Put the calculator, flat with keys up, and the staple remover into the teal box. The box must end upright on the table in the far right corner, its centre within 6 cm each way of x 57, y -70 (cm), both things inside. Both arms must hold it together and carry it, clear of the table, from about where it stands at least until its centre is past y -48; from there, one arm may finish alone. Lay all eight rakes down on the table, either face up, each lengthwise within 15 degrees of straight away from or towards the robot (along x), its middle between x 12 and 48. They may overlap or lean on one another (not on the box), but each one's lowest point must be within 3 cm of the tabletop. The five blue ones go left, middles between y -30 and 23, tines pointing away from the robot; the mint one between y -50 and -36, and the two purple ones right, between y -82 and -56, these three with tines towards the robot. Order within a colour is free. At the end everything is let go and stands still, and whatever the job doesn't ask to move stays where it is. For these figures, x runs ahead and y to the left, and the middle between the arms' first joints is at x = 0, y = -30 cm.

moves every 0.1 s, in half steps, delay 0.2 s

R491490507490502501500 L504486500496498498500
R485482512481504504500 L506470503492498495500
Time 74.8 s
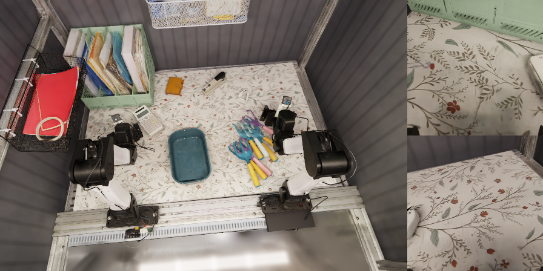C562 R577716398509535593599509487089 L402730379458551575588504547089

R473470523473508505500 L511440507487494489500
R467466529471510507500 L518410516485494486500
R470484519465512506500 L521414512482492484500
R468508513455516505500 L530444497470490483500
R467520511447518505500 L538476484460488480500
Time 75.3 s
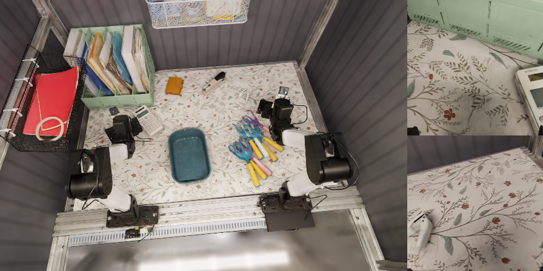C562 R571710404508544590598511486089 L404719382460555573588501548089

R454528519443518506494 L544496481452486477500
R452538519439520506494 L542500480450484475500
R448544517437520505493 L542510482449482472500
R446546514435520503500 L546522479445482472500
R468538495452516501500 L535526472456488479500
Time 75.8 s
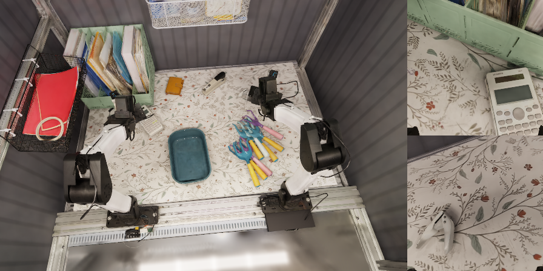C562 R560708414510566575597512477083 L413709386466572561586497551089

R469536493452516499500 L541524472458488477500
R462534494448516501500 L547522475456488475500
R465522504460514500500 L540512486466490480500
R464530496456512501494 L545512489466490478500
R467538485447512503494 L546516481460488478500
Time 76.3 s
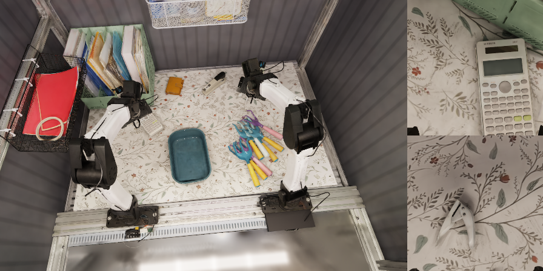C562 R548711424512584553594509466080 L422711388475589538582498558089

R470552503456512501500 L547522491458488476500
R476574496464508500500 L547528491462488478500
R493570469468504497500 L533528477467490485500
R499552472478502496500 L522536478477494490500
R500530484488502497500 L514538485485496494500
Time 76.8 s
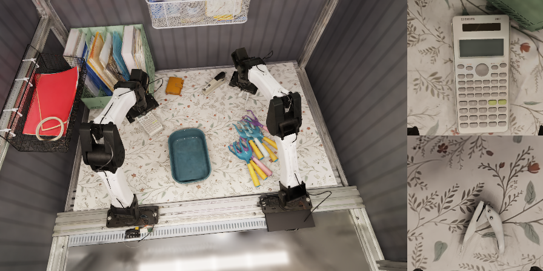C562 R543719428512592537592504460075 L429713390484596522578498562089

R499520494 L511542495490498497500
R500524496 L508544499492498499500
R500528496 L508542501494498499500
R500524496 L506538499494498501500
R501520494 L504534498494498501500
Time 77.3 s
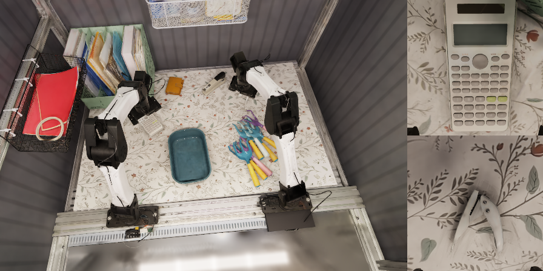C562 R543723427512594532592502460075 L431719389487598516577499564089

R503518492 L504532496494498501500
R503518492494502497500 L502532496494500501500
R503518490494502497500 L503534494494500501500
R503518490494502497500 L501530494494500501500
R503518490494502497500 L501524492492500501500
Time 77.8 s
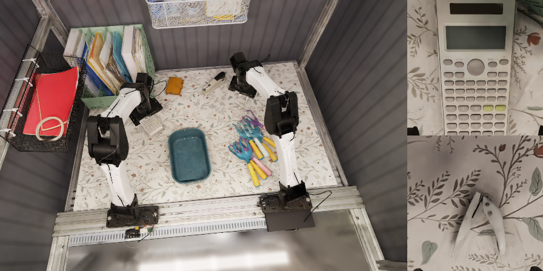C562 R543724427512594533592502460075 L431723391488598517577499564089

R503518488492500497500 L501518490492500501500
R503518488492500497500 L501516490492500501500
R505518486492502497500 L501514490494500501500
R505518486492502497500 L501514490494500501500
R505518486492502497500 L501514490494500501500
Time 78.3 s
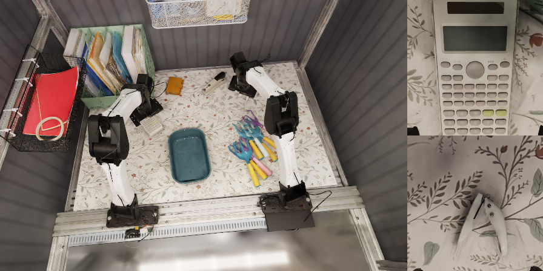C562 R542724428512594533592503460075 L431724391487598517577499564089

R505518486492502497500 L501514490494500501500
R505518486492502497500 L501514488492500501500
R505518486492502497500 L501514488492500501500
R505518486492500497500 L501512490494500501500
R505518488492500495500 L501510490494500501500
R503514490494500497500 L501510490494500501500
R503510494 L501510490494500501500
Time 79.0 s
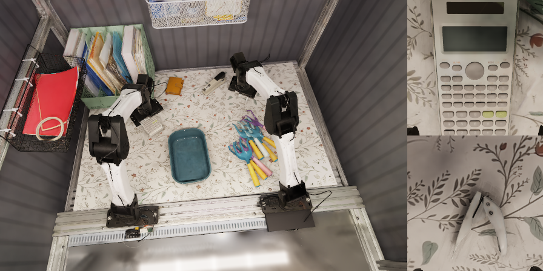C562 R543725427512594532591502460075 L431725391487598516577499564089

R502504496 L501510490494500501500
R502504496 L501510490494500501500
R502504496 L501508490494500501500
R502504496 L501506492
R502504496 L499502494
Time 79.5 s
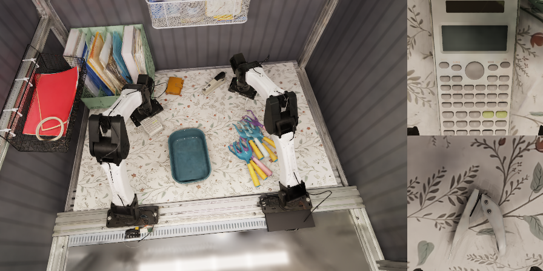C562 R543726426512594531591502459075 L431725391487598516577499564089

R502504496 L498500496
R502504496 L498500496
R502504496
R502504496
hold
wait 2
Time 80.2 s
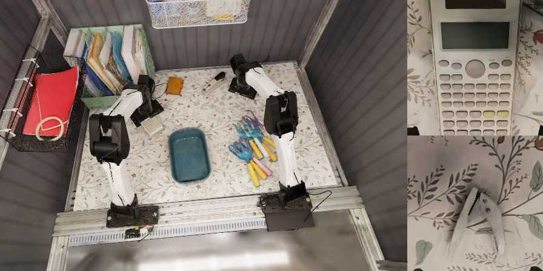C562 R543726426512594531591501459075 L432726390487598515577500564089

hold
hold
hold
hold
hold
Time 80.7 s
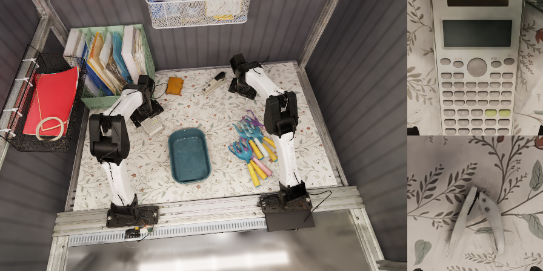C562 R543726426513594530591501459075 L432726390487598514577501564089

L498510504
L497520506504500502500
R501512506502504498500 L497534508506500505500
R503524510504508496500 L497544510506500505500
R504536517506510497500 L496542518508500503500
R506540521506510497500 L496534522508500503500
R504526521508508497500 L494522519508500501500
R504516523508506497500 L494518519508500501500
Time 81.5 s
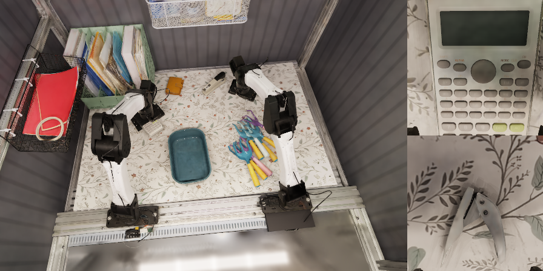C562 R543730426514595529590500457075 L431733389486598513577503564089

R504510521508504499500 L492518515506500501500
R504510521508502499500 L492520515
R504508519508502499500 L493518511
R504508519506502499500 L493516511
R504512517506502499500 L493516511
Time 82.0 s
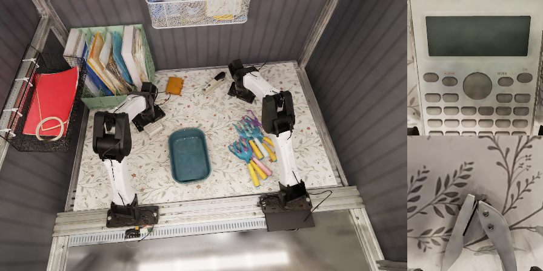C562 R543735428515594530589500455075 L431737390485598515577502564089

R506514519506500499500 L493518511
R506506519506500499500 L493516509
R506500517506500499500 L493510507
R505498513 L495508508
R505496513 L493508505
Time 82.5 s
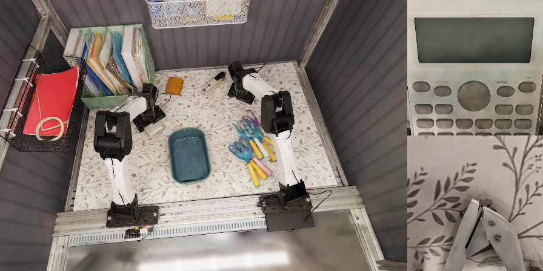C562 R543738428515594530589500455075 L431739391486598515577501564089

R505496513 L493508505
R505496511504500498460 L494508503502500500460
R505496511504500498460 L494508503502500502460
R505496511504500498460 L494508501500500502460
R505496511504500498460 L494508501500500502460
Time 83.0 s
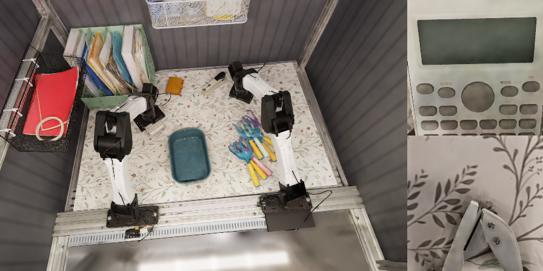C562 R543738429515594531589501455057 L431739392486598516577501564079

R505496511504500498460 L492508501500500502460
R505496511 L492508501
R503496508 L492508501
R503496506 L494508501
R502496504 L494508501
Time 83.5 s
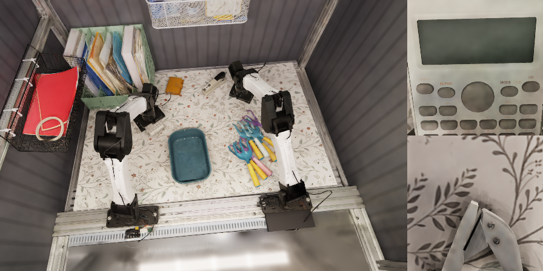C562 R544738429515594531589501455057 L431739392485598516577501564079

R502496504 L494508501
R502496504 L494508501
R502496504 L494508501
R502496504 L494508501
R502496504 L494508501
R502496504 L496508502
R502496504 L496508502
R502496504 L496506502
R502496504 L494506501
R502496504 L494506501
R502496504 L496506502
R502496504 L496506502
R502496504 L496506502
R502496504 L496506502
R500496504 L496508502
R500496502 L496506502
R500496502 L496506502
R498496502 L496506502
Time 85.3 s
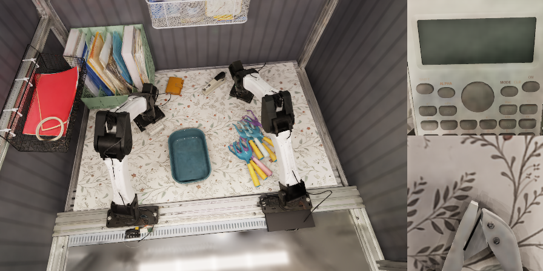C562 R544738430516593532589500455057 L431739392485598516577501564079

L496506502
L496506502
L496506502
R500482498 L496490502
R501466494 L496474502
R504442482 L496446502
R505418474 L496418504
R511380457 L497376508
R512348443 L499342510506500499490
R512336427506500501490 L508320497508504499490
R508376443506500501490 L509352489508504497490
R505396430 L518342482512506497490
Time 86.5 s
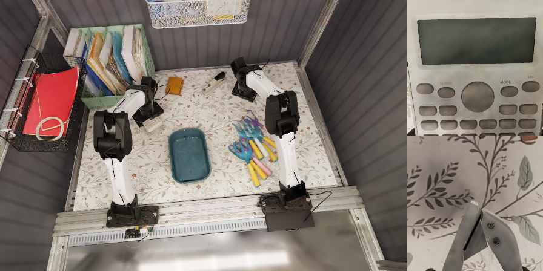C562 R546727424516594531589499455057 L431729392484598511577505564079

R496436423498494500490 L534378461510512497490
R489450410498490500490 L556402446510518497490
R485448412502486502490 L572424429508524497490
R484448440506488505490 L556442442506518497490
R481452450510488505490 L552450447508518497490
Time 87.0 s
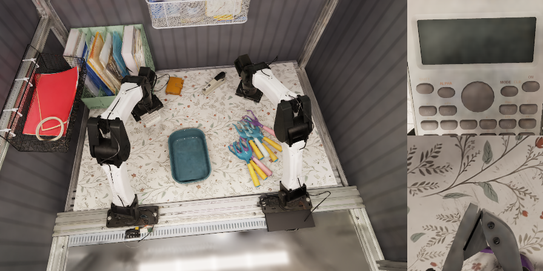C562 R548714411517594530590497457057 L435713387485598514580504560079

R478460445507486507490 L554456447510518497490
R477468429506484505490 L561456438511520495490
R478464445507486507490 L555448456515516494490
R477460447509486507490 L556448462517516494490
R476462445509486507490 L557452458515514494490
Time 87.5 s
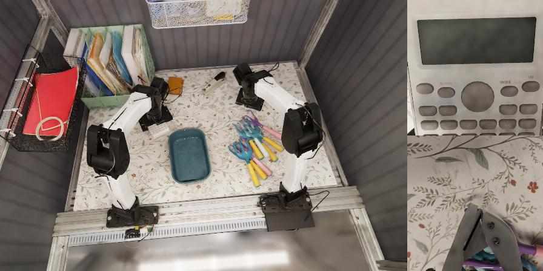C562 R546711397515594530594496465057 L448713373486598512588507547079

R475468429505484507490 L564458444513516493490
R478468443505486507490 L553456455513512491490
R480468444505486507490 L553456455513512491490
R480470440505486507490 L555456456513512491490
R480474425503484506490 L562460444513514491490
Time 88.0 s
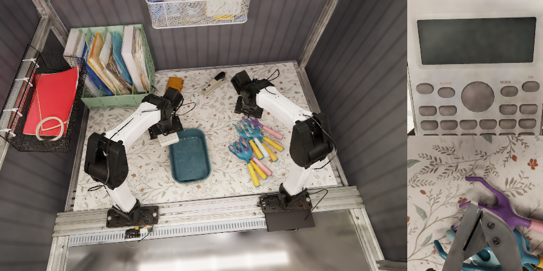C562 R544708388512594533596497472057 L457712364487598514593507536079

R482472442505488507490 L553460453511512491490
R484472442505488507490 L551460453511512491490
R485476436503488506490 L553460451511512491490
R482478422502486504490 L559464440511514491490
R486476438503490506490 L549462451509512489490
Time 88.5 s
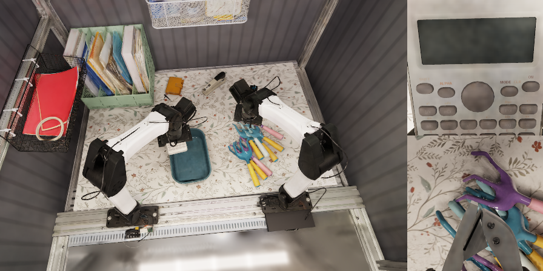C562 R541706377509593535598498480057 L468712354489598517596506526079

R487480432501488506490 L545478456509510489490
R488486424502488504490 L545494458509508489490
R484490418500486504490 L545502456509508491490
R481504434502492504490 L537520470509506489490
R481518452 L523534490509500487490
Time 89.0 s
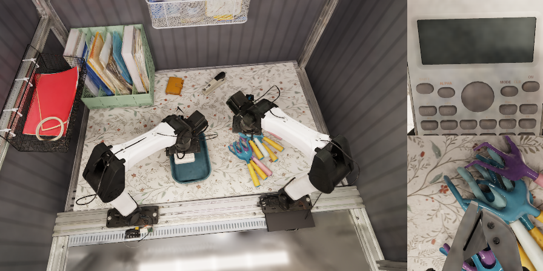C562 R538705364504593536600499492057 L477715344491598518599507515079

R482528464 L514540503509496487490
R480526480504504504490 L513540509509496489490
R483520492505504507490 L519536514509496487490
R484518498503504506490 L518532516509496489490
R486514497504504504490 L517518514509496489490
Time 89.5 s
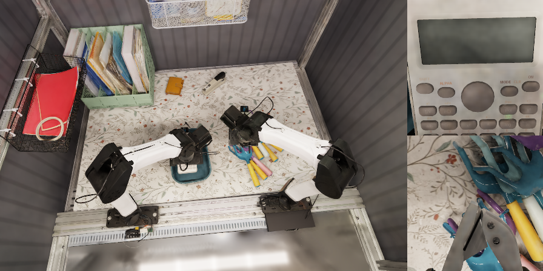C562 R534710356503594535600498496057 L479727339491598518599507511079

R490508497 L516508516509496489490
R492502495 L515504514507498489490
R498500496 L513504511507498491490
R499500494 L511502509505498492490
R499500492 L511500509505498492490
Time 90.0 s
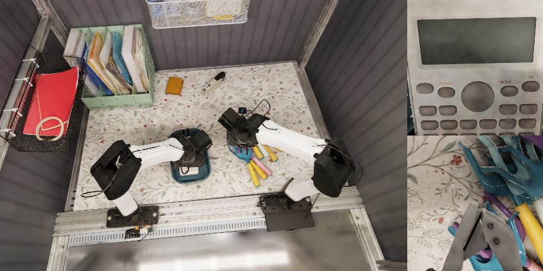C562 R532712356502593536600500495057 L479735340493598520599505512079

R501500492 L511498509505498492490
R501500492 L509498507505498492490
R501500492 L507500507505498492490
R499500492 L507494507503498494490
R499500492 L506494505503498494490
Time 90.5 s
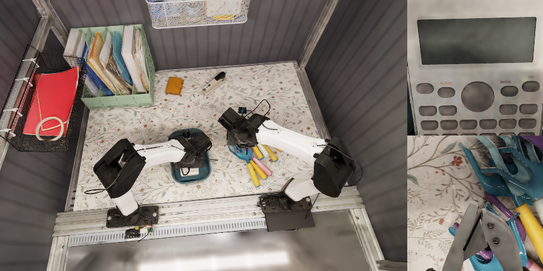C562 R532712357502593537600500495057 L480738340494598521599504512079

R501498494 L506494503
R501498494 L506494503
R501498494 L506494503
R500498496 L504494502
R500498496 L504494502
R500496496 L504494502
R500498496 L504494502
R500498496 L504494502
R500498496 L504494502
R500498496 L504494502
R500496496 L504494502
R500496496 L504494502
R500496496 L504494502
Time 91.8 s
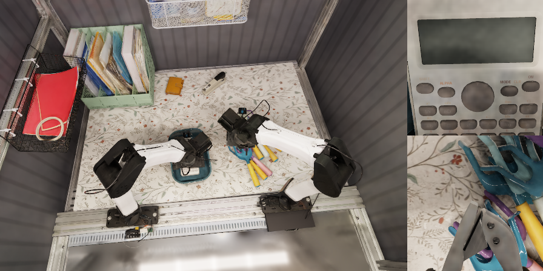C562 R532712356502593536600500494057 L480738340494598521599503512079

R500496496 L504494502
R500496496 L504494502
R500496498 L504494502
R500494498 L504494502
R500494498 L504494502
R500494498 L504494502
R500494498 L504494502
R500494498 L504494502
R500494498 L504494502
R500494498 L504494502
R500496498 L504494502
L504494502
L504494502
L504494502
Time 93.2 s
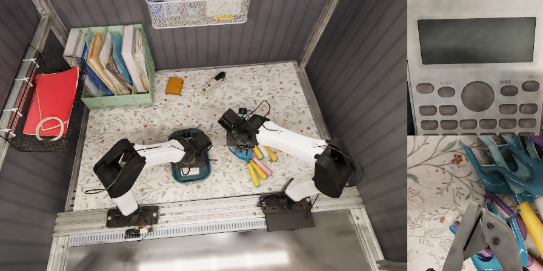C562 R532712356502593537600501494057 L480738341494597522599503512079

L504494502502498496514
L504494502502498496510
L504494502500498496509
L502494498
L500494498
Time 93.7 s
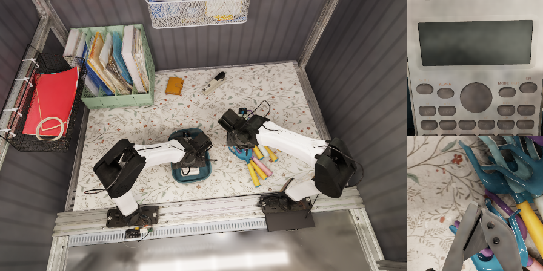C562 R532712356502593537600501494057 L481738341495597523599502512087

L500494496
L500478496
L500460496
L500430498
L502402498
L506380503503498494500
L504372500503498492500
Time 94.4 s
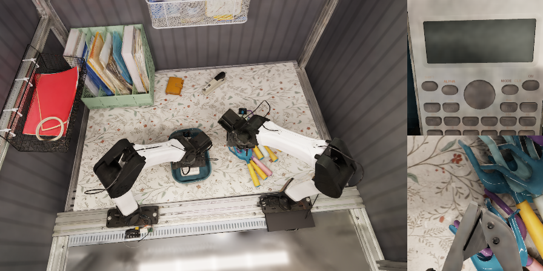C562 R532712356502593537600500494057 L480736341493598521599504512087

L495376493
L489380487
L488406485
R488498495 L466416478506498497490
R477496492500498500490 L443422470515498495490
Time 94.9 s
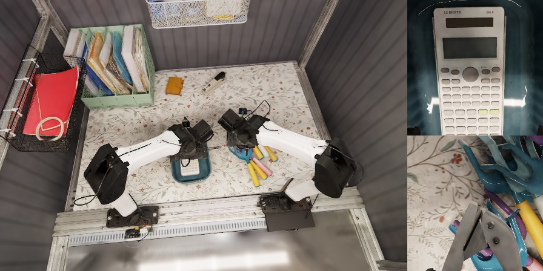C562 R532712356502593537600500494057 L482716343496597523599501513087

R469496489 L431420469521498494494
R447492486500496500490 L419426469527498493487
R425488484500496500490 L417440471529498493487
R410488480500494502490 L411452469529498495492
R437492489 L440460482523500494500
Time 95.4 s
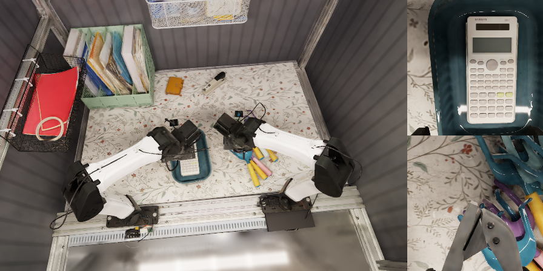C562 R525711351501593537600500499057 L470706338498594534599496514066

R441494488500500500490 L443462486525500495486
R435492483500500498490 L441466486527502495487
R416490477500496498490 L428466478531502493493
R431494483 L445464484527502493500
R437494485500498498490 L453480487521502494490
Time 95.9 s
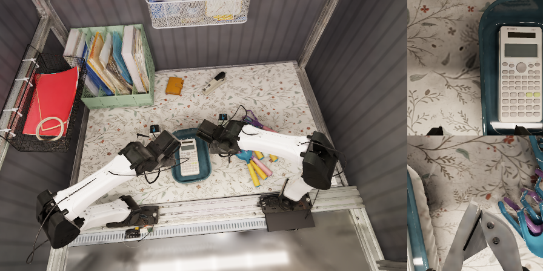C562 R510709346497593537600501504057 L456702333500588548599492515053

R435496483498498498490 L455502485514504497490
R418494477500494498490 L448522478508504499495
R434498481 L464510482509506495500
R436502481498496496490 L483500488509508493500
R436506481498496496490 L497502494507510493500
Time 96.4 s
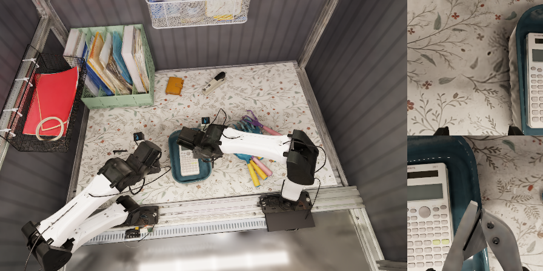C562 R497707342494593537600503509057 L445704330498584554598491517043

R418508479500494496490 L499510492505508492500
R440510482500496496490 L501502494505508490500
R458538496 L508490497507508489500
R477566510 L514484501507508489500
R478576518 L514484501507506491500
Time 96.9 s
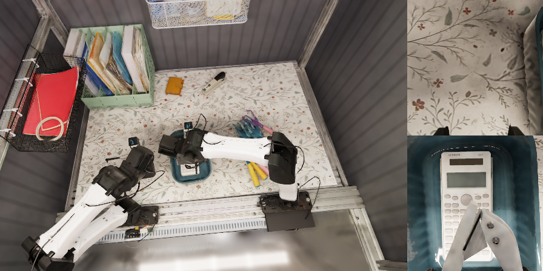C562 R484708337492593536599503513057 L441708328498584555598492516043

R482592522 L514484501507506491500
R485600525 L512484501507506491500
R488582523 L512484501507504491500
R487572525 L512484501505504490500
R488562523 L512486499505504490500
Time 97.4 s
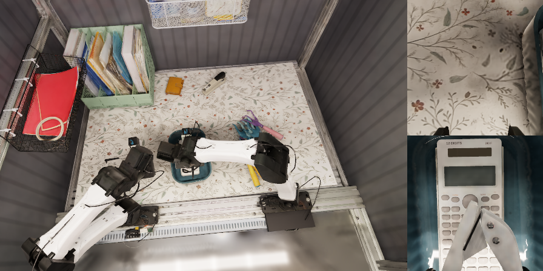C562 R482720337495593536599501513057 L441708328499583555598491515043

R490560517 L512486501505504490500
R495562514 L512484501505504490500
R497550512 L512484499505504490500
R497536512 L512486499505504490500
R497526512 L512486499505504490500
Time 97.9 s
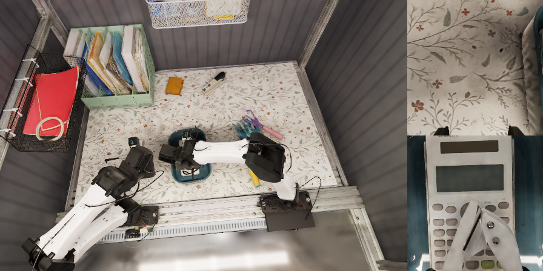C562 R481729339494593536599502512057 L441708328499583555598491515043

R501524512 L512486501505504490500
R503524510499498494517 L512486501505504490500
R503524510499498494517 L512486499505504490500
R505524511499498494516 L512486499505504490500
R505524511499498494500 L512486499505504490500
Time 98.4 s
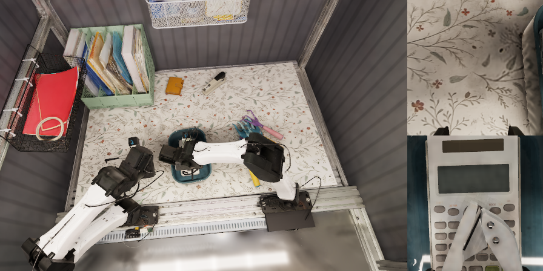C562 R480730339493593537599503512065 L441708328499583555598491515043

R505524509499498494500 L512486501505504490500
R505524509499498494500 L512486501505504490500
R506510505499498494500 L512486501507504491500
R506496503499498494500 L510486501507504493500
R506468497499498494500 L510486501507504493500
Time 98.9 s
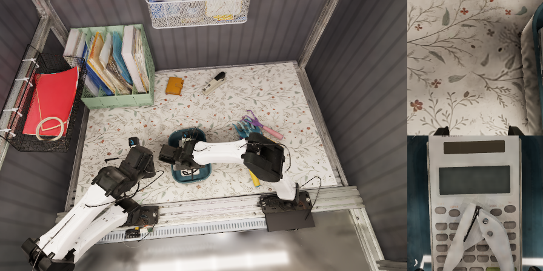C562 R480730339493593537599503512073 L442708328500583555598491515043

R505438494 L508488501505502492500
R501420494 L508488501505502492500
R501404492 L508488501505502492500
R507398487 L508488501505504492500
R509428489 L508488501505504492500
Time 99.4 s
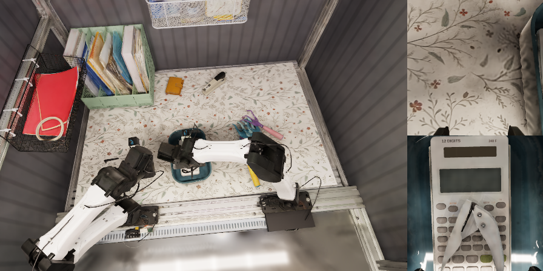C562 R481723339495593536599501513073 L442707328500583556598490515043

R509458495 L508488501505504492500
R510484497 L508488501505504494500
R504492500 L508488501505502494500
R500492502 L508488501505502494500
R496492502 L506488501505502494500
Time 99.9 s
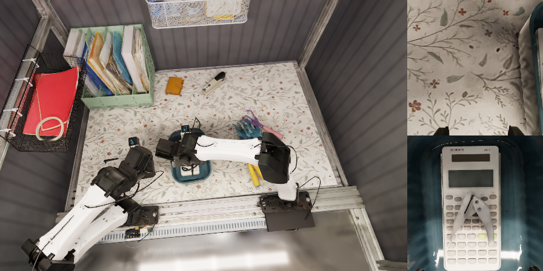C562 R482713337495593536599501513073 L442707328501583555598490514043

R496492504 L506488503505502494500
R496492504 L506488503505502494500
R496492504 L506488501505502494500
R496492504 L508488501505502494500
R496492504 L508488501505502494500
R496492504 L506488503505502494500
R496492504 L506488503505502494500
R496496502 L506488503505502494500
L508488501505502494500
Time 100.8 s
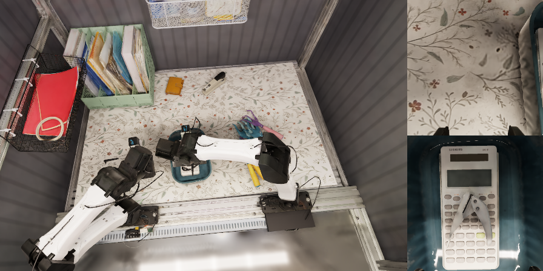C562 R482712337495593536599501513073 L442707328501583555598490514043

L508488501505502494500
L508488501505502494500
L506488503505502494500
L506488503505502494500
L506488503505502494500
L508488501505502494500
L508488501505502494500
L506488501505502494500
L506488503505502494500
L506488503505502494500
L506488501505502494500
L508488501505502494500
L508488501505502494500
L506488503505502494500
L506488503505502494500
L506488503505502494500
L508488501505502494500
L508488501505502494500
L508488501505502494500
L506488503505502494500
L506488503505502494500
L506488503505502494500
L508488501505502494500
L508488501505502494500
L506488501505502494500
L506488503505502494500
L506488503505502494500
L506488501505502494500
L506488501505502494500
L506488501505502494500
L506488501505502494500
L506490501505502494500
R512496501504500502467 L506490501505502494500
R522490504506500505467 L506490501505502494500
R548480507513502511481 L506490501505502494500
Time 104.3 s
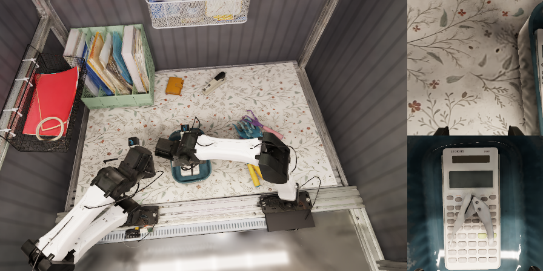C562 R481712337495593537599501513059 L442707328501583556598489514043

R569460509520502518500 L506490501503502494500
R559448512522500522500 L506490503
R552442518527500527500 L515494506505502494500
R556454522529500529500 L525498509505502494500
R550472517524500521500 L523498508
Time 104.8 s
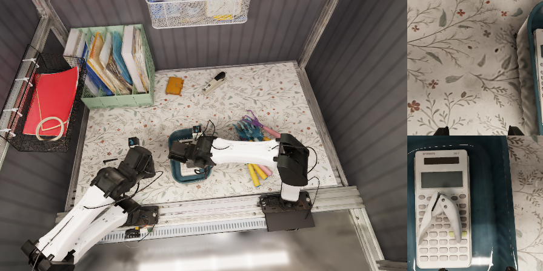C562 R492710337492590543599503512040 L442707328502583556598489514043

R535496516518498516500 L541508516
R512514515515498514500 L552510522504496496500
R513528511509498509500 L552510524507496495500
R507520509505498507500 L544506525509494493500
R497504510505498511500 L538498524511492491500
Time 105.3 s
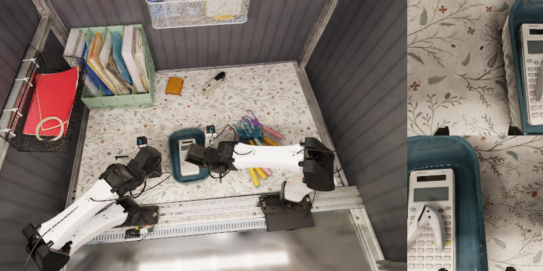C562 R501710339485584552599510512040 L450710329504584555599489510043

R495500508505498511500 L536496522511492493500
R500504504505498507500 L534496520509494493500
R504502504504498504500 L526496519509494493500
R504502504 L520490516509494493500
R504500502 L519488514509496493500
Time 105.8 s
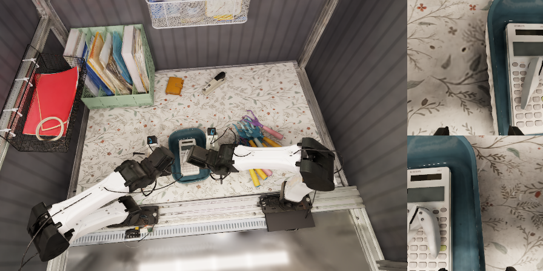C562 R501713339484583553599512512040 L457713332503583555599489511043

R506500503 L519490512507496495500
R506500503 L519492512507498495500
R506500503 L521492512507498495500
R506500503 L515488512507498495500
R508500503 L509486509506498497500
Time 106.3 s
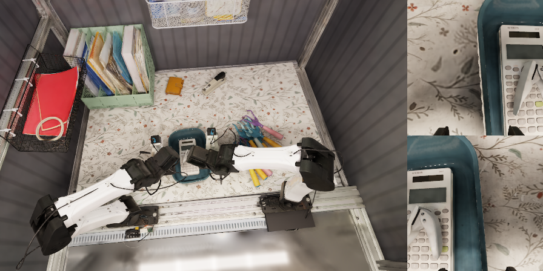C562 R501713340483583554598513512040 L460714334504583556598487512043

R508500503 L505484507506498497500
R508500503 L505484507506498497500
R508500503 L505486507504498496500
R508500501 L503486506504498496500
R506498501 L503486506504498496500
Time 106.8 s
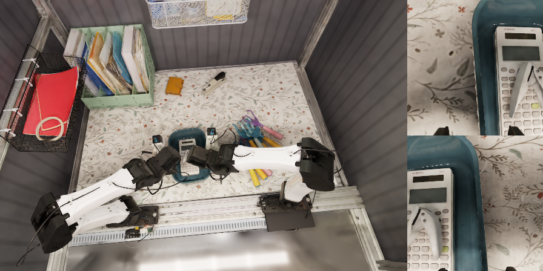C562 R501714340483583554598513512040 L461715334504582557598487512043

R500492502 L504486504504498496500
R498490502 L504486504504498496500
R500492502 L504486504504498496500
R500492502 L504486504504498496500
R500492502 L504486504504498496500
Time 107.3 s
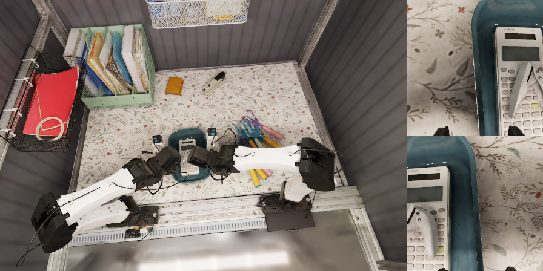C562 R501714340483583554598512513040 L461715334504582557598487512043

R500492502 L504486504
R502492500 L504486504
R502492500 L504486504
R502492500 L504488504
R502492500 L502494502
R502492500
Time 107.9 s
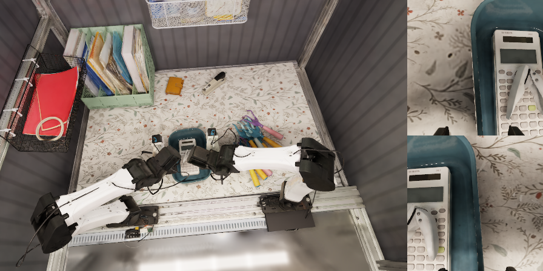C562 R501714340483583554598512513040 L461713335505581558598485512043

R500492502
R500496502
hold
hold
hold
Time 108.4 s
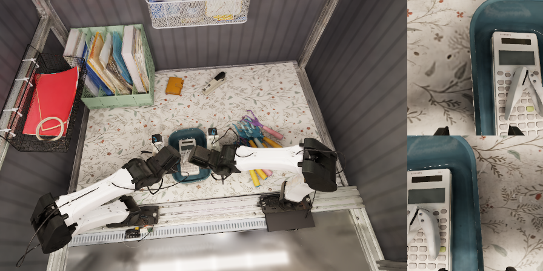C562 R502713340482582554598513513040 L461713335505581558598485513043

R497514506 L501512506
R497526512 L505524513
R494546519 L508544523
R490556523 L508562523
R486558521 L504564521
R482552516 L506554519
R480542514 L508542519
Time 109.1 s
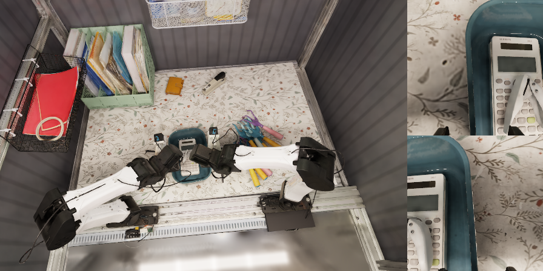C562 R502718343482581555598513512040 L462717338504581559598485514043

R481536512 L506540515
R485536508 L505538509
R487536505496496500500 L503536506496504500500
R490536503494496499500 L500536504496504502500
R490536503494496499500 L498536504494504501500
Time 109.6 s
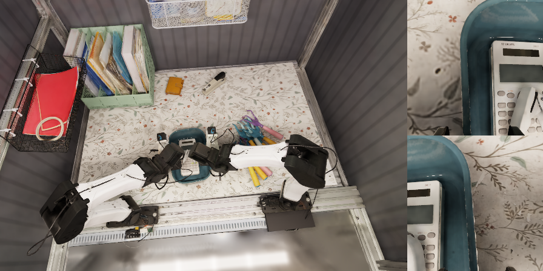C562 R500723347482580557598513512040 L464722342504580560598484514043

R490534503494496499500 L498538502494504501500
R490532499492496499500 L496534500494504501500
R490528495492496497500 L496528496494504501500
R493524493492496497500 L497524492494504501500
R493522491492496497500 L495524491494504501500
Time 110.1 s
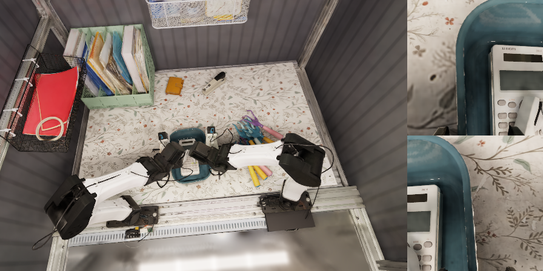C562 R500726349482580557598514512040 L464725345505580560598484514043

R493520491494498499500 L495524489494504501500
R493520491494498499500 L493524489494504503500
R493520491494498499500 L493526487492504503500
R493520491492498497500 L493526487492504503500
R495520491492498497500 L493526487492504503500
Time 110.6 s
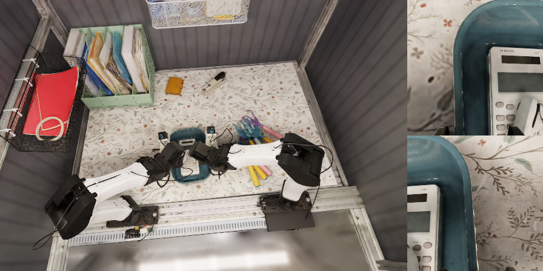C562 R500726349481580557598514513040 L465725345505579561598483513043

R495520491492498497500 L493524487492504503500
R495520491492498497500 L493524487492504503500
R495520491492498497500 L493524487492504503500
R495520491492498497500 L493524489492504503500
R495516491494498499500 L493524489492504503500
R494506495 L493522489494504503500
R494500497 L495520489494504503500
R494498497 L495520489494502503500
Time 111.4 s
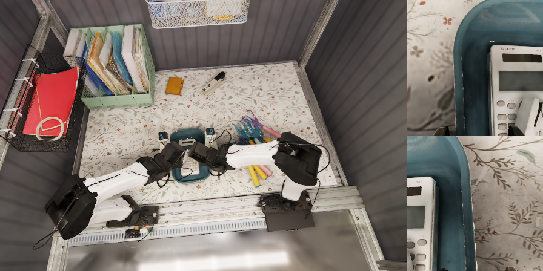C562 R500729348482582555598512513040 L464726345505580560598484513043

R494498499 L495518491
R494498499 L495518491
R494498499 L495516491
R494498499 L495516491
R494498499 L495516491
R496498500 L495516491
R496498500 L495516491
R496498502 L495514491
R496498502 L497510494
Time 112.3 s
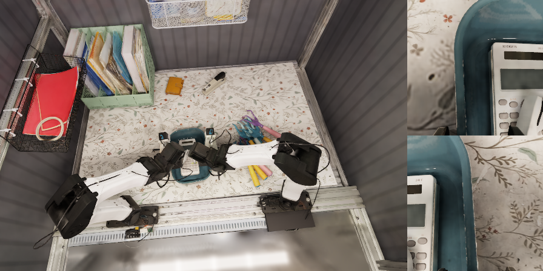C562 R500729348482582554598513513040 L464727344505580559598484513043

R496498502 L498506498
R496498500
R496498502
R496498502
R496498502
R496496502
R496496502
R496496502
R496496502
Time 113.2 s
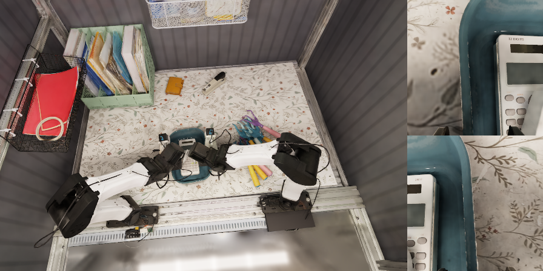C562 R499729348482582554598513513040 L464728343505581558598485512043

R496496502
R496496502
R496496500
R496496502
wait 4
R500500500500500500460 L500500500500500500460
R500500500500500500460 L500498500502500500460
R500500500500500500482 L500498500500500500477
L508498499
L506498499
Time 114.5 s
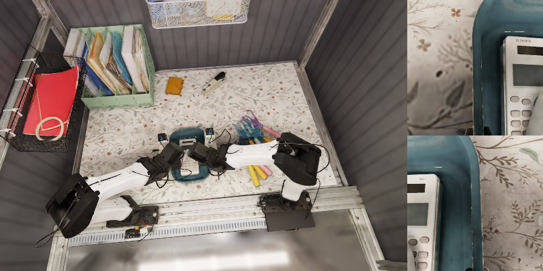C562 R499729348482582554598512514002 L462728344503581558598487514002

L508498499
R498482500 L508482499
R498466500 L508464499
R500438502 L510436499
R504412504 L514410501
R521390510 L527388511505506494498
R533380514504506502498 L541378516505508494498
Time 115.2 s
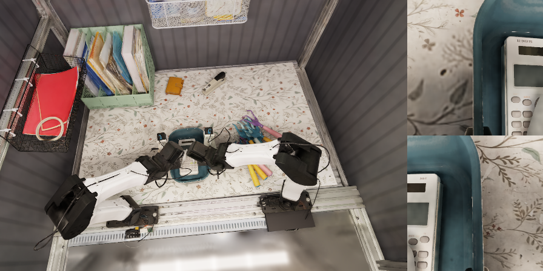C562 R499726348482583553598512514002 L462725343502582557598488515002

R550382519504508502498 L558380526505510494498
R564384525504508502498 L571382532505510494498
R577414528504510502498 L584412539505514494498
R582438527504512502498 L590438540503516494498
R576460524504514502498 L587458537503516494498
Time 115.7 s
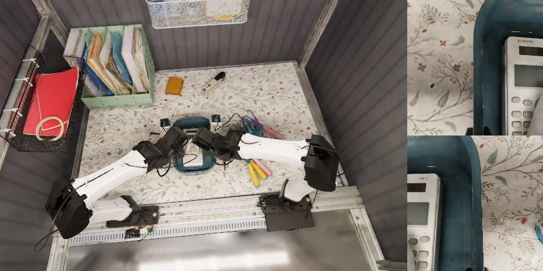C562 R506707351484583554599512510002 L469706348504582557599488510002

R576476524504514504498 L587472537503516494498
R578484524504514504498 L589480537502518496498
R582486527504514504498 L592482540502518496498
R581484529506514505498 L594482542504518496498
R581484529508514505498 L594480542504518496498
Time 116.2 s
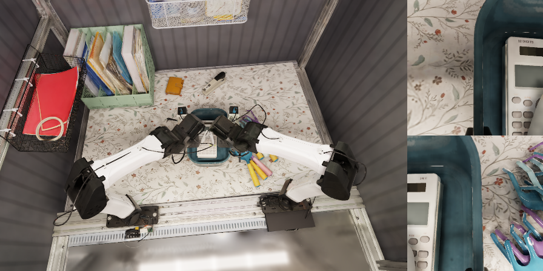C562 R523702356491584554599511500002 L486703358510583555599487501002

R579486528508514505498 L592482540504518496498
R577488528507514507498 L592482542504518496498
R575488530507514507498 L590482542504518496498
R575488530507514507498 L588482541504518498498
R573486530507514507498 L588482541504516498498
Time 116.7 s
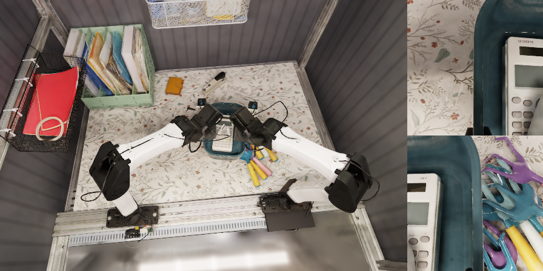C562 R538702361497584554599510490002 L502703366516583554599486492002

R573488530507512507498 L588482539504516498498
R572490528507512507498 L587484537504516498498
R572490528507512507498 L587486537502516500498
R570490527507512507498 L585486535502516500498
R567490529507512507498 L583486535502516500498
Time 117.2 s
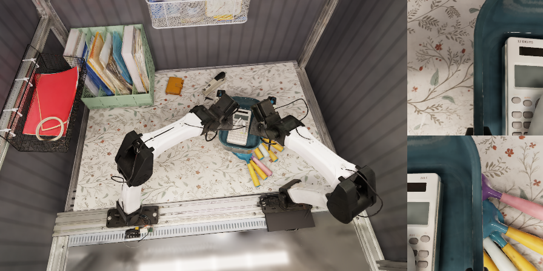C562 R555702367503584554598510480002 L519703375523582552597485482002

R556492524509510507498 L570488527502512500498
R546492521509508507498 L560488522502512500498
R523492512509504507498 L537488510502508500498
R507490509509500507498 L520486500
R497490506507500507498 L509486495502502500538
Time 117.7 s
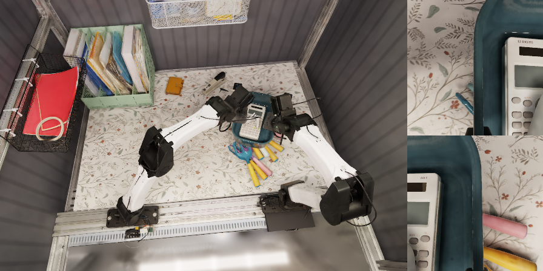C562 R568702371507584554596509472002 L533704383527582550595485473002

R497488506509500507498 L507486495502502500538
R497488506510500505498 L509484495502502500525
R495488506510498505498 L509486495
R495488506510498505498 L508484497
R495488506510498505498 L508486497
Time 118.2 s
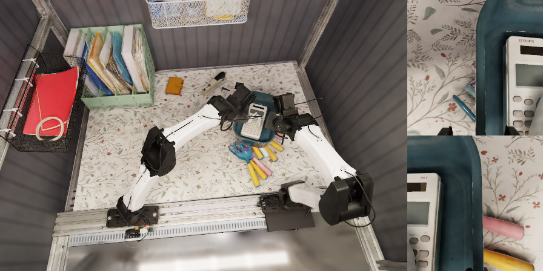C562 R569702372507584554595510471002 L533704383528582550595485473038

R495488506510498505498 L505472488
R495488506510498505498 L502458482
R495486506510498505498 L495432471
R495486508510498503498 L490406461
R497486508510498503498 L487386454
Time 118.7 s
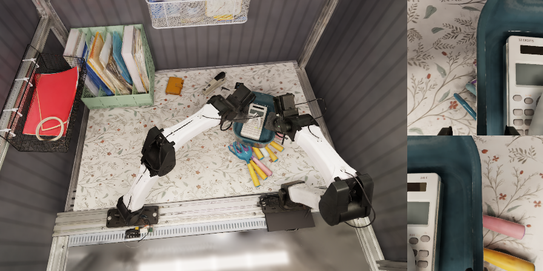C562 R569703371506584554595511471002 L533703382527583549595486472038

R502486518510498503498 L460382458506496497500
R507488529510498503498 L437386463506492497500
R510488535510496503498 L419404469506488497500
R514490556508492501498 L408438476504486500500
R519490572508490501498 L403468486502486502500
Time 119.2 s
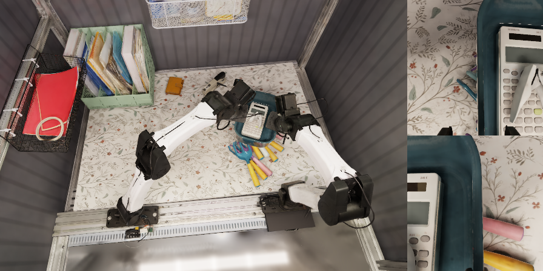C562 R570703372506584554595512470002 L529690376527583549595486471038

R523482587512488501498 L400480497504484502500
R512472576516488504498 L429478503506488501500
R512466580518486504498 L435468503508488497500
R513468584518486504498 L433462503511490495500
R522474595516486502498 L416468499510488497500
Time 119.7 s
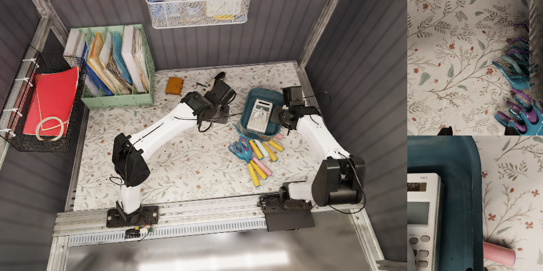C562 R577706382506586551595511470002 L510688373520585549597489479038

R516476576514488501498 L431464503510490497500
R514474576514486501498 L435462505510490497500
R516472580514484501498 L433468503510492499500
R522474593514484501498 L416476499508490501500
R516476576514488501498 L432474499508492501500
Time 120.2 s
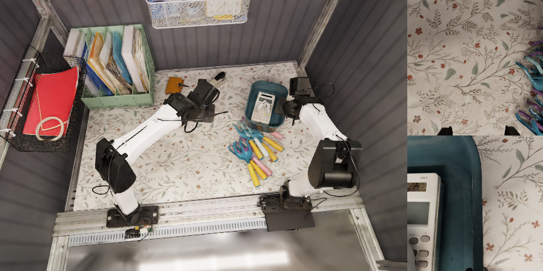C562 R582707392505585552596511473002 L497687373516584551598490485038

R514478574514486501498 L434470501510492499500
R516478576514486503498 L434472499510494499500
R523478589512486503498 L418480497508492501500
R519478572512488501498 L436476499508494499500
R517478570512486501498 L438474499508494499500
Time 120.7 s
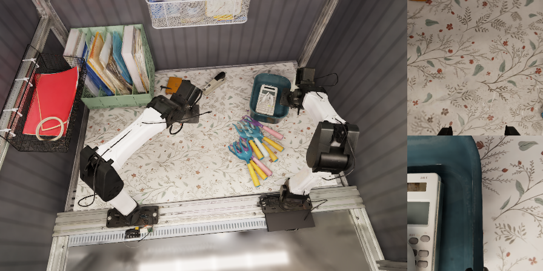C562 R588708405503585553596512476002 L482688372511584552599493491038

R515480572510486501498 L438476497506496499500
R523482585510486503498 L424482494506494501500
R517484566508488503498 L440480496506496499500
R516488560506486503498 L440480496506496499500
R514488562506486503498 L438480497506496499500
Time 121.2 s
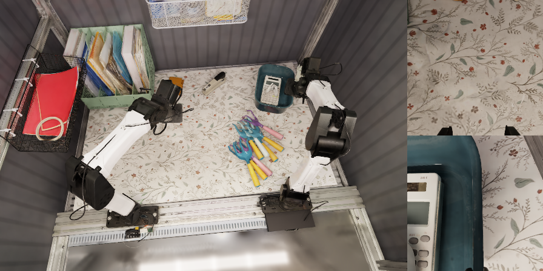C562 R595708419502584555597512479002 L466687373505584554600495499038

R520490577506484503498 L424484496506494501500
R514490558506488503498 L440482496506496501500
R514496554504488504498 L444482494508498501500
R510500553504486504498 L440484496506498501500
R515504570506484505498 L426490494506496501500
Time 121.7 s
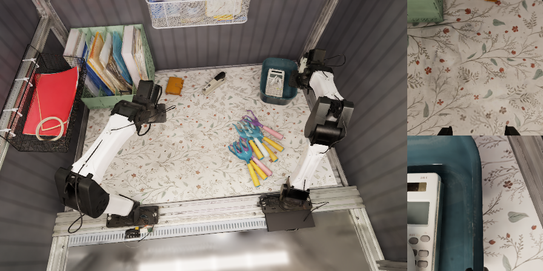C562 R601709430500583555598512482002 L451687373500584554600497505038

R509504551506486505498 L442484498506496501500
R502514538504488504498 L448494497506502499500
R495520530502490504498 L446502496506504499500
R494526540504490504498 L434512493506504499500
R492518535506490505498 L450502497508504499500
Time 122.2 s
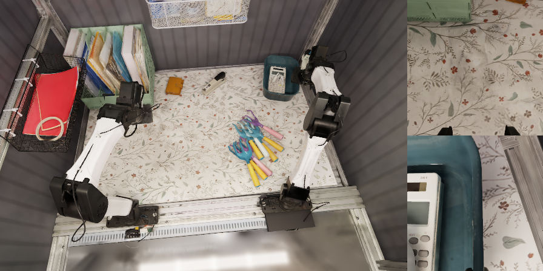C562 R605713439498583555598512484002 L437689372496584554599498510038

R489522529506492503498 L460504500510508499500
R487518527510492503498 L463506504512510497500
R489516531512492503498 L462510502510508497500
R489520529510492503498 L461506504510506499500
R488520523508492503498 L483494508512508499500
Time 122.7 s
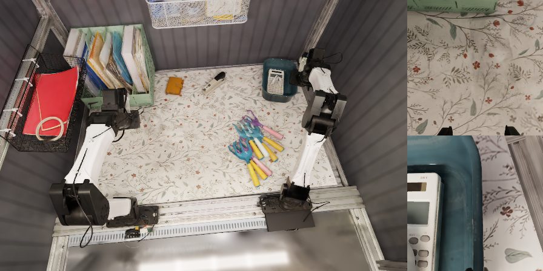C562 R606720442498584554598512485002 L424695369495585552599498512038

R486524517506492505498 L489490509512508499500
R486522517506492503498 L489490507510508499500
R486522517506492503498 L487490507510506499500
R484524514506492505498 L489490505510506499500
R487526511504492504498 L497488506508506499500
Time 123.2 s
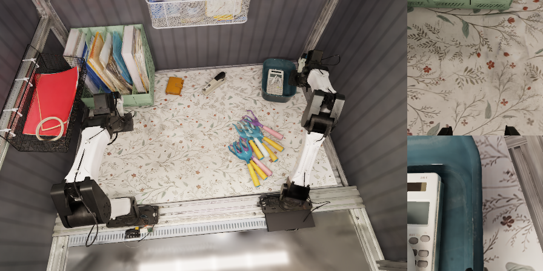C562 R607724445498583555598512485002 L417699369496585553599498511038

R485524508504492504498 L503484506508504499500
R485524508504492504498 L507482507508504499500
R485522508506492505498 L507482507508502499500
R485518508506492505498 L507482507508502499500
R485512508504492504498 L507482507508502499500
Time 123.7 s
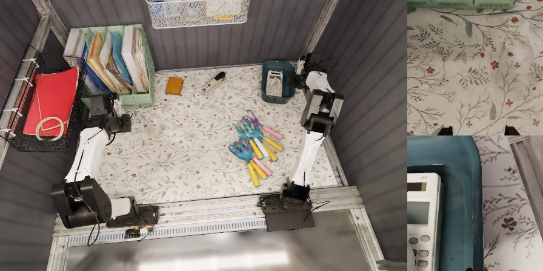C562 R607728445498583555598512485002 L416700369496584554599498510038

R485510506502492502498 L508482505508502497500
R485510505502492502498 L506484505508502497500
R485510505502494504498 L508484505508502499500
R487510505502494504498 L506484505506502499500
R487510505502494504498 L506482505506502499500
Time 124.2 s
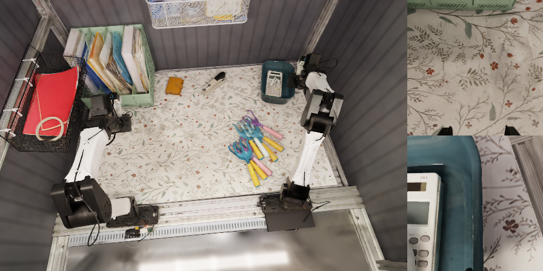C562 R607728445498583556598513485002 L416700369496584554599498510038

R487510505502494502498 L506482505508502499500
R485510505502492502498 L506482505508502499500
R487510505502494502498 L506482505508502499500
R487510505502494502498 L506482505506502499500
R487510505502494504498 L506482505506502499500
R487510505502494504498 L506482505506502499500
R487510505502494502498 L506482505506502499500
R487510505502492502498 L504484504506502499500
R487510505502494502498 L504482504506502499500
R487510505502494504498 L504484504506502499500
R487510505502494504498 L504484504506502499500
R487510505502494502498 L504484504506502499500
R487510505502492502498 L504482504506500501500
R487510505502494504498 L502484504506500501500
R487510505502494504498 L502484504
R487510505502494504498 L502484504
R487510505502494502498 L502484504
R487510505502492502498 L502484504
R488510503502494502498 L502484504
R488510503502494502498 L502488502
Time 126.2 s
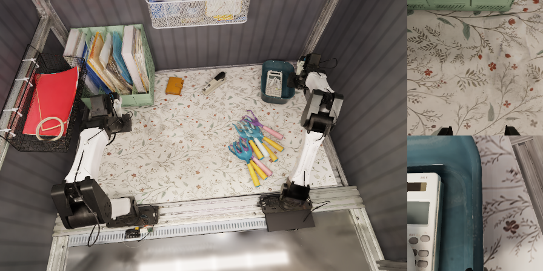C562 R607728446498582557598513486002 L416699369497583555600497509038

R488510501500494504498 L500494502
R488508501500494504498 L500494502
R488508501500494504498 L500496502
R488508501500494502498 L500496502
R488508501500494504532 L500496502
R488508501500494504532 L500496502
R490510499500494502522 L502496502
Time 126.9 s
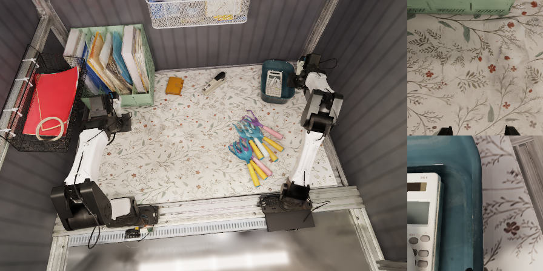C562 R606728446497582557598513486007 L416698369497583556600497509038

R492512495 L502496502
R495514493 L500496502
R493516491494498499500 L500496502
R493518489494498501500 L500496502
R494502479494498501500 L500496502
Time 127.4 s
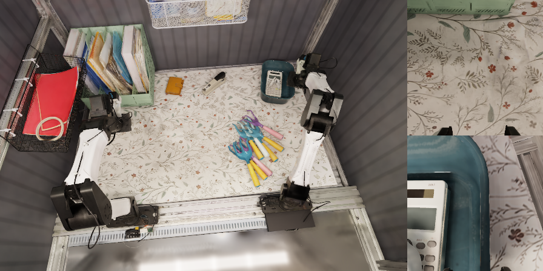C562 R606727447496580559598514487033 L416698369497583556600497509038

R495486471492498499500 L498496502
R495454455492496499500 L500496502
R496416443494496499500 L500496502
R495378433 L500496502
R496358427 L500496502
R488392420492486497500 L500496502
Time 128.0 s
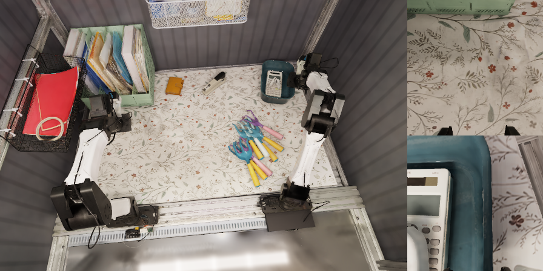C562 R605723443495582557598515487033 L416698369497583556600497509038

R477440413482476496500 L500496502
R460494403471464493500 L500496502
R451524396463454492500 L500496502
R443530391461448492500 L500496502
R443520391465446490500 L500496502
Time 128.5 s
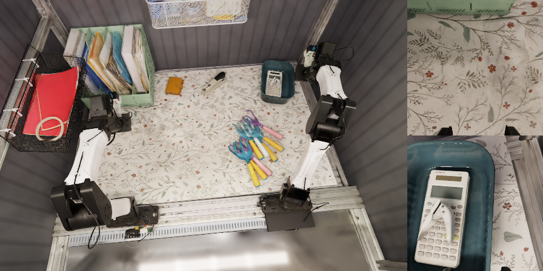C562 R603704433493582557599512496033 L416698369497583556600497509038

R439510391467444490500 L500496502
R433506390469442491500 L500496502
R431504392469440489500 L500496502
R433508388467442488500 L500496502
R437510387469442485500 L498496502
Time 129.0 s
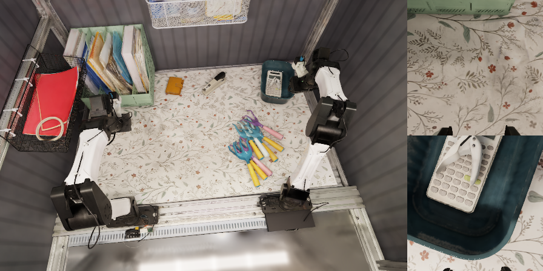C562 R596709418485591537597507522033 L416698369497583556600497509038

R442512385470444481500 L498496502
R446510384472444477500 L498496502
R450508386474444475500 L500496502
R456508387474446475500 L500496502
R460508387475446473500 L500496502
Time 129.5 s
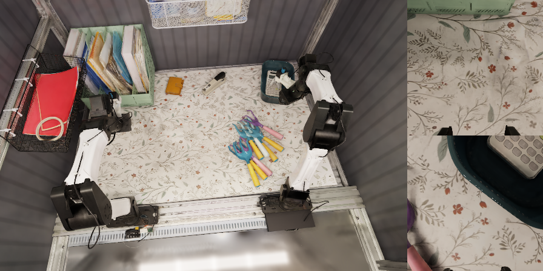C562 R584711403484597520586504551033 L416698369497583556600497509038

R465512394473446473500 L500496502
R468514400473448473500 L500496502
R484510422478462480500 L500496502
R493518431482472484500 L498496502
R498522439485482488500 L498496502
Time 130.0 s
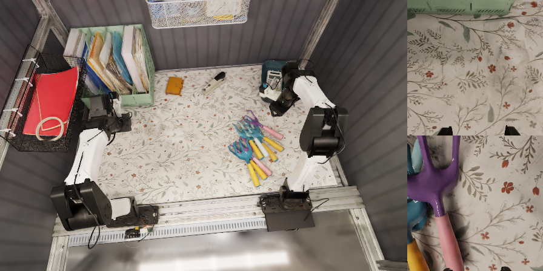C562 R575714390493600507567499575033 L416698369497583556600497509038

R496524443487484491500 L500496502
R493520453489486493500 L500496502
R496516463491488493500
R501512470492492495500 L498496502
R501512472492492495500
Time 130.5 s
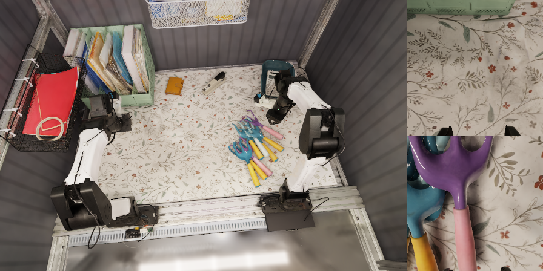C562 R573720384498600502560500580033 L416698369497583556600497509038

R501514470492492495500
R501516468490492495500
R501518468490492497500
R501512470490492497500
R501508468488492497500
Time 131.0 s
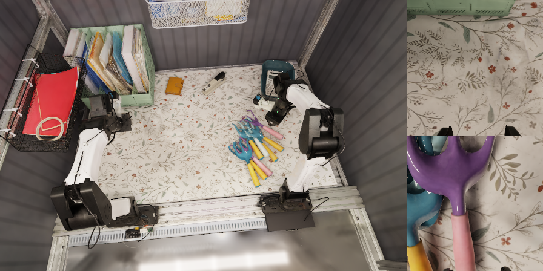C562 R573723384498600503560499580033 L416698370497583556600497509038

R501504468488494497500
R502504466488494497500
R502504466488494497500
R502504466486494497500
R502504464486494497500
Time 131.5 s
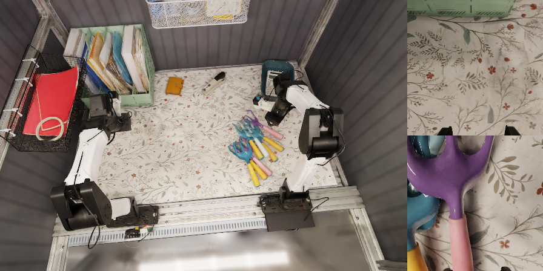C562 R573723384498600504560498580033 L416697370497582557600497509038

R502502464486494497500
R500514464486494497500
R498524464486494497500
R498540464486494497500
R496550465486494497500
R495546467486494497500
R497546470486494497500
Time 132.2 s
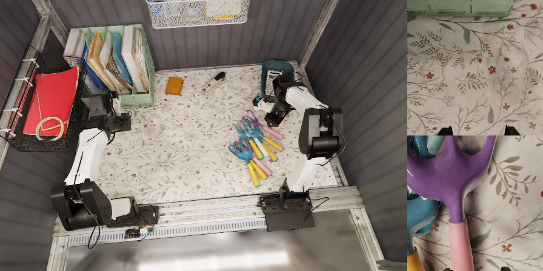C562 R573726384498600505560497580033 L416697370497582557600497509038

R499542470486494497500
R499540468486494497500
R500538466484494496500
R500532466484494496500
R500532464484494496500
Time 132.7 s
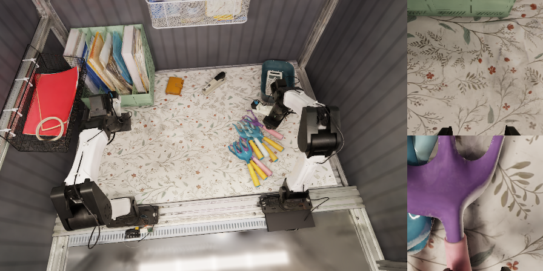C562 R573731384498600506559497580033 L416697370497582557600497509038

R500532462484494496500
R500538460482494496500
R500540460482494496500
R502538460482494496500
R502538460482494496500
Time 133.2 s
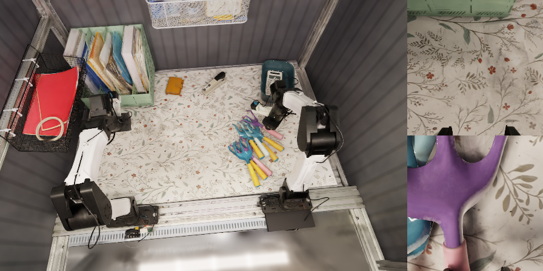C562 R572733385498600506559497580033 L416697370497582557600497509038

R502538460482494496500
R502538460482494496500
R502538460482494496500
R502538460482494496500
R502538460482494496500
R502538460482494496500
R502522460482494496500
R502508460482494496500
R502466460482494496500
R502424462482494496500
R508414461484494496500
R515418455488496495500
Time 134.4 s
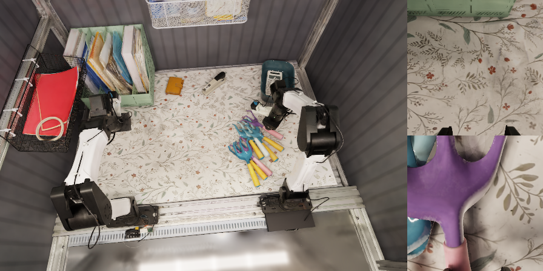C562 R572731384498600505559498580033 L416697370497582557600497509038

R514456447484496496500
R512488447482494496500
R509506457482494496500
R508512463486494497500
R508518463486494497500
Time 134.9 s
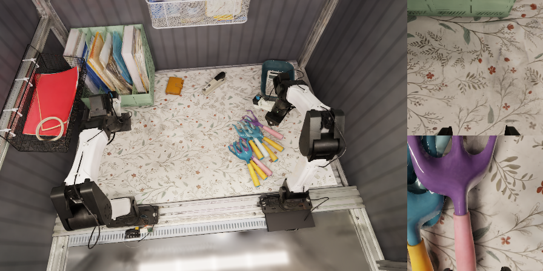C562 R573721384498600505559497581033 L416697370497582557600497509038

R508518463486496497500
R508512465486496497500
R508508467486496497500
R508508467486496497500
R508508467486496497500
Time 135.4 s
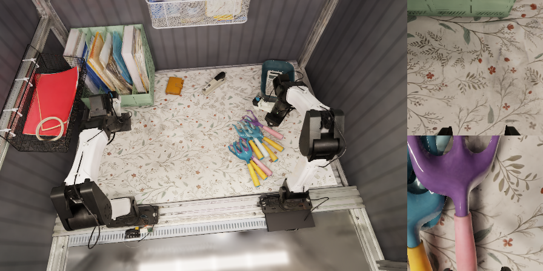C562 R573723383498600505559497581033 L416697370497582557600497509038

R508508467486496497500
R508508465486496497500
R508508465484496496500
R508508465484496496500
R509514457481494494500
R507520448477492494500
R508528445475490493500
R506534440473490493500
R506536442473492493500
R508534447475492493500
R507532452479492494500
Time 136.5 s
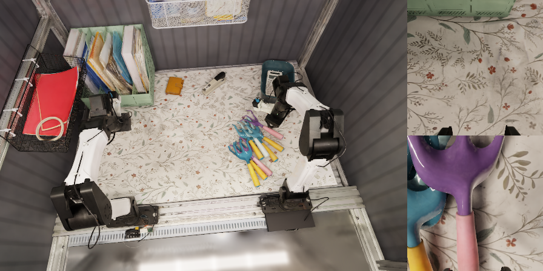C562 R573724382499600503558498582033 L416697370497582557600497509038

R507532456480492496500
R504532460480494496500
R504526462482494496500
R504522462482494496500
R504516460482494496500
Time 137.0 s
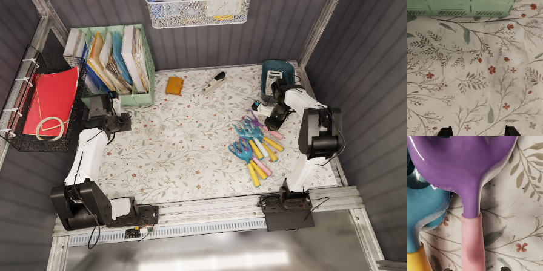C562 R574728380500600500557500582033 L416697370497582557600497509038

R504514460482494496500
R504514458482494496500
R504514458482494496500
R504514458482494496500
R504514460482494496500
R504522460482494496500
R504528462482494496500
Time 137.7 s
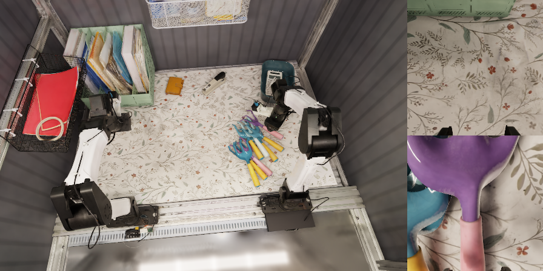C562 R574729380500600500557500582033 L416697370497582557600497509038

R504534466484494496500
R503536472486496497500
R503532476488496497500
R502530478490496497500
R502522478490496497500
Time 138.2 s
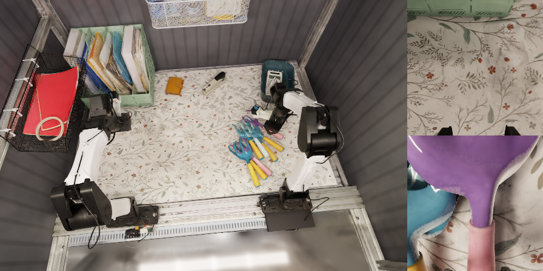C562 R574733378500600497557503582033 L416697370497582557600497509038

R503522476490496497500
R502522478490496497500
R503526476488496497500
R503522474488496497500
R503516474488496497500
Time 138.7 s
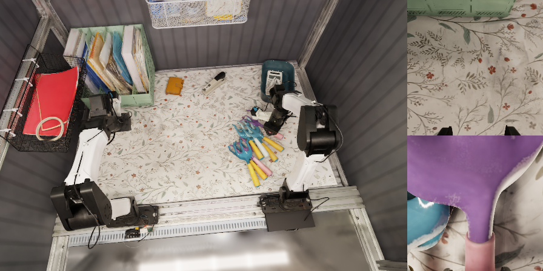C562 R574736378500600497557502582033 L416697370497582557600497509038

R503512474488496497500
R503510476490496497500
R503510474488496499500
R503510474488496499500
R503508474488496499500
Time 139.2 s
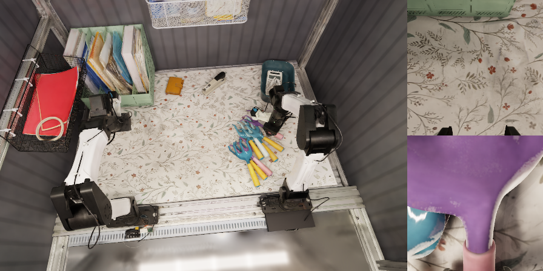C562 R574737379500600497557502582033 L416697370497582557600497509038

R503508474488496499500
R503508472488496499466
R503508474488496499466
R501508472488496499478
R501508472488496499478
R503508472488496499478
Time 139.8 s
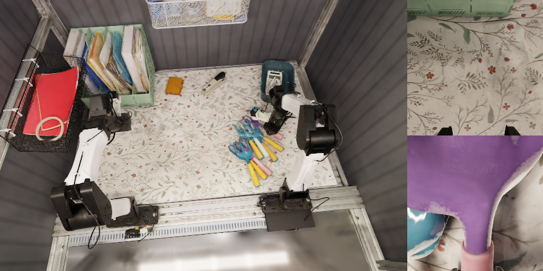C562 R574737379500600498557502582022 L416697370497582557600497509038

R503494472488496499490
R503478472488496499490
R501450472488496499490
R503424474488496499490
R502388478492496499490
R502362480494496497490
R528378485492494497490
R552406485488494497490
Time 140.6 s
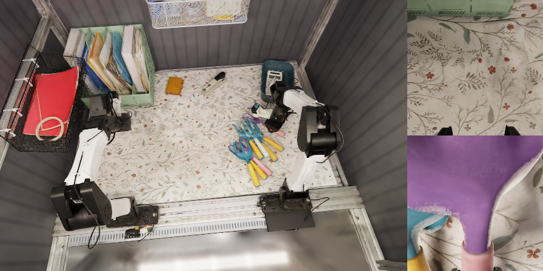C562 R574728379501600496556503583022 L416697370497582557600497509038

R557446478482492496490
R571478479481492494490
R571504489481488494490
R579518498483488494490
R568542499484488496490
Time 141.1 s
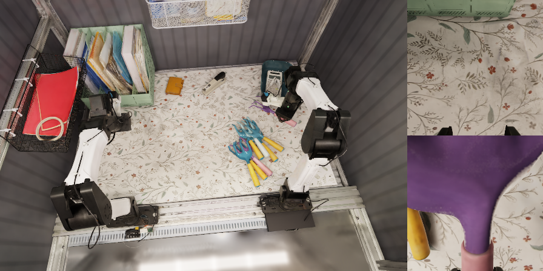C562 R584714383502600497556501583022 L416697370497582557600497509038

R554556500488488497490
R532556499490488497490
R517572492492490497490
R507582487492492499490
R504566484492494499490
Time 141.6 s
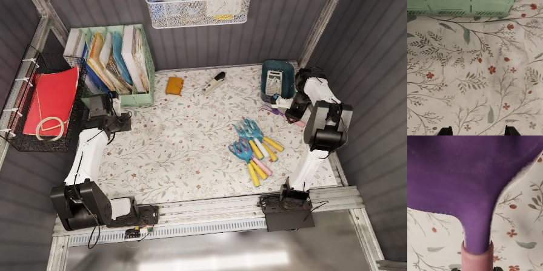C562 R595724386504600494553503585022 L416697370497582557600497509038

R503558488492496499490
R505548490494496499490
R503548486494496499490
R504550482492496499490
R504534480492498499490
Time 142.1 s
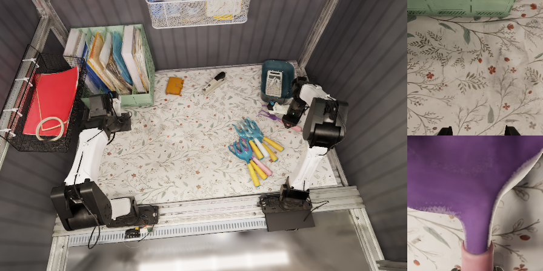C562 R595735386504600494552503585022 L416697370497582557600497509038

R504522482492498499490
R502520480490498499490
R502518480490498499490
R502518480490498499524
R502518478490500499524
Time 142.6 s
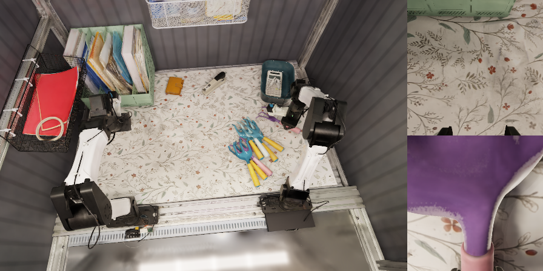C562 R595737386504600495552502586022 L416697370497582557600497509038

R501516476488500501521
R501512476488500501500
R500508478490498501500
R500508478490500501500
R500492478490498501500
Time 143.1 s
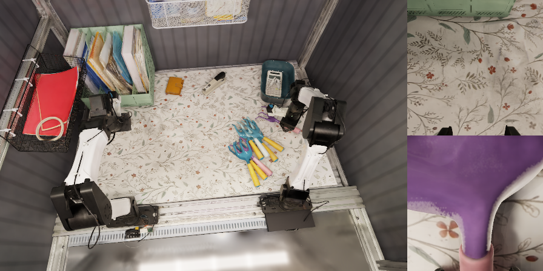C562 R595738386505600495551502586045 L416697370497582557600497509038

R500474478490498501500
R500430478490498501500
R500388480490500499500
R501378486
R500386482
R499424470492518501500
R498456466490538501500
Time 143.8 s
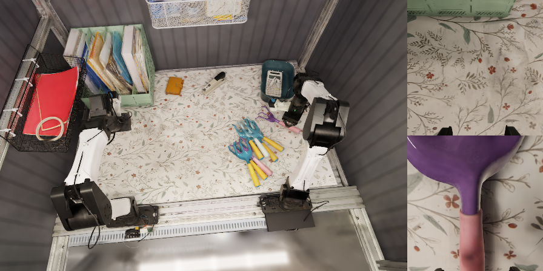C562 R595727388505600494551502586045 L416697370497582557600497509038

R497472470494576501500
R496476477498606500500
R496476483502628500500
R495476487502638500500
R493476489504644500500
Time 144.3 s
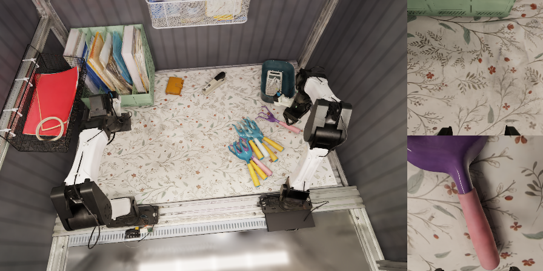C562 R595723385503600491577503564045 L416697370497582557600497509038

R493476489504646500500
R493476489504646500500
R493476489504648500500
R495476489506648501500
R495476491506648499500
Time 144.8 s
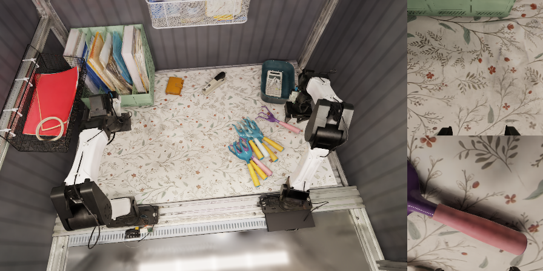C562 R595723385498600493599501485045 L416697370497582557600497509038

R495478493506648499500
R496478496506648499500
R498480496506648497500
R500478496506648497500
R500478496506648497500
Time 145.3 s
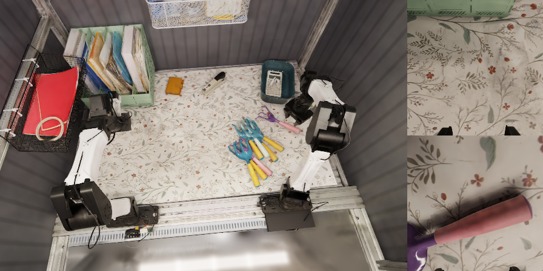C562 R594722385495600498552501415045 L416697370497582557600497509038

R501478494506648497500
R503480494506628497500
R503480492505608494500
R505494492504572496500
R505508490502544496500
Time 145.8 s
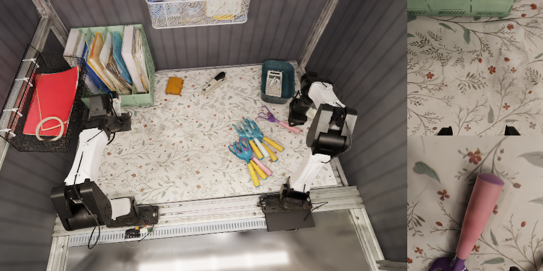C562 R594722386497600504472503404045 L416697370497582557600497509038

R503532488502522498500
R505540492504512500500
R505544494504508500500
R502526500
R504524500
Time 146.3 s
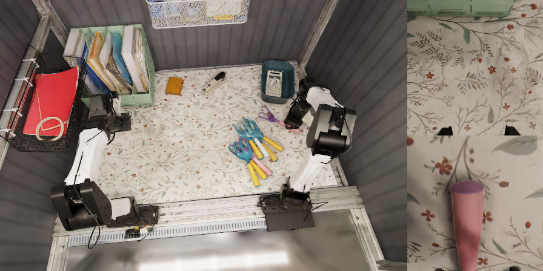C562 R594729385498600506451504413045 L416697370497582557600497509038

R502528498
R501534490
R501532488494502501500
R501522488
R501518490
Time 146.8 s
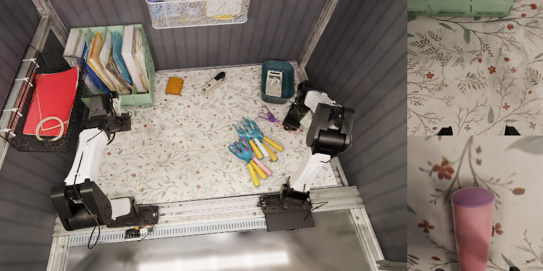C562 R594733387498600509450507414045 L416697370497582557600497509038

R501518486
R502522484494502499500
R502524484494502501500
R502520484494502499500
R501514486494502499500
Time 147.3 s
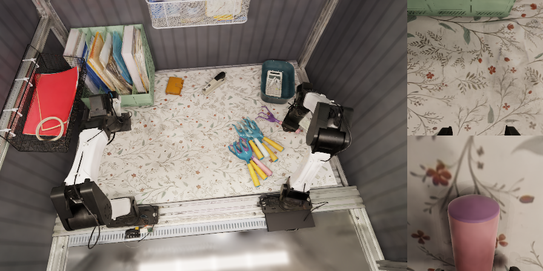C562 R594736387498599510450507414045 L416697370497582557600497509038

R501508486494502499500
R501506486492502499500
R500506484492502501500
R500506484492502501500
R500504484492502499500
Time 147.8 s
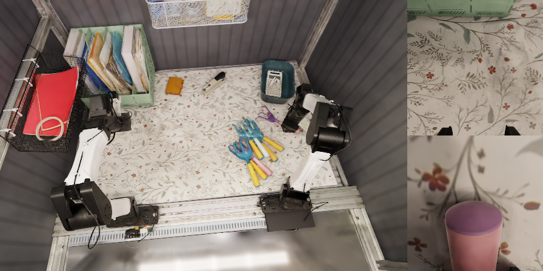C562 R594738387498599510450508414045 L416697370497582557600497509038

R500504484492502499500
R502504484492502499500
R500504484492502499460
R500504484492502499460
R500504484492502499475
R500504484492502501478
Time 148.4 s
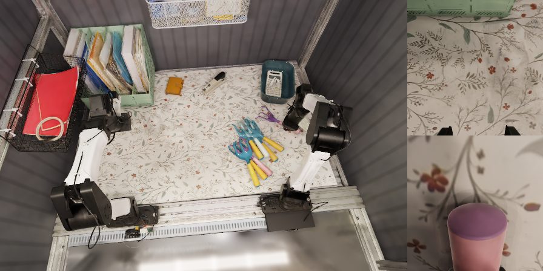C562 R594738387498599510450508414024 L416697370497582557600497509038

R500504484492502501478
R500504484492500499478
R500492484492500499490
R500480484492500499490
R502456484492500499490
R501432486494500499490
R503404492
R502384496
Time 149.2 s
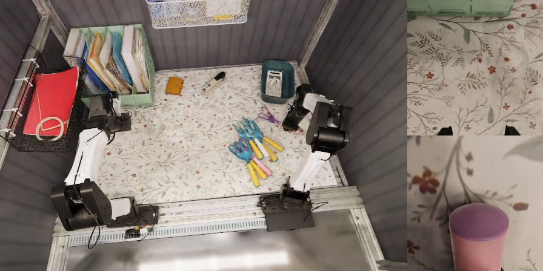C562 R594737386497600507449505414023 L416697370497582557600497509038

R503370494
R501368488
R500394480
R499418476
R497448474494484499490
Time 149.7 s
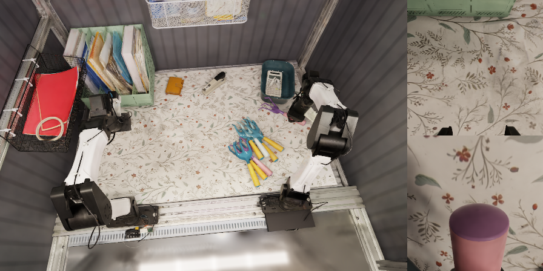C562 R595719389498600510450507414023 L416697370497582557600497509038

R498462478496466498490
R500468484501430494490
R501468490503400492490
R501468494507380491490
R502468496507370491490
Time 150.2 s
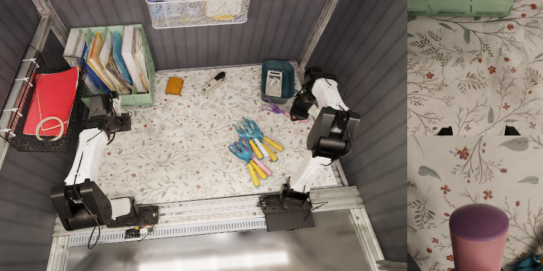C562 R594714386497600505466504406023 L416697370497582557600497509038

R502470498507364491490
R502470498507362491490
R502470498509360491490
R502472500509360491490
R502472500509378491490
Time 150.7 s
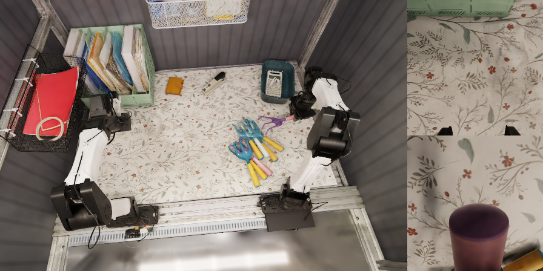C562 R594714385496600504539506408023 L416697370497582557600497509038

R502472500509398493490
R515476490507422493490
R528480481505440494490
R546486467501444494490
R559492454499444494490
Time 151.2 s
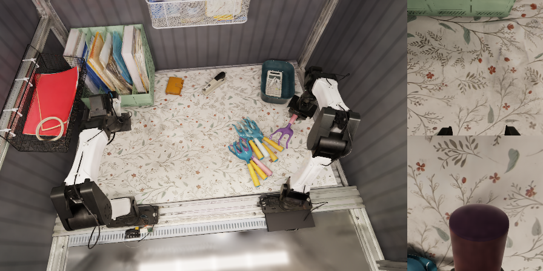C562 R594714385495600504586506450023 L416697370497582557600497509038

R562494448499440494490
R564496446499436494490
R557506456501436494490
R550516463501438494490
R533538475503454494490
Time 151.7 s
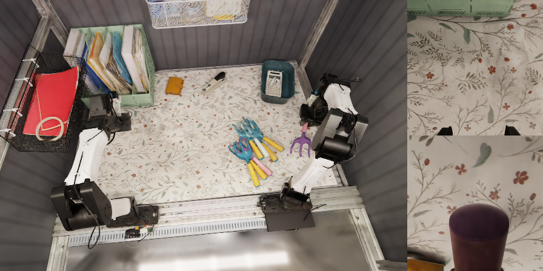C562 R608717375496600499598504480023 L416697370497582557600497509038

R519548488505468494490
R510552497507480495490
R510534505507488495490
R511530509506492497490
R509530507504496496490
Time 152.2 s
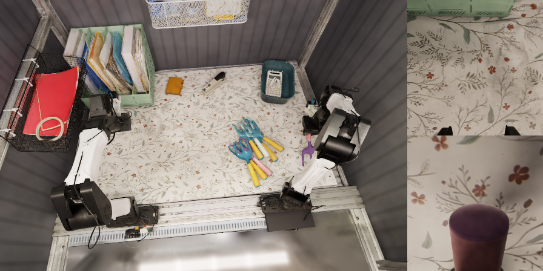C562 R611727370497600497600503498023 L416697370497582557600497509038

R506534501
R502530498
R504520500
R504516500
R502516498
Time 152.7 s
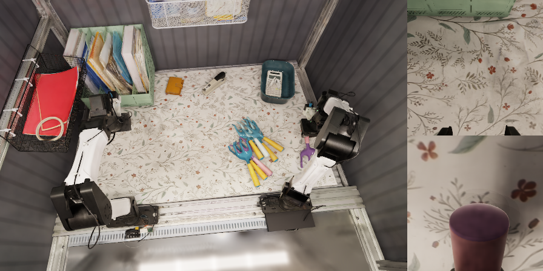C562 R612733372498600500600502499023 L416697370497582557600497509038

R503518494
R501520494
R501516494
R501514494
R501512494
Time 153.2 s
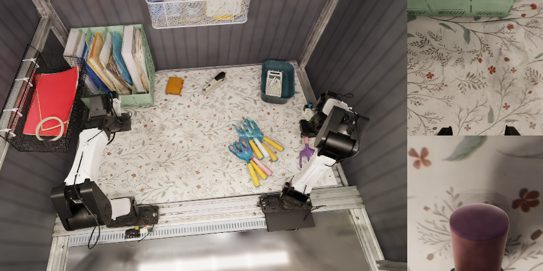C562 R612735372499600501600501499023 L416697370497582557600497509038

R501512494
R501510492
R501510492
R501510492
R501510492
R501510492
R501508494
R501504494
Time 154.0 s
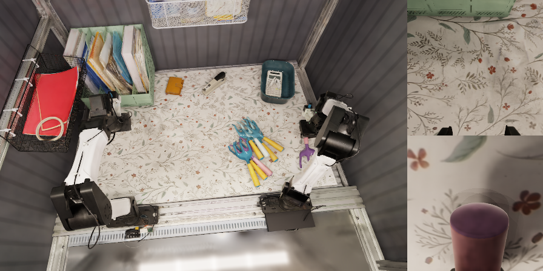C562 R612736372499600501600501499023 L416697370497582557600497509038

hold
hold
R500498498500500500514
R500498498500500500511
R500496498500500500510
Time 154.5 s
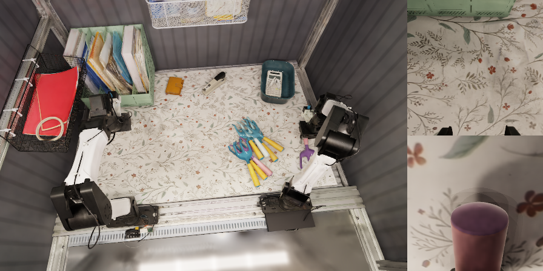C562 R612737372499600500600501500023 L416697370497582557600497509038

R500494500
R500494500
R500494500
R500478500
R498464500
R498422502
R501380506
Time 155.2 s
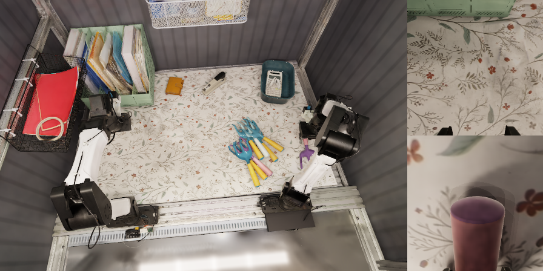C562 R612737371499600499600501500034 L416697370497582557600497509038

R495362508
R482366498
R464404480504486502500
R454436475506474505500
R442458476512462505500
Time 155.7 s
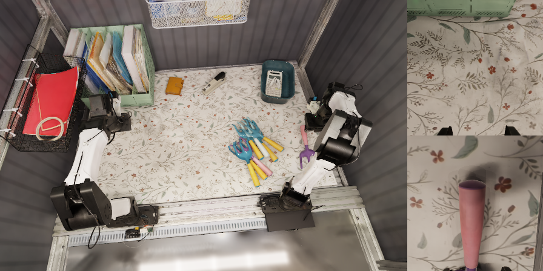C562 R613721373500600501600500501034 L416697370497582557600497509038

R434470477517454506500
R427474482521450508500
R428474492525448509500
R428476498527448509500
R426478498527448509500
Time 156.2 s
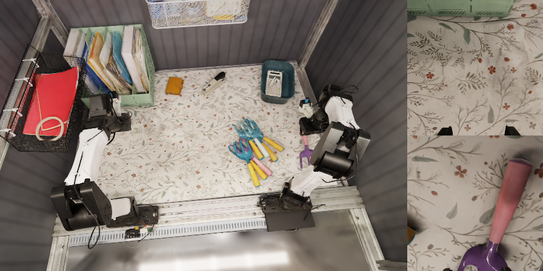C562 R604717366497600505597502523034 L416697370497582557600497509038

R426478496527450513500
R426478496525450515500
R426480496525450515500
R424480496524448517500
R428484496524448517500
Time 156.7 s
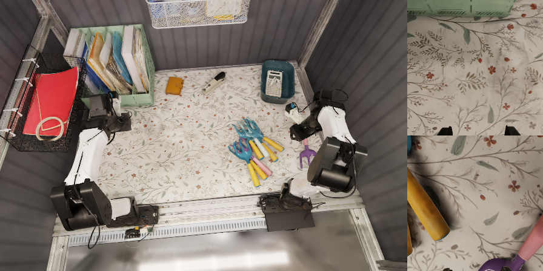C562 R592716363489598514586503551034 L416697370497582557600497509038

R434486499524448519500
R441498504521462514500
R449506509517474512500
R455506511513484507500
R462502514511492507500
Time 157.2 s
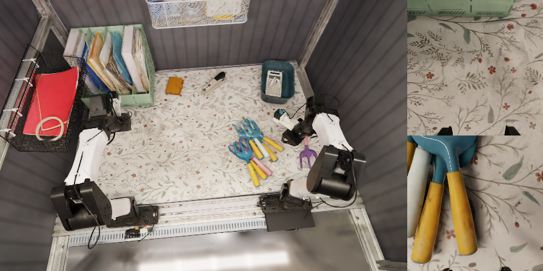C562 R582718361478596517568503573034 L416697370497582557600497509038

R472494513511496507500
R479496512509498507500
R479498512507500507500
R479502512507500507500
R479504510505500507500
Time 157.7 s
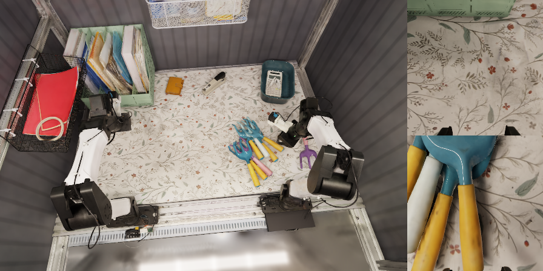C562 R579721361476595519564501577034 L416697370497582557600497509038

R479506510503502506500
R481502508503502506500
R483498508503502506500
R485494506503502506500
R485492505501502506500
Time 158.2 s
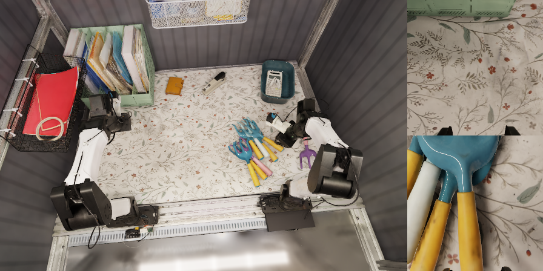C562 R577724362476595520564500577034 L416697370497582557600497509038

R486492503501502506500
R486492503501500506500
R486492503501500506500
R486492503501500506500
R486492503501500506500
R477500508501498506500
R472508515501494506500
R468524521501492506500
R469534523502490504500
R474528521504492504500
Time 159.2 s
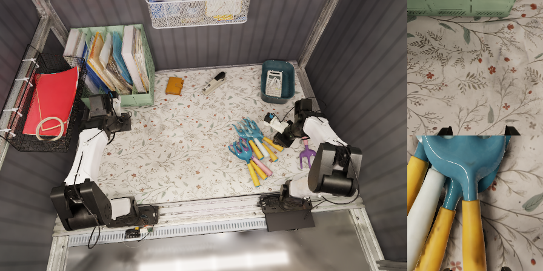C562 R575725363474595518562502579034 L416697370497582557600497509038

R482526516504496502500
R491522513
R493522509
R495520506
R495512506
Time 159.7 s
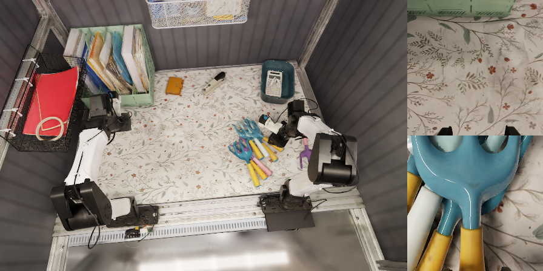C562 R572732366473595517558502581034 L416697370497582557600497509038

R495512506
R495512506
R494516503
R494514503
R494508503
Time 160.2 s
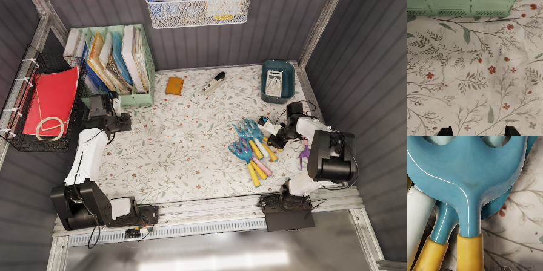C562 R572735366473595518558501581034 L416697370497582557600497509038

R496504502
R496500502
R496500500
R494500499
R494500499
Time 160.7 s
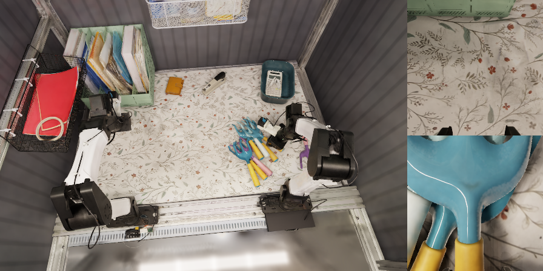C562 R572737366473595518558501581034 L416697370497582557600497509038

R494500499
R496500500
R496500500
R496500498
R496500498
R496498500
R496498500
R496498500
R496498500
R496498500
R496498500
R496498500
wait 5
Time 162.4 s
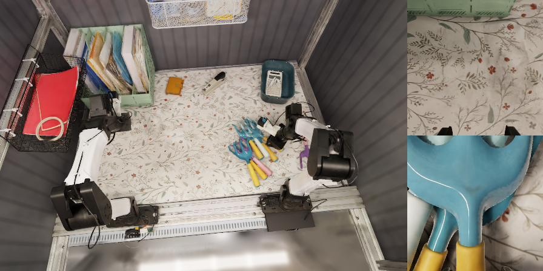C562 R571737366472594518559502581034 L416697370497582557600497509038

R500500500502500500466
R500500500502500500466
R500498500500500500479
R500500500500500500479
R500500500500500500479
R502482502
R500464500
R502434502
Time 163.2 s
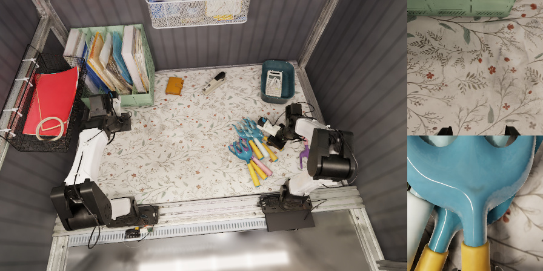C562 R571737366472594518559502581022 L416697370497582557600497509038

R501406506
R499372512
R493356507
R466388500498508500490
R439430492492516501490
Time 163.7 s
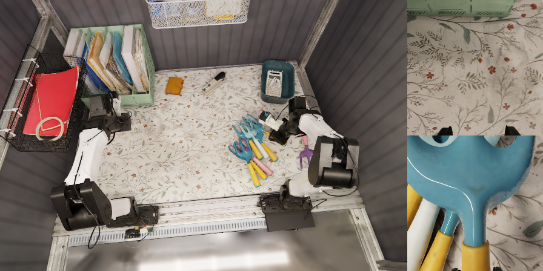C562 R571723368472594520559500581022 L416697370497582557600497509038

R423464486486524503490
R454478493490524499490
R458480514496528498490
R449484523500530498490
R429486529500532498490
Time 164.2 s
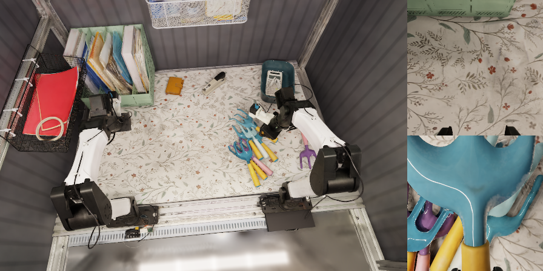C562 R557713365470594515562507578022 L416697370497582557600497509038

R445486530502528498490
R448488539504532498490
R441486540506534499490
R423486540506534501490
R438486538508528501490
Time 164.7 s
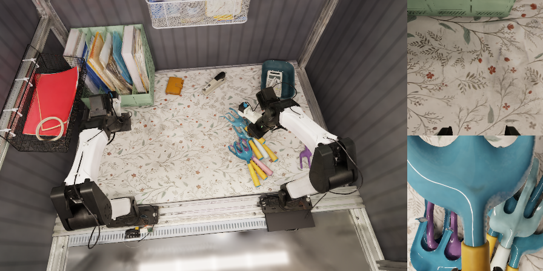C562 R544713365472595513571511570022 L416697370497582557600497509038

R441486542508532501490
R437486544508534501490
R419484544506532503490
R435484541508528503490
R435484541508530503490
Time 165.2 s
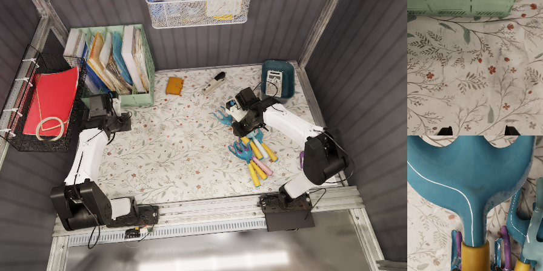C562 R530714366474596514579513559022 L416697370497582557600497509038

R432486539508532503490
R415486541508532503490
R434488537508526503490
R436486539510528503490
R432486539510530503490
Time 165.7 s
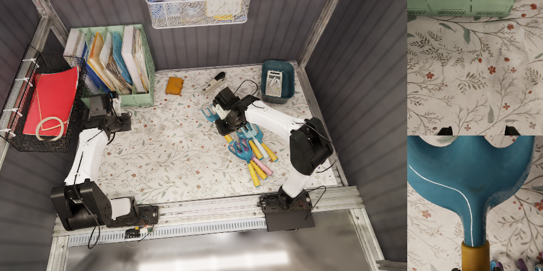C562 R512715368475596514587516548022 L416697370497582557600497509038

R415486539510532503490
R432488533508526503490
R438490534506528503490
R436490534506530501490
R420490536506532503490
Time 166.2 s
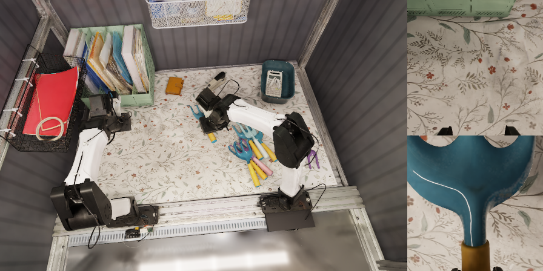C562 R498716370475595517592518536022 L416697370497582557600497509038

R435492529508526501490
R439494528506526501490
R438496532506530501490
R424496536506532501490
R441498530506526501490
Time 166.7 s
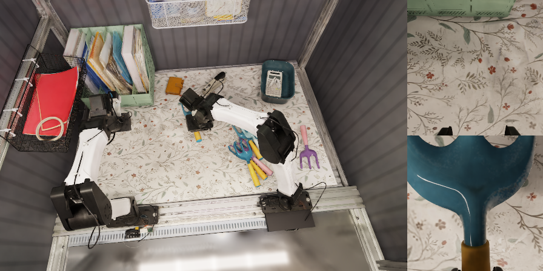C562 R484716372475595518595521524022 L416697370497582557600497509038

R451516529506522499490
R458532534506520497490
R453540541508518497490
R457556542508512497490
R468564541508510497490
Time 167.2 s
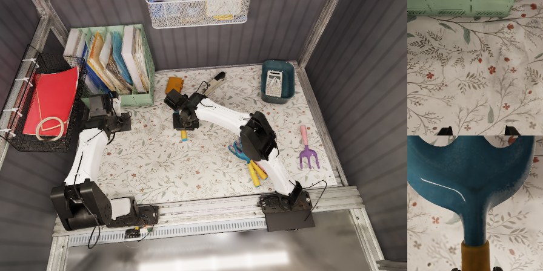C562 R471720375475595519597523512022 L416697370497582557600497509038

R476552540510506499490
R476542542514506501490
R476534542516504504490
R478528540516504504490
R482530538516504504490
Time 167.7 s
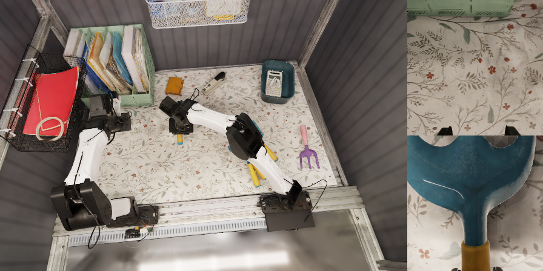C562 R466734376479596517598520509022 L416697370497582557600497509038

R488518533514504501490
R493514527512504501490
R499512524510504499514
R502510522508504497513
R504510521508504497511
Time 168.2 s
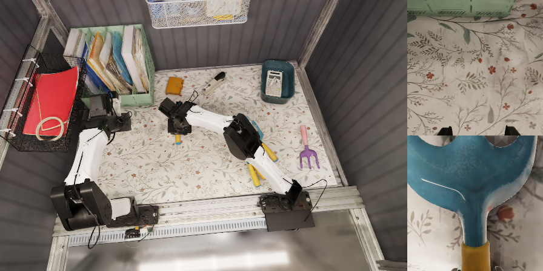C562 R464737379476595520597523509022 L416697370497582557600497509038

R504510521508504497500
R504510521508504497500
R504512519508504497500
R506494519507504495500
R506478519507504495500
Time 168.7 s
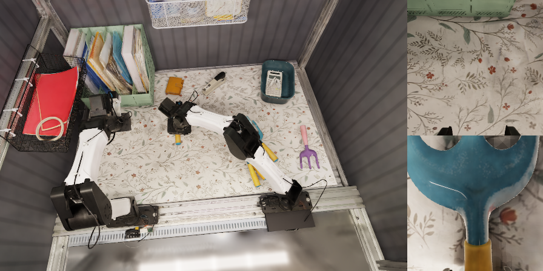C562 R463737379475595521597523509033 L416697370497582557600497509038

R515436512507502495500
R521400506508502497500
R552384485508502497500
R574362470510502499500
R584374463512500501500
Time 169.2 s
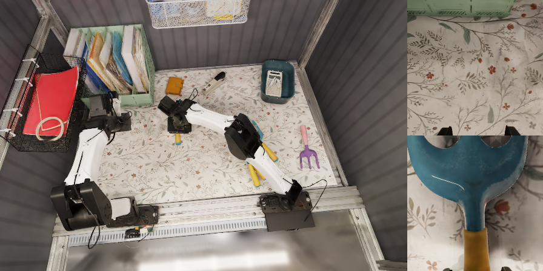C562 R466732377479596519598520509033 L416697370497582557600497509038

R580404468510498499500
R577448472509498495500
R554478488507498495500
R558486486507496493500
R562478484509494495500
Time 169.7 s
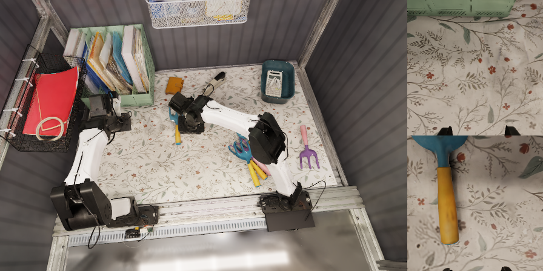C562 R480717367479596518598520509033 L416697370497582557600497509038

R575470476508492497500
R553464490512494501500
R549464491512494501500
R555474490510494499500
R575482478507492495500
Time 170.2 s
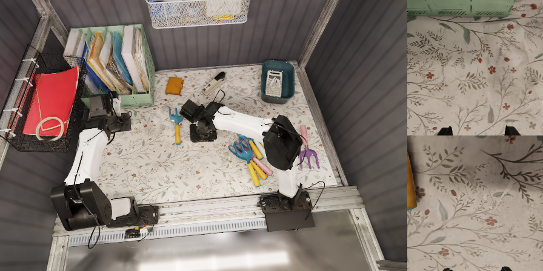C562 R492717359483598515598515512033 L416697370497582557600497509038

R557478490508494497500
R557476490508494499500
R562478484506494497500
R579484472505492494500
R560480484506494497500
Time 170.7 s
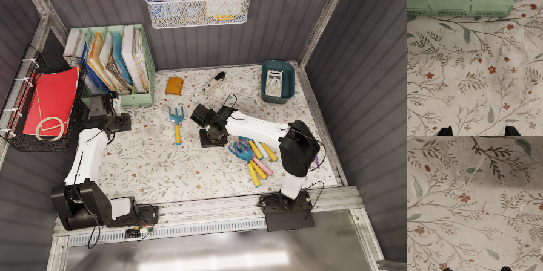C562 R503716352485598513598513515033 L416697370497582557600497509038

R562482482507494495500
R567486479505494492500
R582490470503492490500
R564486483505494492500
R564486481505494492500
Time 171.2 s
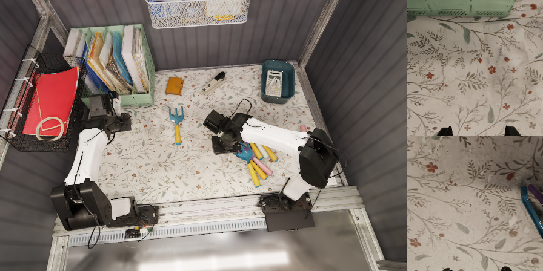C562 R516715344487598512598511518033 L416697370497582557600497509038

R569490475503494492500
R584492467503492490500
R567490477503494492500
R567490477503492490500
R571496473501492488500
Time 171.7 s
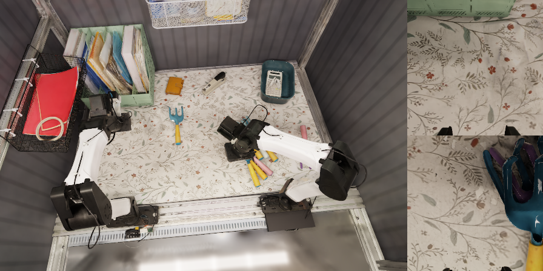C562 R528714337489599510597508521033 L416697370497582557600497509038

R582498466501492488500
R569494473503494490500
R558506482503494490500
R549520489503494490500
R545528491501494490500
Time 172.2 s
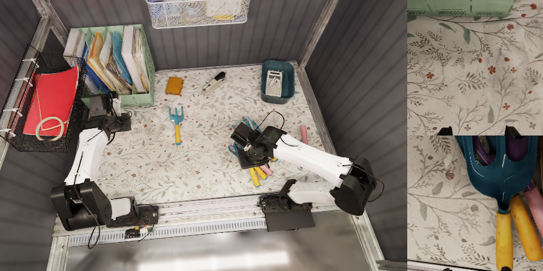C562 R540713330491599509597506524033 L416697370497582557600497509038

R537522496503496492500
R526512503507496495500
R517512508508496497500
R511512513508496499500
R506514517508498499500
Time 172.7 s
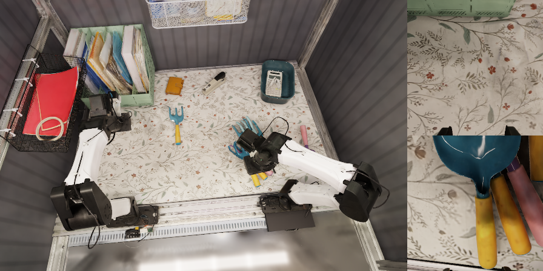C562 R546718326495600506597503525033 L416697370497582557600497509038

R504512519508498499500
R504514519508498499500
R504512517508498497500
R504508517506498497500
R504502517506498497500
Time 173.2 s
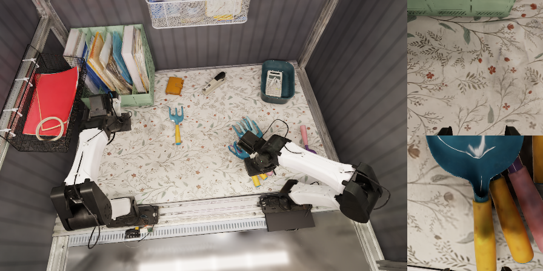C562 R547722326495600506597503526033 L416697370497582557600497509038

R506500515506498497500
R507498513506498497500
R509498513506498497500
R509498513506500497500
R509498513506500497500
R509498513506500497500
R509504507506498497500
R512510503506496497500
R512514497506492497500
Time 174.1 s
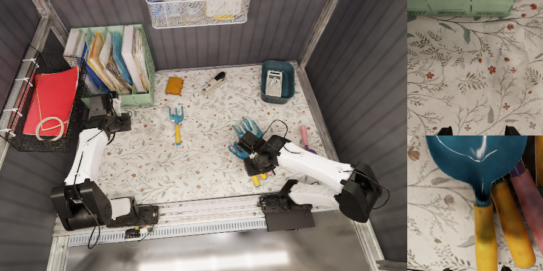C562 R546723327494600507597504526033 L416697370497582557600497509038

R510510499506492497500
R506508501506492499500
R504506502506492499500
R504508500508492499500
R504508498508492499500
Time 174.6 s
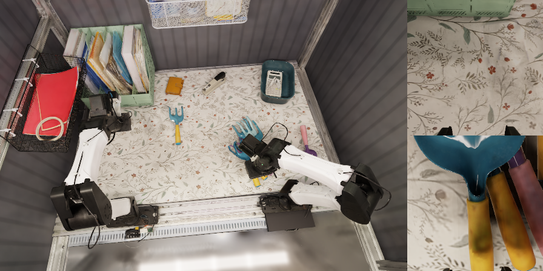C562 R548726325495600506596503527033 L416697370497582557600497509038

R504506498506492499500
R504502504506494499500
R503498508506496499500
R501498508506496499500
R503496508506496499500
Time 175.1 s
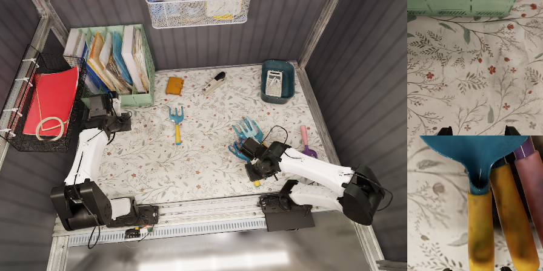C562 R549727323495600506595503530033 L416697370497582557600497509038

R503496508506496499500
R503498506506496497500
R503498506506498497500
R503498506506498497500
R505498509506498497500
R507506513506498497500
R508514515506498497500
R508522515506498497500
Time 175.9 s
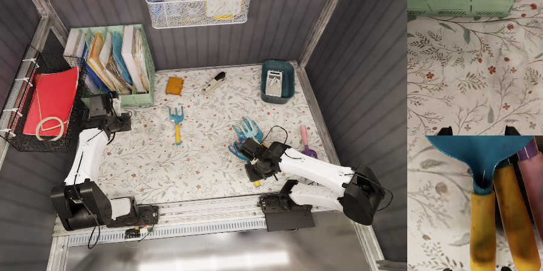C562 R548727323494600506595503531033 L416697370497582557600497509038

R506526515506498497500
R505526515506498497500
R502522516506498499500
R502512516506500499500
R502510516506500499500
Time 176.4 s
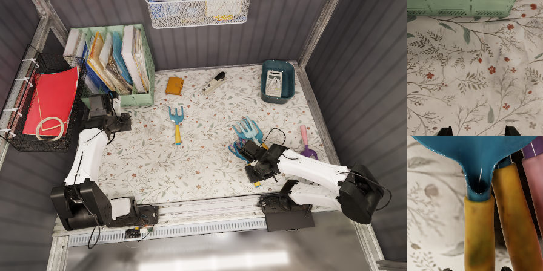C562 R549732323495600506595503532033 L416697370497582557600497509038

R501512512506498499500
R503518510506498497500
R505518511504498496500
R503510512506498497500
R503504512506498499500
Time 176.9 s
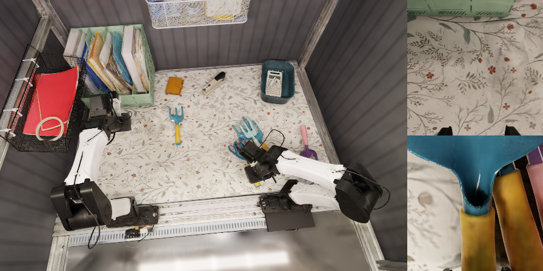C562 R549736323495600506595503531033 L416697370497582557600497509038

R503500512506498499500
R505500511504498496500
R505498511504498496500
R505498509504500496500
R505498509504500496500
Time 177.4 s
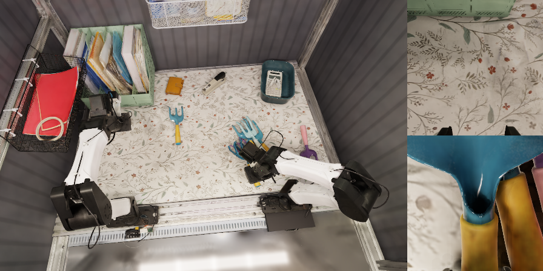C562 R549736324494600507595503532033 L416697370497582557600497509038

R505498509
R505498509504500496466
R505498509504500496466
R503498508504500496477
R503498508504500496477
R503498506504500498477
R501480506
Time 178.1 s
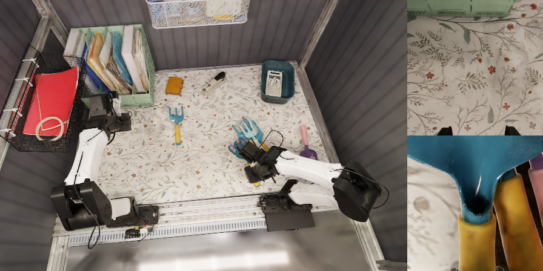C562 R549736324495600508595502532023 L416697370497582557600497509038

R500464504
R499434506
R495408510
R493380507
R496366498
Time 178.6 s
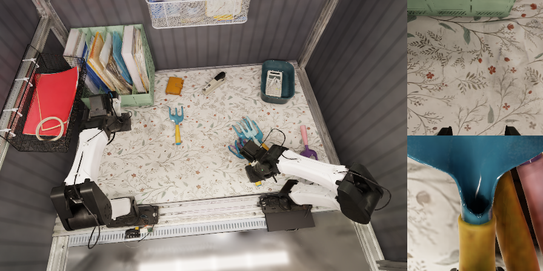C562 R549731324495600508595502532023 L416697370497582557600497509038

R475398489494502495490
R454436479492504495490
R438472475488508495490
R456486483492512497490
R443488492494516503490
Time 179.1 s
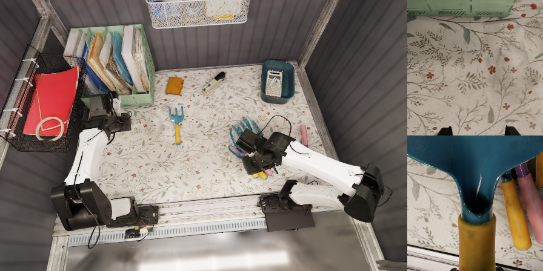C562 R542712325493599509594503534023 L416697370497582557600497509038

R426486492495516510490
R405490490495512510490
R420492494497512512490
R418490493497512514490
R412490493495514514490
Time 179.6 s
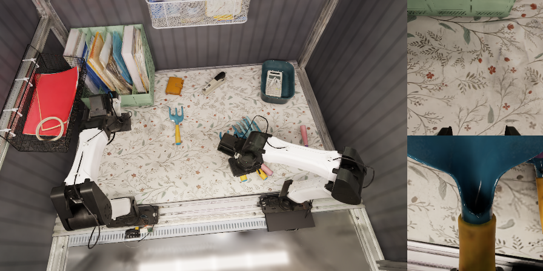C562 R530713322496600504595502530023 L416697370497582557600497509038

R394492491495512512490
R412492493495510512490
R414492491495510512490
R415490489495512512490
R399492487493510511490
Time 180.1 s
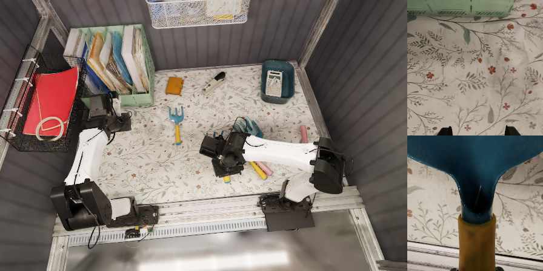C562 R516713321493600502597506525023 L416697370497582557600497509038

R417494489495510510490
R419496489495510510490
R415494487495510510490
R401494486493510511490
R419494487493508509490
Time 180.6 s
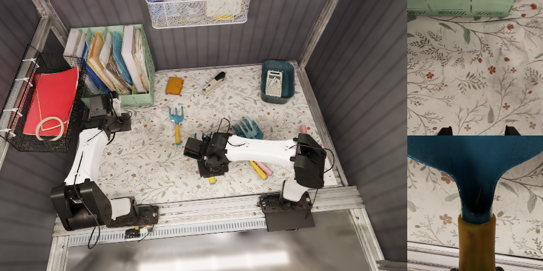C562 R501714320490600500597509521023 L416697370497582557600497509038

R421496486493508509490
R415496483493508509490
R401496482493508509490
R423498482493506507490
R427498482493508505490
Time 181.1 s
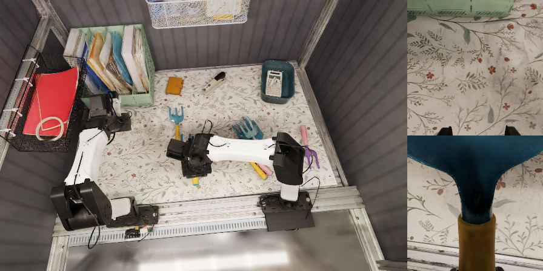C562 R485714319486599498598514517023 L416697370497582557600497509038

R423498482491508505490
R405498482491508507490
R427500482491506505490
R436514481492506503490
R437524483492506501490
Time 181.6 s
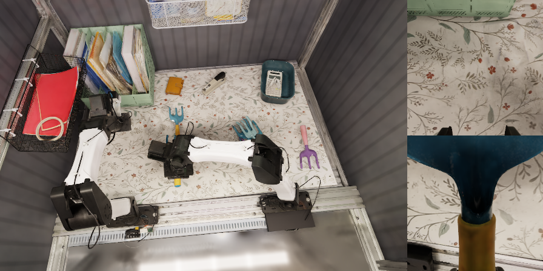C562 R468715317481598495597519513023 L416697370497582557600497509038

R423532484494506503490
R431552485494504501490
R445558488
R455556491
R462538494
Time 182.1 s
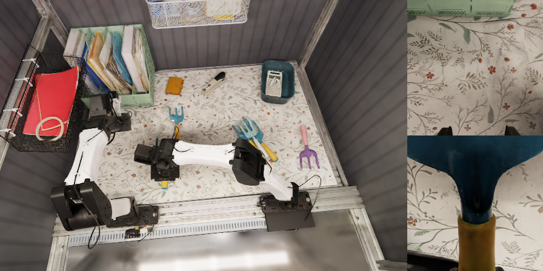C562 R456722316481598493598520510023 L416697370497582557600497509038

R465528492497502506490
R467522492499500508490
R469522493499500506490
R471524493
R475520491
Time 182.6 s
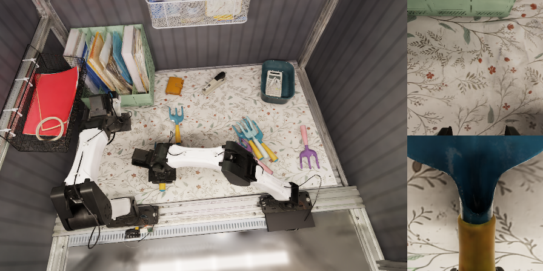C562 R452731317482598493598519509023 L416697370497582557600497509038

R479516492
R481514490
R481516490
R485522490
R487524491
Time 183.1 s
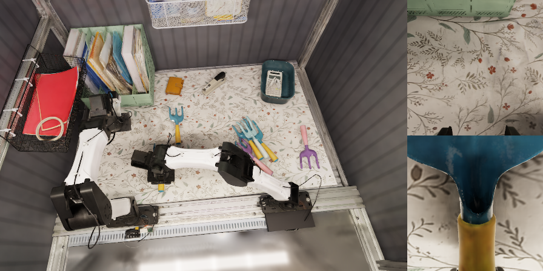C562 R451734317481598493598519509023 L416697370497582557600497509038

R491522489
R495520489
R497518490
R497516490
R499514490
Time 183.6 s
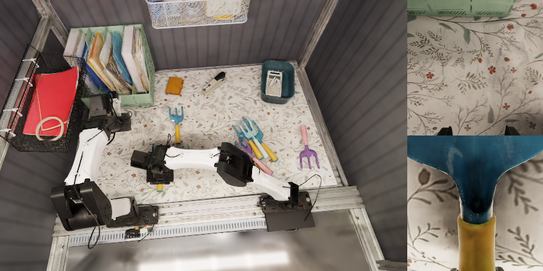C562 R449735317480598493597521509023 L416697370497582557600497509038

R499512490
R499510492
R499510492
R499510492498500500514
R499510492498500500511
R501510492498500500510
R501510492
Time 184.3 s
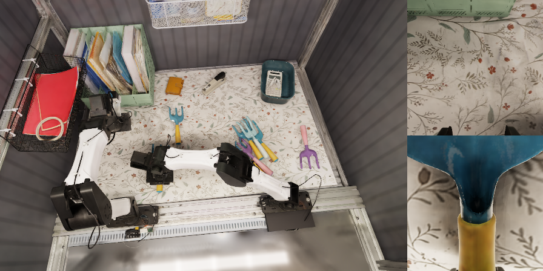C562 R449736317480598493597521509029 L416697370497582557600497509038

R501508492
R501506492
R501488492
R501472492
R515432490
R525394489
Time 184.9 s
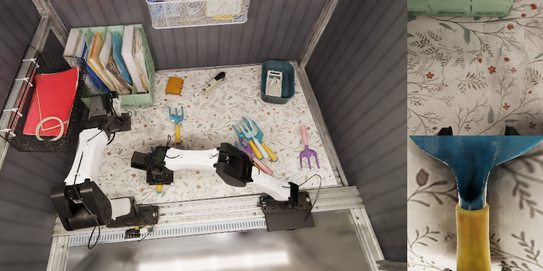C562 R449736317480598493597521509034 L416697370497582557600497509038

R558374488
R582356488
R599382496500494504500
R598422508500488500500
R593462516500484496500
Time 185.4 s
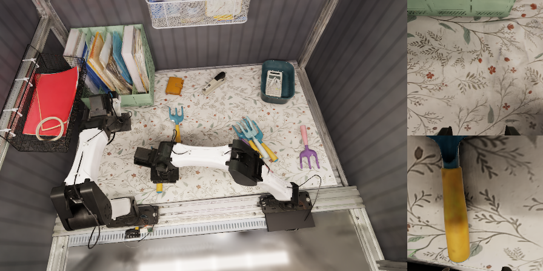C562 R458722315481598493598520509034 L416697370497582557600497509038

R567486515501486494500
R567486515500484496500
R567478517502482502500
R584474519502480502500
R558470520503484506500
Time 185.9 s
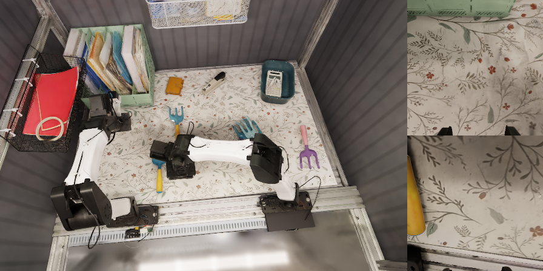C562 R474718317486599492598515515034 L416697370497582557600497509038

R554472520503482506500
R560480518504480504500
R580484521502478500500
R560480518504484502500
R558478518504482504500
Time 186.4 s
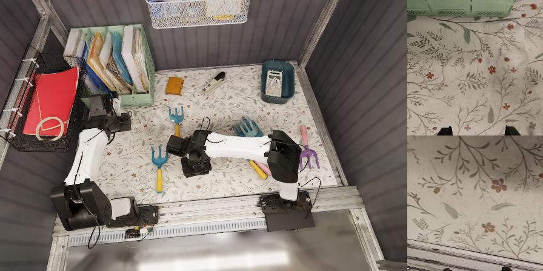C562 R491717321490599491596512525034 L416697370497582557600497509038

R569482517504480500500
R586486519504478498500
R564484519504482500500
R567484517504482500500
R573486518506480499500
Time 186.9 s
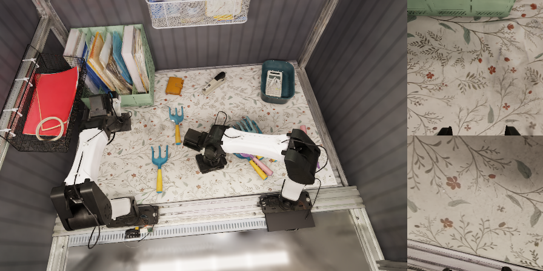C562 R503715324490599491594512532034 L416697370497582557600497509038

R590490520506478497500
R571486517506482499500
R569486517506480499500
R575490518504478496500
R592492520505478494500
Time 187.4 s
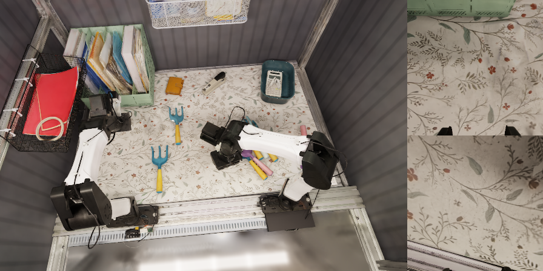C562 R516714328492599493591510540034 L416697370497582557600497509038

R573490514505482494500
R571490512504478496500
R577492514504476496500
R595494516505476494500
R573492512505480494500
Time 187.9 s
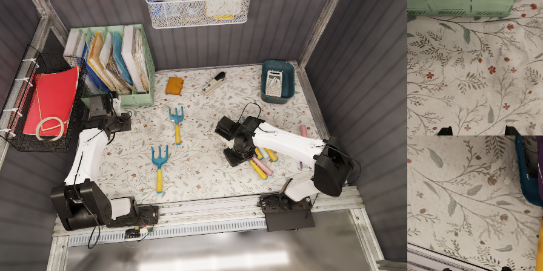C562 R529714332494600495588508548034 L416697370497582557600497509038

R569494509505476494500
R575496510503476494500
R589498511503476494500
R572494508503478494500
R554508504502478496500
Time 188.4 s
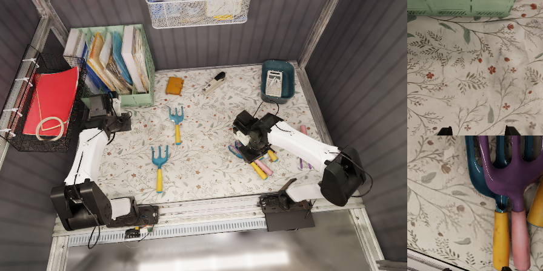C562 R544714336496600497584505554034 L416697370497582557600497509038

R542520500500480496500
R538528500500484498500
R530522505504486500500
R519514508506488501500
R511512507506490503500
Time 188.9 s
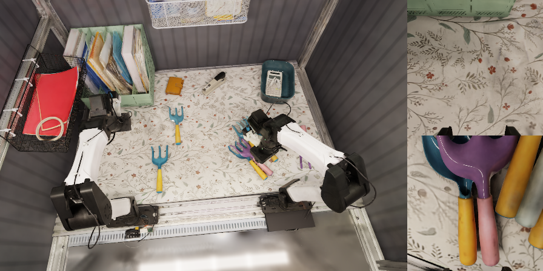C562 R555718337500600496579503561034 L416697370497582557600497509038

R505512507506492503500
R504514502504496502500
R502514502
R502514502
R502510502
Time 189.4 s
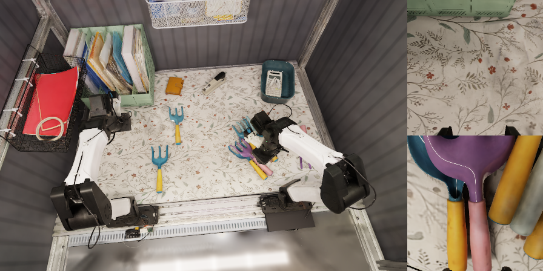C562 R557721338500600498577502564034 L416697370497582557600497509038

R500506502
hold
hold
hold
R504500496
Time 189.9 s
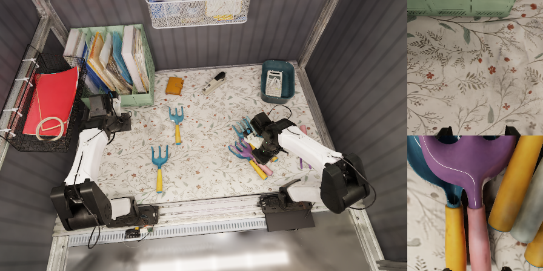C562 R556723339499600499577502564034 L416697370497582557600497509038

R504500496
hold
hold
hold
R511514495500494500493
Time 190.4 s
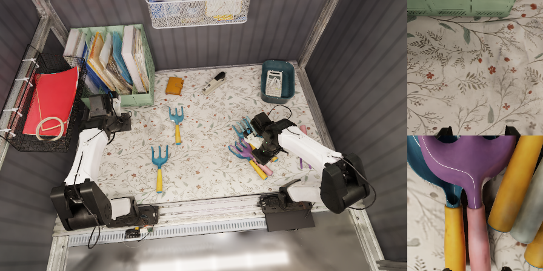C562 R557723339499600499577502564034 L416697370497582557600497509038

R517528492500488500493
R519540492500486500493
R510538501504486502500
R501524508506490503500
R497522512508494503500
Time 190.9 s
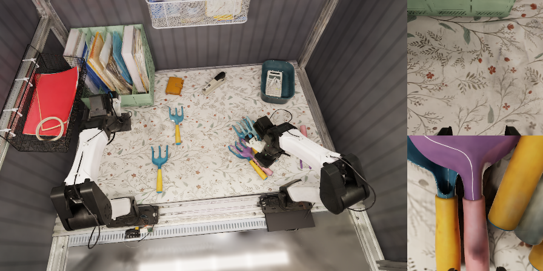C562 R560728336500600496574502567026 L416697370497582557600497509038

R495520514506496503500
R497522510
R497518508
R497518508
R497520506
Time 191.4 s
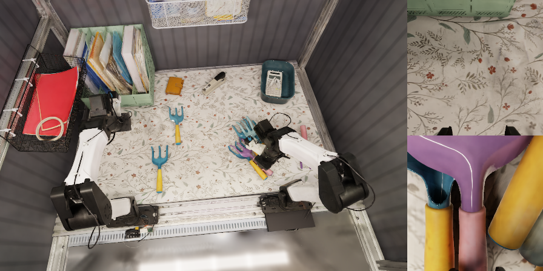C562 R560733336499600498572502570025 L416697370497582557600497509038

R497522506
R500526502
R500516504
R497506508
R497502508
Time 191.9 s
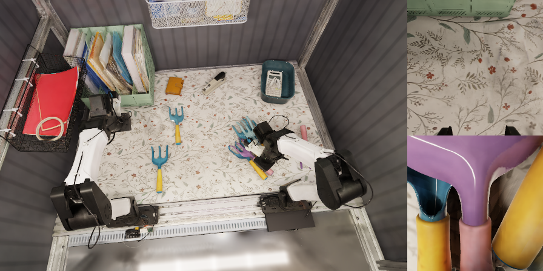C562 R560736336499600498572502570025 L416697370497582557600497509038

R497502506
R498502504
R498502504
R500502504
R500502504
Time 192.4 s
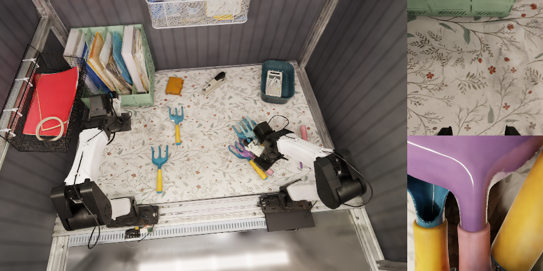C562 R560737337499600499572502570025 L416697370497582557600497509038

R498502504500500500475
R498502504500500500475
R498502504500500500477
R498502504500500500477
R498502504500500500477
R498486504
R498470504
R498442504
R498418504
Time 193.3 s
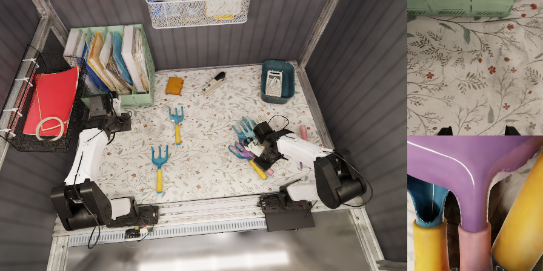C562 R560736337499600498571502570023 L416697370497582557600497509038

R497388506
R500372498
R520386518496496498490
R538406538494492497490
R551448554490488495490
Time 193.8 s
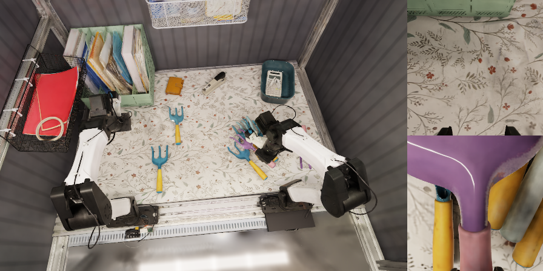C562 R559717341497600503571500570023 L416697370497582557600497509038

R546480559490480495490
R541498565492476497490
R539498570498476500490
R538494582502476500490
R535492588506476503490
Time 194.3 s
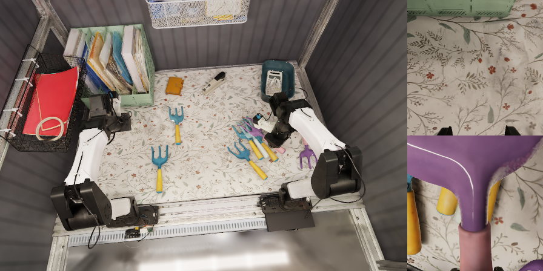C562 R569713352500600497569502572023 L416697370497582557600497509038

R535494590506476501490
R535496590504476500490
R535498588504478500490
R537498588504478500490
R537498584504480500490
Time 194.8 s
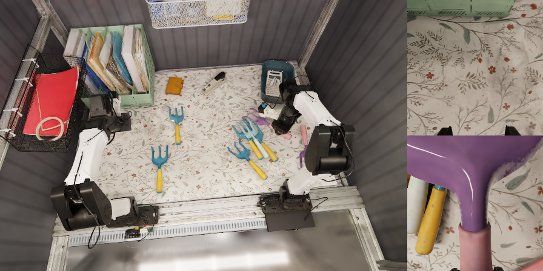C562 R577714369501600496561502580023 L416697370497582557600497509038

R537496584502480500490
R536510580502480500490
R534526574500480500490
R528532557498482502490
R516546540500488502490
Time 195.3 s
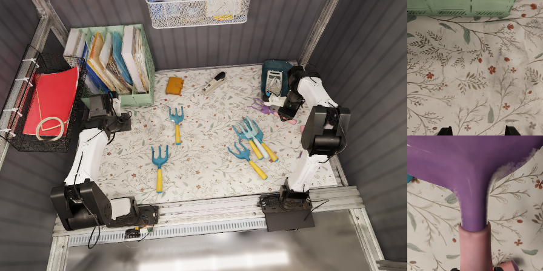C562 R585717386502600498552501585023 L416697370497582557600497509038

R507550525502492500490
R500550516
R499546508
R497542506
R498538504
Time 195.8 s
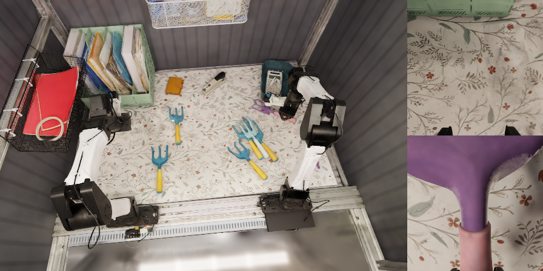C562 R589726392502600498547501588023 L416697370497582557600497509038

R498534502
R498532500
R498524500
R498522500
R498522498
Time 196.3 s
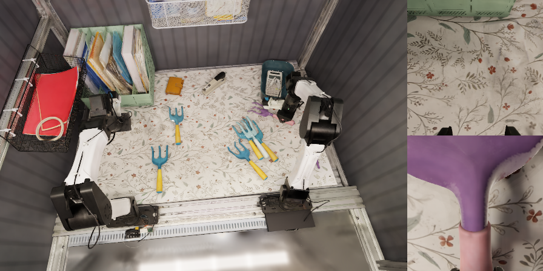C562 R589733393502600499547500588023 L416697370497582557600497509038

R496524496
R497526494
R496520496
R496514496
R496510496
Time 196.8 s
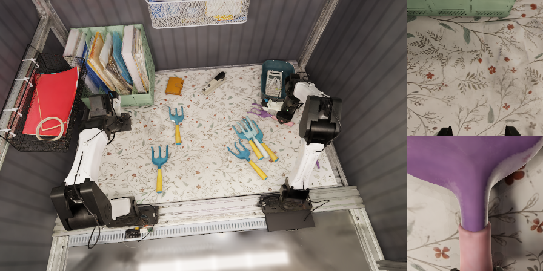C562 R589735393502600499547500588023 L416697370497582557600497509038

R496508496
R497508494
R497508494
R497508494
R497508494
R497508494
R497508494
R497508494496500502524
R497506494496500502524
R497506494496500502520
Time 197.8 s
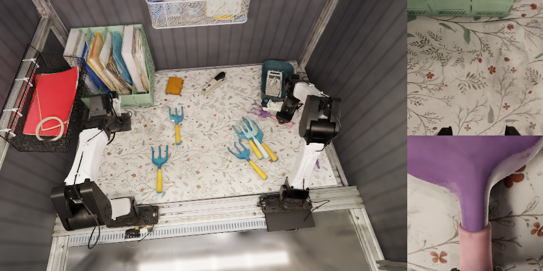C562 R589736394502600500547499588024 L416697370497582557600497509038

R496502496
R496500496
R496500496
R494484497
R492466499
R486426503
R481388512
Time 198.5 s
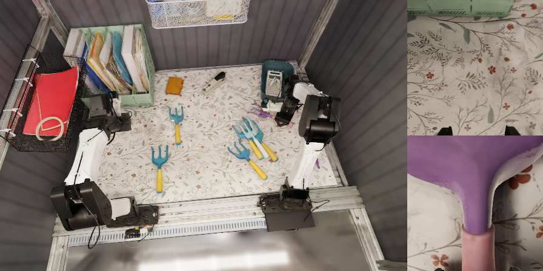C562 R589737392502600497547502588045 L416697370497582557600497509038

R479386512
R476398501
R481430488500522502500
R487450487500542502500
R491460493504580500500
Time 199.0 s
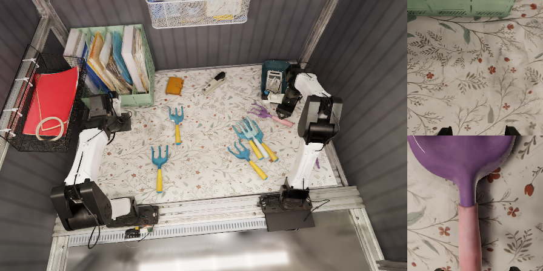C562 R587725396502600497547502588045 L416697370497582557600497509038

R492460499508608499500
R491462505510628499500
R491462507512638497500
R491462507512644497500
R491462507512646497500
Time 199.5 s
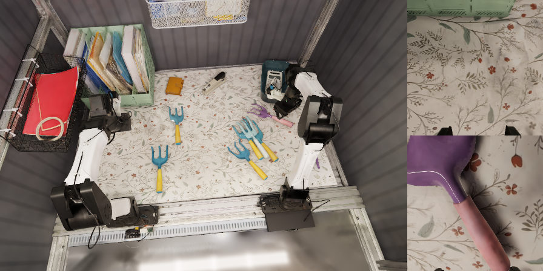C562 R586724394501600494588502548045 L416697370497582557600497509038

R491462509512648497500
R491462509512648497500
R491462509512648497500
R491462509512648497500
R493462511512648497500
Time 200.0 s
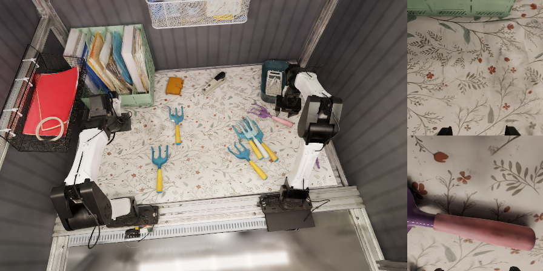C562 R586724394501600494596497473045 L416697370497582557600497509038

R493462511513650495500
R493462511513650495500
R495462512513650495500
R495462512513648495500
R495462512513648495500
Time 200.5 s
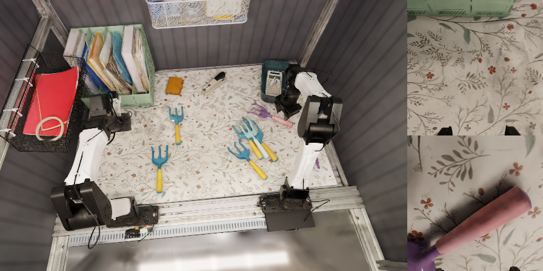C562 R586724394501600495541495409045 L416697370497582557600497509038

R495462512513628495500
R495462512513610495500
R497476512512574497500
R497490512512544499500
R495514510512524501500
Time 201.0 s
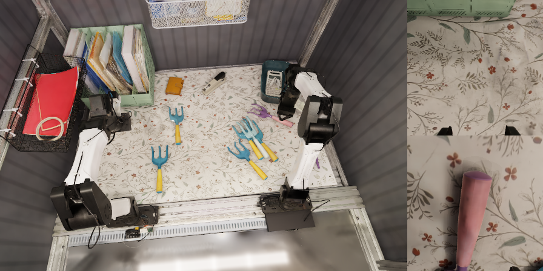C562 R586724394501600495467495406045 L416697370497582557600497509038

R495530506510514501500
R497534508510510501500
R499514514512506501500
R500514516510506501500
R499516512508504501500
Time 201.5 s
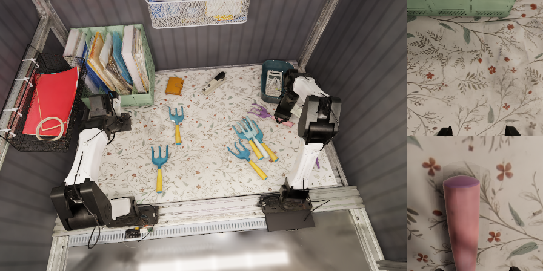C562 R585730394500600497455497411045 L416697370497582557600497509038

R497520508504504500500
R498522504
R498516504
R498516500
R498516500
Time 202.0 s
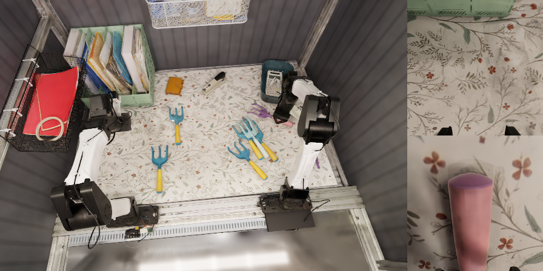C562 R585734396500600500455500411045 L416697370497582557600497509038

R500518500
R500520500
R498516500
R498508498
hold
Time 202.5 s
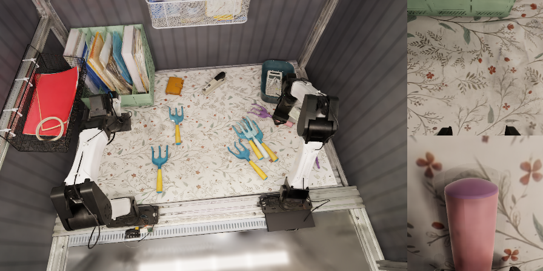C562 R585737396499600500455500411045 L416697370497582557600497509038

hold
hold
R498500498500504500460
R498500498500504500460
R500500500500502500475
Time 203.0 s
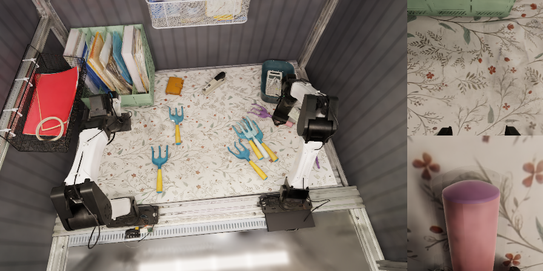C562 R585737396500600500455500411035 L416697370497582557600497509038

R500498500500502498479
R500498500500502498479
R500498500500502498479
R502482498
R502464498
R502434498
R504406500
R503366506
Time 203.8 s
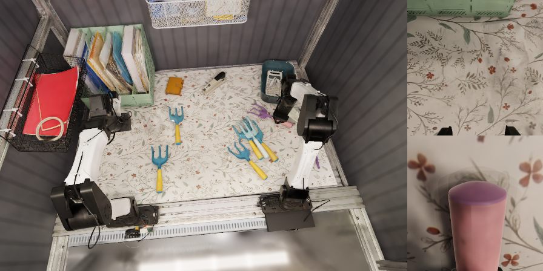C562 R585737395499600498453498412021 L416697370497582557600497509038

R504340504506500499490
R502352496
R501378486
R500424478498482500490
R500452480496466500490
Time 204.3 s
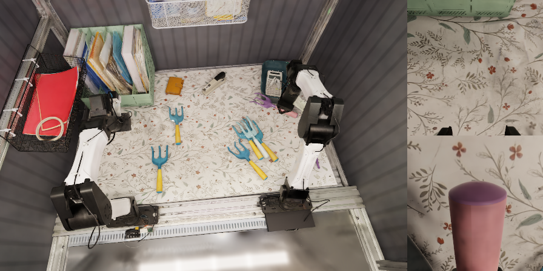C562 R585718399499600502453501412021 L416697370497582557600497509038

R499464486500430498490
R501466494504400498490
R502466500506380501490
R502466502508368501490
R502466502508364501490
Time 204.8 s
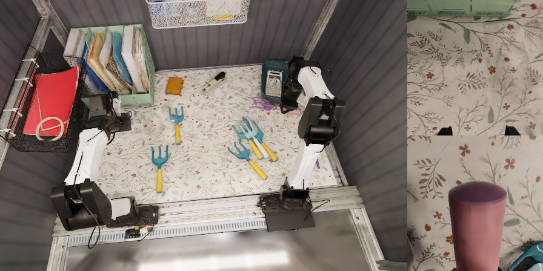C562 R585715396499600497482497402021 L416697370497582557600497509038

R502466504508360501490
R502466504508360501490
R502466504508358501490
R501466506510378501490
R501466508510398501490
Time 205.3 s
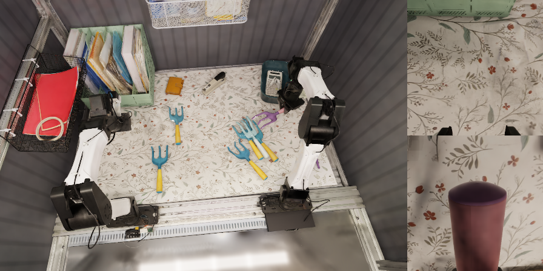C562 R585715395498600496557498418021 L416697370497582557600497509038

R503470492510424499490
R504472478510440499490
R507478452510446499490
R508480441512444499490
R511482437514442499490
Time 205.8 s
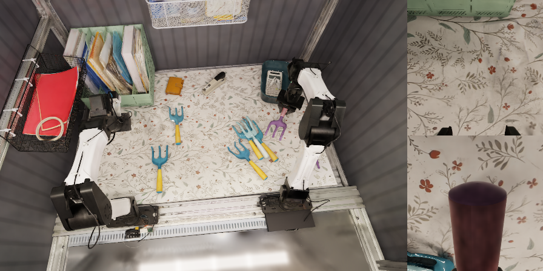C562 R584715391498600494591500457021 L416697370497582557600497509038

R514484439516442500490
R516490445516440500490
R513496449514440499490
R512520463514450499490
R511542475514460497490
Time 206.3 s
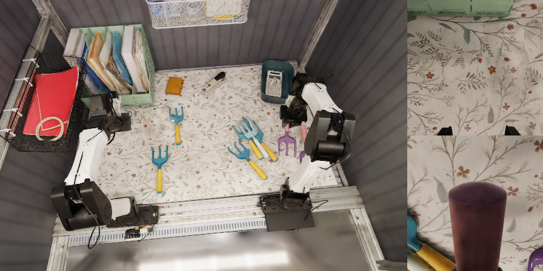C562 R585717374497600493599502488021 L416697370497582557600497509039

R509560495514474497490
R509568513516482498490
R509544529518488498490
R509540533516492498490
R507538529512494497490
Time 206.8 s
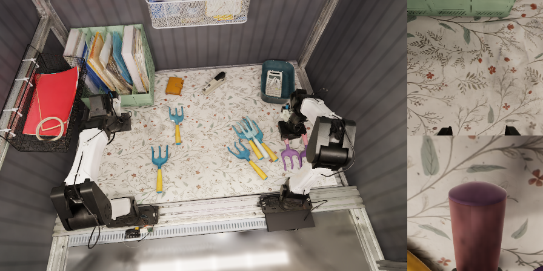C562 R586729365497600493600503506021 L416697370497582557600497509039

R506540521510496499490
R504538517508496499490
R504522517508496499490
R504508519508496499490
R505506515506496499514
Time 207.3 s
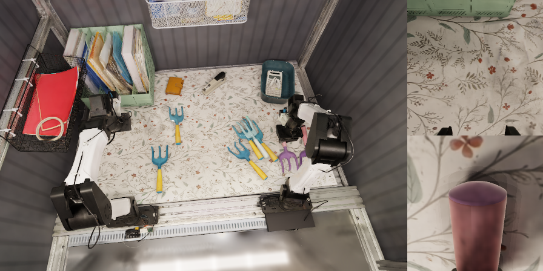C562 R586737367498600496600502508021 L416697370497582557600497509039

R503504512504498498513
R503504512504498498512
R503500508
R503498508
R503498506
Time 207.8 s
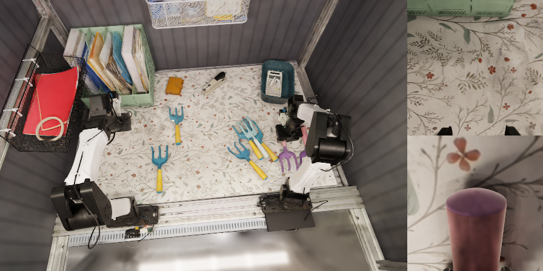C562 R587738368498600498600502508033 L416697370497582557600497509039

R501482506
R501468506
R503428506
R503388510506498499500
R495360510510496499500
R487356493508496499500
R464398460500486500500
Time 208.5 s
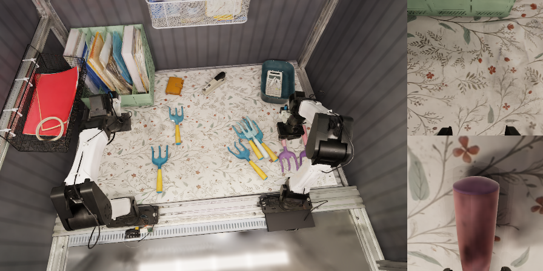C562 R587731369498600498600502508033 L416697370497582557600497509039

R444436436496474500500
R443464434496472500500
R443478432496472500500
R442482436500472500500
R438486437502470500500
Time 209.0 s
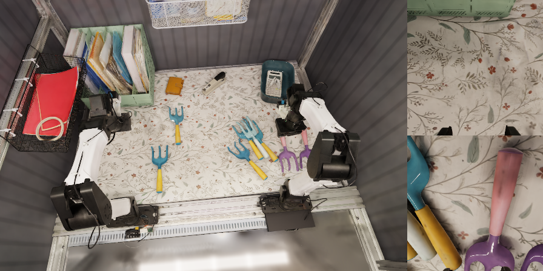C562 R579716362499600499598502519033 L416697370497582557600497509039

R436484435504470500500
R438484437504472500500
R438486439504474500500
R440490439502474500500
R442492440502476500500
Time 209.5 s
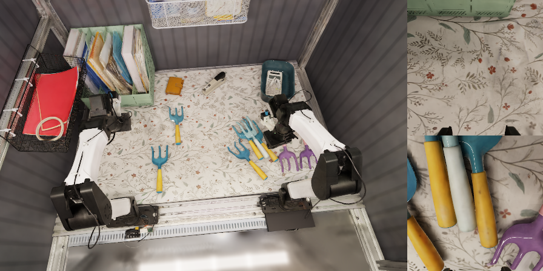C562 R565714348499600498591502542033 L416697370497582557600497509039

R448494444502478500500
R466494462504488500500
R479506474504494502500
R484516482
R484522484504496502500
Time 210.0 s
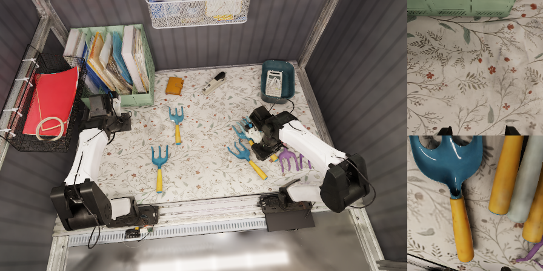C562 R555715339500600497583502556033 L416697370497582557600497509039

R481518494508496503500
R480510500510498505500
R485510505510500505500
R489508509508500505500
R493510509508500505500
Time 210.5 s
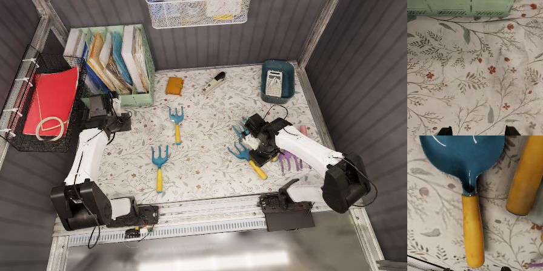C562 R553720334501600495582502558033 L416697370497582557600497509039

R493510509508500505500
R493514507506500503500
R493508507506500503500
R493502509506500503500
R493498507506500503500
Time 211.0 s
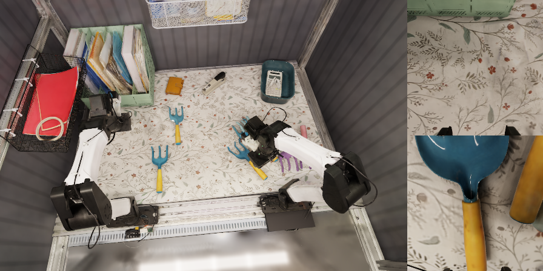C562 R553723334500600497582502557033 L416697370497582557600497509039

R495496508
R495496506
R495496506
R495496506
R495496506
R495506506504496502500
R494518503504492502500
R494534501502490502500
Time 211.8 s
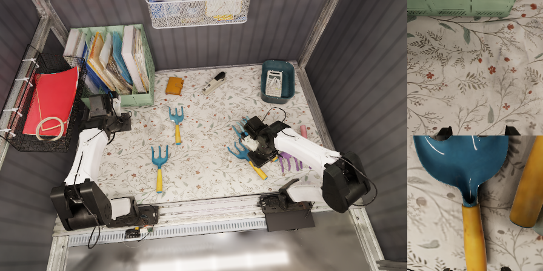C562 R553723335500600498582502557033 L416697370497582557600497509039

R494542501502488500500
R493534505504488502500
R491528509506490503500
R491524511506494505500
R493524509504494502500
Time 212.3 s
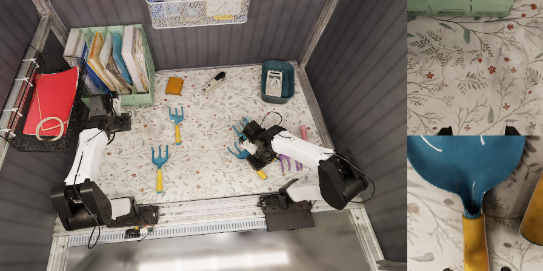C562 R553730334500600497581502559033 L416697370497582557600497509039

R495522508504494502500
R495514508504494502500
R495512508504496502500
R495514506
R498518504
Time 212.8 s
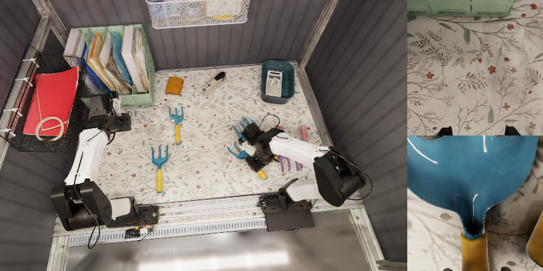C562 R552734335499600498580501560033 L416697370497582557600497509039

R498514502
R498508504
R497502506
R498502504
hold
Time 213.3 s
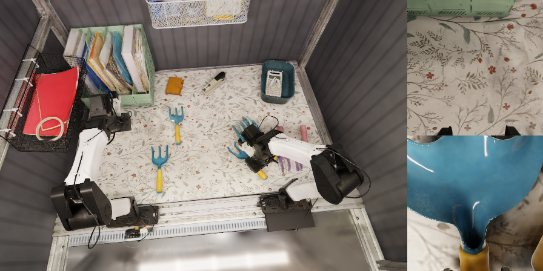C562 R552736335499600499580501560033 L416697370497582557600497509039

hold
hold
R500500500500496500466
R500500500500496500466
R500500500500496500480
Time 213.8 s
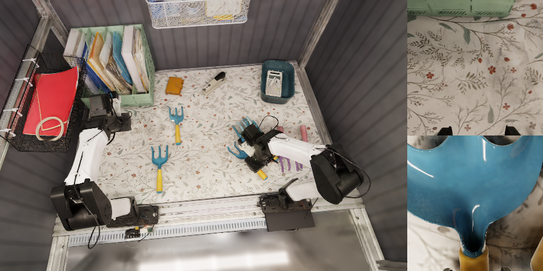C562 R552737335499600499580501560027 L416697370497582557600497509039

R500500500500498500480
R500500500500498500480
R500482500
R500466500
R500434500
R498406504
R493374505
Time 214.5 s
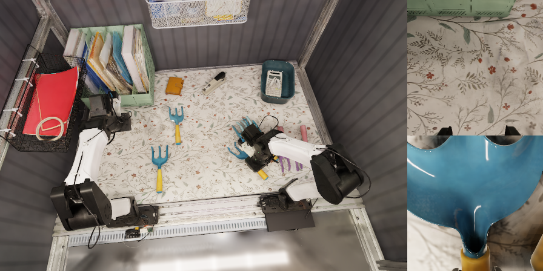C562 R552735335500600498580501561021 L416697370497582557600497509039

R494358497
R472390483496504498490
R451428471494512495490
R436462463490520495490
R456478475492524495490
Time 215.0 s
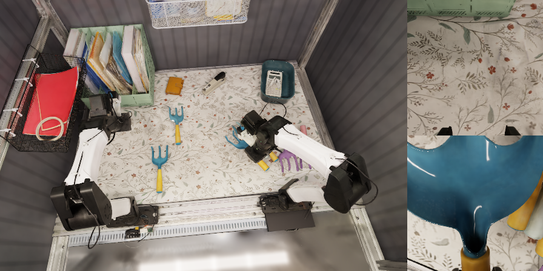C562 R547714337497600502578501563021 L416697370497582557600497509039

R449484489498528500490
R437486491500530502490
R415490489502528502490
R428490494502526504490
R426490496504528504490
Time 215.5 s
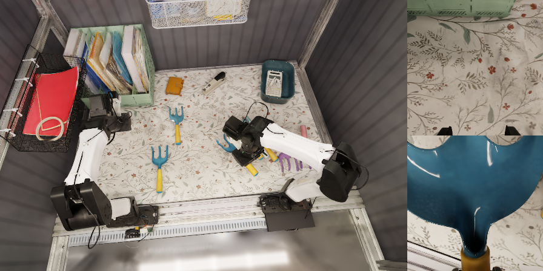C562 R535713332501600498583500556021 L416697370497582557600497509039

R418488497503530506490
R402490494503528506490
R422492498503524506490
R424492496503526506490
R420490494503528506490
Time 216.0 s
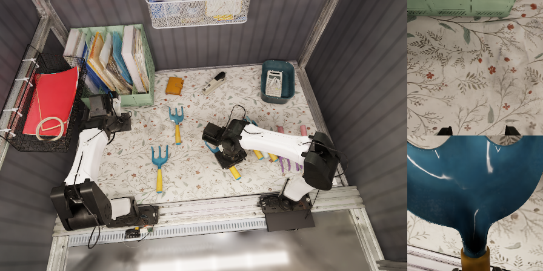C562 R520714329502600498589499546021 L416697370497582557600497509039

R404490492501528506490
R422492494501524506490
R424492494502524504490
R423492490502526504490
R407492488502526504490
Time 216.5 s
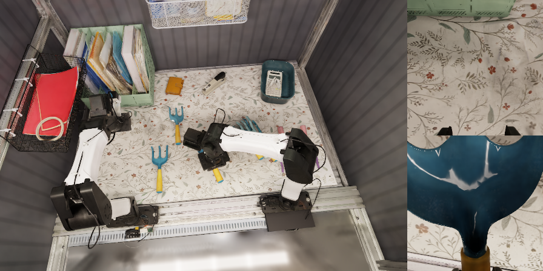C562 R505715327501600499593500536021 L416697370497582557600497509039

R429494488500522502490
R435494489500524500490
R433492489498524500490
R417492485498526500490
R435494487498522500490
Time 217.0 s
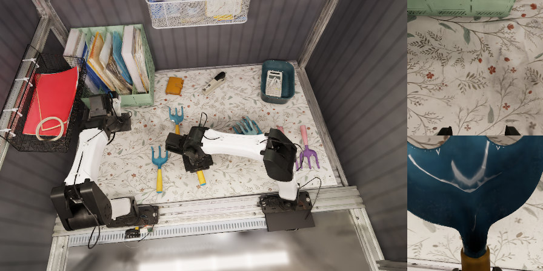C562 R490716325499600500597501525021 L416697370497582557600497509039

R445512486498520498490
R449526487498522498490
R441534488498520498490
R453554491498516500490
R468566495498510500490
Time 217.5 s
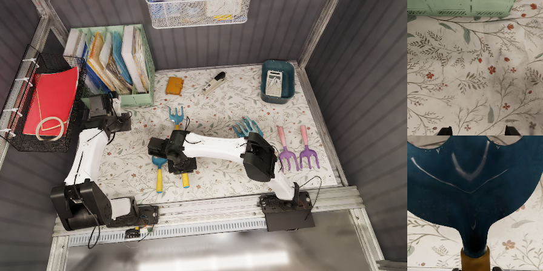C562 R475719323499600500599501514021 L416697370497582557600497509039

R482560498498508502490
R486560501500506502490
R488560499
R488556501
R490552499
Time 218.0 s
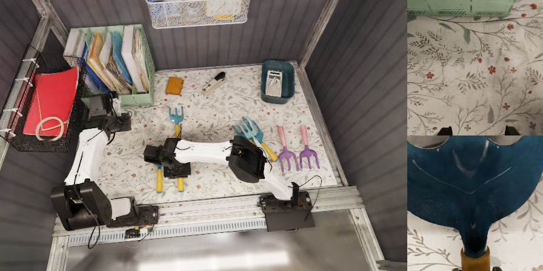C562 R471731323501600500599499510021 L416697370497582557600497509039

R490534499
R492518499
R494512499
R494512499
R494512499498502502514
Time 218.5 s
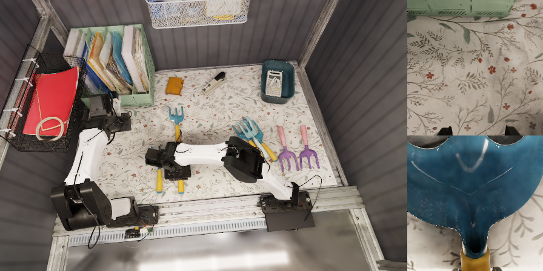C562 R471737323500600500600500510021 L416697370497582557600497509039

R494512499498502502514
R496512500498502500512
R500510498
R504506498
R502504498
R502484498
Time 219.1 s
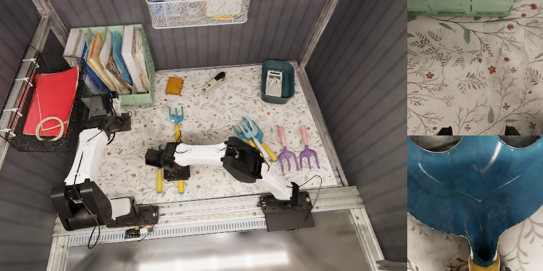C562 R470738323499600500600501509033 L416697370497582557600497509039

R502468498
R504424498
R504382498
R532360505500500502500
R563354511498498500500
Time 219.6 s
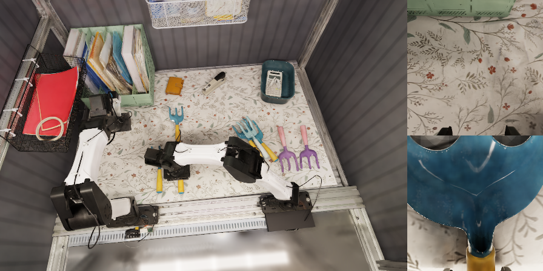C562 R470735323500600500600500510033 L416697370497582557600497509039

R592384522498494498500
R601422533498490498500
R606460539498488496500
R575478530498488498500
R561476529500486504500
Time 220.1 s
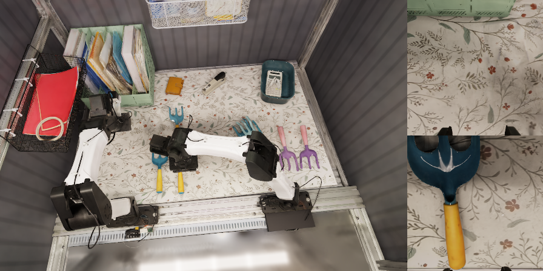C562 R480717326500600499599501511033 L416697370497582557600497509039

R559472534501484508500
R572470538501482508500
R555466534503486508500
R553468534503486508500
R559474534503484508500
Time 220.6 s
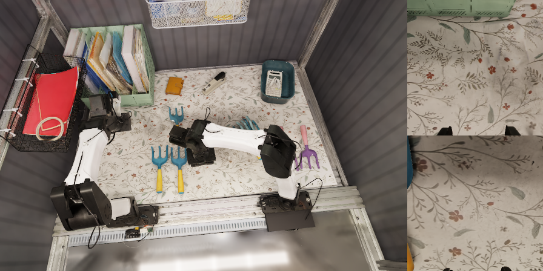C562 R496717332503600498599497516033 L416697370497582557600497509039

R574478538501482506500
R559474534503486506500
R555472534503484508500
R561476533503484506500
R577478536504482504500
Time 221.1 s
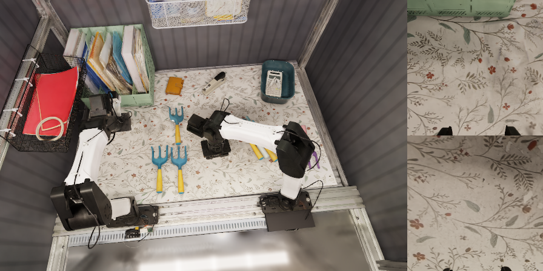C562 R509716339502600498598499522033 L416697370497582557600497509039

R559478532503486506500
R559476530503484506500
R563478533504482504500
R577480534504480504500
R561480529504484504500
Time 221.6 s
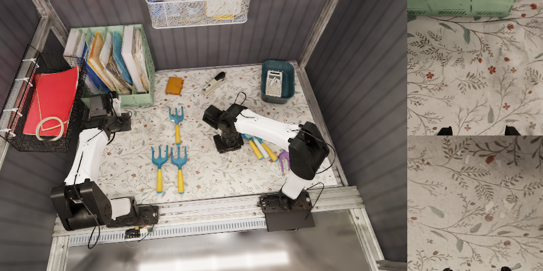C562 R521715345501600498596500528033 L416697370497582557600497509039

R560480526504482504500
R563480531504480504500
R577482534504480502500
R561482529504484502500
R560482524504482502500
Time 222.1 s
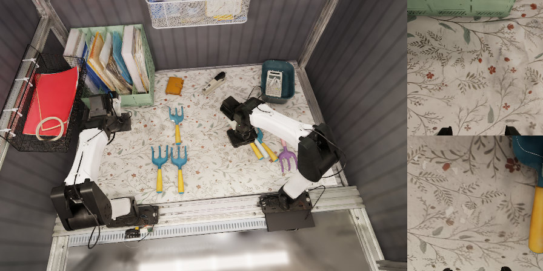C562 R535714352500600498594501533033 L416697370497582557600497509039

R566482527502480502500
R579482530502480502500
R564482523502482502500
R547496513502482502500
R537506508502484502500
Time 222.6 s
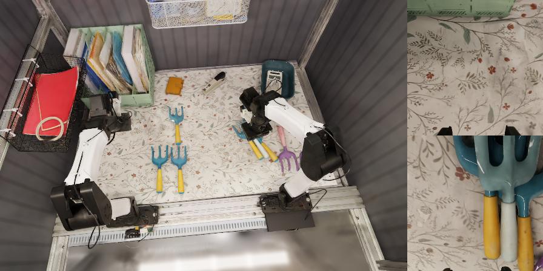C562 R549714359500600498593501538033 L416697370497582557600497509039

R533512508504486502500
R531510513506490503500
R521506514506490503500
R513504511506492503500
R507506509506494503500
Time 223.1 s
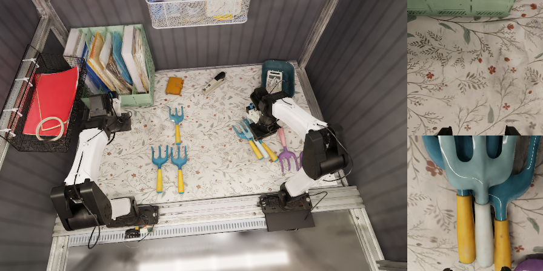C562 R556717361500600497590501544033 L416697370497582557600497509039

R504510502
R504510502
R504510504
R504508504
R504504504
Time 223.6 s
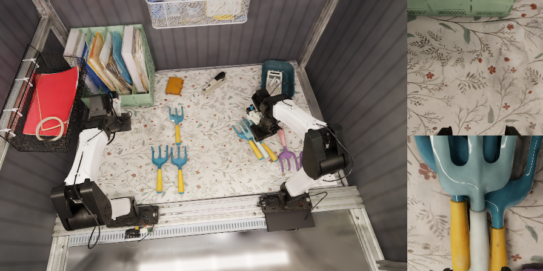C562 R557720362500600498589501546033 L416697370497582557600497509039

R504500504
R504496502
R504496500
R506496501
R506496501
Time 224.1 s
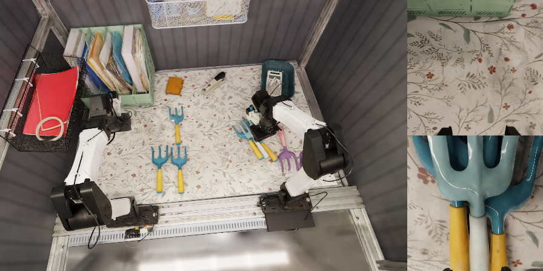C562 R556722362499600499589501546033 L416697370497582557600497509039

R506496501
R504496500
R501512506500498500491
R499526514500496500491
R499540514498494500492
R499544512
R501530510
R501522510
R501520510
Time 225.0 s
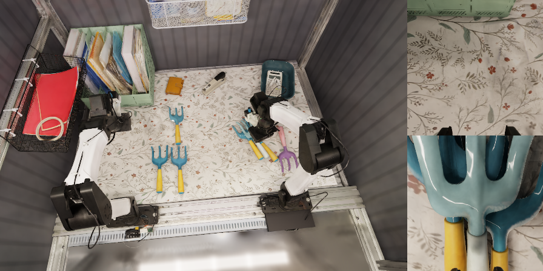C562 R556728363500600497588501548022 L416697370497582557600497509039

R501522506
R502520502
R502516502
R502514504
R502516504
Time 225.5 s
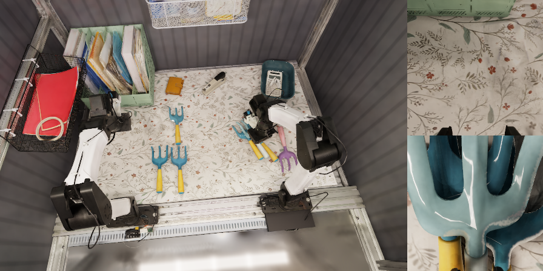C562 R556732364499600498587501548022 L416697370497582557600497509039

R502516502
R502512500
R502506500
R502504498
hold
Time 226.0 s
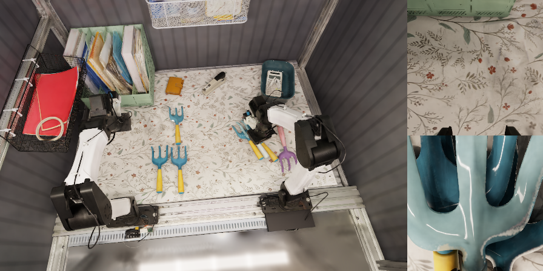C562 R556734364500600499587501548022 L416697370497582557600497509039

hold
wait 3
R502502498500500502477
R502502498500500502477
R500500500500500500481
R500500500500500500482
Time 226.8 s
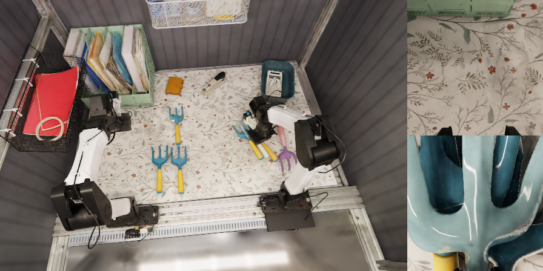C562 R556735364499600499587501549019 L416697370497582557600497509039

R500502500500500500482
R500486500
R500472500
R500444500
R500418502
R497382508
R497362506506500503490
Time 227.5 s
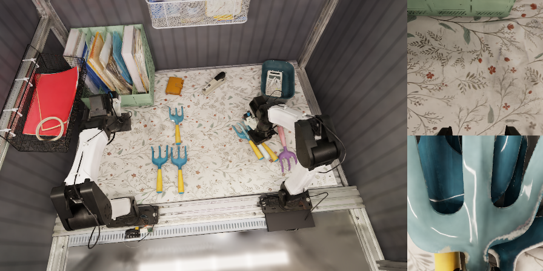C562 R557733363500600496587502549019 L416697370497582557600497509039

R487376489504494498490
R477402471501486494490
R463442452497474488490
R450464444497466486490
R441474448502462484490
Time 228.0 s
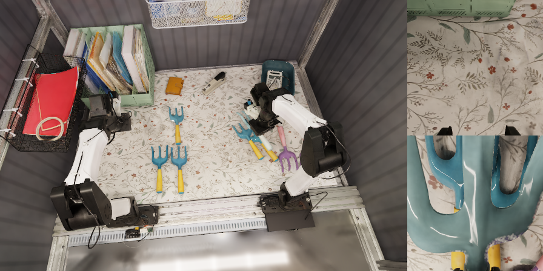C562 R553715363501600498584500555019 L416697370497582557600497509039

R439478453504460484490
R438482455506460485490
R438486457508460483490
R438490459508462483490
R436492461510462483490
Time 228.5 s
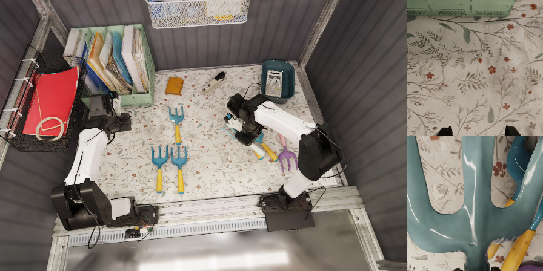C562 R541714353510600498565495575019 L416697370497582557600497509039

R436492463512462483490
R434490463514462485490
R445488470511470487490
R456486477511476489490
R477484492505468490490
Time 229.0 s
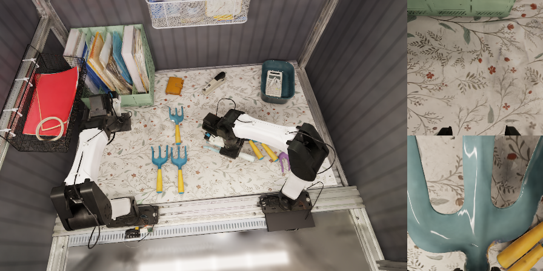C562 R527716343519598506538487592019 L416697370497582557600497509039

R490482499499452490490
R498482504487420487490
R497480506480390484490
R498482504474368481490
R498482504472358481490
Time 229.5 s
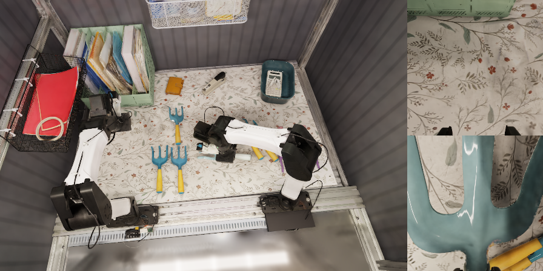C562 R523717340522597510509488599019 L416697370497582557600497509039

R498482502470352481490
R498484502468350481490
R498484502468348481490
R498484502468348481490
R498484500472368483490
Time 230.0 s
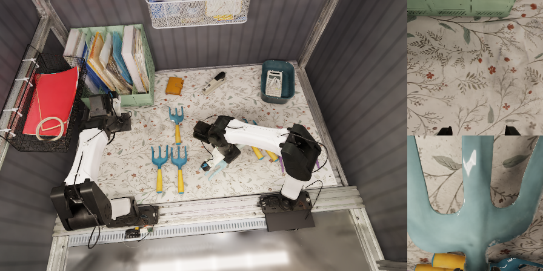C562 R523717341523597511432508573019 L416697370497582557600497509039

R498484502477386486490
R498500502485424490490
R498516502493454493490
R500542500498476496490
R504560498498486496490
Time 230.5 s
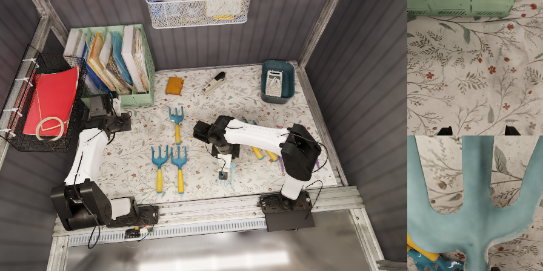C562 R523717342523597512403521512019 L416697370497582557600497509039

R502562498500492496490
R496542504
R491530505
R493524505
R498524502
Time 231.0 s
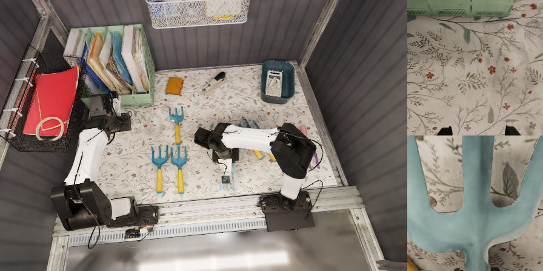C562 R523728341524596511403524505019 L416697370497582557600497509039

R502524500
R502514500
R502510500
R504510500
R506514499
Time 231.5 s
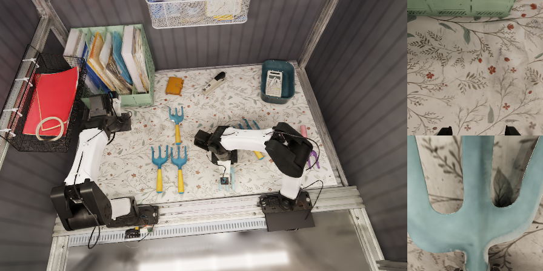C562 R522733342523597512403522505019 L416697370497582557600497509039

R506516499
R504510498
R504504500
R504504500
R506504501
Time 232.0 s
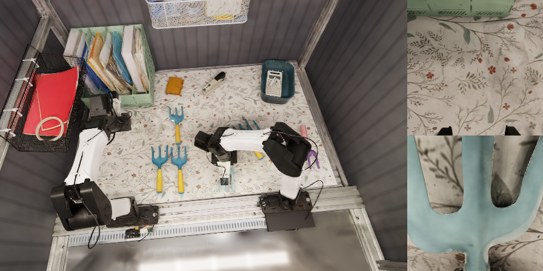C562 R522735342522597512402522504019 L416697370497582557600497509039

R504504498
R504504498
R506504499
R506504499
R506504499
R506502499
R506502499
R506502499
R506502501
R506502501
R506502501
R506502501
R506502501
R506502499
R506500499
R504500498
R504500498
R504500500
R504498498
R504498498
R504498498
R504498498502500498516
R504498500502500498516
R504498498500500498514
R496494498
R494494495
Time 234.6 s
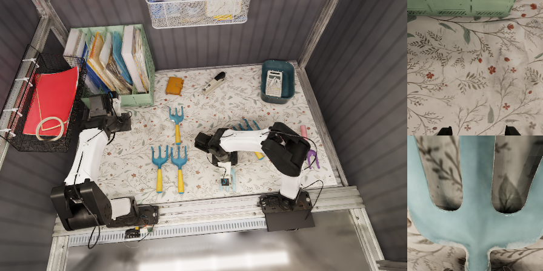C562 R523736342524596514403524504033 L416697370497582557600497509039

R494494495
R494478495
R494462495
R494422495
R490382497
R488358499501510508500
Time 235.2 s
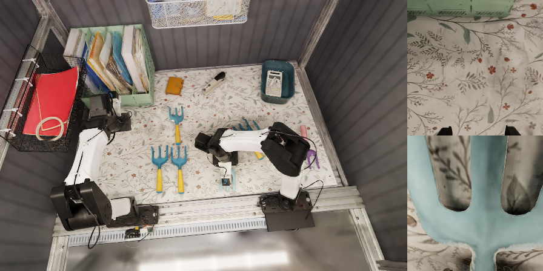C562 R524735342527595513404527503033 L416697370497582557600497509039

R497356494503516508500
R508398485509554509500
R514440481515590512500
R514466481520618516500
R505472488528632521500
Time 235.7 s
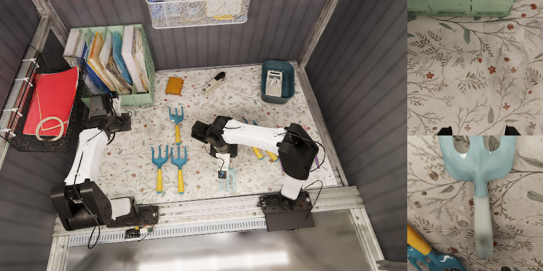C562 R522717344524596515404521517033 L416697370497582557600497509039

R499474492532638525500
R495474493533642528500
R493474493535644528500
R493474493535644528500
R492474495535646530500
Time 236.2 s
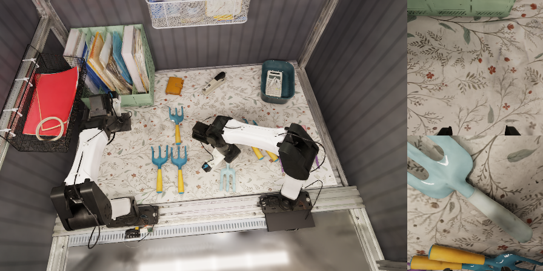C562 R524716342527595512449503586033 L416697370497582557600497509039

R490476495535646530500
R488476495531626527500
R488476495528608525500
R502476502518580524500
R515476508509558525500
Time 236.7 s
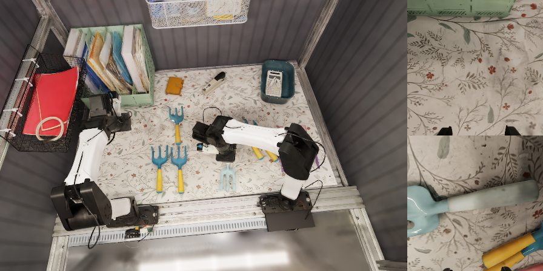C562 R524716341527596512519482597033 L416697370497582557600497509039

R537476516507550531500
R550476525504548539500
R549476529506548543500
R543478533505544545500
R539482532507542545500
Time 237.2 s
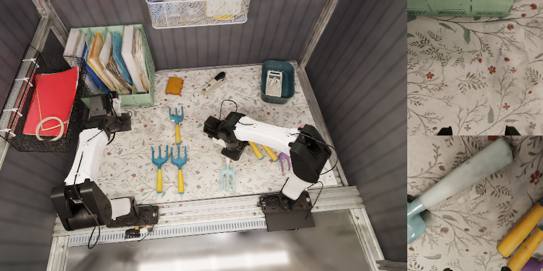C562 R533716344522597509554480582033 L416697370497582557600497509039

R537484532510540543500
R535482534514538544500
R532482538516538542500
R526484537518538542500
R520486538520536542500
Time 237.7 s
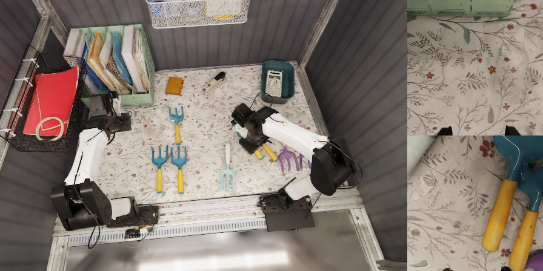C562 R548716349508599508579489561033 L416697370497582557600497509039

R504498535516524536500
R492504533515514528500
R483508532514504522500
R483506530512502519500
R483498528510500517500
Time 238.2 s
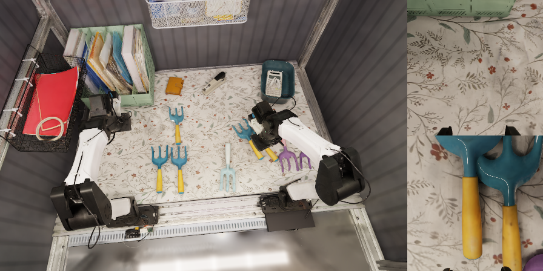C562 R556719353499599512590496543033 L416697370497582557600497509039

R481498524510500515500
R480498522508498515500
R480502520508498515500
R480502520507498513500
R480504520507498513500
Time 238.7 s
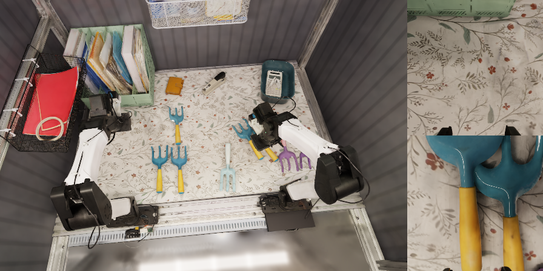C562 R556723355496599514591497542033 L416697370497582557600497509039

R480498520509498513500
R480492518509498513500
R480486516509498513500
R480484516509498513500
R482486514507498513500
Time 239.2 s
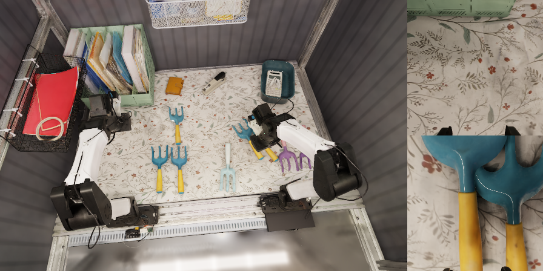C562 R556725355496599514591497542033 L416697370497582557600497509039

R482486514507498513500
R482486514507498513500
R482486514507498513500
R482486514507498513500
R478494520507498513500
R473502527507498513500
R472518533505498511500
R472526533505498509500
R475520532507500509500
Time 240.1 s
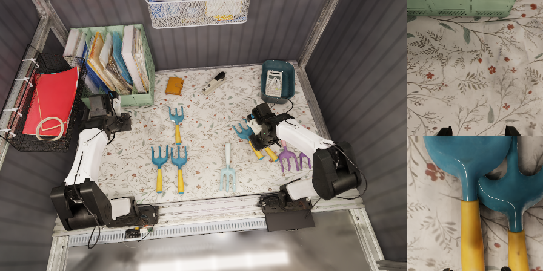C562 R555726357495599515591499542033 L416697370497582557600497509039

R479516524509500511500
R482514520509500511500
R484514516507500509500
R484512514505500509500
R484504516507500509500
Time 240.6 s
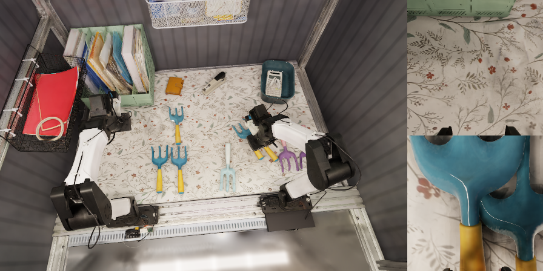C562 R553732359494599515591499542033 L416697370497582557600497509039

R484502514507500509500
R485504512505500509500
R487508513505500509500
R487508511503500508500
R487502511505500509500
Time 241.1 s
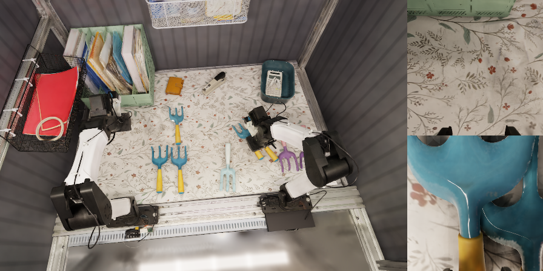C562 R553736360494599515591499542033 L416697370497582557600497509039

R485496512505498509500
R485492512505498509500
R487490511505500509500
R487492511503498506500
R487492511503498506500
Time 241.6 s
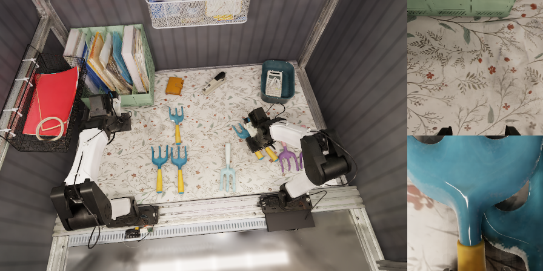C562 R553737360494599516591499542033 L416697370497582557600497509039

R487490511503500506500
R487490511503500506500
R487490511505500509500
R487490511505500509466
R487490511505500507466
R489490511503500506479
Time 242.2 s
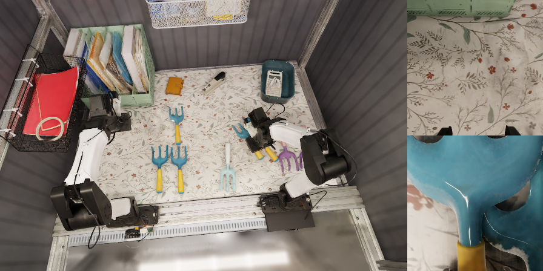C562 R553737360494599515591499542027 L416697370497582557600497509039

R489490511503500506479
R489490511503500506479
R489472511505500507490
R489456511503500506490
R489426513505500507490
R486398515507500509490
R484368516509500509490
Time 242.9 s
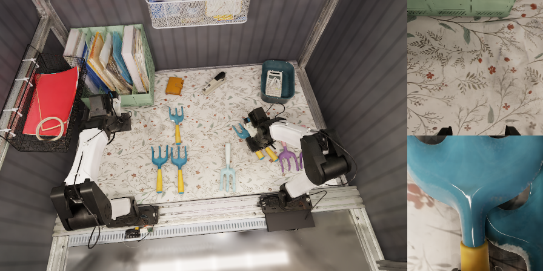C562 R553736359494599514591499542021 L416697370497582557600497509039

R483350510505500507490
R459384508502504504490
R435422505498510504490
R423458502494516501490
R420482512494522501490
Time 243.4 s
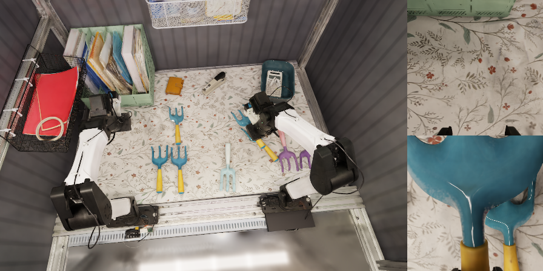C562 R546713364490598519590500543021 L416697370497582557600497509039

R419488524498526500490
R414486529502526502490
R437484528504522502490
R437484528506522505490
R430484531506522503490
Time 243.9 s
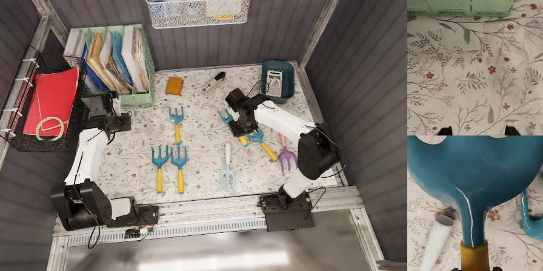C562 R532715365494599513593501537021 L416697370497582557600497509039

R414486533506522503490
R431486527506518503490
R435488525506520505490
R433486527504522502490
R414486531504522502490
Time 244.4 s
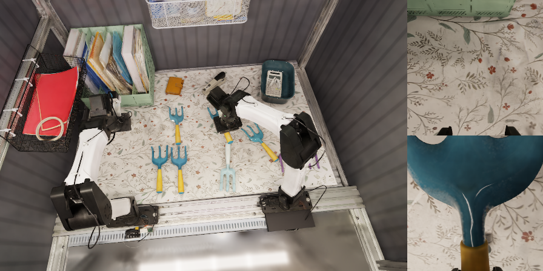C562 R518716369495599514596501528021 L416697370497582557600497509039

R431488523504518502490
R436492519502520502490
R437494522502522500490
R418496530502522500490
R438496520502518500490
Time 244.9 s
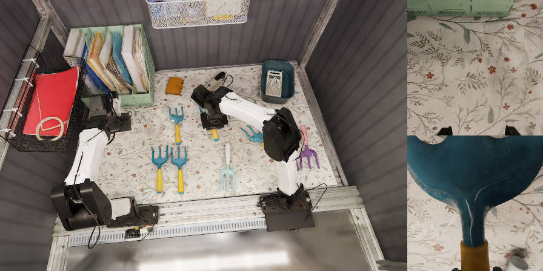C562 R504717374497599513598501519021 L416697370497582557600497509039

R450512517502514500490
R460526518500512498490
R455532525502510500490
R455548527504508500490
R461556524504506500490
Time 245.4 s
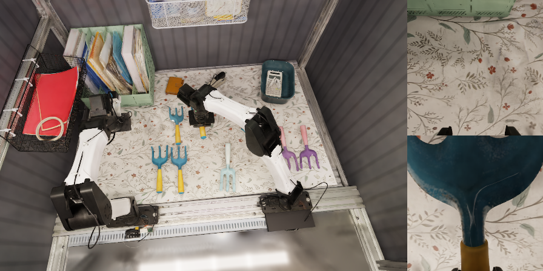C562 R491723379498599513599501511021 L416697370497582557600497509039

R467542525506504503490
R469534527508504505490
R471528527509502507490
R473524523511502507490
R478526520509502507490
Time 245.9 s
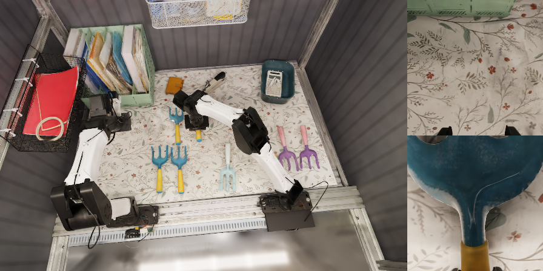C562 R488735381501599510599498510021 L416697370497582557600497509039

R485522512508502505490
R491516507
R493512505
R494508501
R496508500500502498514
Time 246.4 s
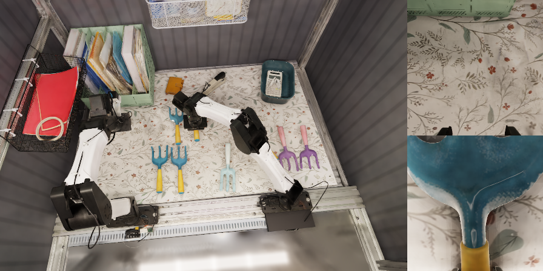C562 R485738383498599514600501510021 L416697370497582557600497509039

R498508500500502498513
R496508502500502500512
R494504503
R494502503
R494502503
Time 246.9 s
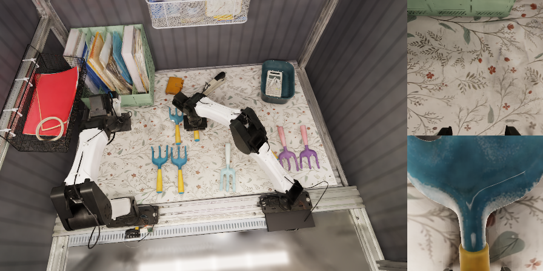C562 R486739383498599514600501510033 L416697370497582557600497509039

R494486503
R494468503
R502428496
R511392487
R542374464
R564356448
R553374457506500505500
R558406468506496505500
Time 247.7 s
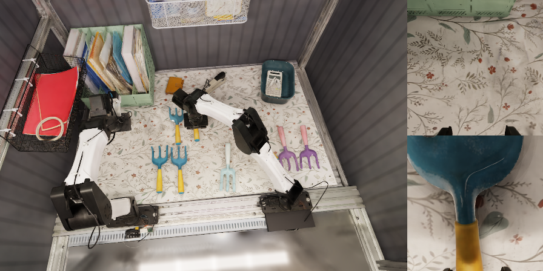C562 R489731381500599512600499509033 L416697370497582557600497509039

R565448475502492502500
R588472469496486498500
R562466486500488504500
R555456496503486508500
R557460492503482510500
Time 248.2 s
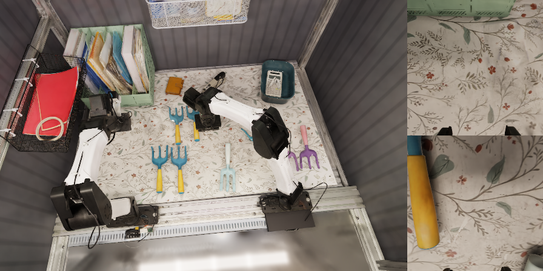C562 R504720372503600509599496512033 L416697370497582557600497509039

R577468480499480508500
R558468486501484508500
R555466490503482510500
R558470488501480510500
R575474478499478508500
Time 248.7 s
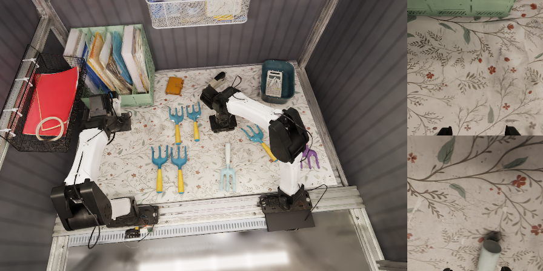C562 R516718370501600507598497518033 L416697370497582557600497509039

R556474488501482508500
R556474488501482506500
R560476484501480506500
R577480476497478506500
R560476482501482506500
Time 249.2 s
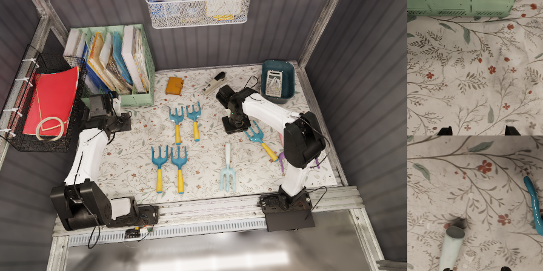C562 R529717367500600505596499526033 L416697370497582557600497509039

R558476484501480506500
R563480478500478504500
R577482472498476504500
R561480478500482504500
R561482476498478504500
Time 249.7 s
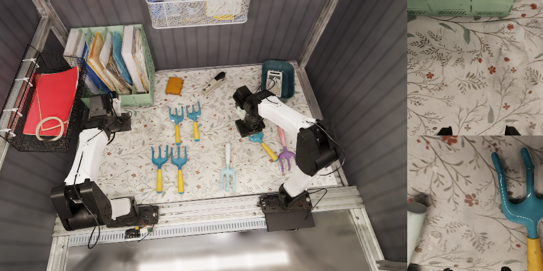C562 R543716364500600503594500534033 L416697370497582557600497509039

R565486473498476502500
R576488468496476502500
R561486470498480502500
R545498477498480502500
R534510479498482504500
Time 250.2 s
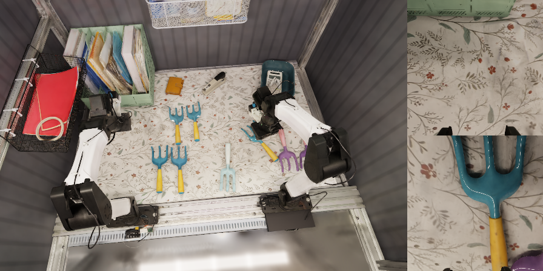C562 R560715361500600500591499541033 L416697370497582557600497509039

R530518479498484504500
R526514487502488504500
R515508494506488505500
R506504499508490505500
R502504500508494505500
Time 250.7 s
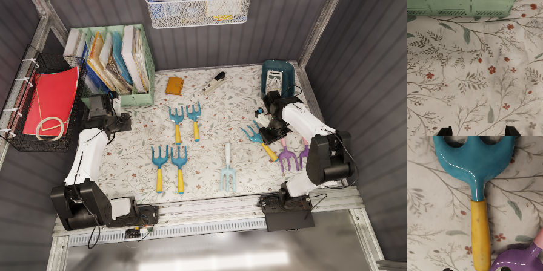C562 R566720357502600496588501548033 L416697370497582557600497509039

R500504502508496505500
R500506502506498505500
R498508502506498505500
R498506500506498505500
R498502498504498504500
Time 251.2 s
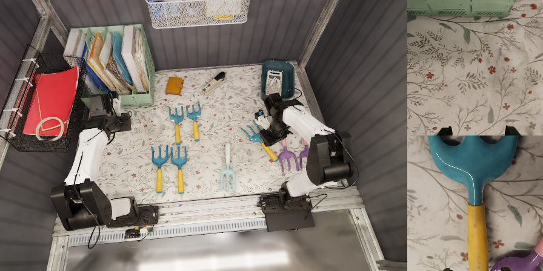C562 R567723357501600497587500549033 L416697370497582557600497509039

hold
R498494500
R498494498
R498494498
R498494496
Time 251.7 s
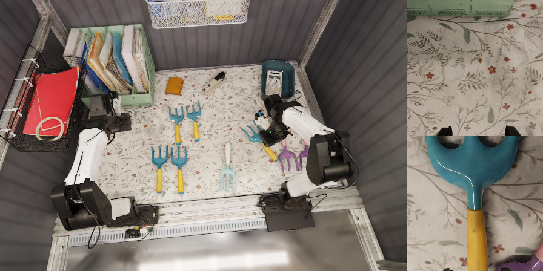C562 R567724358501600498587500549033 L416697370497582557600497509039

R498494496
R498494496
R500504498
R500514500
R498530502502500504500
R498540504
R495536506
R495532506
R495526508
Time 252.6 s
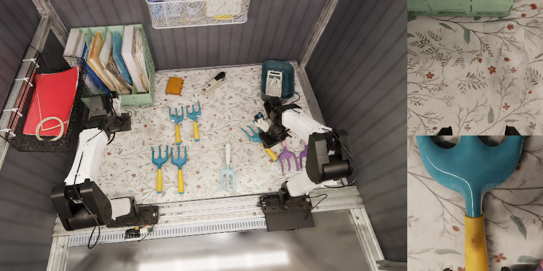C562 R567729357501600498587500549033 L416697370497582557600497509039

R496524504
R496524502
R496516502
R496516502
R498516502
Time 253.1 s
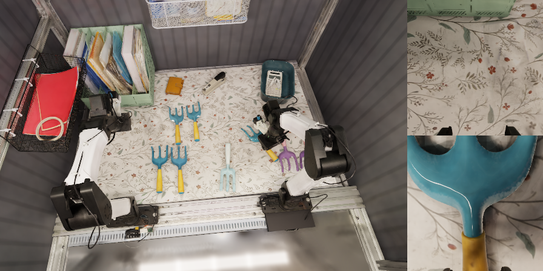C562 R567734358501600499587500549033 L416697370497582557600497509039

R498518500
R498516498
R496510498
R496504498
R496502498
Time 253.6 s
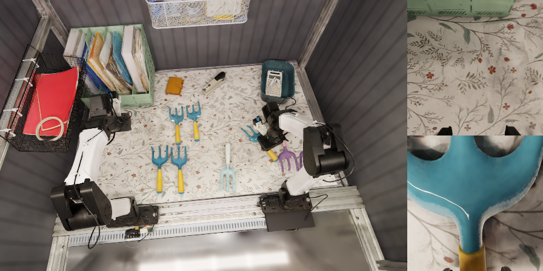C562 R567736358501600499587500549033 L416697370497582557600497509039

R496502496
R496502496
R496502496
R498502496
R498502496
R498502496498500502466
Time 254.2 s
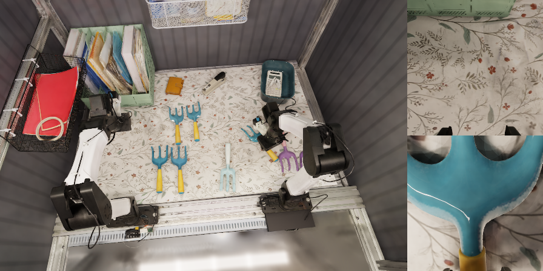C562 R567737359500600500587500549033 L416697370497582557600497509039

R498502496498500502466
R498500496498500502480
R498500496498502502480
R498500496498502502480
R498486496
R498470496
R498442496
R498414498
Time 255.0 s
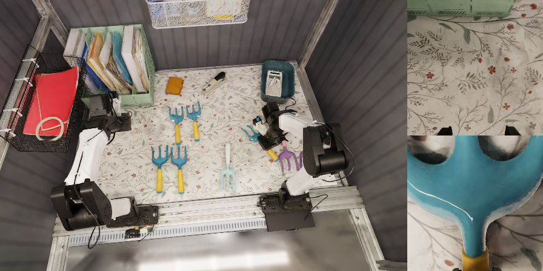C562 R567737358500600499587500549020 L416697370497582557600497509039

R498380502
R498360500
R476382479500504502490
R452410459496508502490
R443440448492512499490
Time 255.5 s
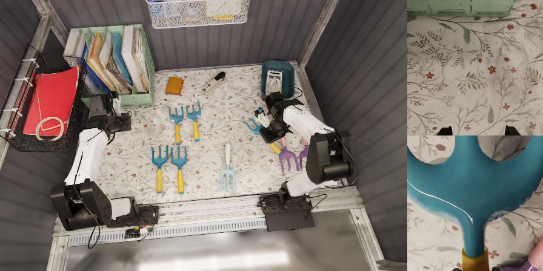C562 R566718361499600502587499549020 L416697370497582557600497509039

R433462449494516499490
R430472456498522502490
R422480460502524502490
R446480474504522502490
R444482476504524502490
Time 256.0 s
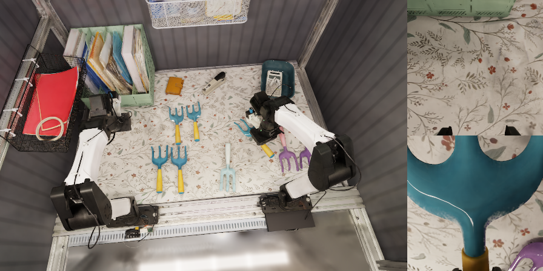C562 R554713353501600497588501547020 L416697370497582557600497509039

R438484475504524502490
R421486468504524502490
R442488480504520502490
R442490482504522502490
R434492481504524502490
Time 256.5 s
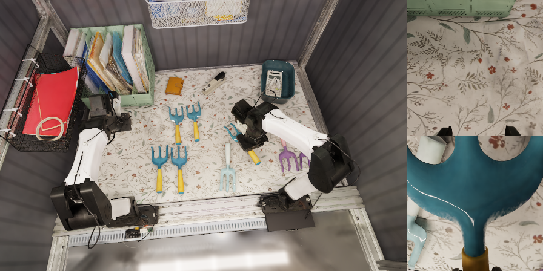C562 R540713345500600497591501541020 L416697370497582557600497509039

R414492477506522503490
R433490485506520505490
R435490487506522505490
R431488483506524505490
R414490477506522505490
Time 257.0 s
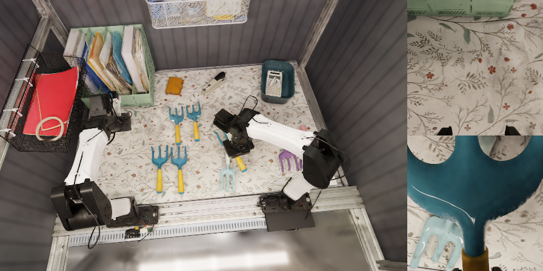C562 R528714339501600497595500532020 L416697370497582557600497509039

R433492483506518505490
R435492483504520504490
R430490481504522504490
R412490473504522504490
R434490477504518504490
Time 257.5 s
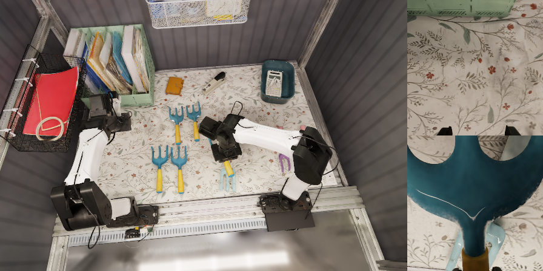C562 R516715335501600498597500525020 L416697370497582557600497509039

R438492477502520502490
R434494477502520502490
R417496471502520502490
R440496474502516502490
R452514479502516502490
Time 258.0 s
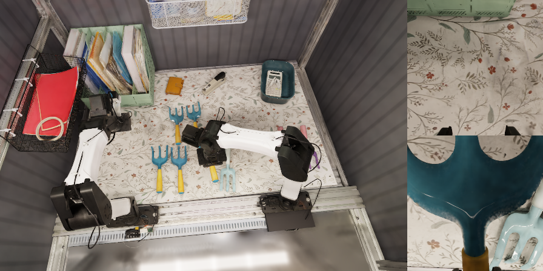C562 R500716329500600498598500517020 L416697370497582557600497509039

R457532483502516502490
R453538487502514502490
R461556490504510504490
R470562497503508506490
R480550502503506506490
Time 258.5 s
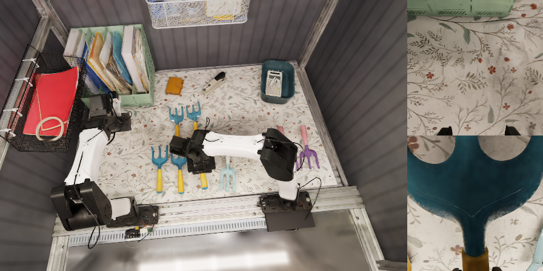C562 R494723325502600497599498511020 L416697370497582557600497509039

R488550501
R488546501
R492544499
R494542499
R494528499
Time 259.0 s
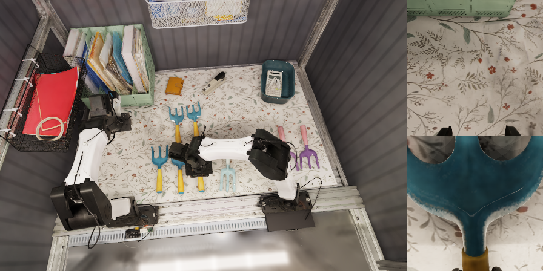C562 R492734325500600498600500509020 L416697370497582557600497509039

R492514499
R496510500
R496510498
R496510500502502500514
R496510498502502500514
R496510498502502500513
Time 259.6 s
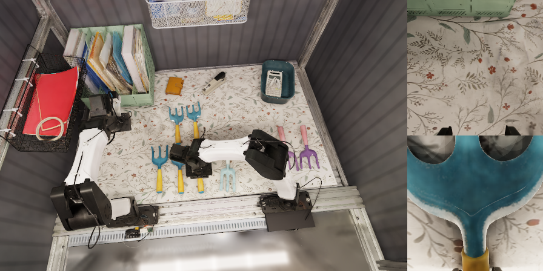C562 R491737325499600498600501509021 L416697370497582557600497509039

R502506498
R502506496
R504506496
R504488496
R504470496
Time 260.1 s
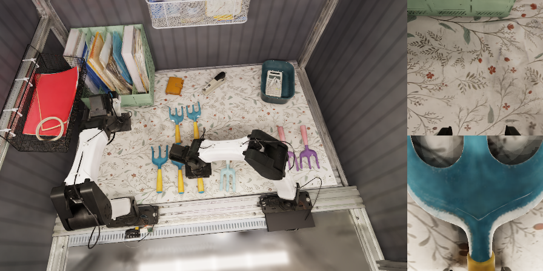C562 R490737325498600499600502509033 L416697370497582557600497509039

R504426496
R500382498
R515354512
R538344522506500503500
R571380534506498499500
R588420547508496497500
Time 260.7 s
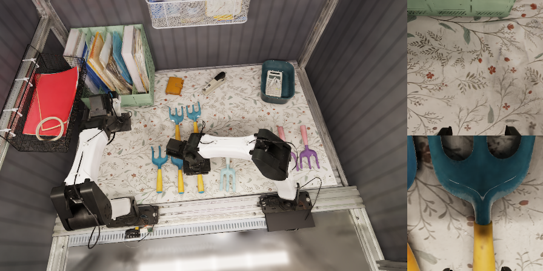C562 R490725326498600499600502509033 L416697370497582557600497509039

R593450554509494495500
R574472538509494495500
R568474537509492495500
R568470541510490497500
R577466550512490499500
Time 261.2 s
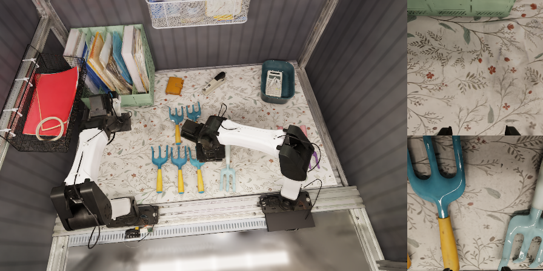C562 R503713334498600501600502508033 L416697370497582557600497509039

R564468543512492499500
R564468543512492499500
R568470543512490499500
R578470546512490499500
R564470541512492499500
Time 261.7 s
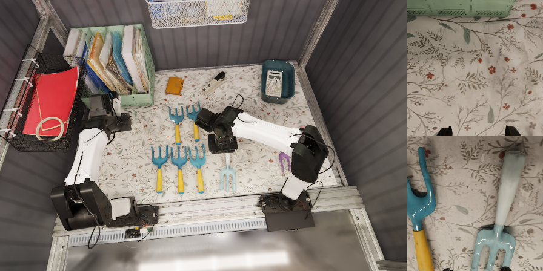C562 R514709342497600504599502510033 L416697370497582557600497509039

R560470541512490499500
R566472541512488499500
R578472546512490499500
R562472539510492499500
R555472534512490499500
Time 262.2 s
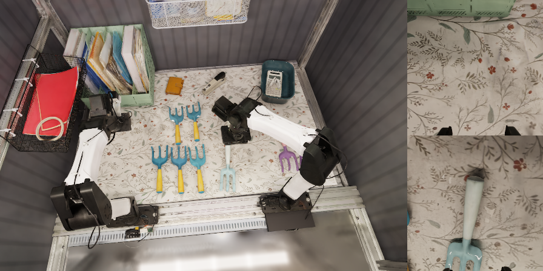C562 R527706351496600508599503512033 L416697370497582557600497509039

R549476531510488497500
R549474529510488499500
R547474529510492499500
R538476522510492499500
R528478517508492499500
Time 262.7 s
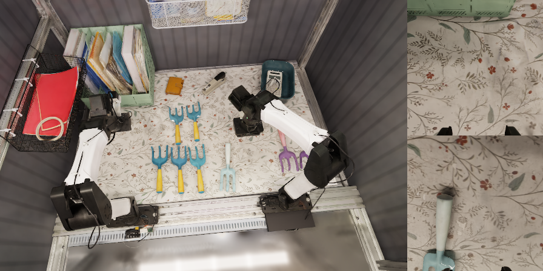C562 R537704359496599511599502514033 L416697370497582557600497509039

R525478515508494499500
R523478514508494501500
R521476512508496501500
R519474512510496501500
R517474512510496503500
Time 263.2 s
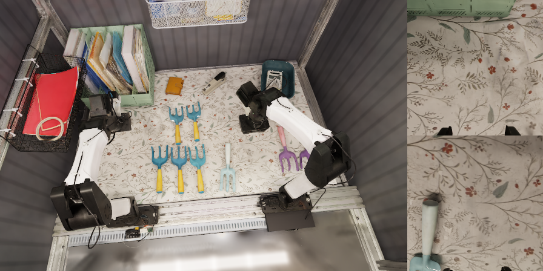C562 R542703362497599512599501516033 L416697370497582557600497509039

R515474512510496503500
R511476509508498503500
R503478506508498503500
R502478504508498503500
R502478504508498503500
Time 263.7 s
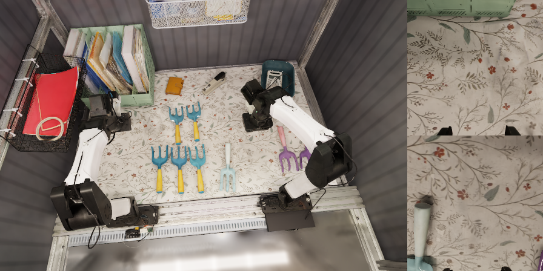C562 R545703364497599513599501517033 L416697370497582557600497509039

R500478504508498503500
R500478504508500503500
R502478504508500503500
R502478504508500503500
R502478504508500503500
R502478504508500503500
R502478504508500503500
R500480504508500503500
R500484504
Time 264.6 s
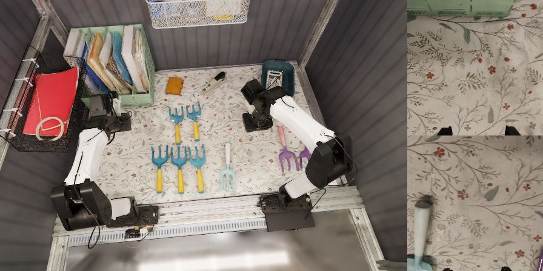C562 R545702364497599513598501517033 L416697370497582557600497509039

R499490506
R499494506
R500494504
R500494504
R500494504
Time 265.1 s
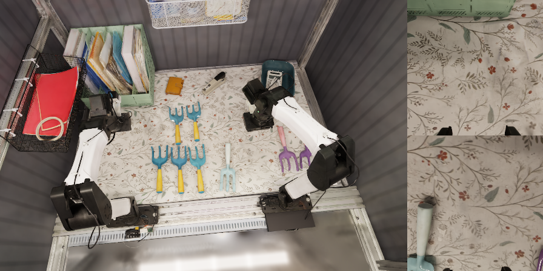C562 R545701364495599516598502517033 L416697370497582557600497509039

done
